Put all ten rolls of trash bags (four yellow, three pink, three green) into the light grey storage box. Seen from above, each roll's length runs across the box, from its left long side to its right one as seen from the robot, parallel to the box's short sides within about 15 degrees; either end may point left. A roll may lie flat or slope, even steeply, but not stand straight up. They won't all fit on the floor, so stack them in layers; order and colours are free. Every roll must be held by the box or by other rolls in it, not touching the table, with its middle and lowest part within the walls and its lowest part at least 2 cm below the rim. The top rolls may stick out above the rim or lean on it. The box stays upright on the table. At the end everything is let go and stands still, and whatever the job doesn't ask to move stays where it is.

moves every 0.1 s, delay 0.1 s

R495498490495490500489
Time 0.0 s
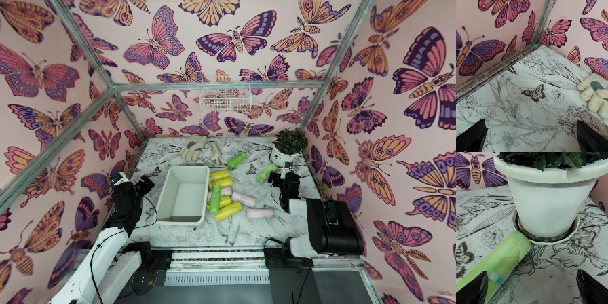C550 R577680366511544589599504486090 L394658340459540582579471554091

R489496481490481500489
R484493472485473499494
R477495469482467499500
R472500467479464498500
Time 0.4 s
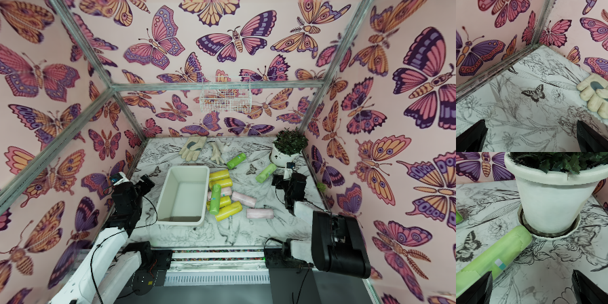C550 R577677361500549587600503498080 L394658340459540582579471554091

R470503464477462497500
R468503460477461496500
R469502458478461495500
R470500455479462494500
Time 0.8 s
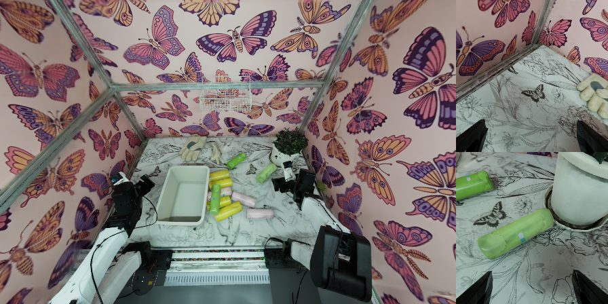C550 R572675354478565573596500529080 L394658340459540582579471554091

R471498454480462493500
R472497452481463492500
R473496452481463492500
R474498451482463491500
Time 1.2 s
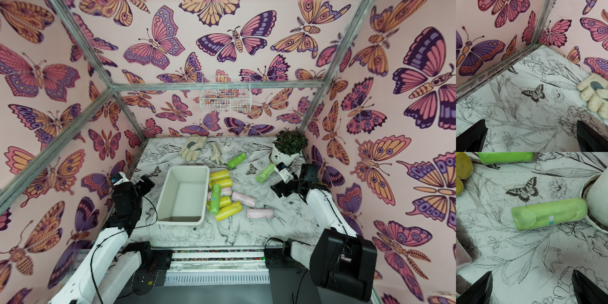C550 R566673345465578552581497559080 L394658340459540582579471554091

R475497451482463489500
R477496451484464487500
R480495451485465485500
R483496451486466484500
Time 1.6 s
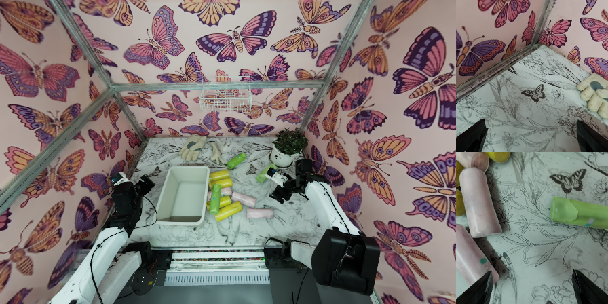C550 R559671335462588529555497583080 L394658340459540582579471554091

R486496451487467483500
R488497453489467482500
R490497454491468481500
R492508460493473484500
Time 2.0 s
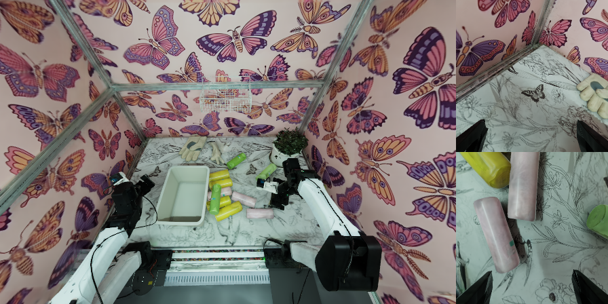C550 R553672324471595509523498597080 L394658340459540582579471554091

R495519467495479486500
R500519475495488491500
R503513482495494494500
R504501492498497497500
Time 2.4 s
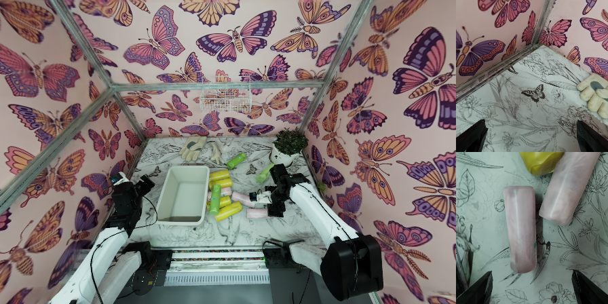C550 R550676317482598501502499600080 L394658340459540582579471554091

R502499493498498499500
R501499491497498499500
R501499490497498500500
R501499490497499500500
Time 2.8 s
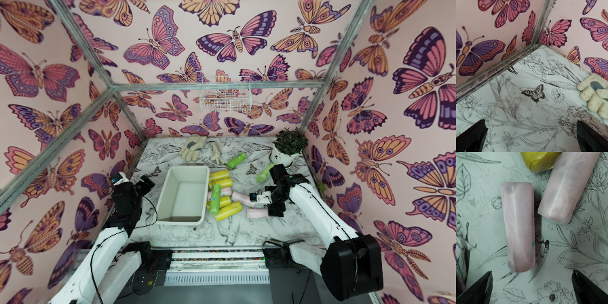C550 R551677317483599502501498600080 L394658340459540582579471554091

R501499491497499500500
R501500492497500500500
R500501494
R500501497
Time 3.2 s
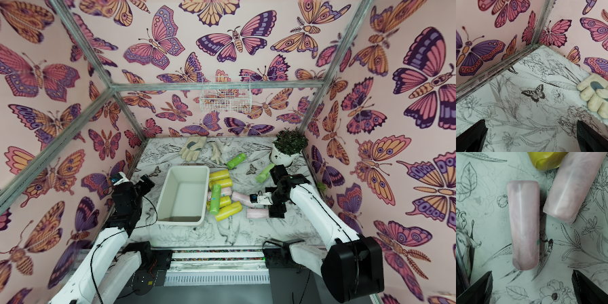C550 R551676315484599500500500600080 L394658340459540582579471554091

hold
hold
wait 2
R497514498
R494529496
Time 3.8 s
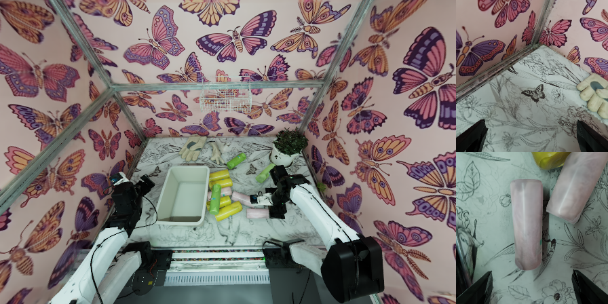C550 R551677314484599499500501600080 L394658340459540582579471554091

R493535496
R492535504503500501500
R492534512505501501500
R493531514505501501500
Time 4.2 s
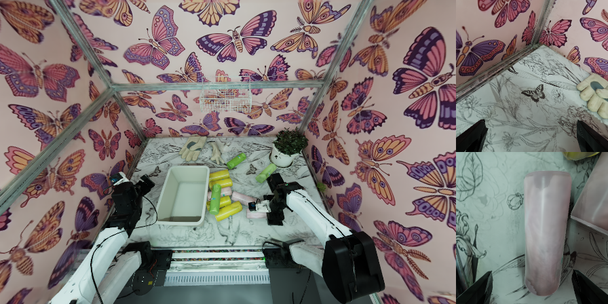C550 R550688310485599495499505600080 L394658340459540582579471554091

R493528514505502501500
R495516515505502501460
R496508513505502501460
R497502511504502501460
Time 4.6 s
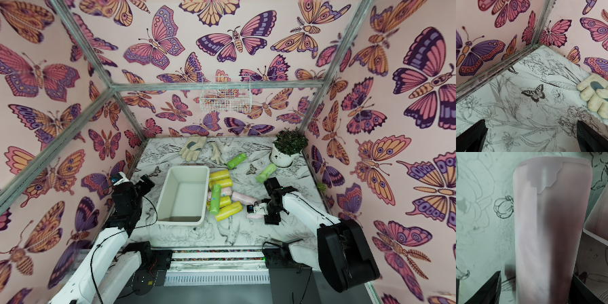C550 R549696311484599496499504600052 L394658340459540582579471554091

R498502508503501501460
R498501507502501501464
R498501507502501500464
R498501507502501500464
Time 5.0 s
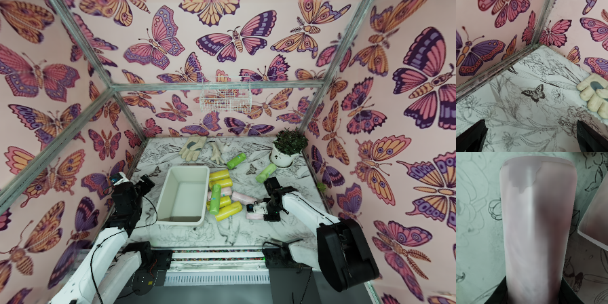C550 R549696311484599497499502600036 L394658340459540582579471554091

R497488506
R497475506
R491459508
R486447507
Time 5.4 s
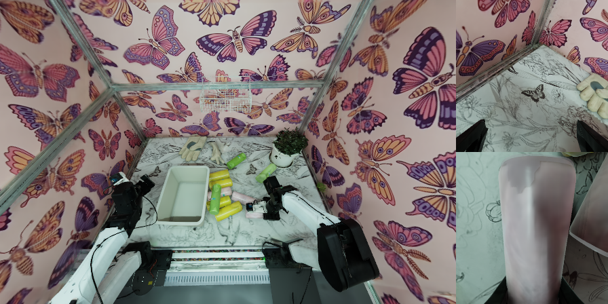C550 R548693313484599499500501600036 L394658340459540582579471554091

R489459501
R497476493497501499490
R504491487495502498490
R505494489496501498490
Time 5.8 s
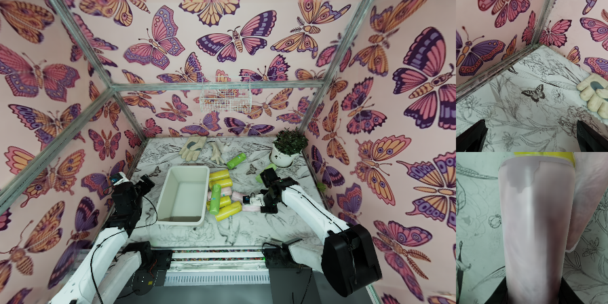C550 R544683317482598502499498600036 L394658340459540582579471554091

R503494493
R503493495
R502494497
R501494499
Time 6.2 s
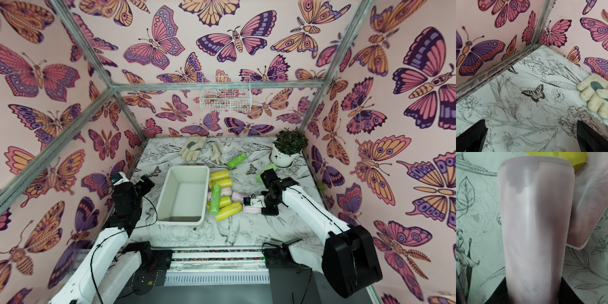C550 R545683314483599499500501600036 L394658340459540582579471554091

R501496501
R500498502
hold
hold
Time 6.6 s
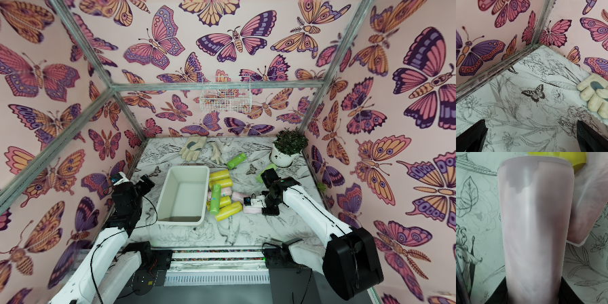C550 R545681314484599499500501600036 L394658340459540582579471554091

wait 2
R486486506
R473471512
R457454519501501500490
R452449519500503500490
R449451517499505499490
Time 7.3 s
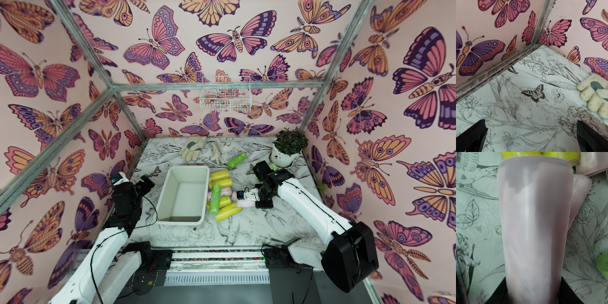C550 R534670320482598504496496600036 L394658340459540582579471554091

R448455515498506499490
R445461516500507500490
R443464518502507501490
R439470520506507502490
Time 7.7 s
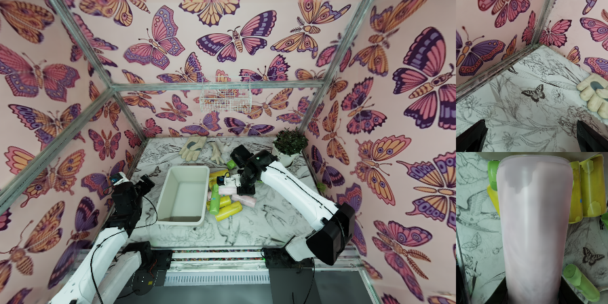C550 R513652327479597508497491600036 L394658340459540582579471554091

R435473524509507504490
R431480526512507505490
R428483529515507506490
R426490532517506506490
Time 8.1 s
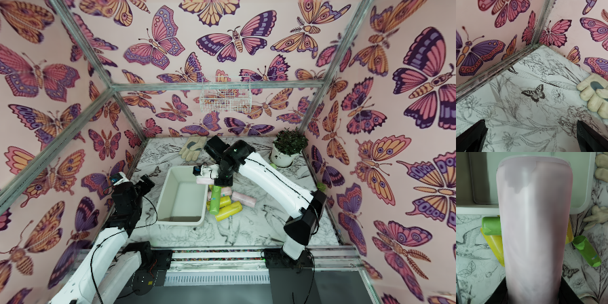C550 R491641333474595518499481598036 L394658340459540582579471554091

R422494535519505506490
R427515538519505503490
R433535538518506500490
R454561533514506496490
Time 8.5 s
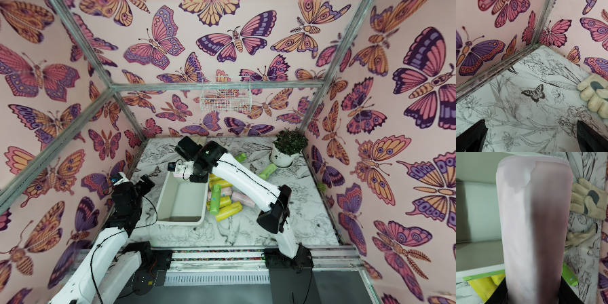C550 R467641340470590533501466594036 L394658340459540582579471554091

R468573531512507494490
R483579527510506495490
R487580525510506496490
R489574521510503496490
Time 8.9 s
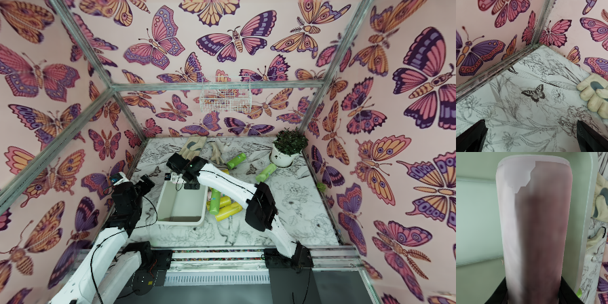C550 R460664344481590540500459591036 L394658340459540582579471554091

R487566519511500496490
R487553517512498498490
R489544516512497499490
R491536514510498501490
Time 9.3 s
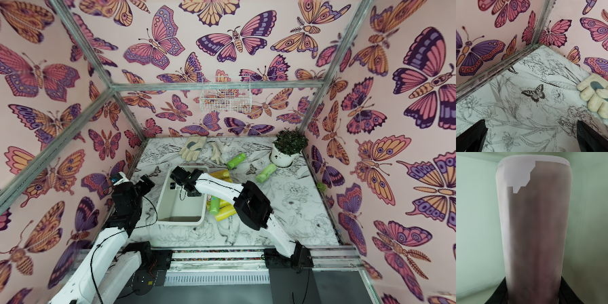C550 R460684347488589545497455589036 L394658340459540582579471554091

R492532513508499502490
R493523510506499502519
R495517508505499501519
R496511507504500501517
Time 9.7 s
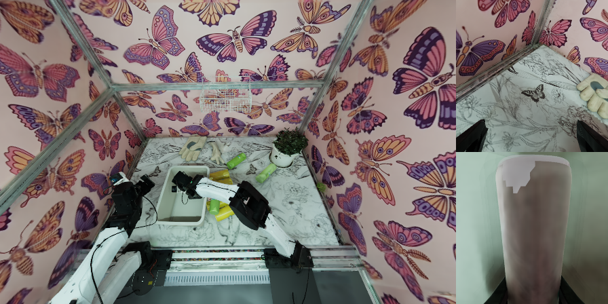C550 R458691348486586548496451587045 L394658340459540582579471554091

R498511506503500500500
R501513504
R501514503
R502514503
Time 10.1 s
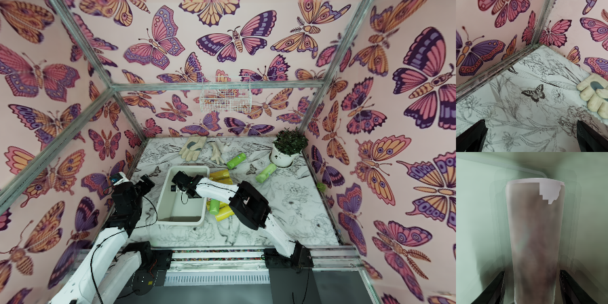C550 R457691349484585550497449586053 L394658340459540582579471554091

R502512502
R502507501
R502504499
R503504499
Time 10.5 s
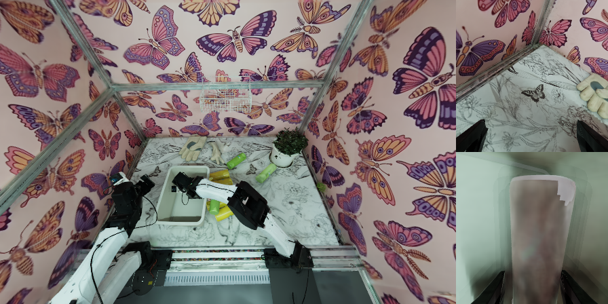C550 R457693350485584552496447585053 L394658340459540582579471554091

R503505499
R503505498
R503504498
R503504498
R503504498
R502504498
R502504497
R502504497
R502489495
R502474492498500499500
R501451492495501501500
R498428492493502503500
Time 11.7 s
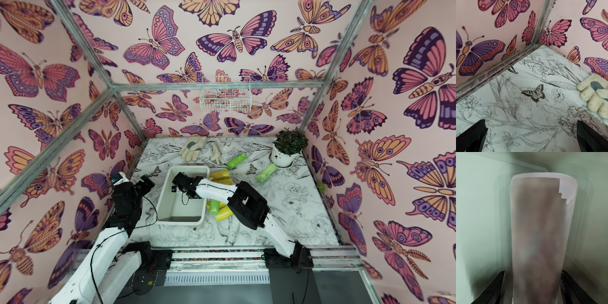C550 R458692349487585551495449586053 L394658340459540582579471554091

R495405492493504508500
R496396492493506511500
R519406484491507508500
R538417479489507506500
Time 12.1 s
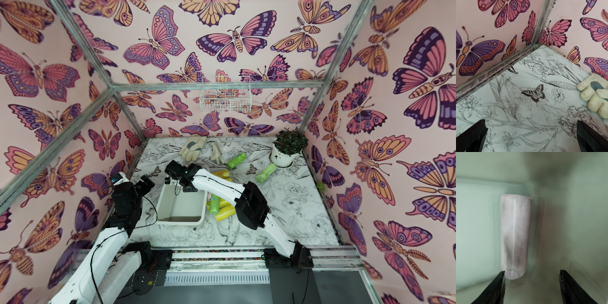C550 R455669348483587546499454589053 L394658340459540582579471554091

R560437475487508503500
R572436478487510504500
R577446480490511508528
R577461480491510510528
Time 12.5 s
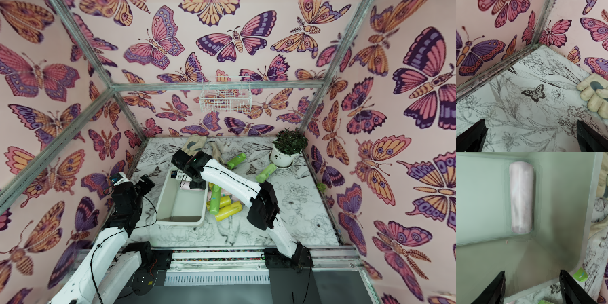C550 R472657343489594533505467594059 L394658340459540582579471554091

R575483478491510510515
R565493483492509513500
R558499486494509515500
R555500488496508517500
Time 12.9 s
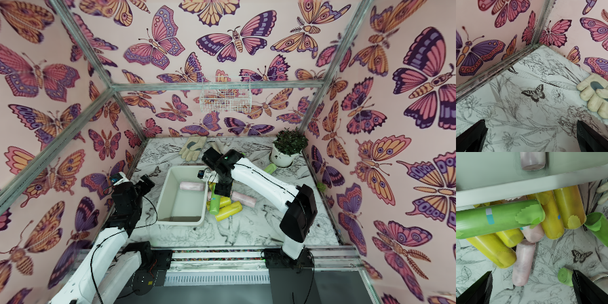C550 R502659335494598519518483597080 L394658340459540582579471554091

R552502489497507517500
R550503491498506517500
R543509493499505517500
R538515495500504515500
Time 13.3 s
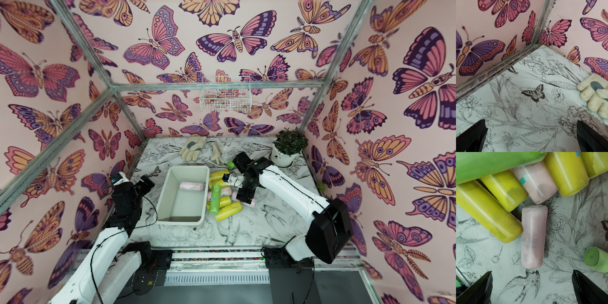C550 R525668329488599508533496594080 L394658340459540582579471554091

R520518499503501513500
R505518505506498512500
R493504511509497510500
R489491515510497509500
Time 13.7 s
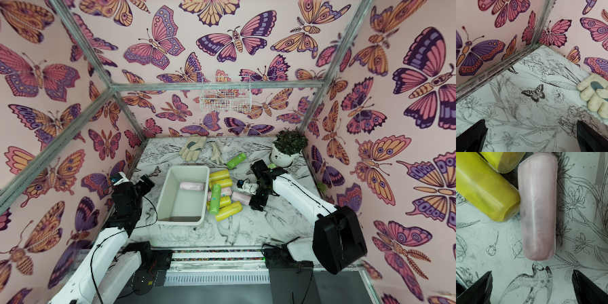C550 R536680324483599501538506592080 L394658340459540582579471554091

R489482517511498508500
R490481515509499507500
R492482512508499506500
R493482510507499506500
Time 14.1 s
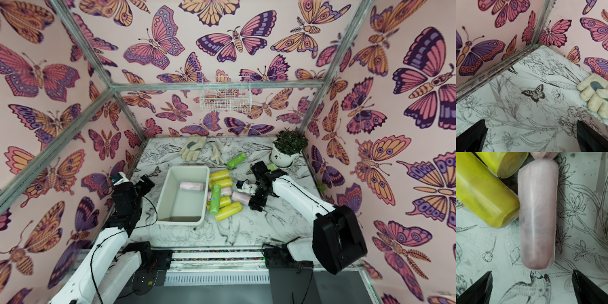C550 R535681325480598503536504593080 L394658340459540582579471554091

R494483510507499505500
R495485509506499504500
R496490507504500502500
R498496503
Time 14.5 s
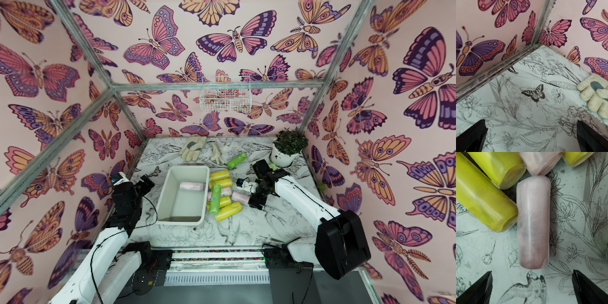C550 R534678327476597508535501594080 L394658340459540582579471554091

hold
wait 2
R498515500
R497530501
R497540500
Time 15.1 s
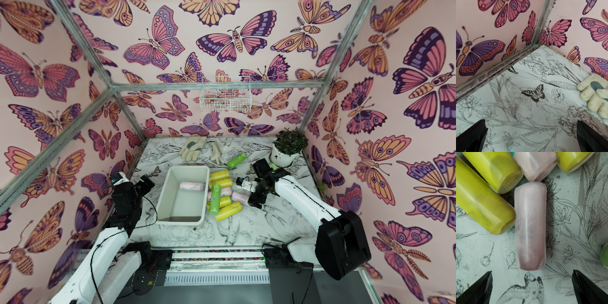C550 R533678329475596511535499594080 L394658340459540582579471554091

R496547499497500498500
R495546501
R495541502
R496536502
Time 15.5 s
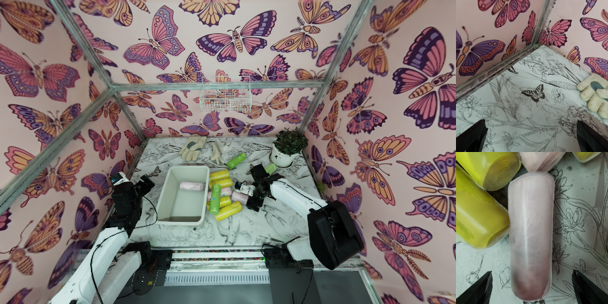C550 R532689329475596509535501594080 L394658340459540582579471554091

R498524501500501499460
R499516500500501499460
R501511497499501499460
R502511495498501498460
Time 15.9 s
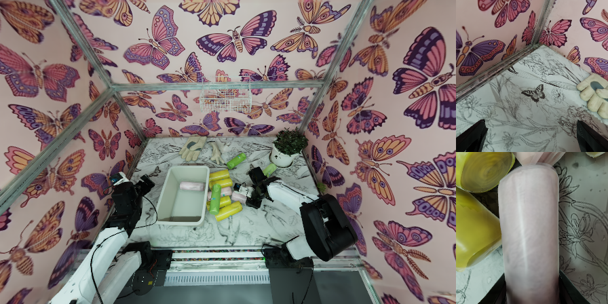C550 R531694330474596510535500594042 L394658340459540582579471554091

R503511494498501498460
R503511493497501498460
R503510493497501498460
R504496494498500498490
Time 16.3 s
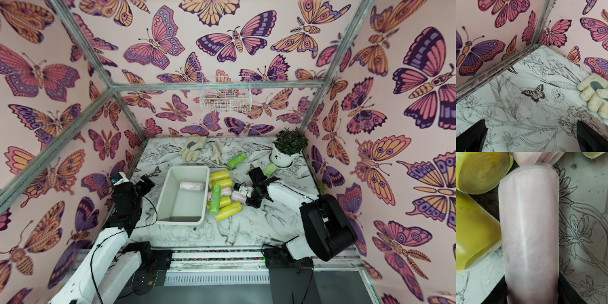C550 R530694330474596511535499594040 L394658340459540582579471554091

R505482494498500497490
R503463497500500497490
R500444503504499497490
R499452505505499499490
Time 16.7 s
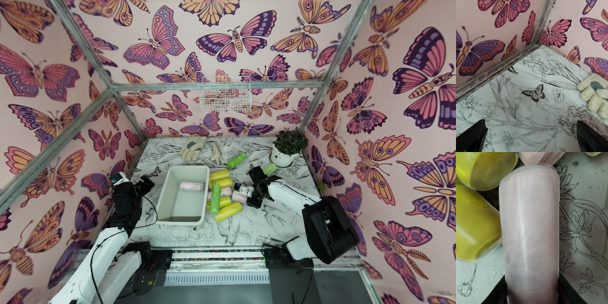C550 R531690330475596510535500594040 L394658340459540582579471554091

R502471501
R506493494498500497490
R506499494497500497490
R504498497
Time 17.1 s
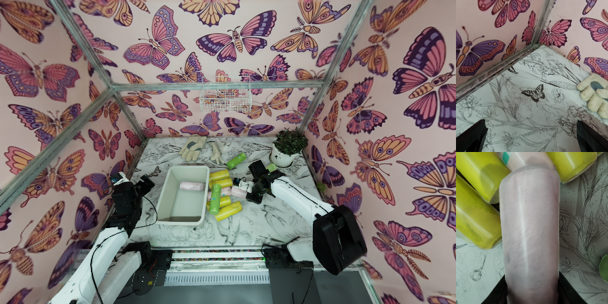C550 R530681331475596513534496594040 L394658340459540582579471554091

R502497499
R502497501
R500496502
R500496503
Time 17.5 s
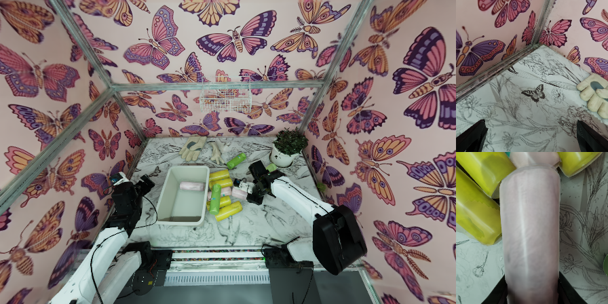C550 R531681330476596512534497594040 L394658340459540582579471554091

R499496503
R499498502
hold
hold
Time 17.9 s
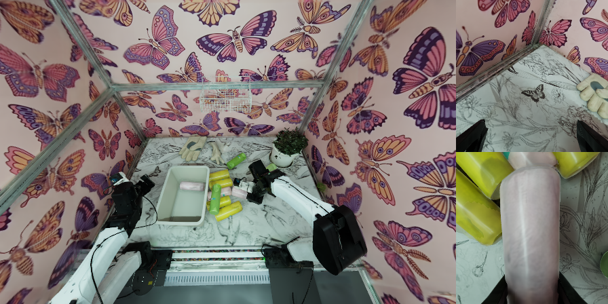C550 R531680330476596512534497594040 L394658340459540582579471554091

hold
R490483503503500500490
R481466506505500500490
R468446510508500500490
R464437510508501500490
R461438508507503499490
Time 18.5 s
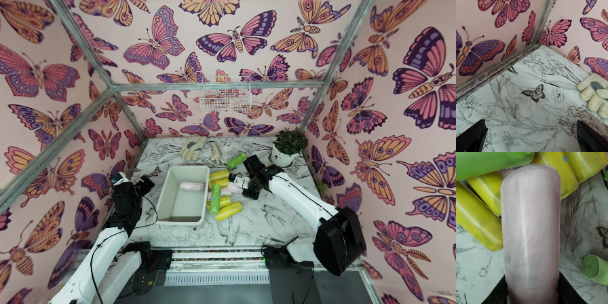C550 R523668333475595519531490594040 L394658340459540582579471554091

R461445507505504497490
R453463506504504494490
R446475506503504493490
R438487506504504492490
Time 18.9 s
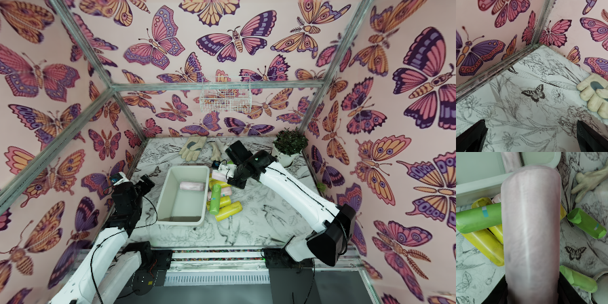C550 R506646337472592529529479593040 L394658340459540582579471554091

R435493507506505492490
R433499506508506493490
R432502505509506493490
R437519505509506493490
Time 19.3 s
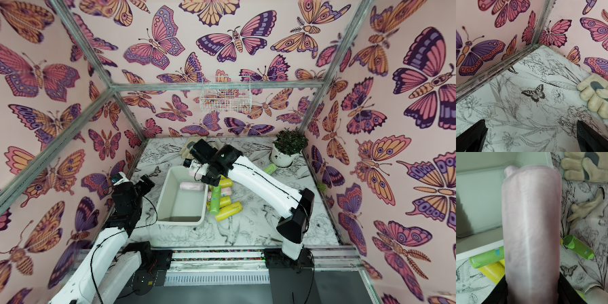C550 R480641338476590535526471592040 L394658340459540582579471554091

R441535506509505492490
R461560505506504490490
R472574508505502490490
R483580509504495490490
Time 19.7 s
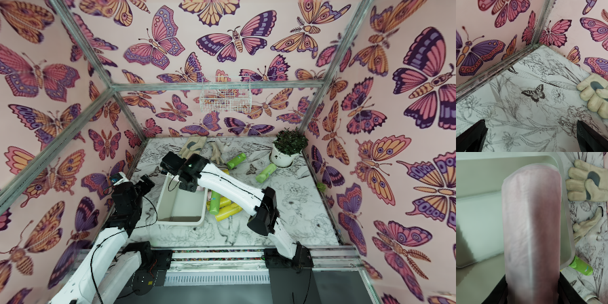C550 R462651336482589541523463590040 L394658340459540582579471554091

R483580510504489492490
R485573510503485494490
R487566509503483496490
R488554507502487499490
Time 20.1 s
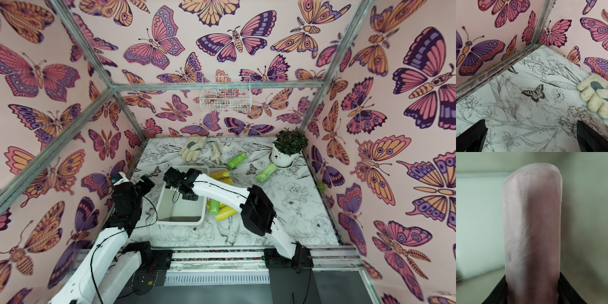C550 R460674336488591539509462592040 L394658340459540582579471554091

R489547507502491501490
R491540507502495502490
R493538506501497501490
R496530504501499500519
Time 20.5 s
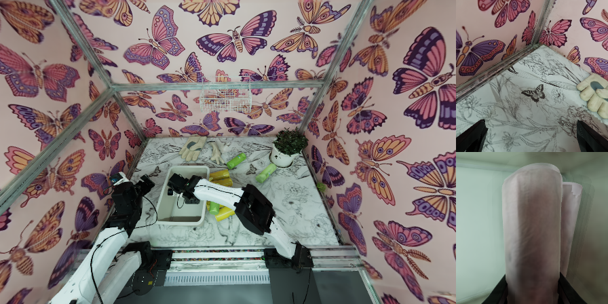C550 R458685337485591539500460592040 L394658340459540582579471554091

R497523504500500500519
R500518503500500500517
R502517502
R504518501
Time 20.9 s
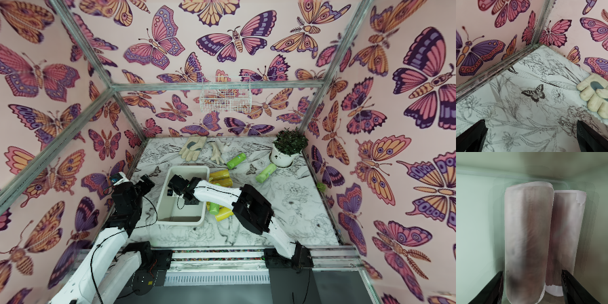C550 R456687338482590541501459591057 L394658340459540582579471554091

R505518500498500497500
R505516500498500497500
R504513500
R503509499
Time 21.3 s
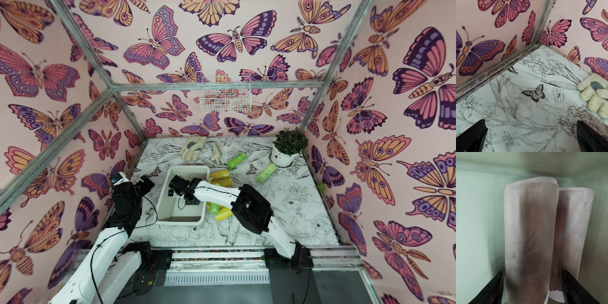C550 R457690338483590540500459591057 L394658340459540582579471554091

R501504499
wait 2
R500484497
R500467495499501501500
R498442499498506504500
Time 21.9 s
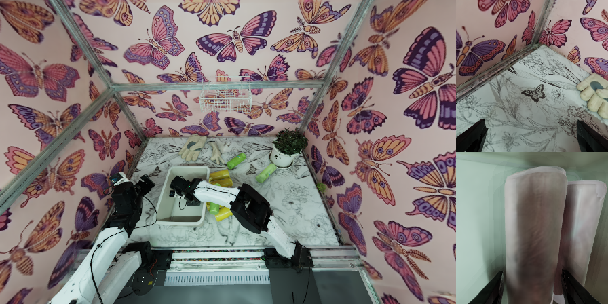C550 R458691338485591539500460592057 L394658340459540582579471554091

R496420504496512509500
R503412510495521513500
R517421511493528513500
R533441514491533511500
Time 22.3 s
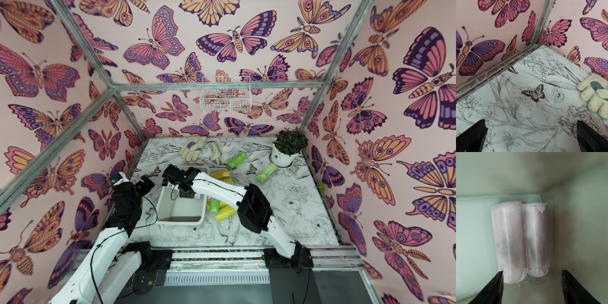C550 R454669341479589540513462591057 L394658340459540582579471554091

R540453516491535510500
R541464519492536511500
R540468521494537513500
R539472523495537514500
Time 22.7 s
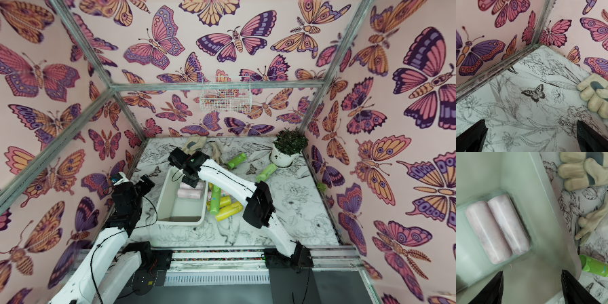C550 R464658349484590540546471584057 L394658340459540582579471554091

R538470525497537515500
R537466526500537516500
R535464526502537517500
R534464526504538517500
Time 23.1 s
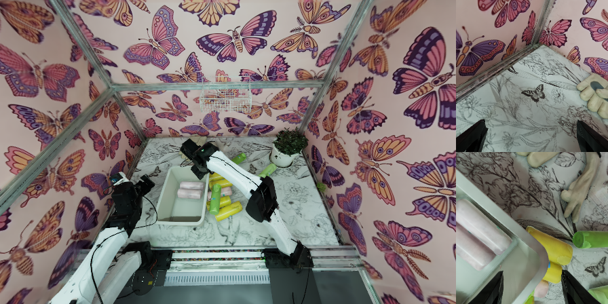C550 R475659358491592539575481563057 L394658340459540582579471554091

R534466526506538516500
R534472527506539514518
R533478527507539513518
R531485527508539511510
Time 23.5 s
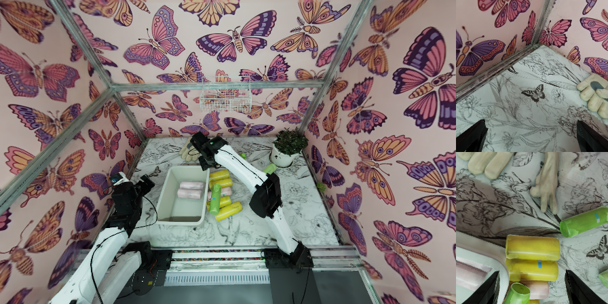C550 R485657367495591542594490533069 L394658340459540582579471554091

R530492528508540510500
R529499528508540509500
R529506529508540509500
R529511528508540508500
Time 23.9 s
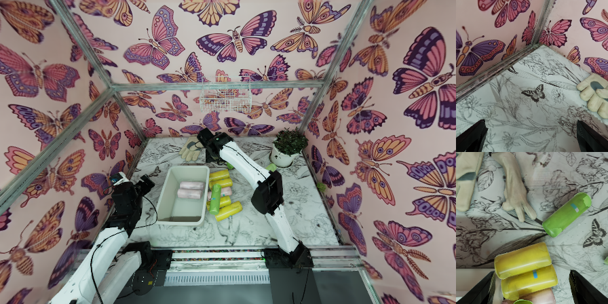C550 R494658374504589545600497497074 L394658340459540582579471554091

R530512527509540508500
R532514525511540507500
R534516523512540507500
R536522522512540506500
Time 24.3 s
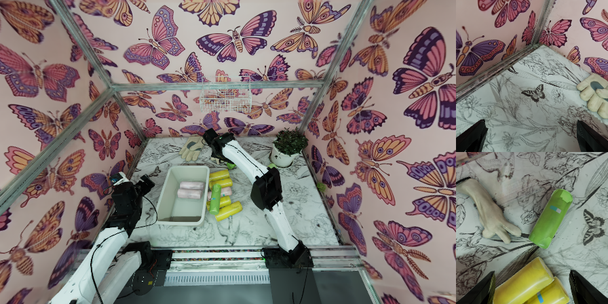C550 R502664381515587546592505461074 L394658340459540582579471554091

R536525524513540505500
R531530524513533504500
R526534523511526502500
R517521516509517500500
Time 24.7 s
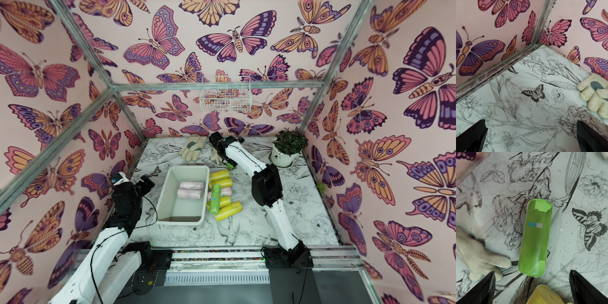C550 R511675387526585546573513433074 L394658340459540582579471554091

R508506512508511500500
R504494507507506499500
R505490505506504498500
R505490503504503498500
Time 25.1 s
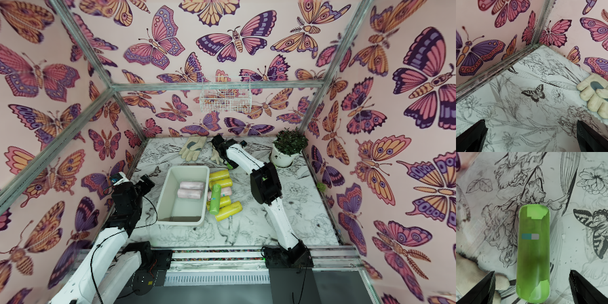C550 R513681390529584546566518427074 L394658340459540582579471554091

R506491502504503497500
R505492501503502498500
R504493500
R502494500
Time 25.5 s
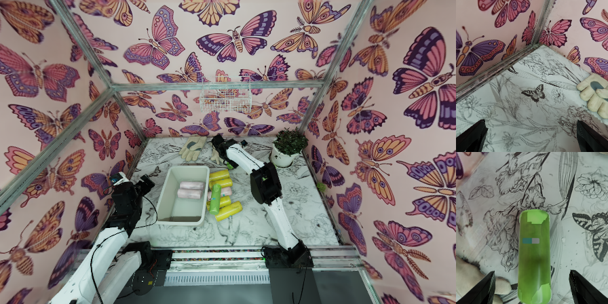C550 R515680391531582548565518426074 L394658340459540582579471554091

R501494499
R500494500
R500494500
R499494500
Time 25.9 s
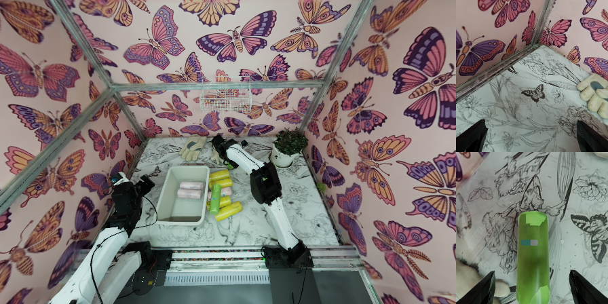C550 R515680391532582548565518426074 L394658340459540582579471554091

R499494500
R499495500
R500495500
R500497499
R499499499
hold
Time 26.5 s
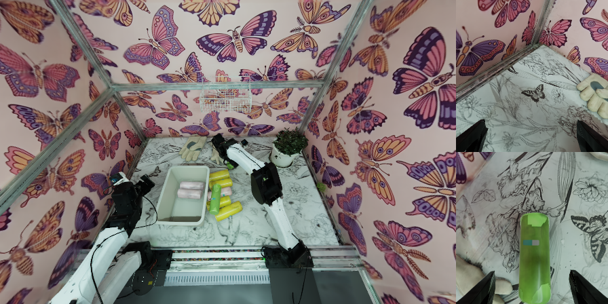C550 R515678391532581549564520426074 L394658340459540582579471554091

R500503499
R500503500
R500503499
R500503499
R500503499
R500502500
hold
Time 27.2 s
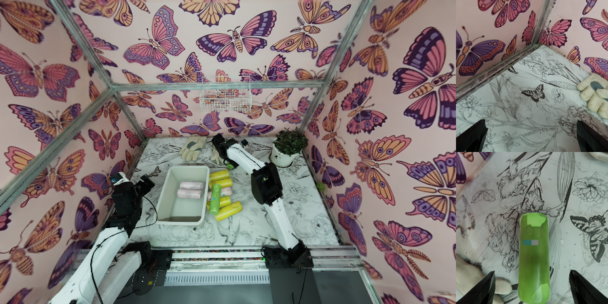C550 R515678391532581549564519426074 L394658340459540582579471554091

hold
R500516505
R501529510
R500538513
R501546516
R503552517
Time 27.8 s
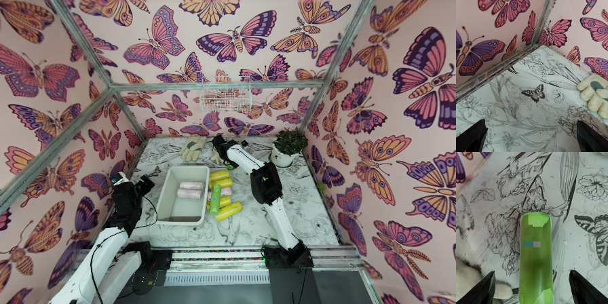C550 R515682392531581550564521426074 L394658340459540582579471554091

R503551514
R502545512
R500532509498499500460
R499523506499499500460
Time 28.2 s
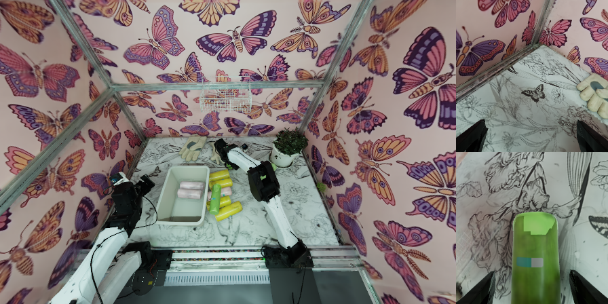C550 R516693396532581549564520426065 L394658340459540582579471554091

R499517504499499499460
R499516503498500499460
R500517502498500499460
R500516503498500499460
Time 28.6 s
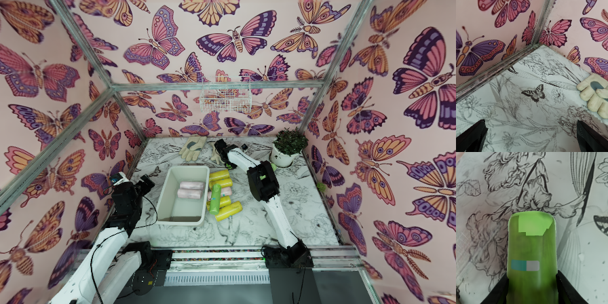C550 R516693397531581549564520426041 L394658340459540582579471554091

R500516501498500499460
R498502497497499499490
R497487491496498498490
R489469487495493498490
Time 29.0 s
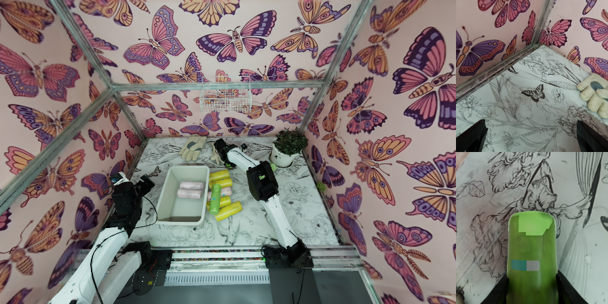C550 R516693398531581550564521426041 L394658340459540582579471554091

R483452483493488498490
R484454487496490499490
R487463491498493499490
R496477491499496499490
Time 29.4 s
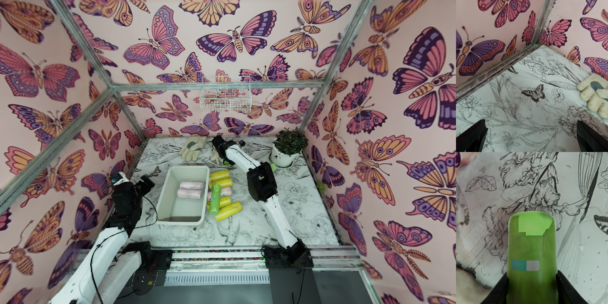C550 R512687396529583547569516430041 L394658340459540582579471554091

R500481494
R500482496
R499482497
R499482497
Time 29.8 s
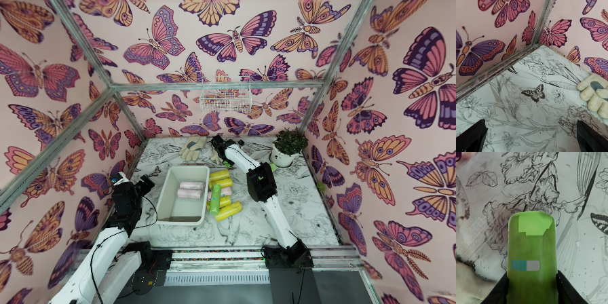C550 R512686394529584546571513431041 L394658340459540582579471554091

R498482499
R498482500503499502490
R498485501503500502490
R498492501
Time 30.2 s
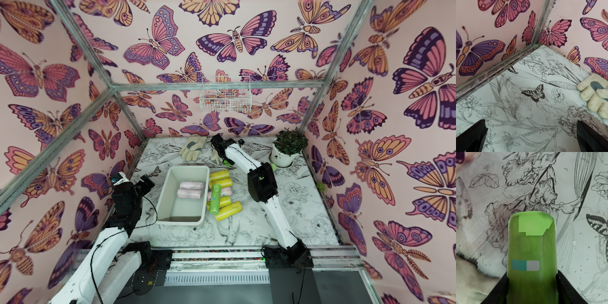C550 R512683394529584547571514431041 L394658340459540582579471554091

R499500501
R499505500
R500504501
R500504501
R500504501
R500504501
R500504501
R500504501
R500504501
R500504500
R492492493496490497490
R485480486493481495490
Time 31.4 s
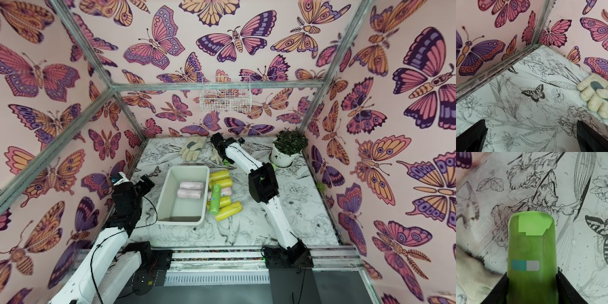C550 R512680394528583548571515432041 L394658340459540582579471554091

R478469479491472494490
R474458475491467493490
R476451471492465493490
R478444471494464493490
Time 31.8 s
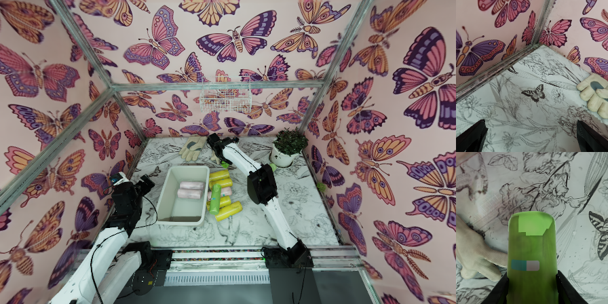C550 R505677388522586545586504449041 L394658340459540582579471554091

R481443470496464493490
R481445470496464493490
R480451468497463493490
R478455466497463493490
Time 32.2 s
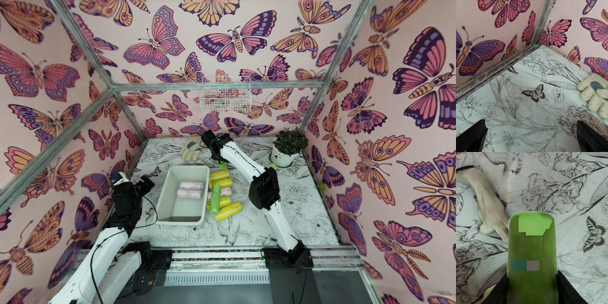C550 R498664380513588547598496480041 L394658340459540582579471554091

R476458464499462493490
R476460463499462492490
R475463462500463493490
R475466462500463493490
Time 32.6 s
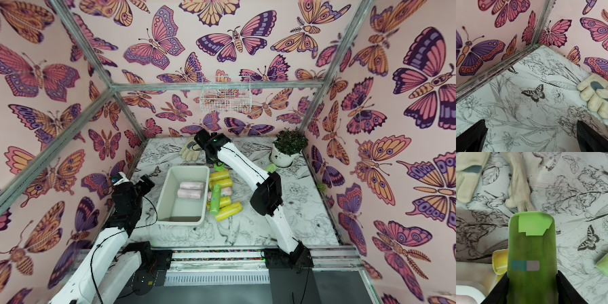C550 R490655370503588547598488516041 L394658340459540582579471554091

R474468462501463493490
R472470461502463494490
R470473460502463495490
R469475459502463495490
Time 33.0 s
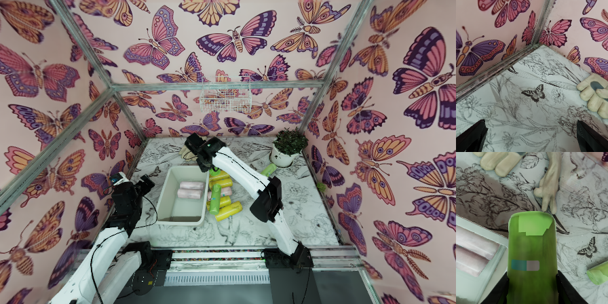C550 R481650359494589545585481549041 L394658340459540582579471554091

R469479458502463495490
R469482458503463495490
R468483458503463496490
R467484457504464496490
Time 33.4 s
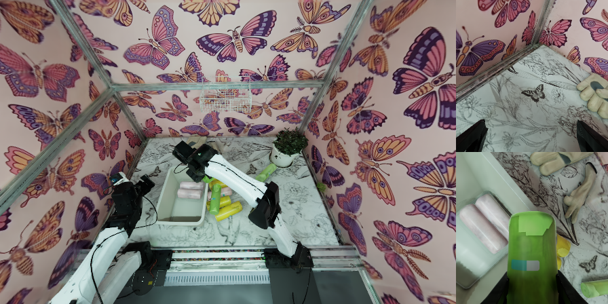C550 R470649346486590541561475575041 L394658340459540582579471554091

R464494459503464496490
R460503461503465496490
R463526470501470497490
R465550479500475498490
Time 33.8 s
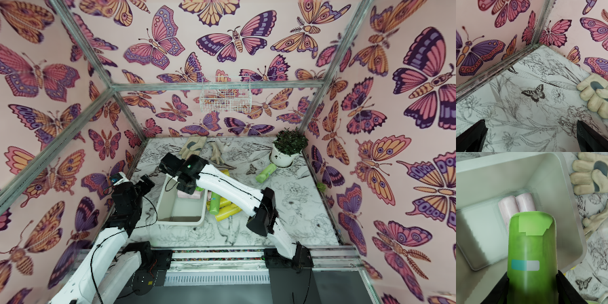C550 R460649333478590537531471590041 L394658340459540582579471554091

R473571487498479498490
R478572492499482502490
R478556497500483509490
R478543500501483513490
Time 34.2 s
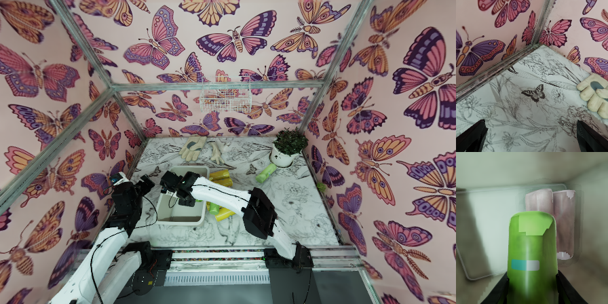C550 R457674327482594529510473596041 L394658340459540582579471554091

R478525503501485515490
R478513505502488516490
R480504507503492514490
R485507504502494510490
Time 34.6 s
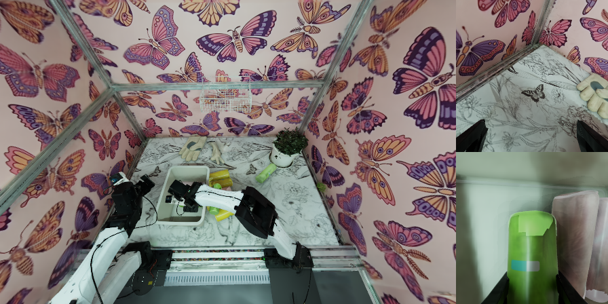C550 R454689326473593526501474596041 L394658340459540582579471554091

R490505501500496507517
R494503499499496504517
R497502498498497503516
R498501499499497502500
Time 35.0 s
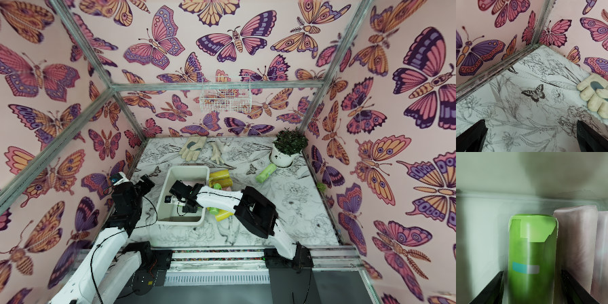C550 R452690327467591527500472596056 L394658340459540582579471554091

R499502498498498502500
R500502498498498501500
R501502499
hold
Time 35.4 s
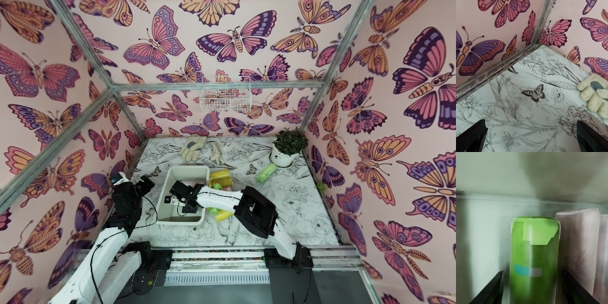C550 R451690326466590526499472596056 L394658340459540582579471554091

hold
hold
hold
hold
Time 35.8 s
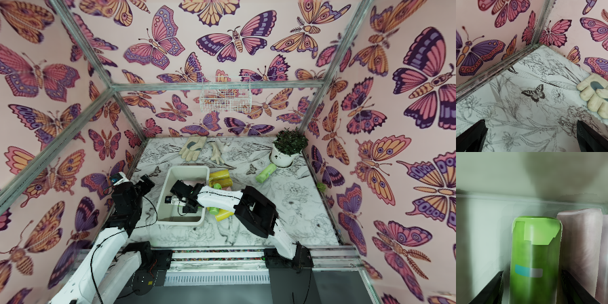C550 R451691326465591524498473596056 L394658340459540582579471554091

hold
R501483499500501500500
R501467498500503500500
R503443503500510501500
R502421509500518503500
R514412515500526504500
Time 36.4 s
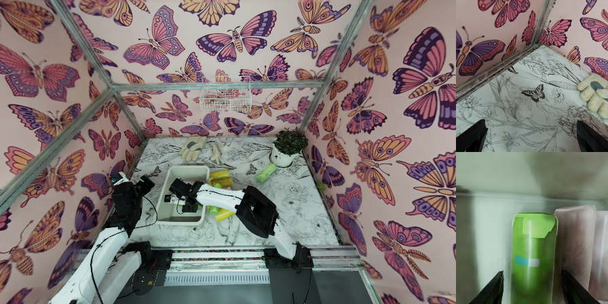C550 R452685327467591524501475597056 L394658340459540582579471554091

R531417517499532503500
R550435517497536501500
R559446518496538500500
R562459518496539501500
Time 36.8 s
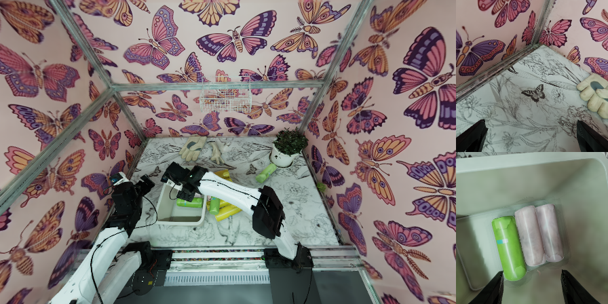C550 R457660333469589533529476593056 L394658340459540582579471554091

R562464518497538503500
R562472518498538504500
R563481518498538504500
R562493518499538504523
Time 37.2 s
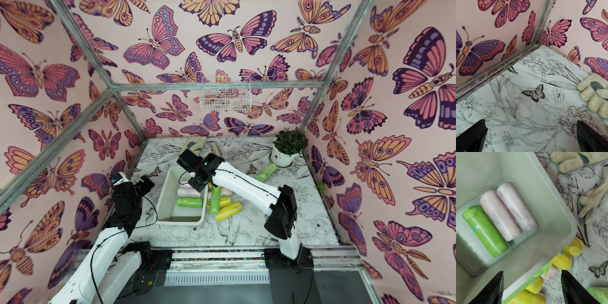C550 R475650340479590539561481577056 L394658340459540582579471554091

R561502518500538504523
R559507518502538505512
R555508521504538506500
R553507523506538507500
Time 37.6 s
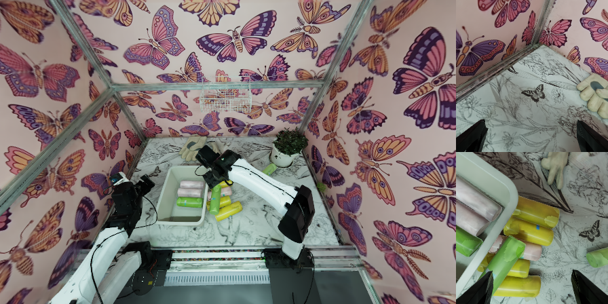C550 R495653344493591541585484551079 L394658340459540582579471554091

R551507525507537507500
R552507525508537506500
R552507525509537506500
R552507525509537505500
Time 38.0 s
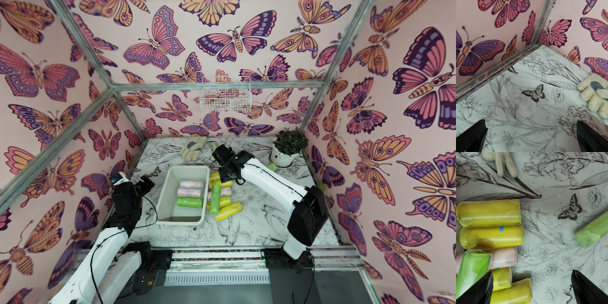C550 R513659351505590543598487517079 L394658340459540582579471554091

R553507525510537504500
R553507525510537504500
R554508523510537503500
R555509523510537502500
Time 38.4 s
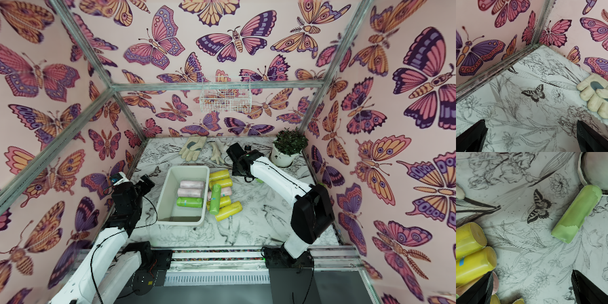C550 R530664357517589543598491480079 L394658340459540582579471554091

R555510523510537501500
R555517524510536499500
R555525524508535498500
R545534520506528497500
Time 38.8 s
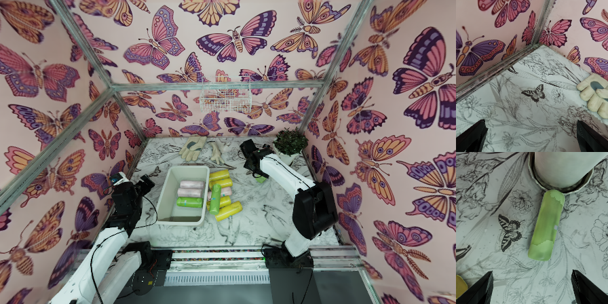C550 R547667364529586541584497446079 L394658340459540582579471554091

R535537517505521497500
R519525511504512497500
R509512509504507497500
R503502507503504497500
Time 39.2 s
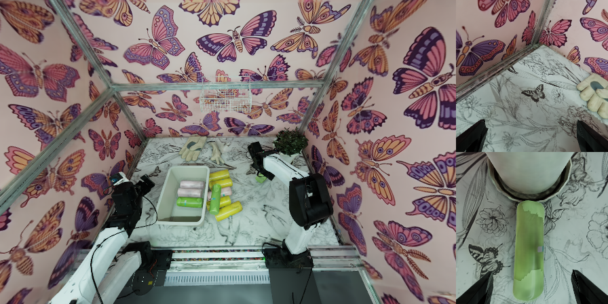C550 R558678368537586536572498431079 L394658340459540582579471554091

R503500504502503496500
R504501502501502496500
R504501502501502496500
R503501502501502497500
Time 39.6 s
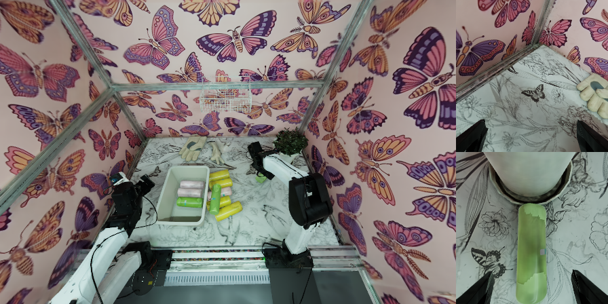C550 R558678369538585537571499429079 L394658340459540582579471554091

R502501501
hold
hold
R498499501
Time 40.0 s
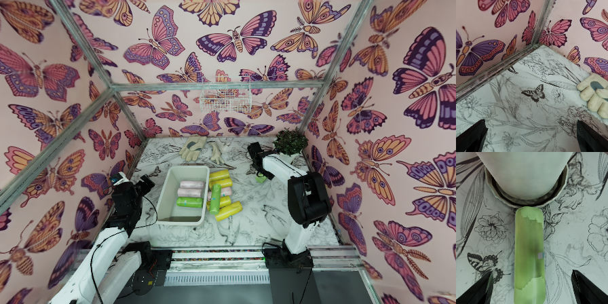C550 R559678369541584537569498428079 L394658340459540582579471554091

R498499501
R498499501
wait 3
R500514502496499504500
R500530503493499507500
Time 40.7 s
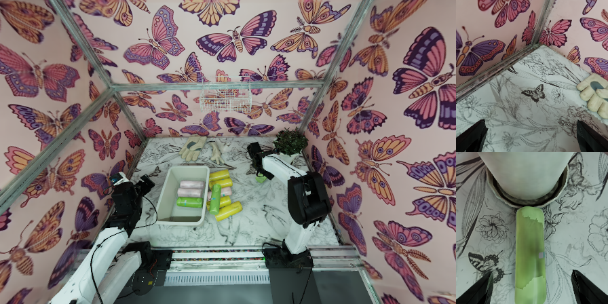C550 R559678369541584537570498428079 L394658340459540582579471554091

R500532503492498508500
R503537503494498507500
R504538504496498506500
R504538503497498504500
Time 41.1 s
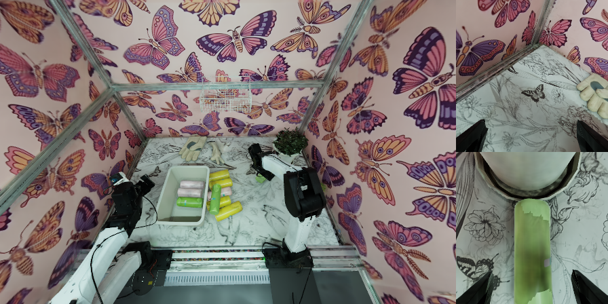C550 R559687371537587533569498428079 L394658340459540582579471554091

R504539501497498503500
R503526499498498502460
R501515498499498502460
R501507498499498502460
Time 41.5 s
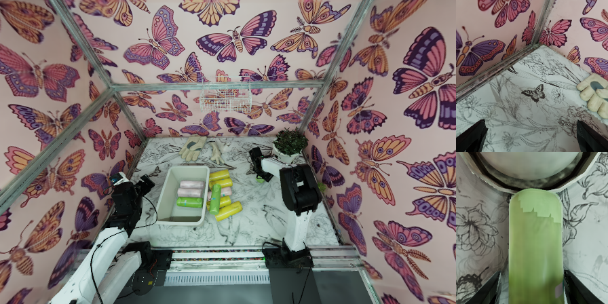C550 R560696372535588531570498428053 L394658340459540582579471554091

R501506496498498502460
R502507495497498501460
R503507494497499501461
R503506494497499501461
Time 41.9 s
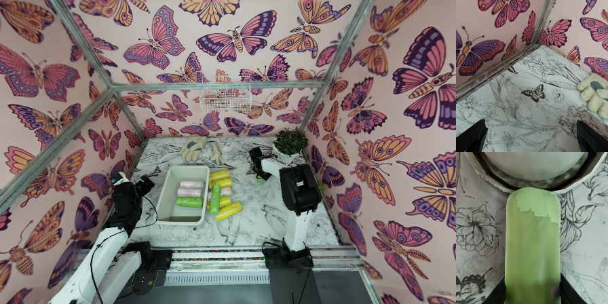C550 R559696373534588533570499429040 L394658340459540582579471554091

R502506494
R497490490498498501490
R492475486498496501490
R485460482497490501490
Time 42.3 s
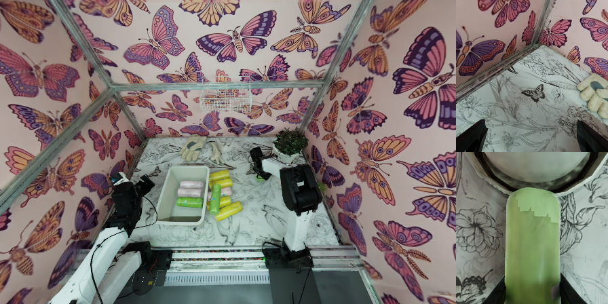C550 R560696373534588533571499430040 L394658340459540582579471554091

R479446483498484501490
R480452490500486501490
R486466496501490501490
R493480501501495500490
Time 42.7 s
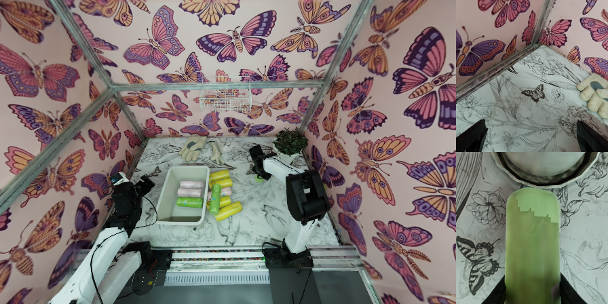C550 R556686368529590533579497438040 L394658340459540582579471554091

R496485502502498500490
R496484504503499500490
R496484505504499500490
R496484506504499501490
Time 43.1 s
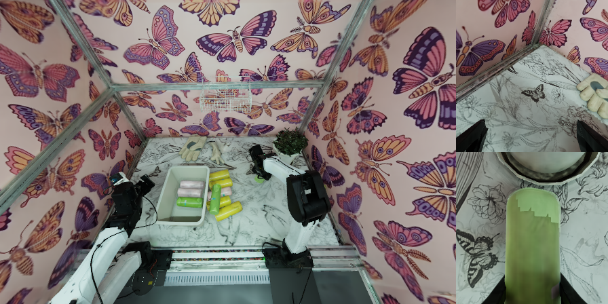C550 R556686366528591531580496440040 L394658340459540582579471554091

R496485506504499501490
R498489504503500500490
R499495502
hold
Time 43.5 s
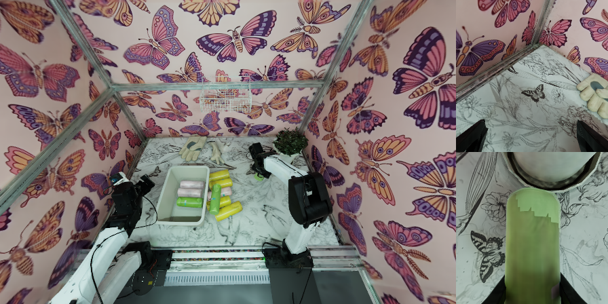C550 R554682368527590535581499441040 L394658340459540582579471554091

R502502499
R502502500
R502502500
R502502500
R502501500
R502502500
R501502500
hold
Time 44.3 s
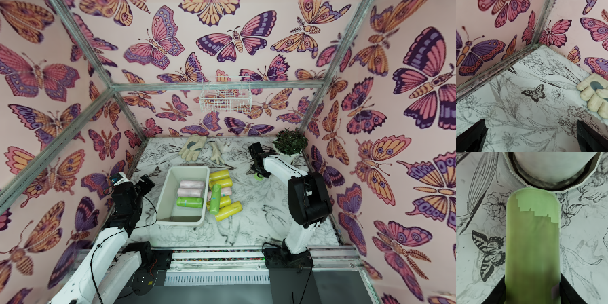C550 R554682368528589535581498441040 L394658340459540582579471554091

hold
R501486488500497499490
R501469477501493499490
R499454473501484498490
R496446474501476498490
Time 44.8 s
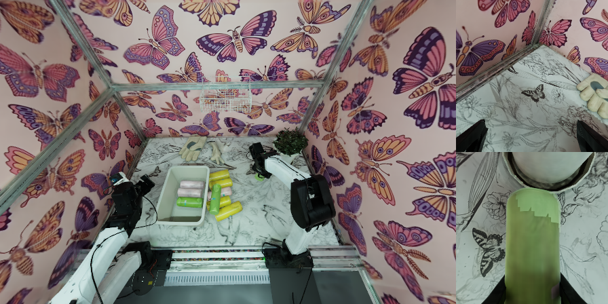C550 R555677365527589537582498443039 L394658340459540582579471554091

R479458477498469498490
R462473477494464498490
R444483475493461499490
R436482474494461500490
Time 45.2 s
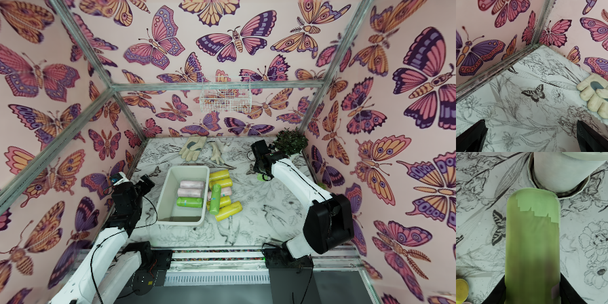C550 R549663359519588544594496467039 L394658340459540582579471554091

R434478471495462501490
R434474471496463501490
R434474470497463501490
R434476468496464500490
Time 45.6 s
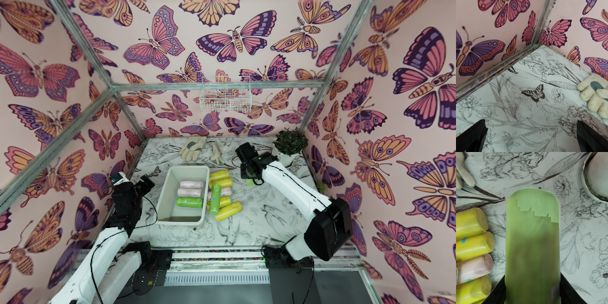C550 R529657351504590544600493504039 L394658340459540582579471554091

R435479467496464500490
R435481467495464499490
R435487468494464497490
R436490467494464496490
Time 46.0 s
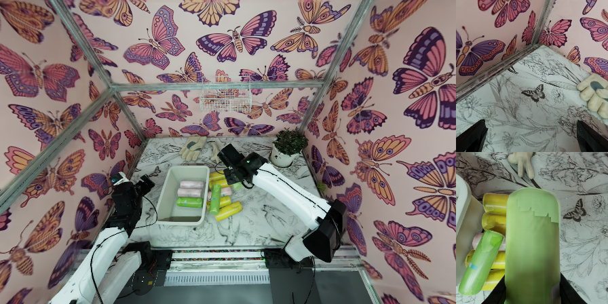C550 R508648342489589543592493539039 L394658340459540582579471554091

R438494466494463496490
R440497465493463495490
R442500464493463494490
R442502464493463493490
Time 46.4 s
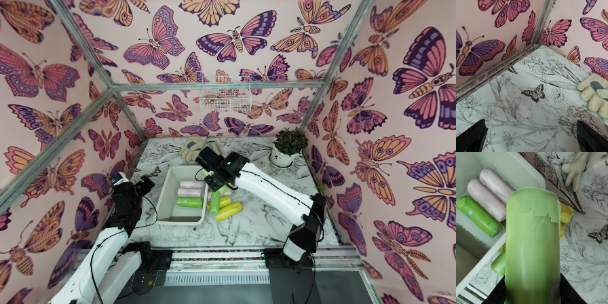C550 R488644333479591535572490569039 L394658340459540582579471554091

R445501462493463493490
R447498462493463493490
R451510461494463493490
R455524460494463493490
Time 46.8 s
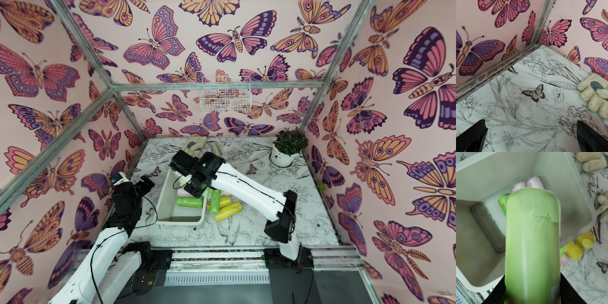C550 R469641324473593526544488589039 L394658340459540582579471554091

R466552467492468491490
R469570478490473492490
R474580489490480494490
R476585494490484497490
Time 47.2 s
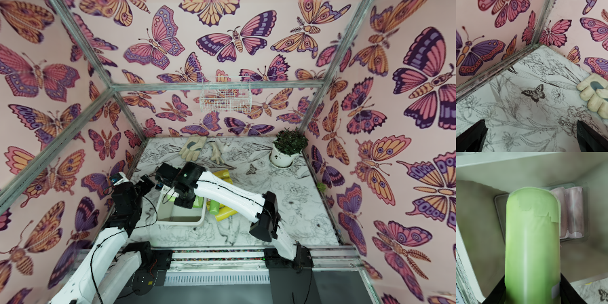C550 R460654315477596514516490598039 L394658340459540582579471554091

R480577496491487501490
R483566497492489505490
R484551499494492508490
R485543498495494509490
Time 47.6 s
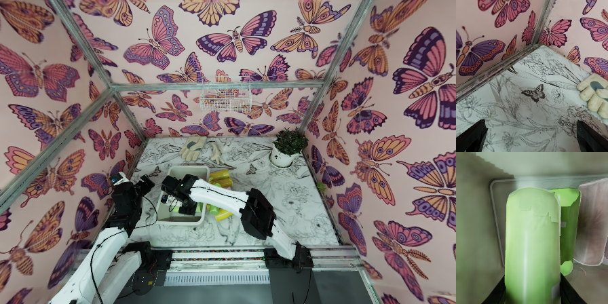C550 R458678314483598505505496600039 L394658340459540582579471554091

R485535497496495509490
R487530496496496507490
R488519497496497506518
R490512497495497505518
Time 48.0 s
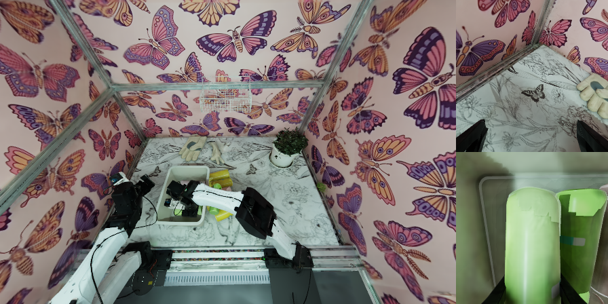C550 R456687315478598505503496600040 L394658340459540582579471554091

R494511495495497503516
R497512494494497501500
R499513493494497500500
R500513492494497500500
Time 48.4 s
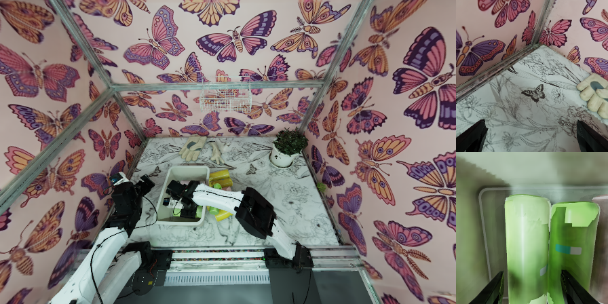C550 R454687315475597505502495600056 L394658340459540582579471554091

R501512493495498500500
R501510495496499499500
R501507497
R501504500
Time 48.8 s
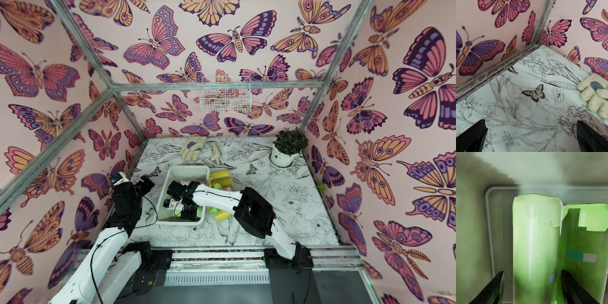C550 R454690313474597500500500600056 L394658340459540582579471554091

hold
R501497502
R500497501
R500497501
R500497501
R499497501
R499497501
R499497501
R499497502
R499481502
R500465501500501500500
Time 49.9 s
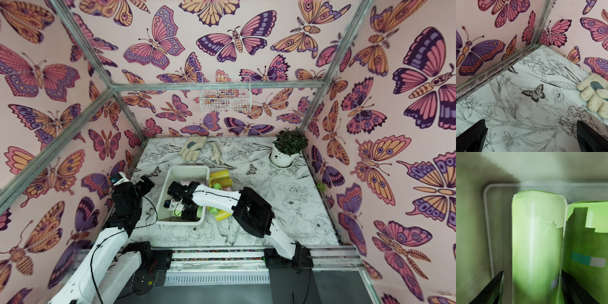C550 R454691313475597499500501600056 L394658340459540582579471554091

R501442503499505498500
R506428502497508496500
R522424496493513493500
R540435488488516489500
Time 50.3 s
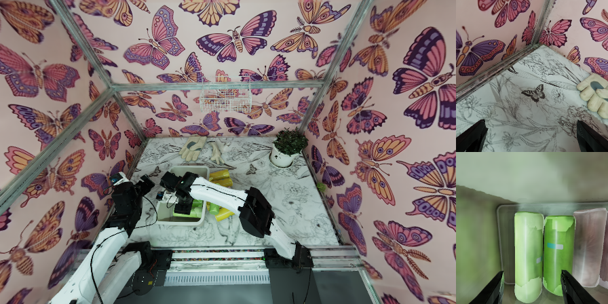C550 R450670316470595503504499600056 L394658340459540582579471554091

R551459480482522487500
R550471475478526489500
R540479480478530493500
R529474488481532499500
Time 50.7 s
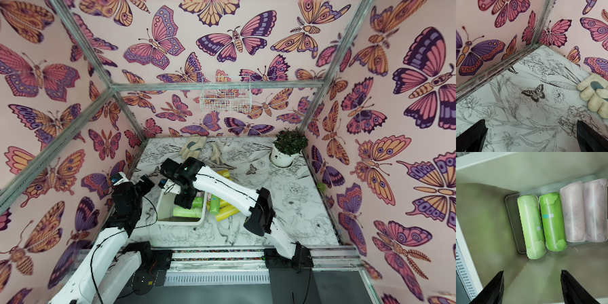C550 R460655315476597497524509597056 L394658340459540582579471554091

R529474494483534504500
R532478496485535506500
R536486496487535508506
R531490498490535511506
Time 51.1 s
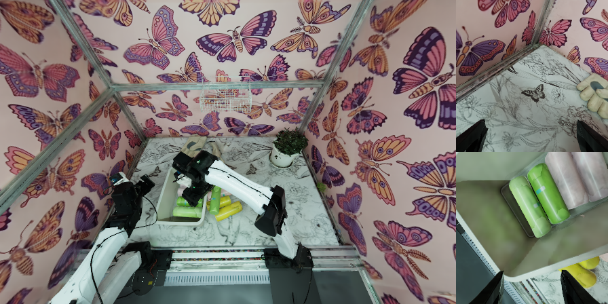C550 R472651314476596490555522581057 L394658340459540582579471554091

R527498499492535514500
R523503502493535516500
R521507504495535517500
R518508506496535518500
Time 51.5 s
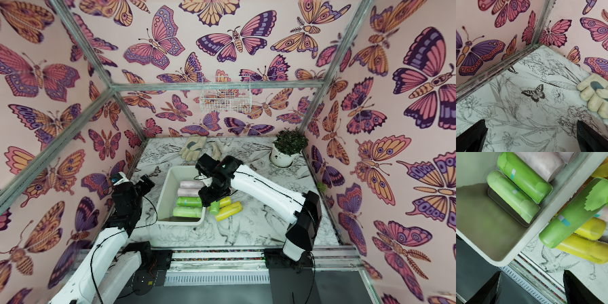C550 R486653313467594493577532555061 L394658340459540582579471554091

R517508507498534519500
R517508508499534519500
R516510510500534519500
R515513512501534519500
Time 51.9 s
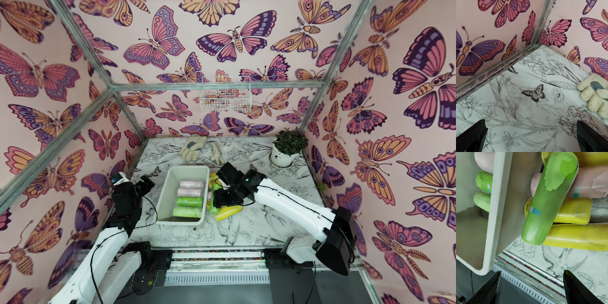C550 R497660313455589504587543524061 L394658340459540582579471554091

R502520514502529516500
R491525516503523514500
R485514516504515511500
R486503513505509508500
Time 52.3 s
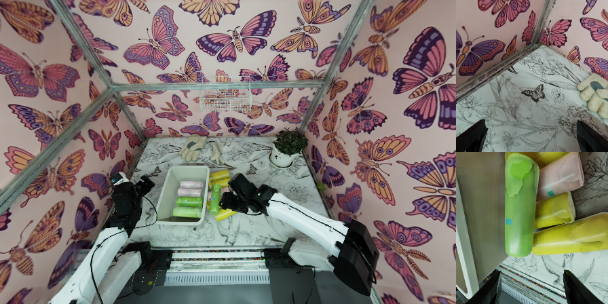C550 R501669314448584516585552500061 L394658340459540582579471554091

R488495510505504506500
R492496506503502504500
R495499503502501502500
R496500502
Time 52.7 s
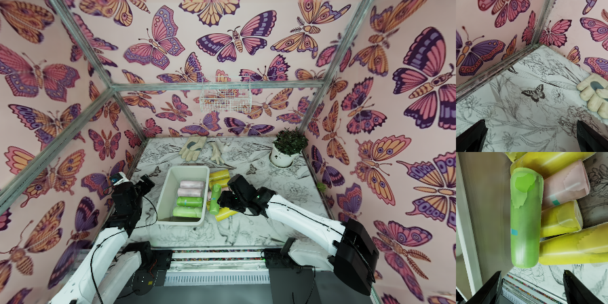C550 R499668317445581521582557498061 L394658340459540582579471554091

R497501501
R498502500
R500502499
R501503499
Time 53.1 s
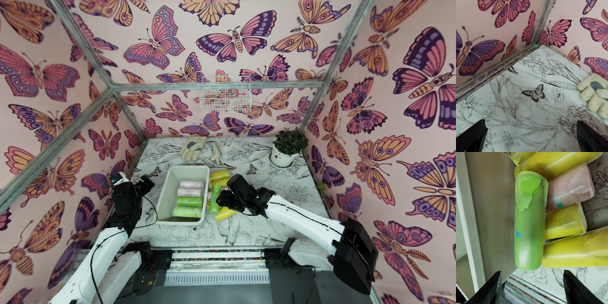C550 R498668318444580522582558498061 L394658340459540582579471554091

R501502499
hold
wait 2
R491512502496500500507
R482523505493500501507
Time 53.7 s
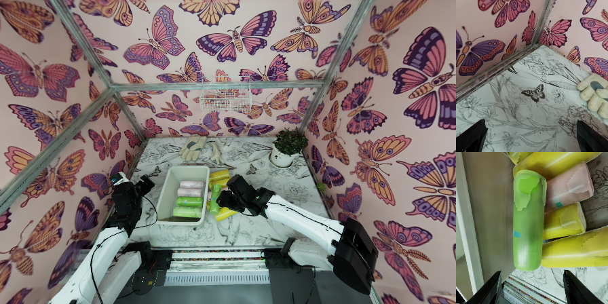C550 R498669317445580522582557498062 L394658340459540582579471554091

R480525506492499501500
R476523506495499503500
R471520506498499505500
R474512505500499505500
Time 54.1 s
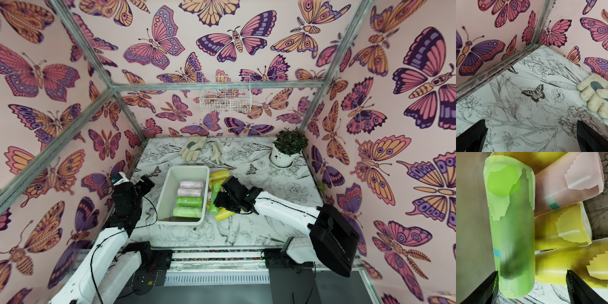C550 R493680319448584516584554493067 L394658340459540582579471554091

R478513504500500504500
R483513505500501503500
R488510503500501502460
R494507501500500501460
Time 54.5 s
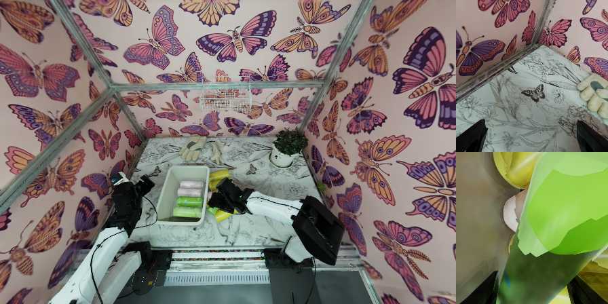C550 R487685320445582515582557494059 L394658340459540582579471554091

R497500502500500501460
R498498503501501501460
R498498503501500501460
R498497503501500501460
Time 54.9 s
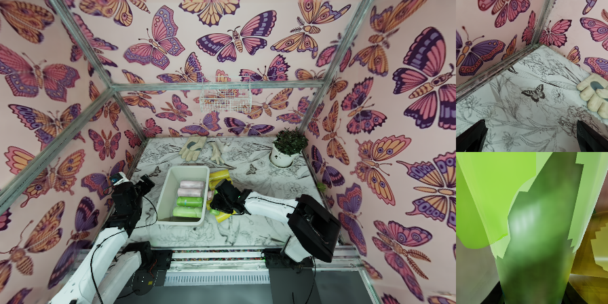C550 R486686319445582515582556493041 L394658340459540582579471554091

R505484502
R511471501
R519453501503499498490
R523436502505498496490
R516446503505497497490
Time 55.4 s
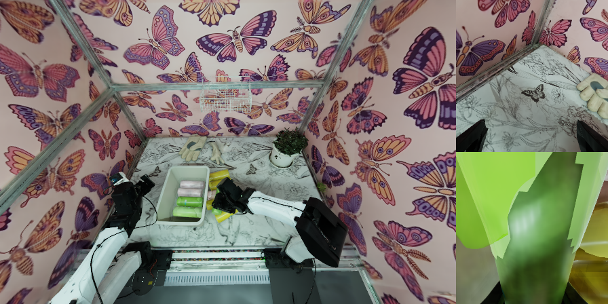C550 R489680319446583515583555493041 L394658340459540582579471554091

R513469499503497497490
R512494495499498496490
R510501495498498496490
R507498498
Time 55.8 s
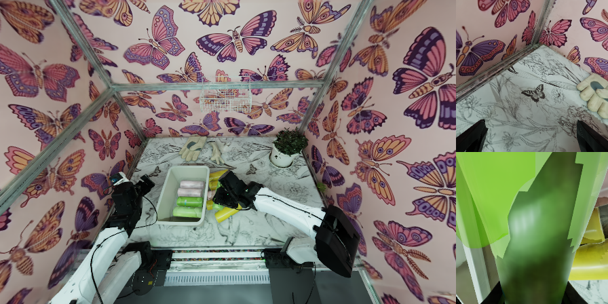C550 R491670320446583518583555496041 L394658340459540582579471554091

R505497499
R502495499
R500494499
R499493500
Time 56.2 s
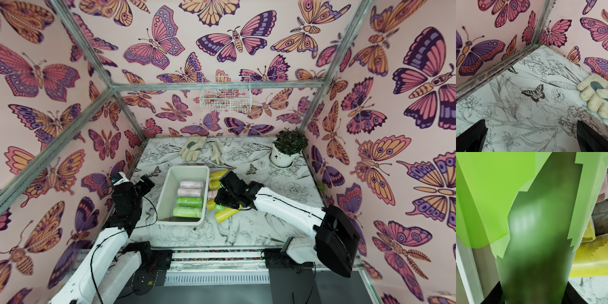C550 R493671320449584516585552496041 L394658340459540582579471554091

R498493501
R498494501
R498496501
R498497501
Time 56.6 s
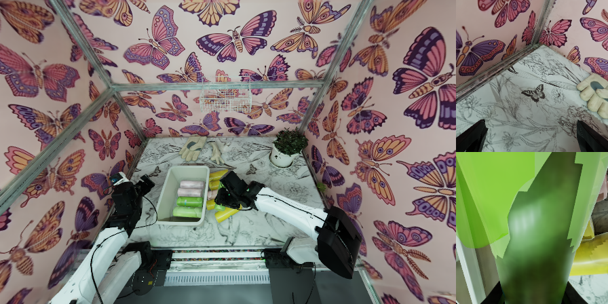C550 R493670320448584517585553497041 L394658340459540582579471554091

R498497501
R498498501
hold
hold
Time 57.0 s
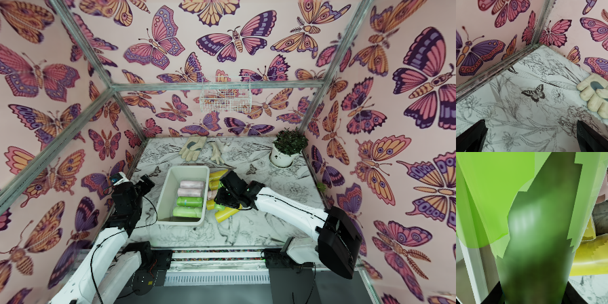C550 R493670320448584517584553497041 L394658340459540582579471554091

hold
R506482500502495495490
R513463500504489490490
R509451500506480486490
R505454497506474481490
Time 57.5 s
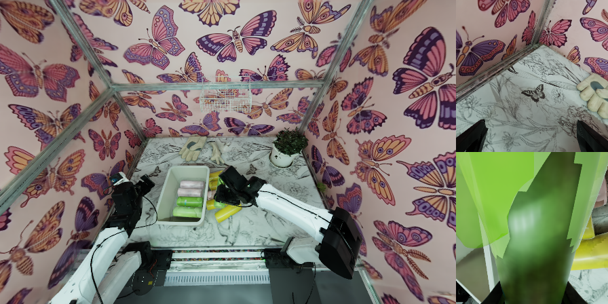C550 R493660322448584517585552504040 L394658340459540582579471554091

R496476492504470476490
R490497490501468472490
R484508486501467472490
R482508487502467473490
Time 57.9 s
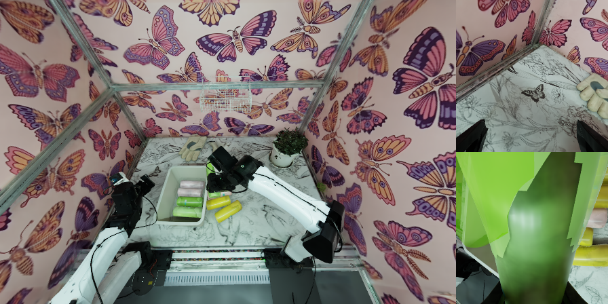C550 R486643324454588513586540532040 L394658340459540582579471554091

R481504489505467476490
R481503490507467477490
R485509489510467478490
R489515487511467480490
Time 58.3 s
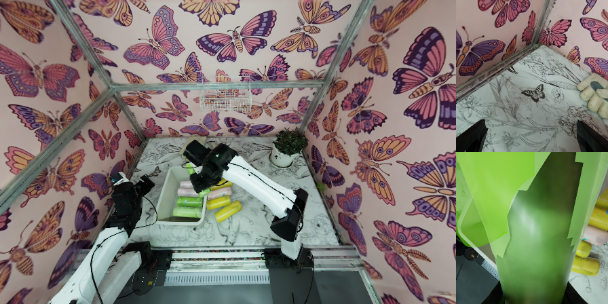C550 R474639323464593508575524562040 L394658340459540582579471554091

R497519483512467480490
R500519483512467482490
R497520487513467484490
R491522491514467486490
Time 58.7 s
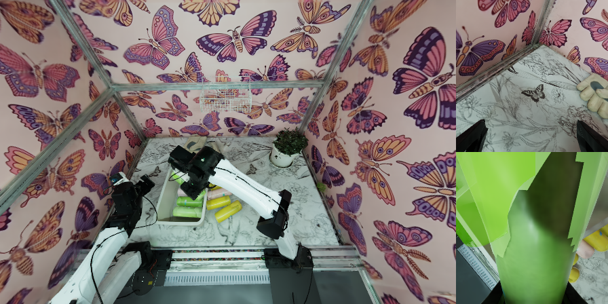C550 R469639318471595511552506585040 L394658340459540582579471554091

R475538505515468488490
R460553517516470490490
R465572523514474489490
R477585523513478487490
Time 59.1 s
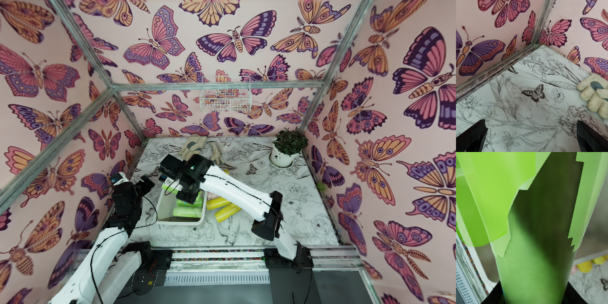C550 R462646318474595516524491597040 L394658340459540582579471554091

R491584515512482486490
R493575511512486488490
R492560508511490492490
R493552504509493494490
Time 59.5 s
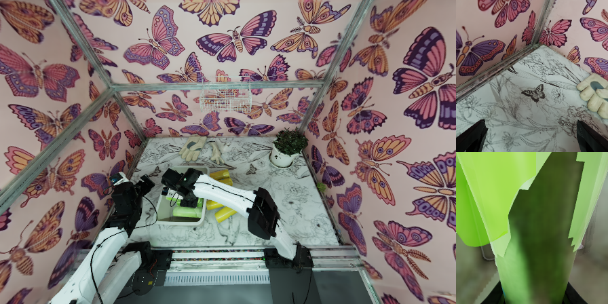C550 R460668322483596521505480598040 L394658340459540582579471554091

R495547503506496495490
R499545502503498496490
R500535501502499496517
R502528499501499495517
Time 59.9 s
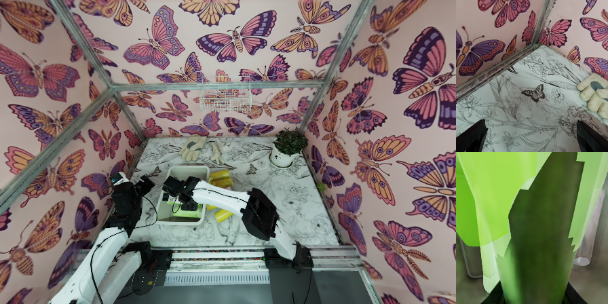C550 R458677323482595526501474597041 L394658340459540582579471554091

R503522499501500495515
R505521497500500494500
R507522496499500493500
R508523496499500493500
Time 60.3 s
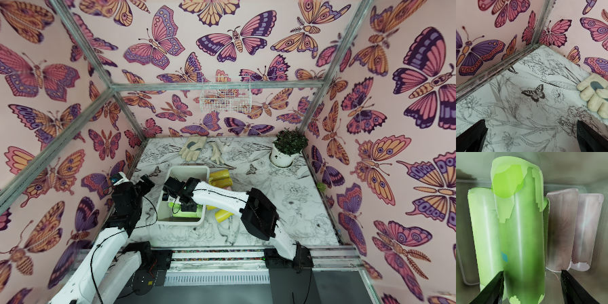C550 R457678324480594527501473596056 L394658340459540582579471554091

R508522496499500493500
R508517497499500494500
R506510500500501496500
R504502500
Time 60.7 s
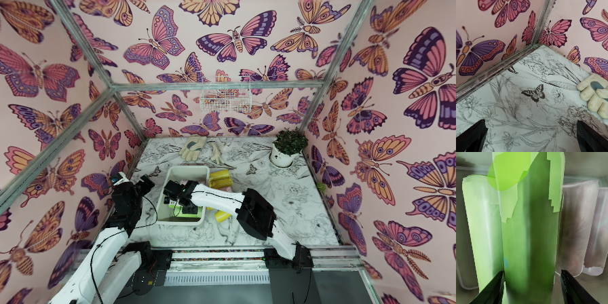C550 R458683323485595527499473596056 L394658340459540582579471554091

R502498499
R501498499
R501498499
R500498499
R500498500
R500498500
R500498500
R500498500
R500498500
R500498500
R500482499499500501500
R499466498
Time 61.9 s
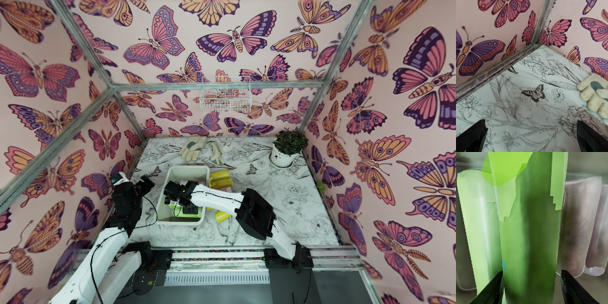C550 R459684323486595527499473596056 L394658340459540582579471554091

R497442499498496504500
R494423499497493507500
R511418494495487510500
R530419488493482510500
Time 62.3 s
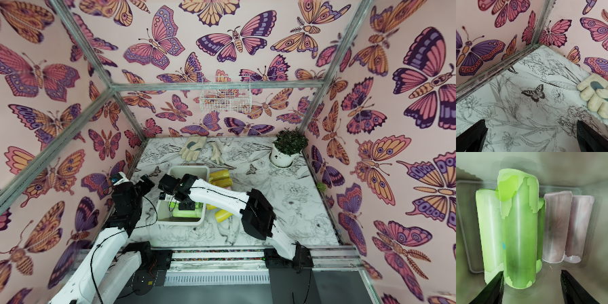C550 R456669324481595526498473596056 L394658340459540582579471554091

R557438482492477510500
R568452480493474513500
R571486476493471514511
R563507478494470517511
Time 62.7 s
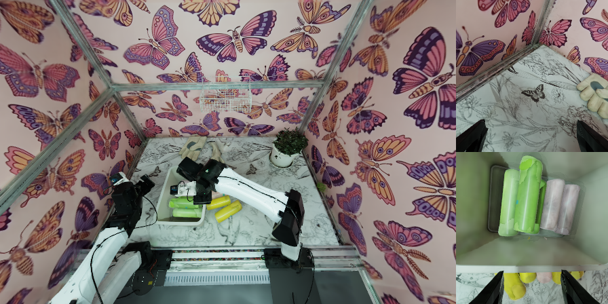C550 R476651320471594515485480597058 L394658340459540582579471554091

R550527481496470520506
R542535483497469522500
R531538486498471523500
R523537488500472523500
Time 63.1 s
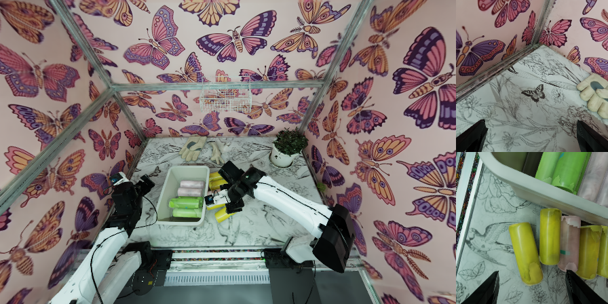C550 R501664314460592497467489594066 L394658340459540582579471554091

R505534492502476520500
R493531496503481517500
R484514500504486514500
R485504502503491511500
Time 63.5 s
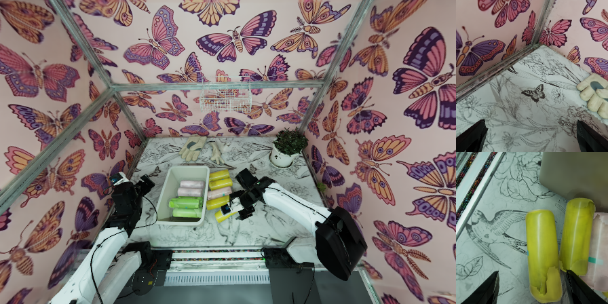C550 R508678311451586487453486587066 L394658340459540582579471554091

R488496502503494509500
R491495500501496507500
R493497498500496505500
R494496498499497505500
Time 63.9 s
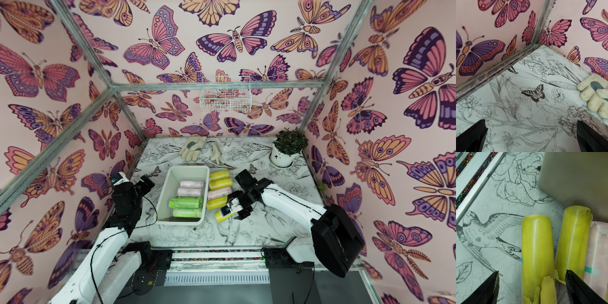C550 R506678311447584488450481585066 L394658340459540582579471554091

R496497498499497504500
R497499499
R499500500
hold
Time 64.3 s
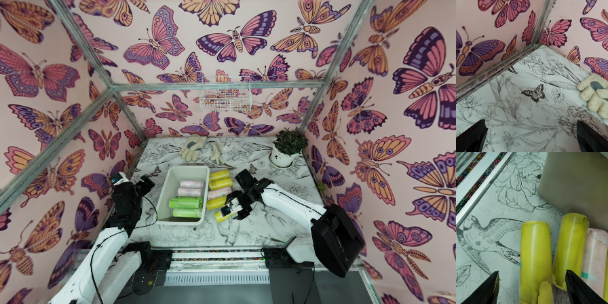C550 R504677311444582486449479583066 L394658340459540582579471554091

hold
hold
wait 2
R494513501500501499505
R488527502500501499505
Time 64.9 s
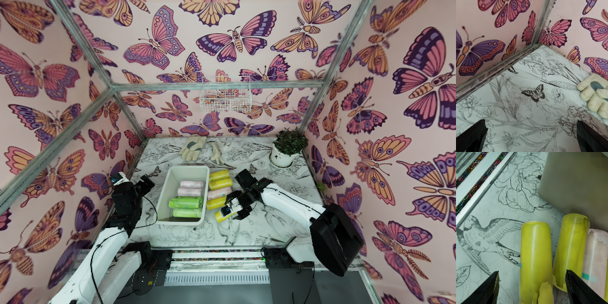C550 R504678311444581485449480583067 L394658340459540582579471554091

R488529502
R486534501
R483534505503502500500
R484533505503502500500
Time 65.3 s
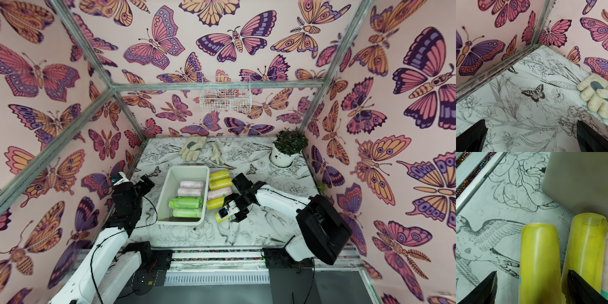C550 R501687310444581483448482583070 L394658340459540582579471554091

R486531506503502500500
R491517507504502500460
R494508506504502500460
R497504505504502499460
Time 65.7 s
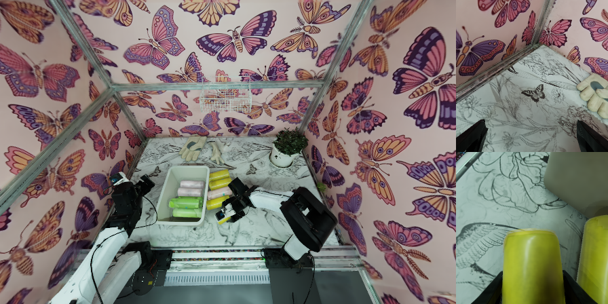C550 R498695311444581483448481583048 L394658340459540582579471554091

R499504502502502499460
R500504501502502498460
R501504500501502498460
R505490500
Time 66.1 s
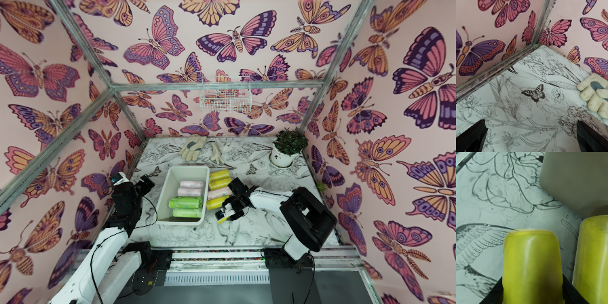C550 R497695312443581485449480584042 L394658340459540582579471554091

R510475500
R513455504501502498490
R513436508501503500490
R507446510502503502490
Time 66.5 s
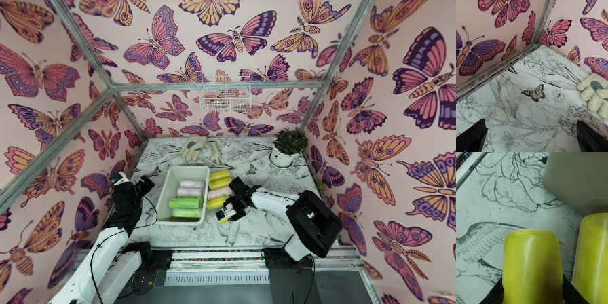C550 R499690311445582485450482585042 L394658340459540582579471554091

R506466504
R506488496
R504494496
R501492500
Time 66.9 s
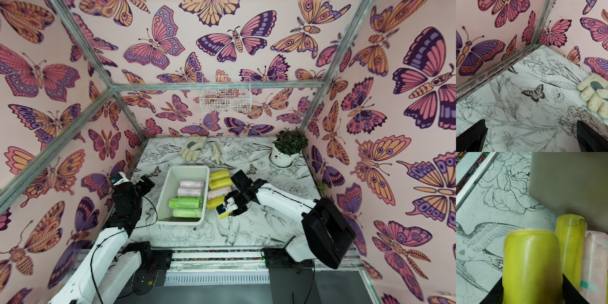C550 R500681313444582488452480586042 L394658340459540582579471554091

R500492501
R499491502
R498491503502499502490
R497491504502499503490
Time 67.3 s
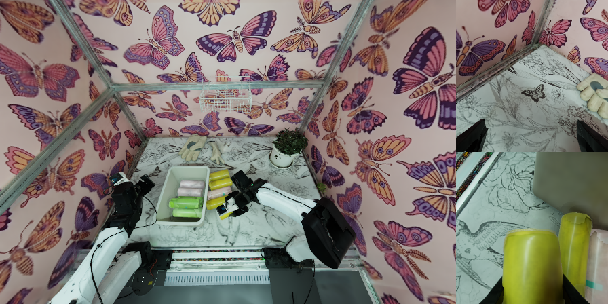C550 R501681312445583486452482586042 L394658340459540582579471554091

R498493503502499502490
R498496501
R499499499
hold
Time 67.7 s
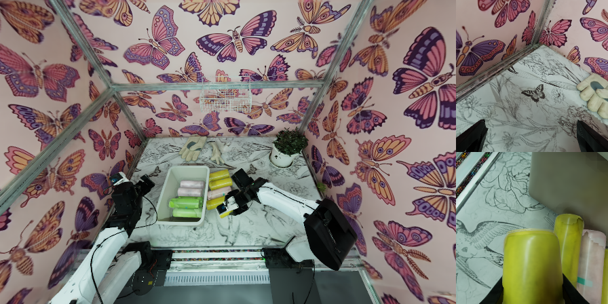C550 R501679314444582488452480585042 L394658340459540582579471554091

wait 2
R502480503499502501490
R505460507499504501490
R502437514499507501490
R500426516499508501490
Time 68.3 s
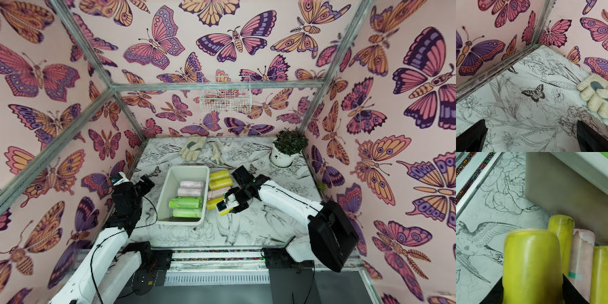C550 R501672316443581490453478586042 L394658340459540582579471554091

R484434516496511499490
R471447515493513497490
R452474520491516494490
R439497525491518491490
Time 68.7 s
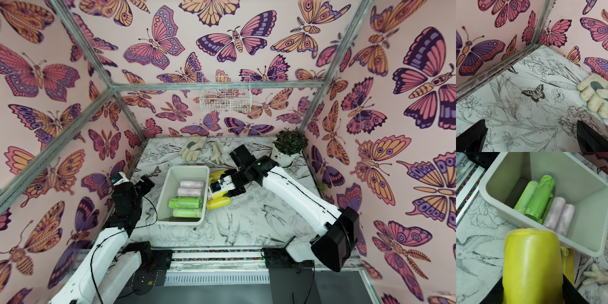C550 R493645323437577498461471588042 L394658340459540582579471554091

R434508532493522490490
R432507537496524490490
R431504541500526492490
R431505542502526493490
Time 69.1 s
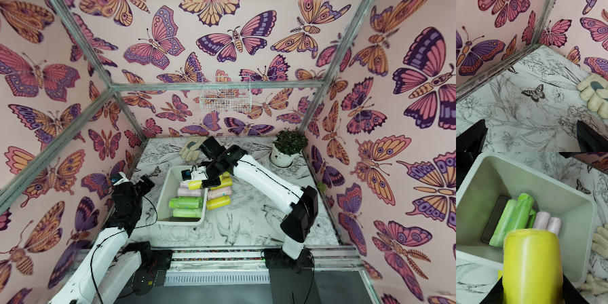C550 R469642331441581502472477593042 L394658340459540582579471554091

R440530539501526494490
R449554537499525494490
R471580531496521493490
R480587531496516495490
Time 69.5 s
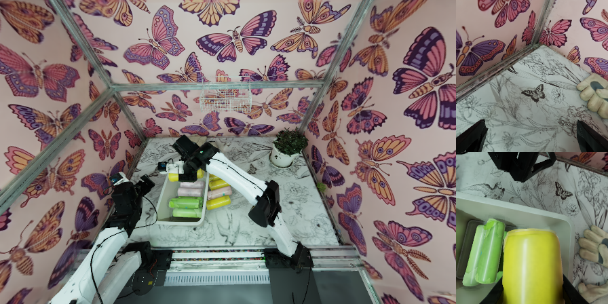C550 R449647340445583512489478597042 L394658340459540582579471554091

R489579524496512499490
R490569519496508503490
R491557517497506505490
R490549515498505506490
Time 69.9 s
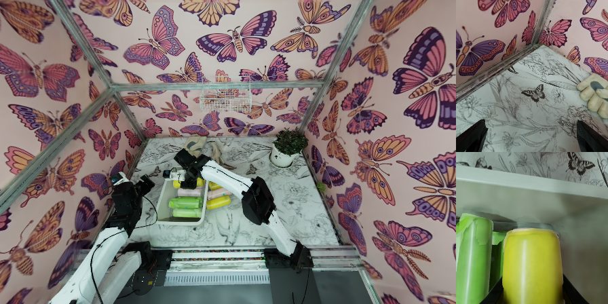C550 R448670343451586510496486599042 L394658340459540582579471554091

R489541512500504506490
R490538508501503504490
R492530507501502503518
R494523507501502502518
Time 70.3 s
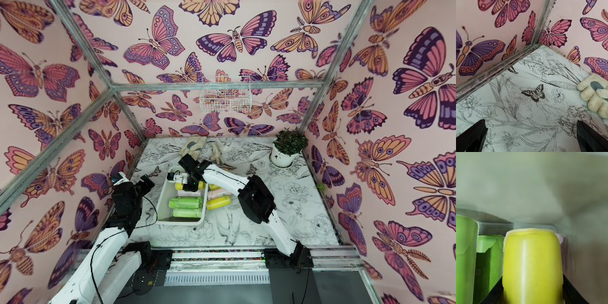C550 R447679344447584510498487599042 L394658340459540582579471554091

R495518506500502501516
R498519505
R500521504499503498500
R501521504499503498500
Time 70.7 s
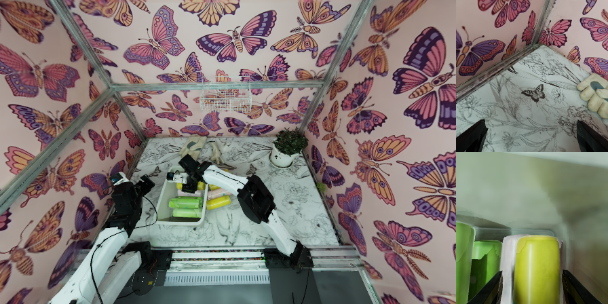C550 R445679345445583511498486599058 L394658340459540582579471554091

R502520503499503497500
R503517502499502497500
R504511501499502497500
R503505500
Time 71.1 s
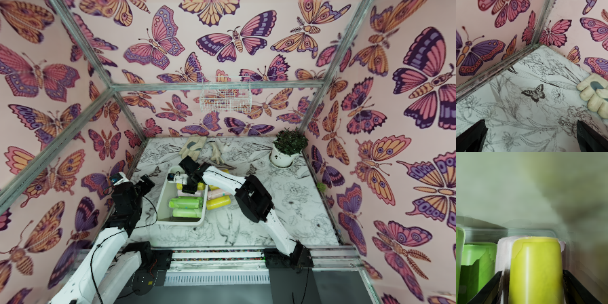C550 R444684346445583511499487599058 L394658340459540582579471554091

R502501500
R502500500
hold
hold
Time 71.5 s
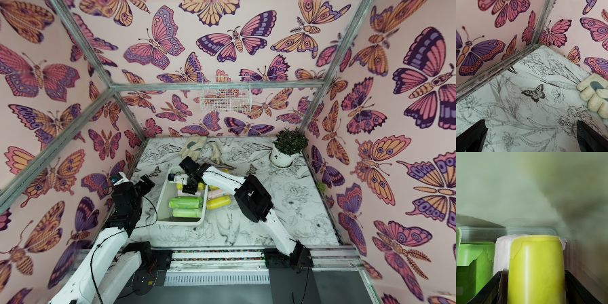C550 R445684346446583511500487599058 L394658340459540582579471554091

hold
R502485498
R502470497
R505448498498497498500
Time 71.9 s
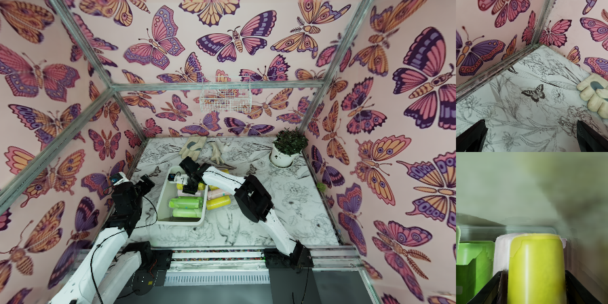C550 R445684346447584511501487599058 L394658340459540582579471554091

R506427499497495499500
R520420494497492501500
R540433485495489500500
R562455474493487499500
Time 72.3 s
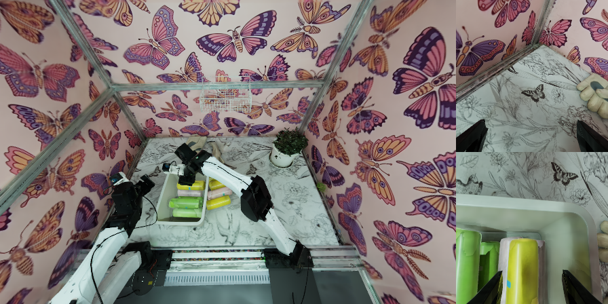C550 R446664348446584511499486599058 L394658340459540582579471554091

R569451468496486504500
R570450465500486511500
R565451466504485517500
R558472468506484520500
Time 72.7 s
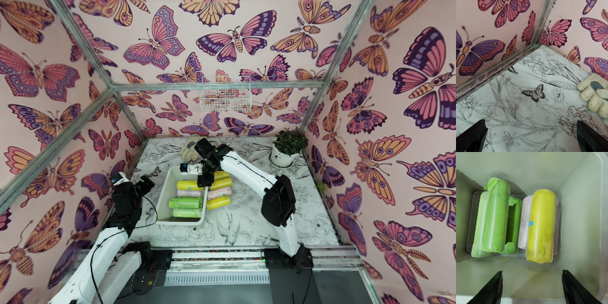C550 R471657340450586500491495599058 L394658340459540582579471554091

R552492471508484521500
R543515473508484521500
R535525476510484522500
R522529482511484522500
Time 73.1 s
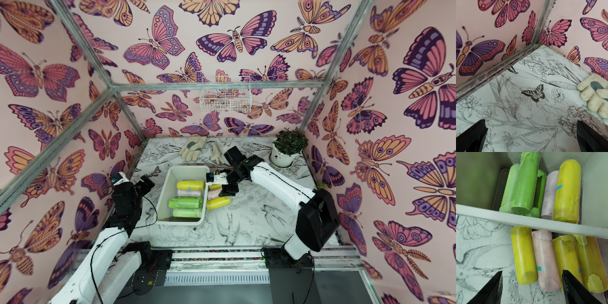C550 R494662329441580494484495599058 L394658340459540582579471554091

R512530486512485522500
R496523494513487519500
R486518500512490517500
R481501507512492514500
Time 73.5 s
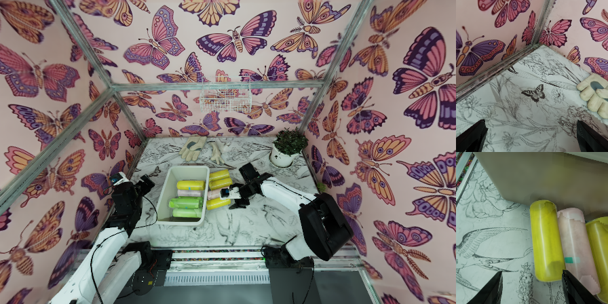C550 R503679322434574490476492597058 L394658340459540582579471554091

R484493507509494512500
R487488504506495509500
R490487500504495508500
R492489498502496506500
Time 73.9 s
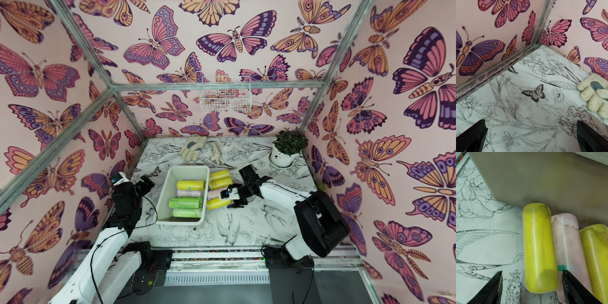C550 R500681325429570493475483595058 L394658340459540582579471554091

R493490497502496506500
R494491497501497505500
R496493498501497503500
R497495498
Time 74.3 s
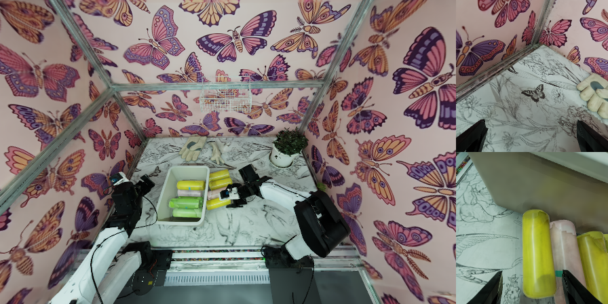C550 R499680325427568492473482594058 L394658340459540582579471554091

R499496500
R500497500
R500497501
R500497502
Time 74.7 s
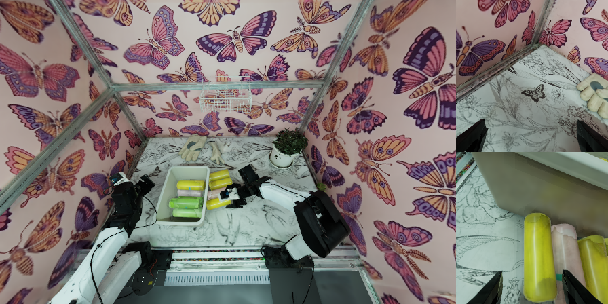C550 R498679324426567491471481594058 L394658340459540582579471554091

R500497502
R500497502
R500497502
R500498502
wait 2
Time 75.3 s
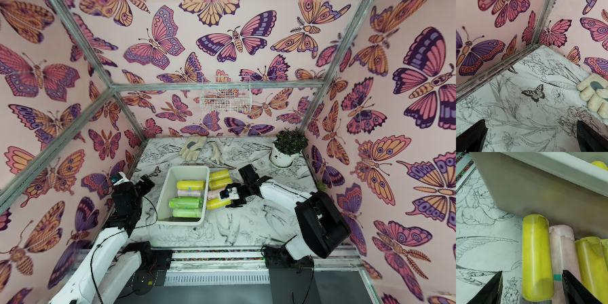C550 R498678324426566492472480594058 L394658340459540582579471554091

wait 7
R493515502500499500505
R486528503500498500505
R485531502
R484538502
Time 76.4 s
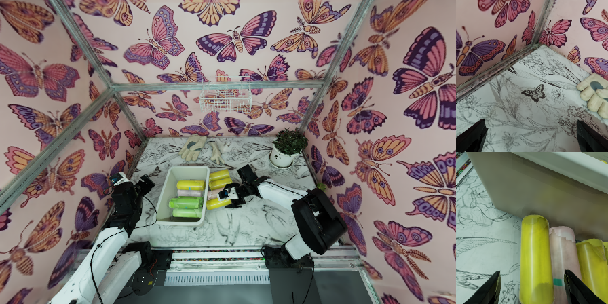C550 R496681325426566490470480593063 L394658340459540582579471554091

R483540503500500500500
R484541502
R486539500
R492525501
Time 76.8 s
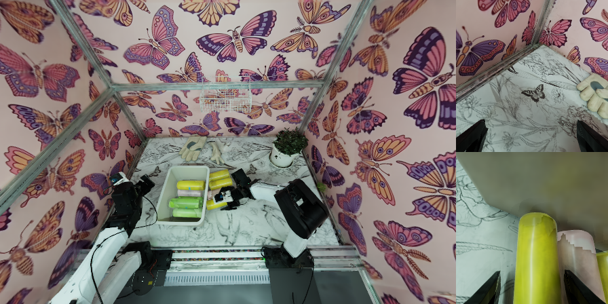C550 R491691325426566488468481593063 L394658340459540582579471554091

R497516502
R500512502500502499460
R502512500500502498460
R503513498499501498460
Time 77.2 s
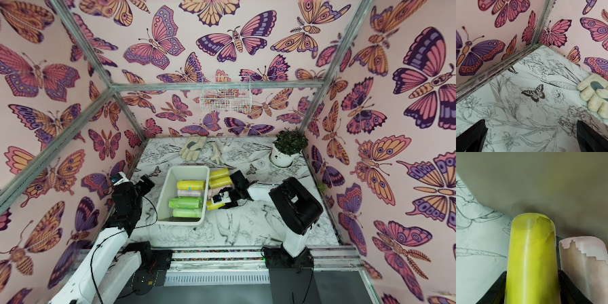C550 R488693326425566490468478592045 L394658340459540582579471554091

R503513497498501498460
R503512496498501498460
R504512495497501497460
R504512495497501497460
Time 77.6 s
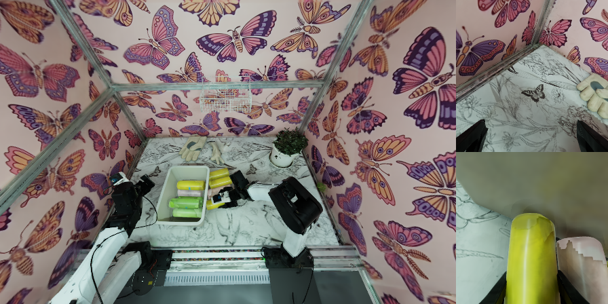C550 R488693327424565491469477592043 L394658340459540582579471554091

R510498494497501496490
R516485494497501496490
R524467495497501496490
R530450496497502496490
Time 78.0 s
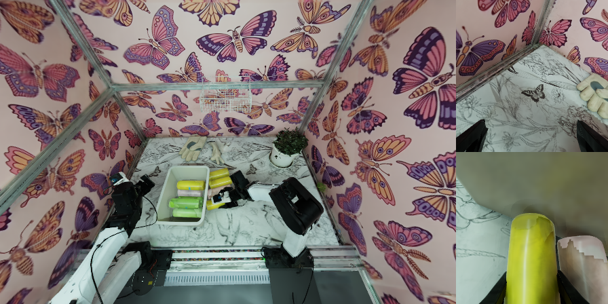C550 R490693326426566490469480593042 L394658340459540582579471554091

R521454499
R509463501
R501479499501497501490
R500486498501497501490
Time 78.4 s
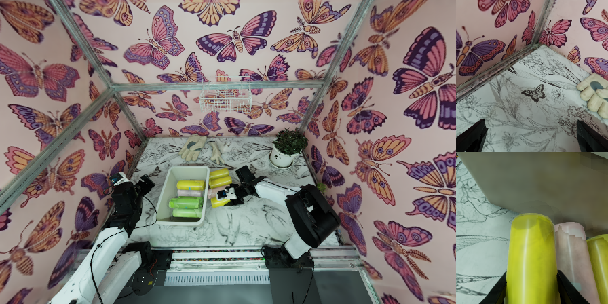C550 R496685326428569491472483595042 L394658340459540582579471554091

R498484502503498503490
R496483504504498504490
R496483505504498504490
R496484504504499504490
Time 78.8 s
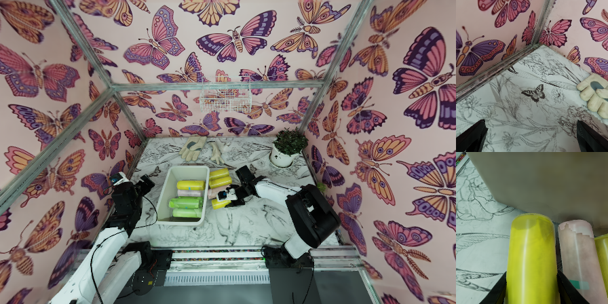C550 R497684325429570489471485594042 L394658340459540582579471554091

R497489502502499503490
R498495498
R499499498
hold
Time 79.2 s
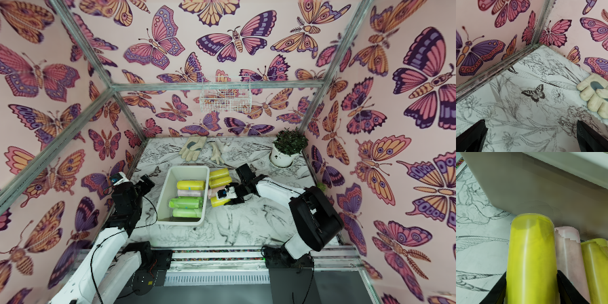C550 R496681326428568491470481594042 L394658340459540582579471554091

hold
hold
hold
hold
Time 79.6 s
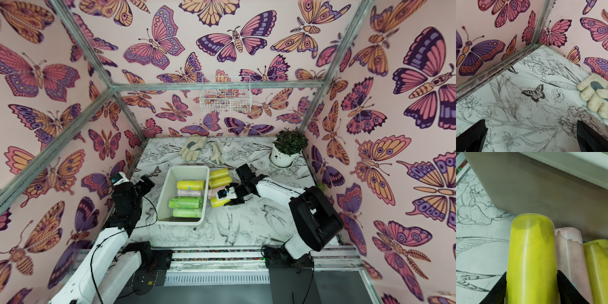C550 R496681325427568490470482594042 L394658340459540582579471554091

R508484501499501499490
R516466502499502499490
R522443503499504498490
R525429501498504498490
R513428498495505496490
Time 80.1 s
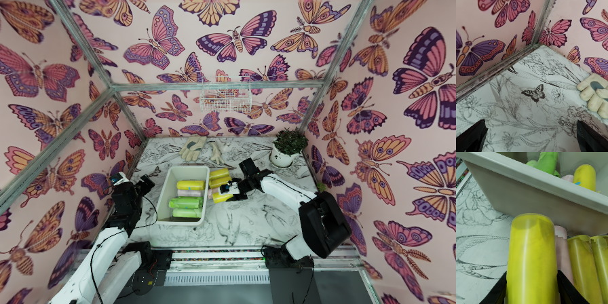C550 R500669328427568493473480594042 L394658340459540582579471554091

R502433494492506493490
R475456493489508490490
R454475494488510487490
R438502499487513484490
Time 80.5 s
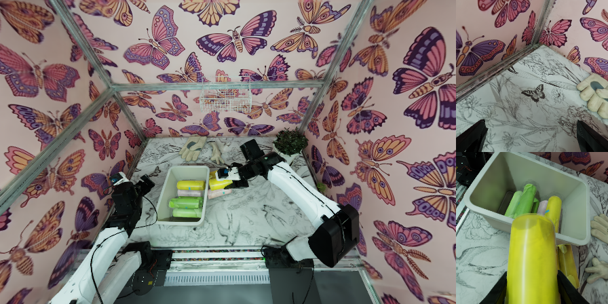C550 R495642330426567496476478594042 L394658340459540582579471554091

R434519508488516482490
R433526515491519482490
R432526518494520484490
R433530519495520485490
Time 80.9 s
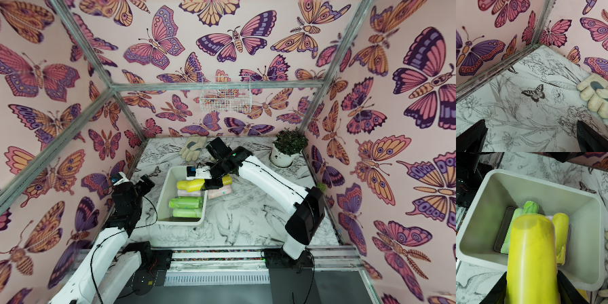C550 R471643328435576493479491597042 L394658340459540582579471554091

R435536518496519486490
R452553517496518488490
R468567515495516491490
R487570513496514494490
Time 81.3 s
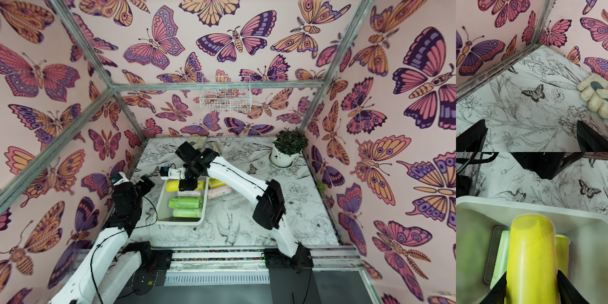C550 R449653330442581495489498599042 L394658340459540582579471554091

R492566515499512499490
R494556514502509501490
R493545515504507503490
R491530516505505505490
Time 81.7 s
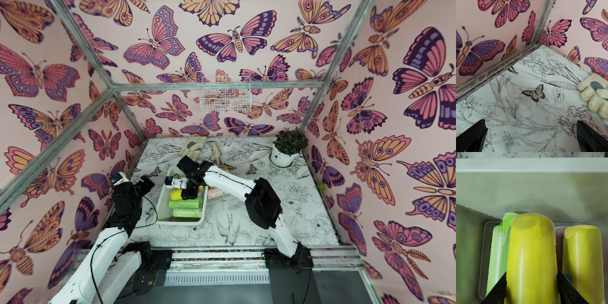C550 R449673329447584494496505600042 L394658340459540582579471554091

R492527515505505504490
R495521514504504502518
R497516512503504500518
R499514511503504499516
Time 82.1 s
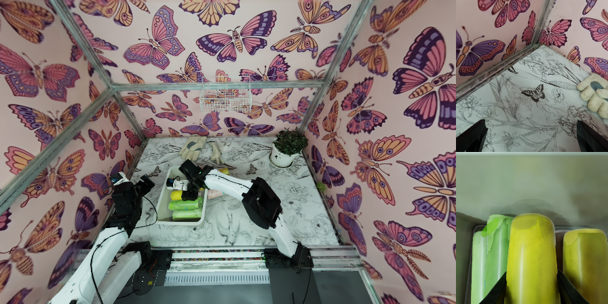C550 R447677331443582496497502600050 L394658340459540582579471554091

R501515509502504498500
R502516507501504498500
R502517507501504497500
R504517506501503497500
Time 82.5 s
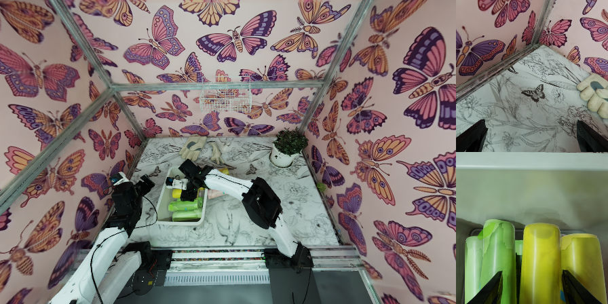C550 R446677332441581498498501600058 L394658340459540582579471554091

R504515505501502497500
R504510503500502497500
R502505502
R502503502
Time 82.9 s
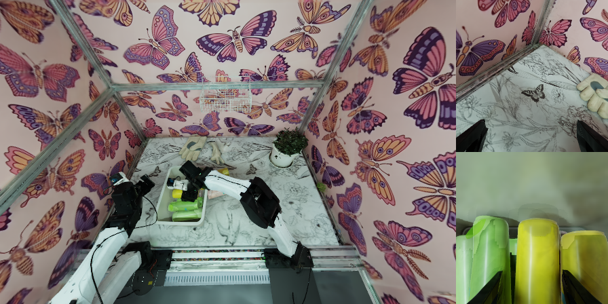C550 R446680333442582500500500600058 L394658340459540582579471554091

R502502501
R502501501
hold
hold
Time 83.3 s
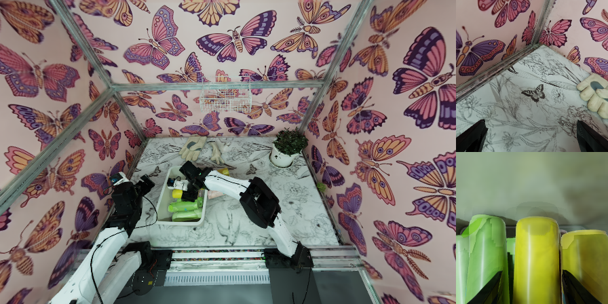C550 R446681333443582500501500600058 L394658340459540582579471554091

R502484501
R502467501
R512447506500497500500
R521433509500494501500
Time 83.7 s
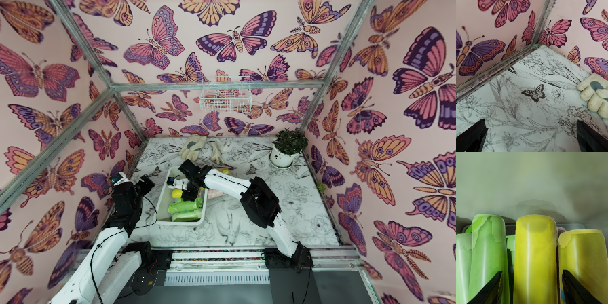C550 R447677334445583500501501600058 L394658340459540582579471554091

R540431508499491501500
R555431503498487502500
R568438496498484503500
R572440492499482506500
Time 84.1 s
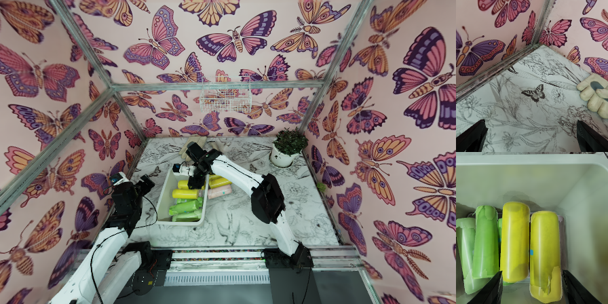C550 R460663342448585498500502600058 L394658340459540582579471554091

R573458489500481509506
R574479486500480510506
R567510484499480510500
R556528486500480511500
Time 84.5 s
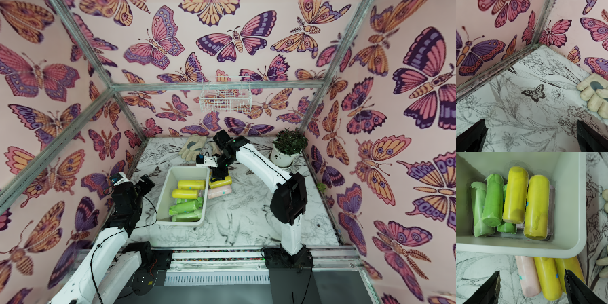C550 R486655346446584493492503600063 L394658340459540582579471554091

R540538487502480513500
R528539492504482514500
R508531494507485515500
R494527495507487514500
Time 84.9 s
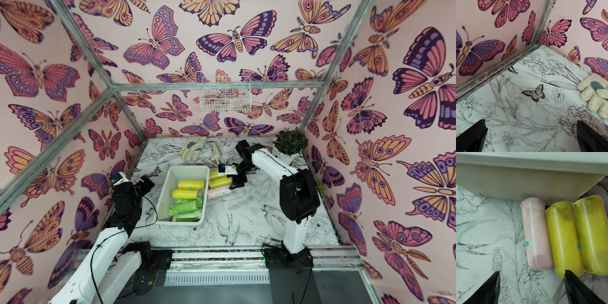C550 R505673344445582482481509598063 L394658340459540582579471554091

R486514496506490512500
R485503497505493510500
R487494496503495509500
R488491494502495508500
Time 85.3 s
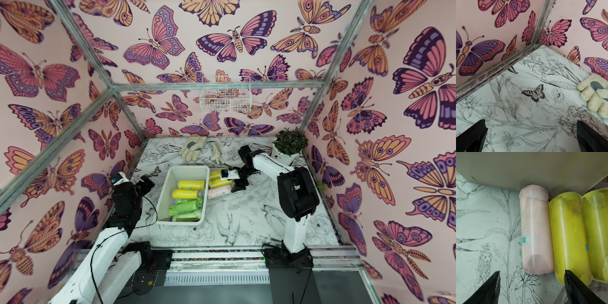C550 R505680345442580483475503597063 L394658340459540582579471554091

R490491491500495507500
R490491490500496506500
R492492491499496505500
R494493493500497504500
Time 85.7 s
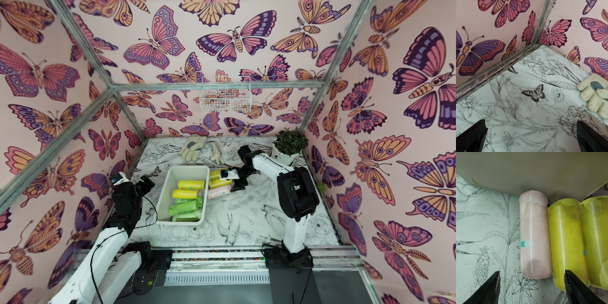C550 R503680344440578482473502596063 L394658340459540582579471554091

R497493497501499503500
R499494499
R500495500
R500495501
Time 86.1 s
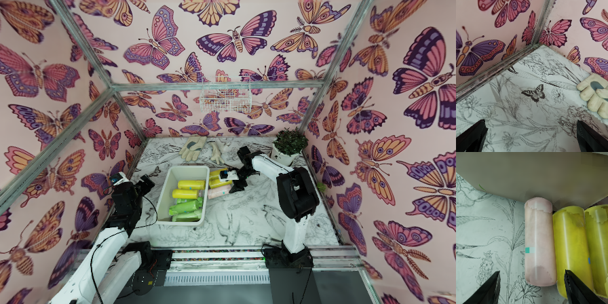C550 R502679343438576480471502596063 L394658340459540582579471554091

R500497501
hold
hold
hold
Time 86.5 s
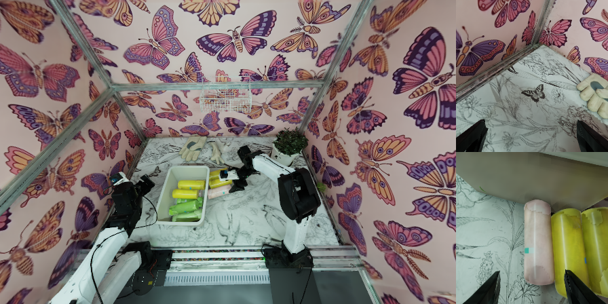C550 R502678343438576481471500596063 L394658340459540582579471554091

hold
R498509498506500501500
R494516496513500503500
R489527497516499504500
R483532506520500505500
R481533516517501504500
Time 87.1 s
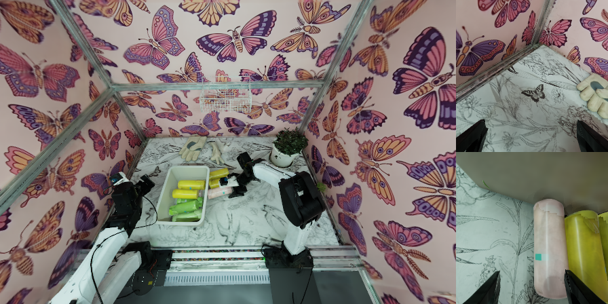C550 R501684338436575485469493595063 L394658340459540582579471554091

R482532520513502502500
R485530519508503500500
R489535513503503498500
R496529508500503497500
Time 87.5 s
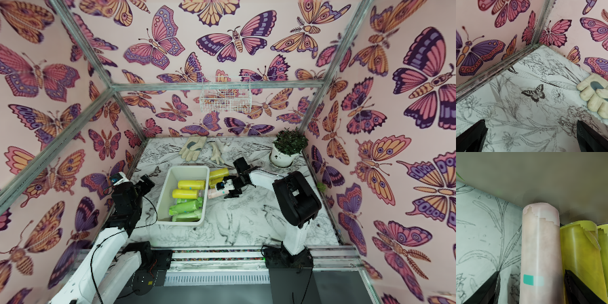C550 R495690341432573494469479593063 L394658340459540582579471554091

R500521505500503497500
R502515505500502497460
R503514504500502497460
R503513503499502497460
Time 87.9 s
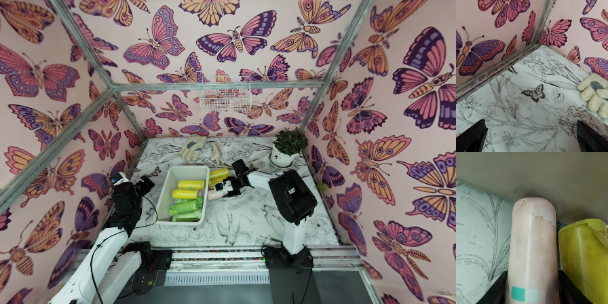C550 R494693342432573495470478593044 L394658340459540582579471554091

R503513502498502497460
R503512502498502497460
R503512501498501497460
R508498500499501497490
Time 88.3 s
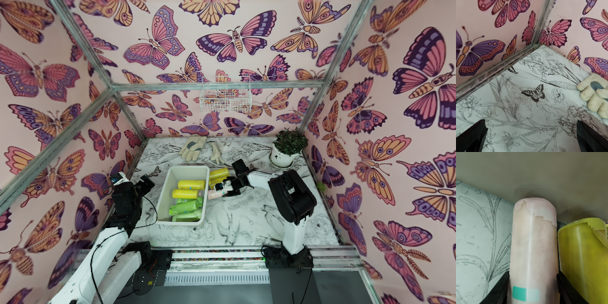C550 R493694342431573495470478593042 L394658340459540582579471554091

R514484499499501496490
R522466497498502496490
R529448494498502497490
R522450497
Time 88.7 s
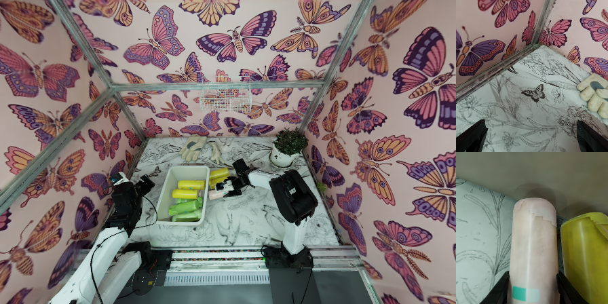C550 R497692341434575493471483594042 L394658340459540582579471554091

R510458500503499502490
R501474500503498503490
R500483498502498502490
R499482501503498503490
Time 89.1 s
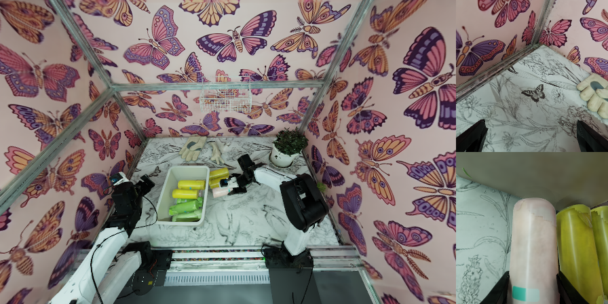C550 R501685341436576494473485595042 L394658340459540582579471554091

R498482502504498503490
R497482503504498504490
R496483504504499504490
R497488503503499503490
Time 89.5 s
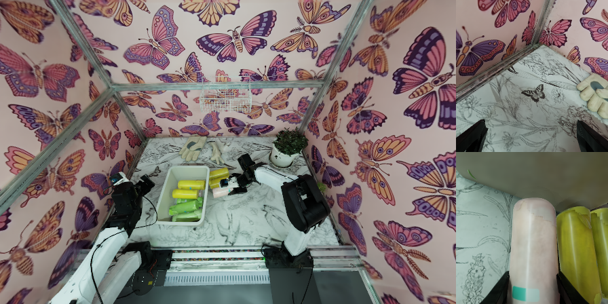C550 R502683340435576494472483594042 L394658340459540582579471554091

R497494500
R498499499
hold
hold
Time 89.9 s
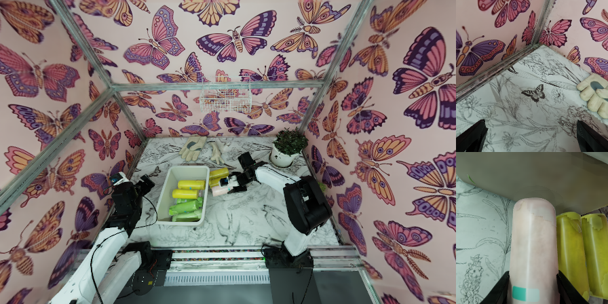C550 R501681341434575495471481594042 L394658340459540582579471554091

hold
hold
hold
R509483497498501500490
R518465494497503500490
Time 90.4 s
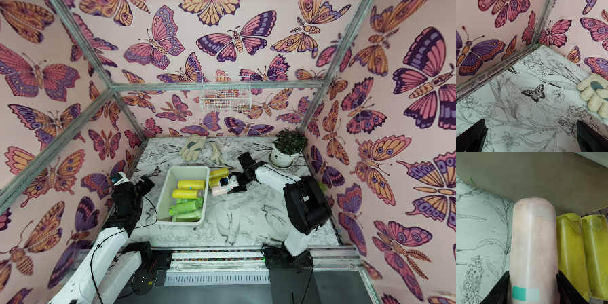C550 R501680341434575495471481594042 L394658340459540582579471554091

R524440490497504501490
R526423487496505501490
R505423481494506500490
R486431474490507497490
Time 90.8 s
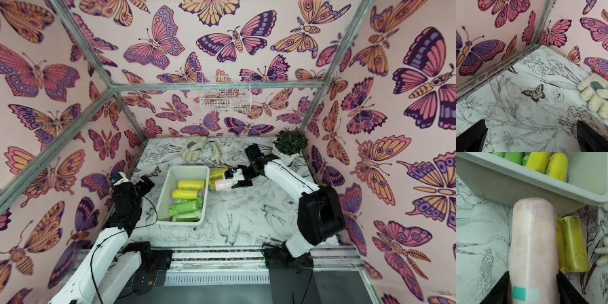C550 R506661341432573500477478595042 L394658340459540582579471554091

R458457471487509494490
R440477472486511491490
R431498480487514489490
R428510491489517487490
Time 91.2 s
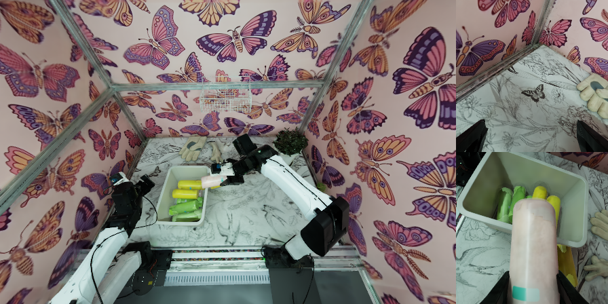C550 R491641331431573496477483596042 L394658340459540582579471554091

R427521500491519486490
R425522504493520487490
R432534504495520489490
R441546503495520491490
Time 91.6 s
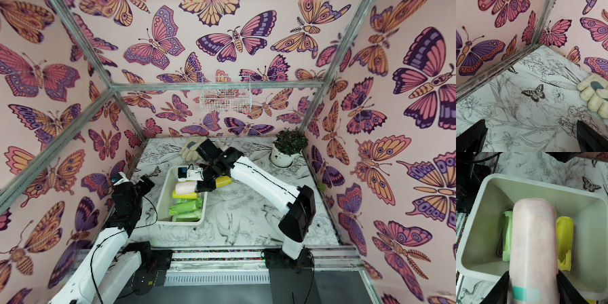C550 R465644325439579493483495598042 L394658340459540582579471554091

R464559505496518492490
R478562510498516495490
R489556513501512498490
R493551514503510500490
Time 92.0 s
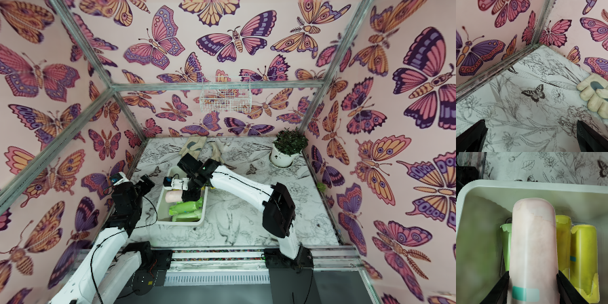C550 R455659321445583494494503600042 L394658340459540582579471554091

R492541515504507501490
R492534515505506502490
R492523514505505502517
R494518512504504501517
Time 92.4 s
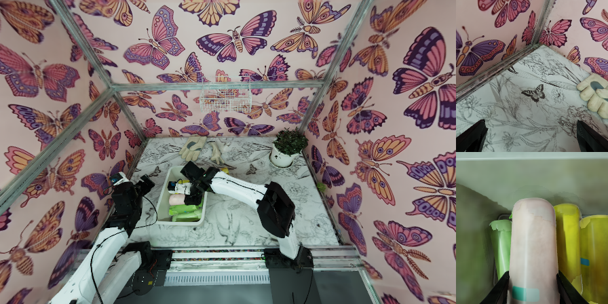C550 R454669322445583496498504600042 L394658340459540582579471554091

R496514511504504500515
R498515510503504498500
R500516508502504497500
R502517508501504496500
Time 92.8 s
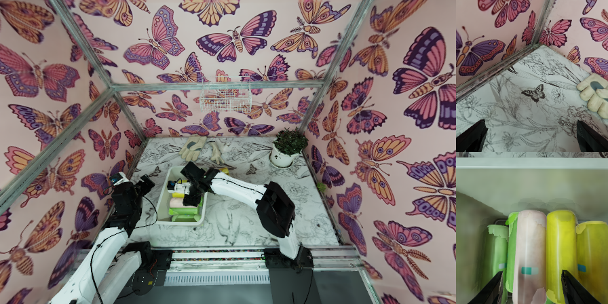C550 R452669323442581498498501600057 L394658340459540582579471554091

R502517506501503496500
R502515504501502497500
R502509502
R501502502
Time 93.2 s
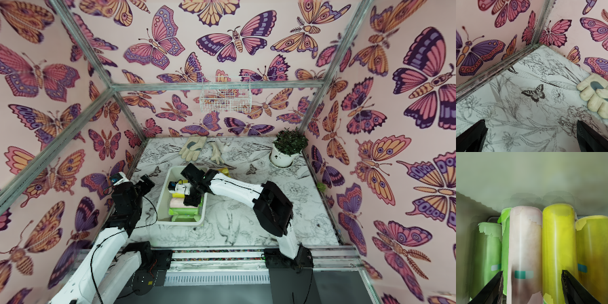C550 R453673325444583500500501600057 L394658340459540582579471554091

R499498501
R499498500
R499498499
hold
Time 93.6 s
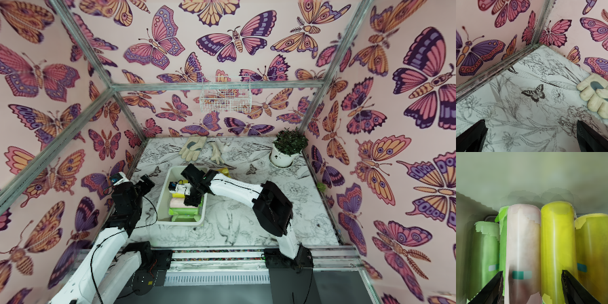C550 R453674325445583501501500600057 L394658340459540582579471554091

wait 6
R502483500
R503468501
R514448505505498501500
R524434509510496502500
R546433513516493502500
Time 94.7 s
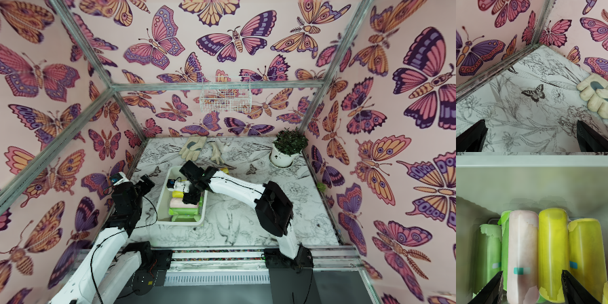C550 R453667326444583501500499600057 L394658340459540582579471554091

R560432517522491503500
R572450519527488504500
R579473518528486503500
R573507519530485503512
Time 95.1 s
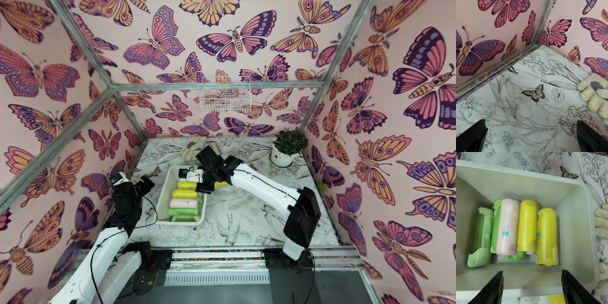C550 R472649332440579514496479598057 L394658340459540582579471554091

R561525521532483505512
R545539521534481508506
R533541525537480512500
R520537529537480514500
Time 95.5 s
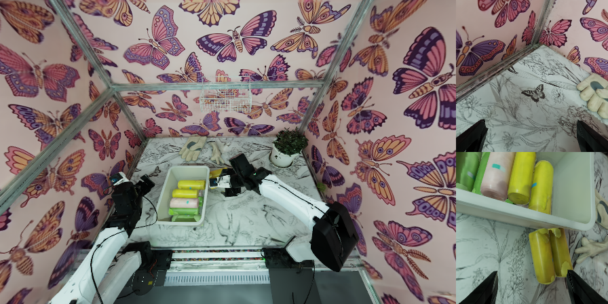C550 R496663337438575525486459590068 L394658340459540582579471554091

R511532532537481515500
R493519534532484514500
R482515532526487511500
R480499522520491508500
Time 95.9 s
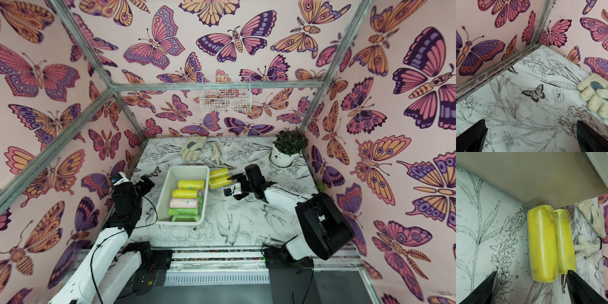C550 R503681345429562532481438576068 L394658340459540582579471554091

R485489513515493507500
R491485505510495505500
R494490500506496503500
R496495498503497502500
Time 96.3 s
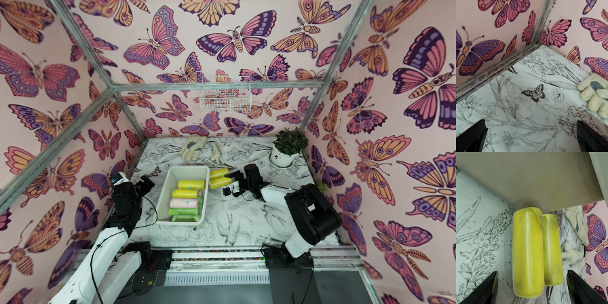C550 R500681350424554536481428567068 L394658340459540582579471554091

R496496497502497502500
R497498497
R498499497
R499501497
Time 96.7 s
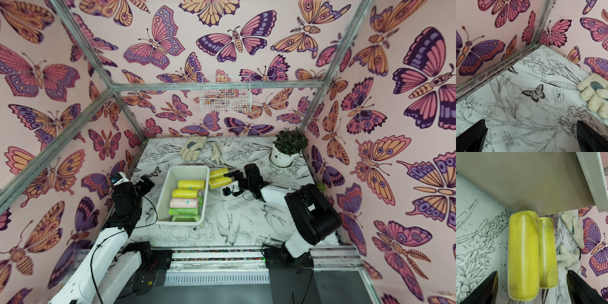C550 R499679350423552536481426565068 L394658340459540582579471554091

R500502498
R500501498
R501501500
hold
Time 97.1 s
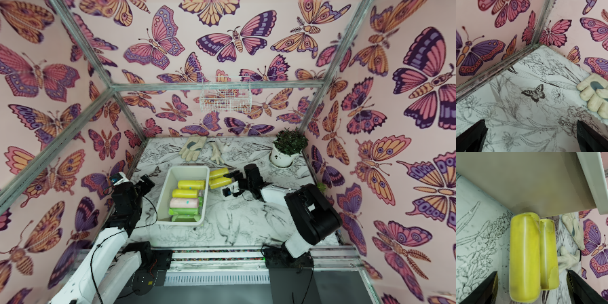C550 R499680350422552535480426565068 L394658340459540582579471554091

hold
R493511507500499499500
R485521514500497499500
R484521515500497499500
R479517521
R476510525504499502500
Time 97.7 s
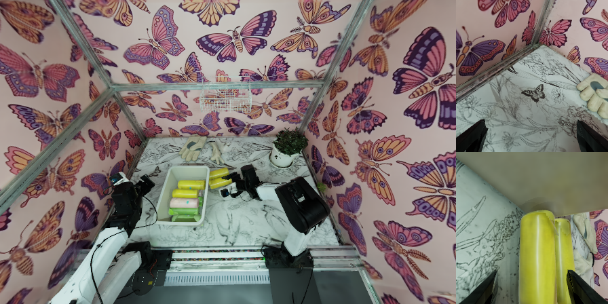C550 R496688351423555531477430567068 L394658340459540582579471554091

R475510527504499502500
R479511524503501502500
R489508516501502501460
R496509509499503499460
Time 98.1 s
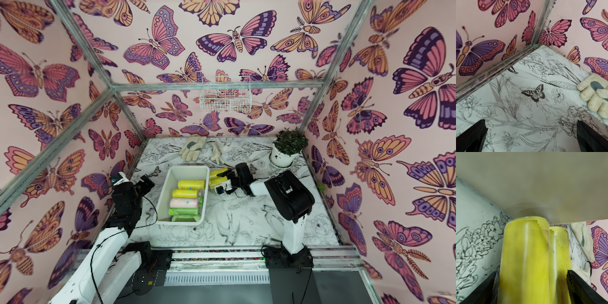C550 R489690357420552531477426563059 L394658340459540582579471554091

R499505507499503499460
R500502507500503499460
R500502508500503499460
R500502507500503499460
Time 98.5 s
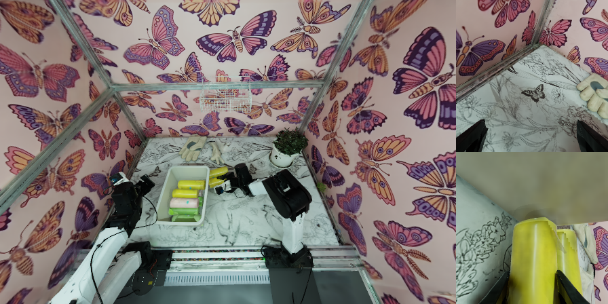C550 R488692357420552531477426564043 L394658340459540582579471554091

R506490503499503499490
R513478496499503499490
R521463490497503499490
R527449484495502499490
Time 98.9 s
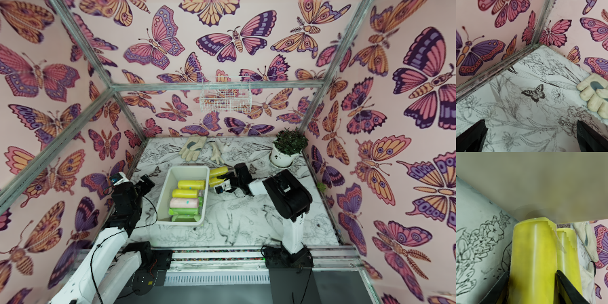C550 R489690357421553531477428565043 L394658340459540582579471554091

R522458489497501500490
R514477491497500500490
R506496490496498500490
R503500491496498500490
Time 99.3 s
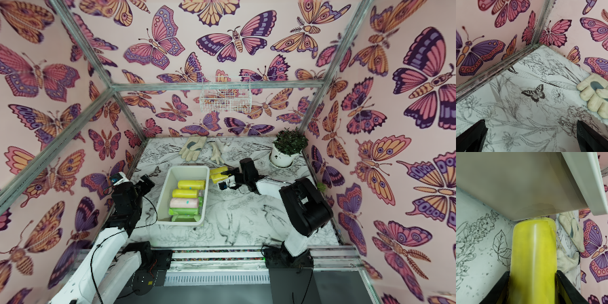C550 R495679356423554534479429567043 L394658340459540582579471554091

R501496494498498501490
R500495495
R500493496500498502490
R500493497501498502490
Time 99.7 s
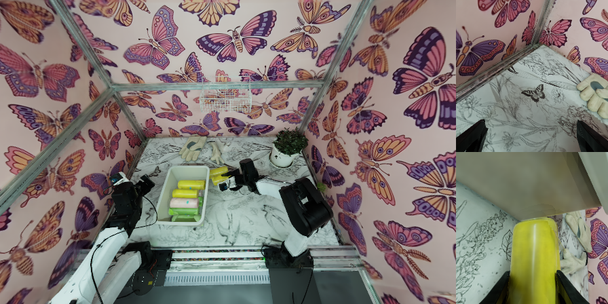C550 R495680354423556531477431569043 L394658340459540582579471554091

R500493499
R501494500
R501497500
hold
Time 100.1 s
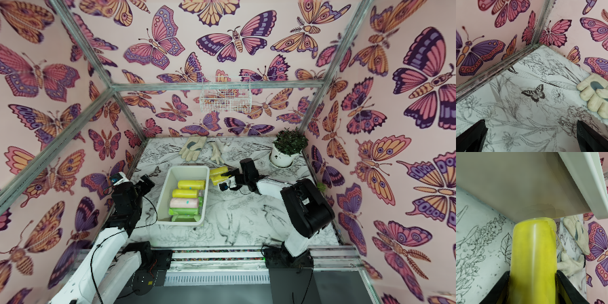C550 R495678354422555530478431568043 L394658340459540582579471554091

hold
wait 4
R509484497498500500490
R517467493496499500490
R522444487493498501490
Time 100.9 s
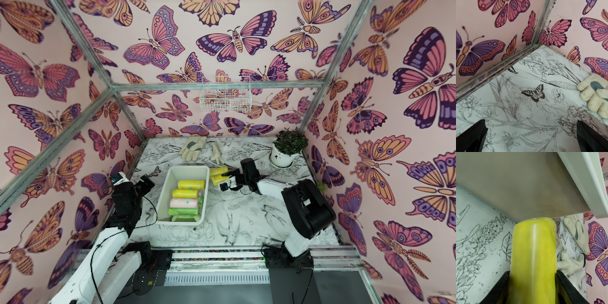C550 R497677353422555530477431569043 L394658340459540582579471554091

R519429483491497502490
R503426476487497501490
R490433467481498498490
R466457460475501495490
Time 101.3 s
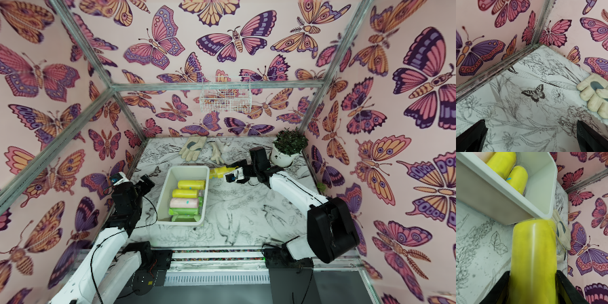C550 R502653351421553529479431570042 L394658340459540582579471554091

R448477456471504493490
R439497455469509489490
R438508462469514486490
R440515467468519483490
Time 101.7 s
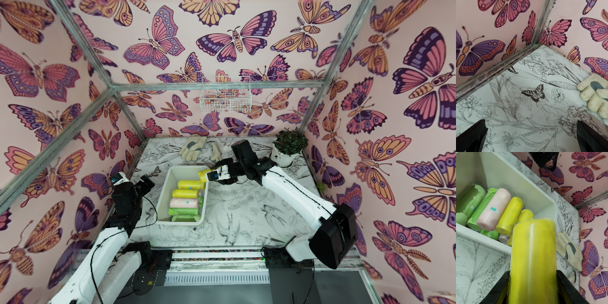C550 R483639336421560514474447581042 L394658340459540582579471554091

R442515467468521482490
R445512465468522482490
R447509463468522483490
R454525465468521485490
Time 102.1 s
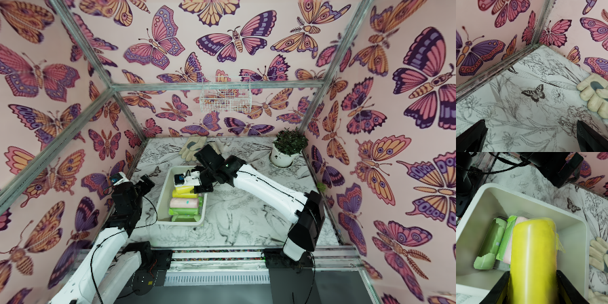C550 R461640323431573502478476594042 L394658340459540582579471554091

R460543467469519487490
R476567478475516489490
R483578488481513492490
R489574494487510495490
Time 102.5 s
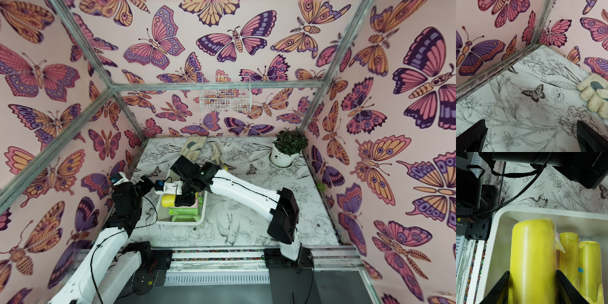C550 R451651312440579491490504599042 L394658340459540582579471554091

R487564497492507498490
R485549499496505501490
R485540499498503502490
R486533499498502502490
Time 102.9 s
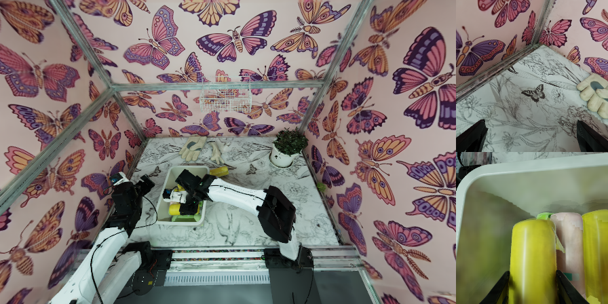C550 R451670311444582488498513599042 L394658340459540582579471554091

R488531500
R490524499499501501517
R492518499499500500517
R493514499499500500516
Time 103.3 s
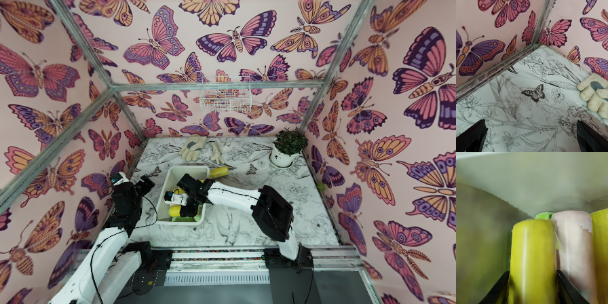C550 R449676311442580488498514599050 L394658340459540582579471554091

R495514500
R497515499
R498516499499501497500
R499516498499501496500
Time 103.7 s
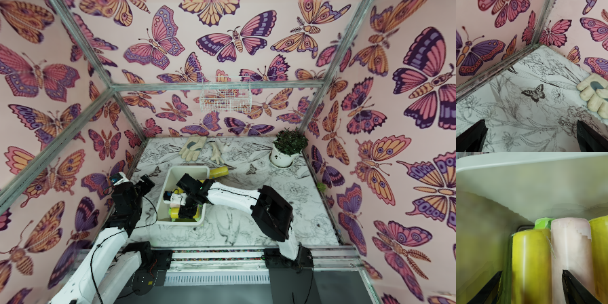C550 R448675311440579488498513599058 L394658340459540582579471554091

R501514499499501496500
R503511500499501496500
R504507502500502497500
R503501503
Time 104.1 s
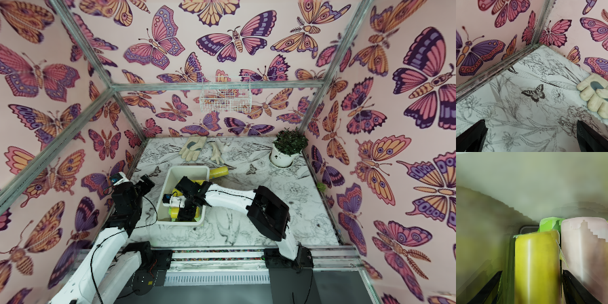C550 R447679309441580486497515599058 L394658340459540582579471554091

R503500503
R503500503
R502500502
R502499502
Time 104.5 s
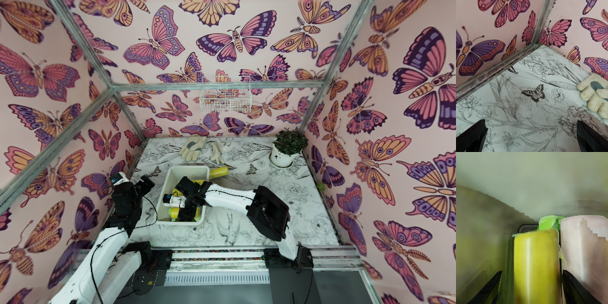C550 R447679309442580487498515599058 L394658340459540582579471554091

R501499502
R501499501
R500498501
R500498501
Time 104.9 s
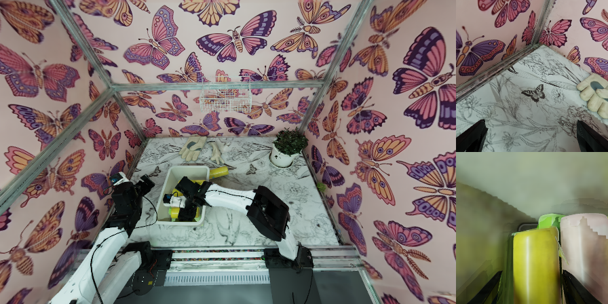C550 R448680309443581487498515599058 L394658340459540582579471554091

R500498501
R500498501
R500498501
R500498501
R500482504
R501466507501499500500
R506449522503496502500
R511436536506494504500
R527439546507491506500
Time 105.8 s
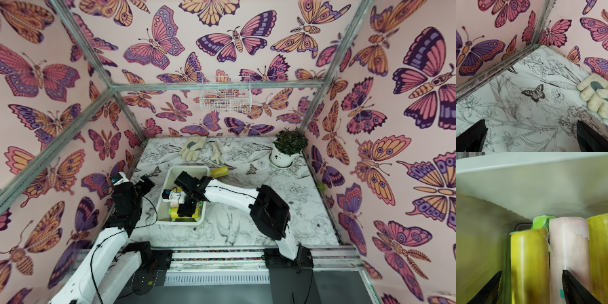C550 R449672315444582489500513599058 L394658340459540582579471554091

R540447543506488506500
R550457537505485506500
R551456534506484508500
R551456534508482511500
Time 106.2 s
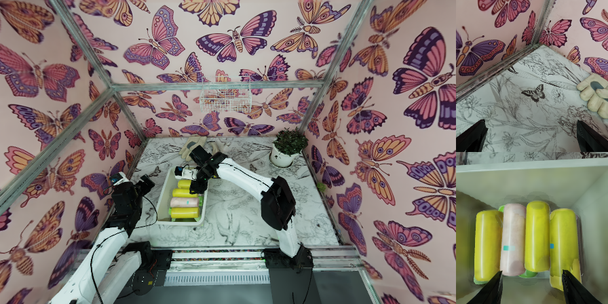C550 R462660336443582494499507600058 L394658340459540582579471554091

R550459534509481513500
R549477534510481513526
R546494534510480514526
R538518533510480514514
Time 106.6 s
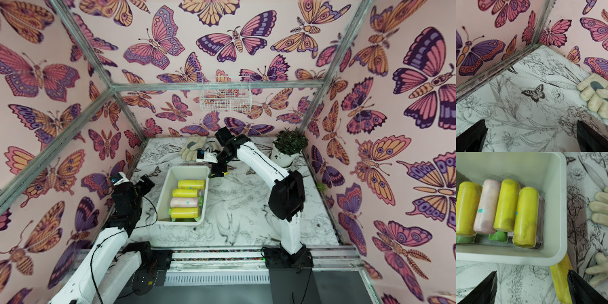C550 R482653354437578497491497600077 L394658340459540582579471554091

R531536533509480514500
R522551530508481513500
R515556529508482513500
R499548520508485512500
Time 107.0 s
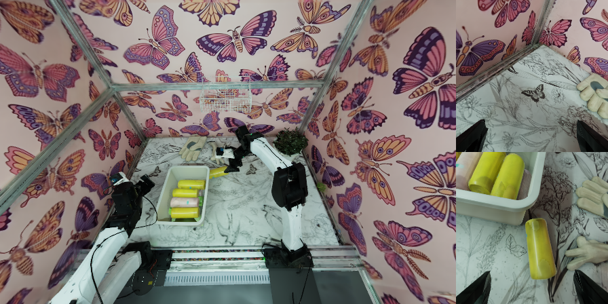C550 R498665368433574495481489598084 L394658340459540582579471554091

R487540513507487512500
R482521504505490510500
R481507498504492509500
R484498494502494508500
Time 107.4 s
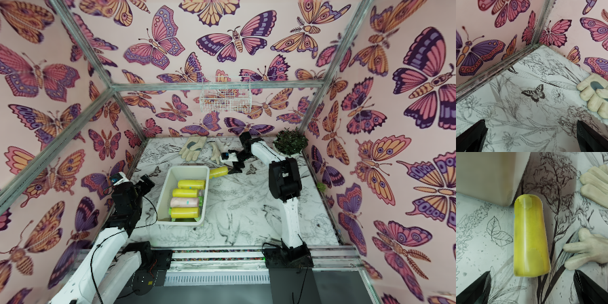C550 R500679375430572495475483595084 L394658340459540582579471554091

R485496492501494508500
R485495491500494507500
R486494491499495507500
R488495492499496506500
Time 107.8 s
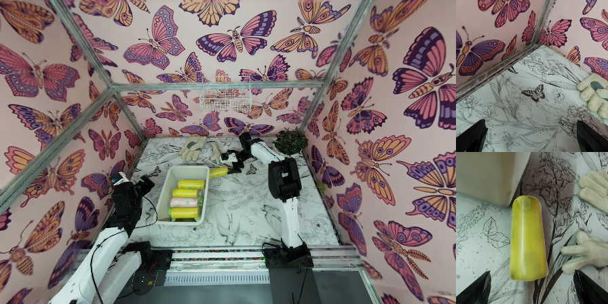C550 R499679375429570495474480594084 L394658340459540582579471554091

R492497494499497504500
R497499497
hold
hold
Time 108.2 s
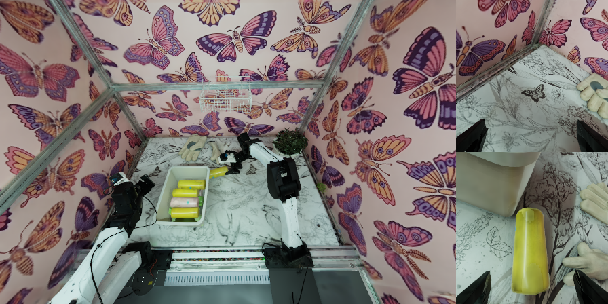C550 R496678373426566492471479594084 L394658340459540582579471554091

hold
R501502500
R501502500
R501502500
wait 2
R501502500
hold
R494514500
R486527500499498499500
R481535500
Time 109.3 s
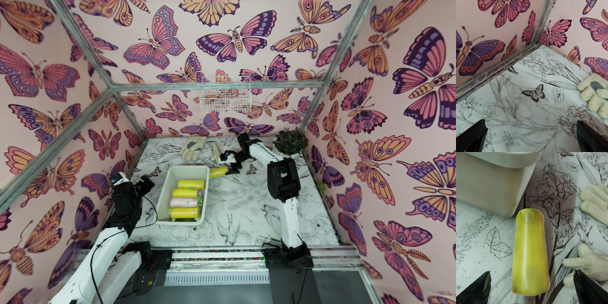C550 R495679373425566492471479593084 L394658340459540582579471554091

R479539501
R480535505
R484527508503501500500
R487524509503502500500
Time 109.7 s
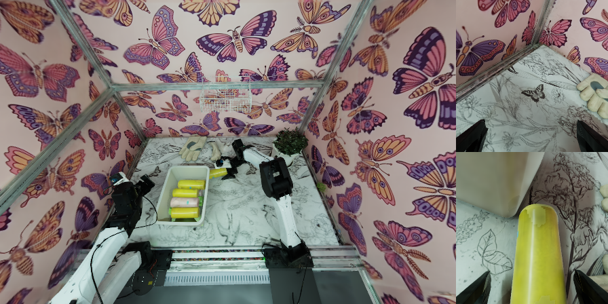C550 R489691371426566487468482593084 L394658340459540582579471554091

R492516507503502500460
R495509506502502500460
R498504505502501499460
R499502504501501499460
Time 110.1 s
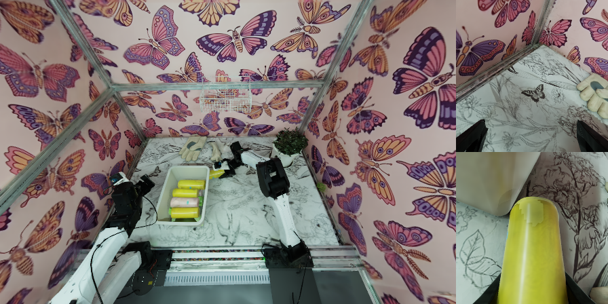C550 R487695372426566488468481593049 L394658340459540582579471554091

R499502504501501499460
R499502504501501499460
R499502504501501499460
R503487505
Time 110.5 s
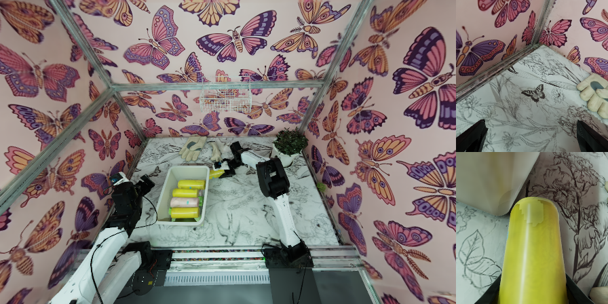C550 R487695372426566488469481593048 L394658340459540582579471554091

R507473505501502499490
R507454512500504500490
R504437518500507501490
R502441517501506503490
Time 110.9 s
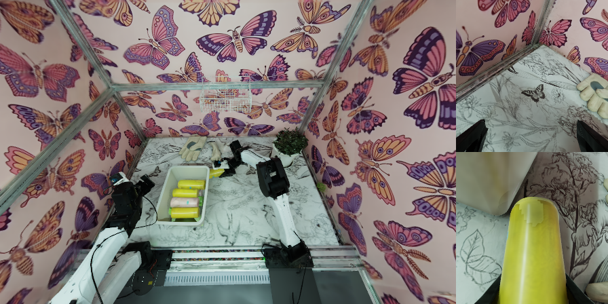C550 R487692374427568489470482594048 L394658340459540582579471554091

R503456510501504503490
R506474499499502502490
R505477498
R504476500
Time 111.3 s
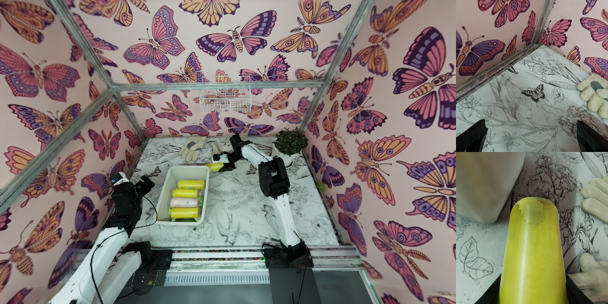C550 R487685377427567492473483595048 L394658340459540582579471554091

R503476501502501503490
R502476502503501503490
R501478502503500503490
R499485500
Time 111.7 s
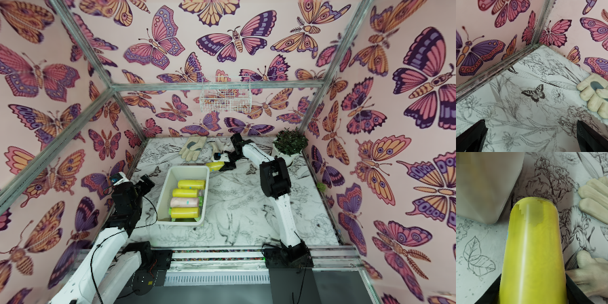C550 R488682378426567493474482595048 L394658340459540582579471554091

R498495499
R498501499
R498501500
R498502500
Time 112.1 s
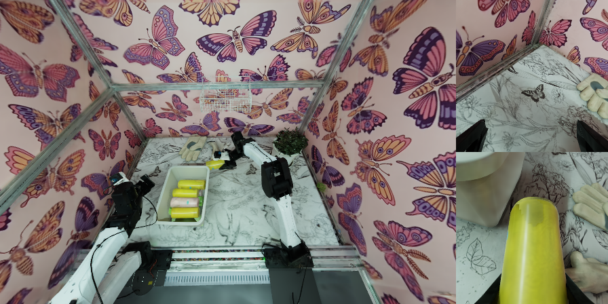C550 R488679377426566494475481595048 L394658340459540582579471554091

R498502500
R499503501
R499503501
R499503501
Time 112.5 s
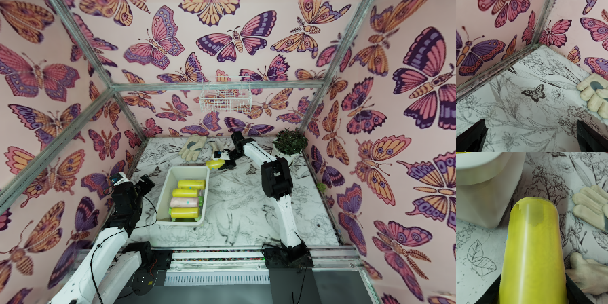C550 R488678377425566493475481595048 L394658340459540582579471554091

R500504500
R500505499
R500505499
R497487508497504500490
R493468517495509501490
R486444514493513501490
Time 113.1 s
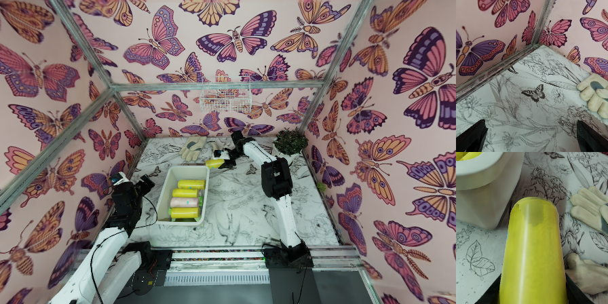C550 R487676379425565494476480595048 L394658340459540582579471554091

R482432503490516501490
R474438478487516498490
R466447458486514495490
R457462441487512492490
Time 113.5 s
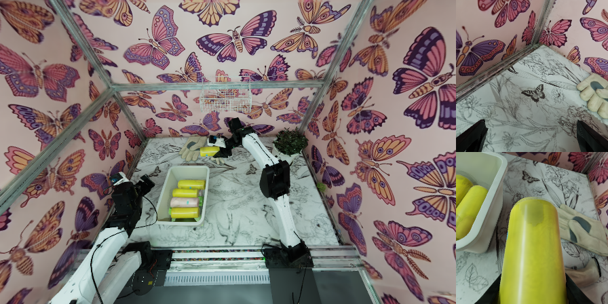C550 R480656381422562500488484598048 L394658340459540582579471554091

R453468437491510492490
R452484438494510491490
R452496444496511491490
R455515452497511490490
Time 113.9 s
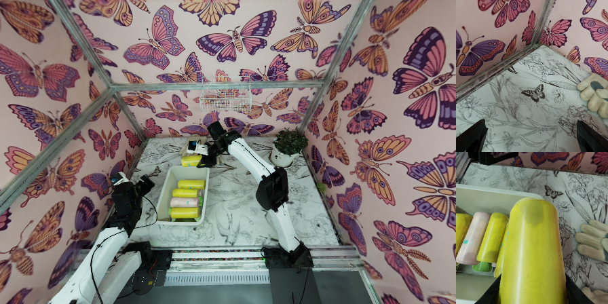C550 R463649358427568494488497599048 L394658340459540582579471554091

R458524457499512491490
R471532473501512493490
R482534485503512496490
R491527501505510500490
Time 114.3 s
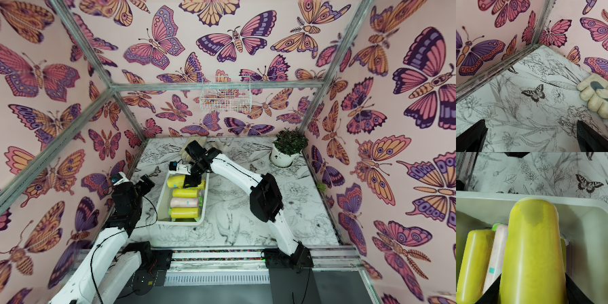C550 R450662338436576489490506599048 L394658340459540582579471554091

R496519512507509503490
R496509516509507505490
R498509514508506503490
R500506512507506501517
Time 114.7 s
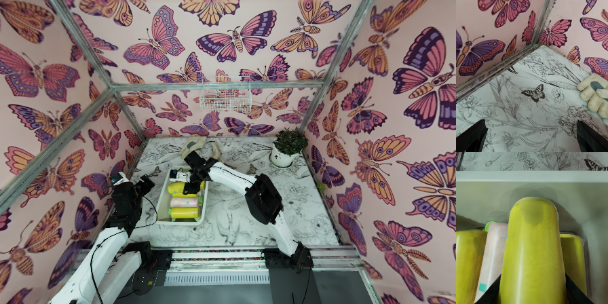C550 R448672337436576491494506600048 L394658340459540582579471554091

R503503510505506500517
R504502509505506499515
R504500508504505499500
R503497508504505499500
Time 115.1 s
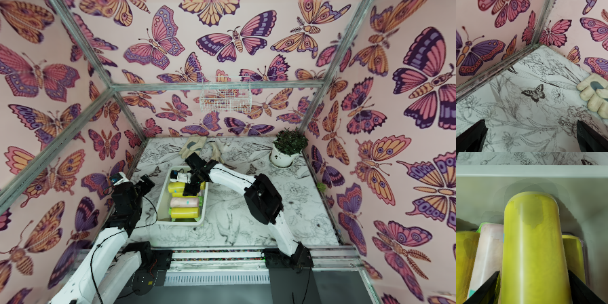C550 R447674337435576493495504600063 L394658340459540582579471554091

R504497508504505499500
R503496506504504499500
R502496504503502500500
R500494503
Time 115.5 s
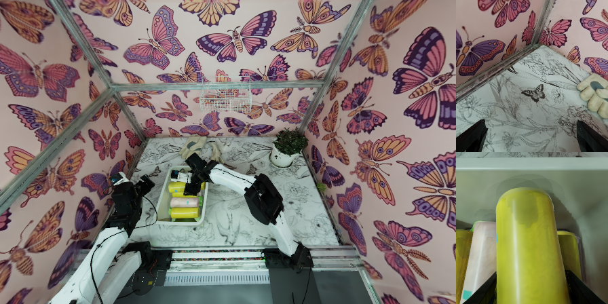C550 R448674339436577497498502600063 L394658340459540582579471554091

R500496501
hold
hold
hold
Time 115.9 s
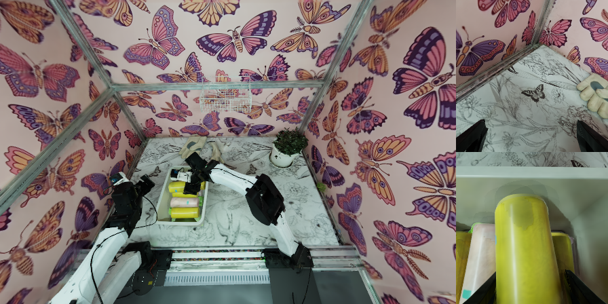C550 R448673340435576499499500600063 L394658340459540582579471554091

hold
R502488499
R504474499
R513457499500501500500
R519441501500502502500
R537439503500504504500
R550446505500505505500
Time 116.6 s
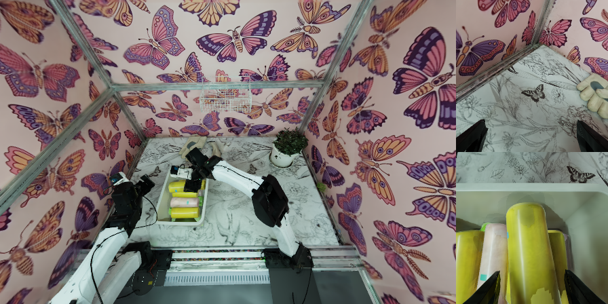C550 R452662340435576501501500600063 L394658340459540582579471554091

R563465503498505505500
R567484501497505504500
R562499499497503504521
R555504500498502505521
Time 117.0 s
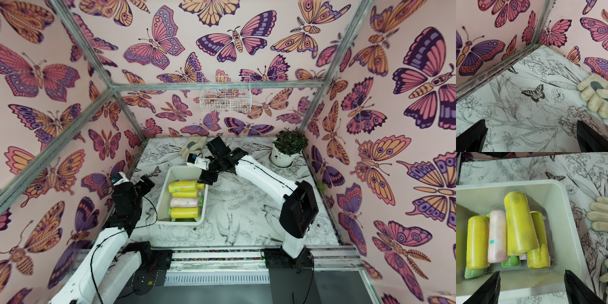C550 R473649342431572508511499599068 L394658340459540582579471554091

R542503501500500506511
R534502501501499506500
R517500500502497505500
R505499498501496504500
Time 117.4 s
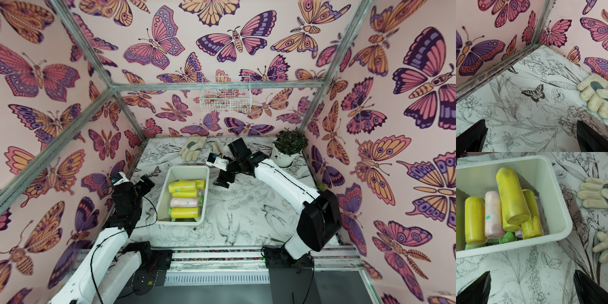C550 R490650343430570512517501598084 L394658340459540582579471554091

R497499498501496503500
R495500498500496503500
R496500498500497502500
R496500497499497502500
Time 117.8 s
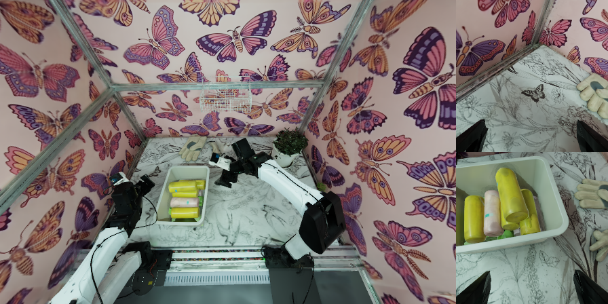C550 R491650344428569512517500599084 L394658340459540582579471554091

R497501498
R498502499
R499502500
R499503500
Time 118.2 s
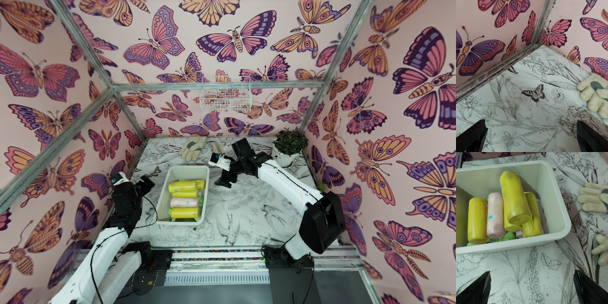C550 R490649343427567511515500599084 L394658340459540582579471554091

R499503501
R500503501
R500503501
R500503501
R500503501
R500502501
hold
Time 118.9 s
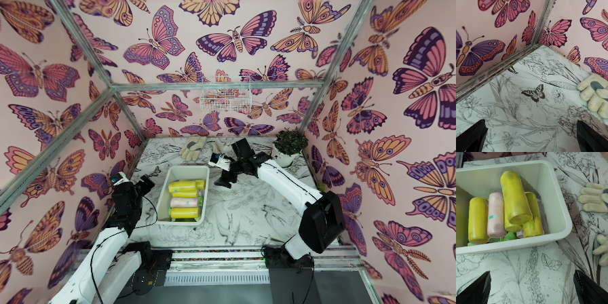C550 R490650343427567510514501599084 L394658340459540582579471554091

hold
hold
hold
hold
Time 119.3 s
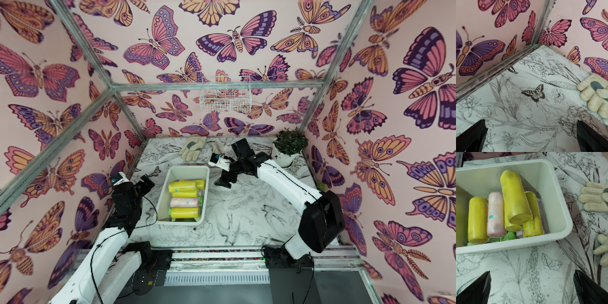C550 R490650343427567510514501599084 L394658340459540582579471554091

hold
hold
hold
hold
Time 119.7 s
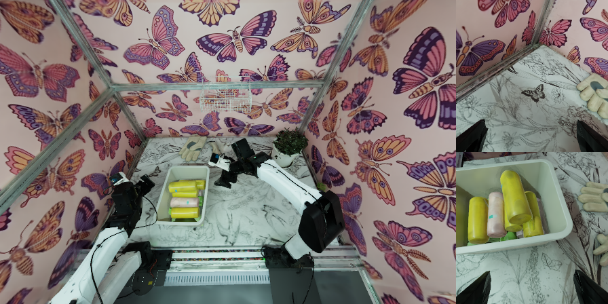C550 R490650343427567510514501599084 L394658340459540582579471554091

hold
hold
hold
hold
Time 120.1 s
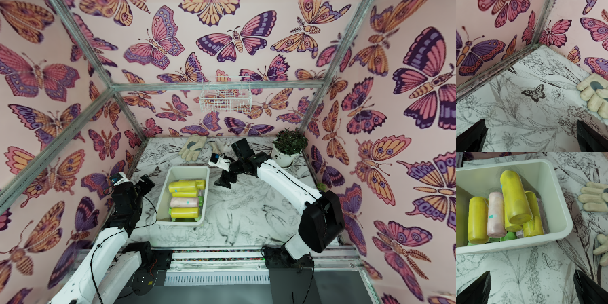C550 R490650343427567510514501599084 L394658340459540582579471554091

done
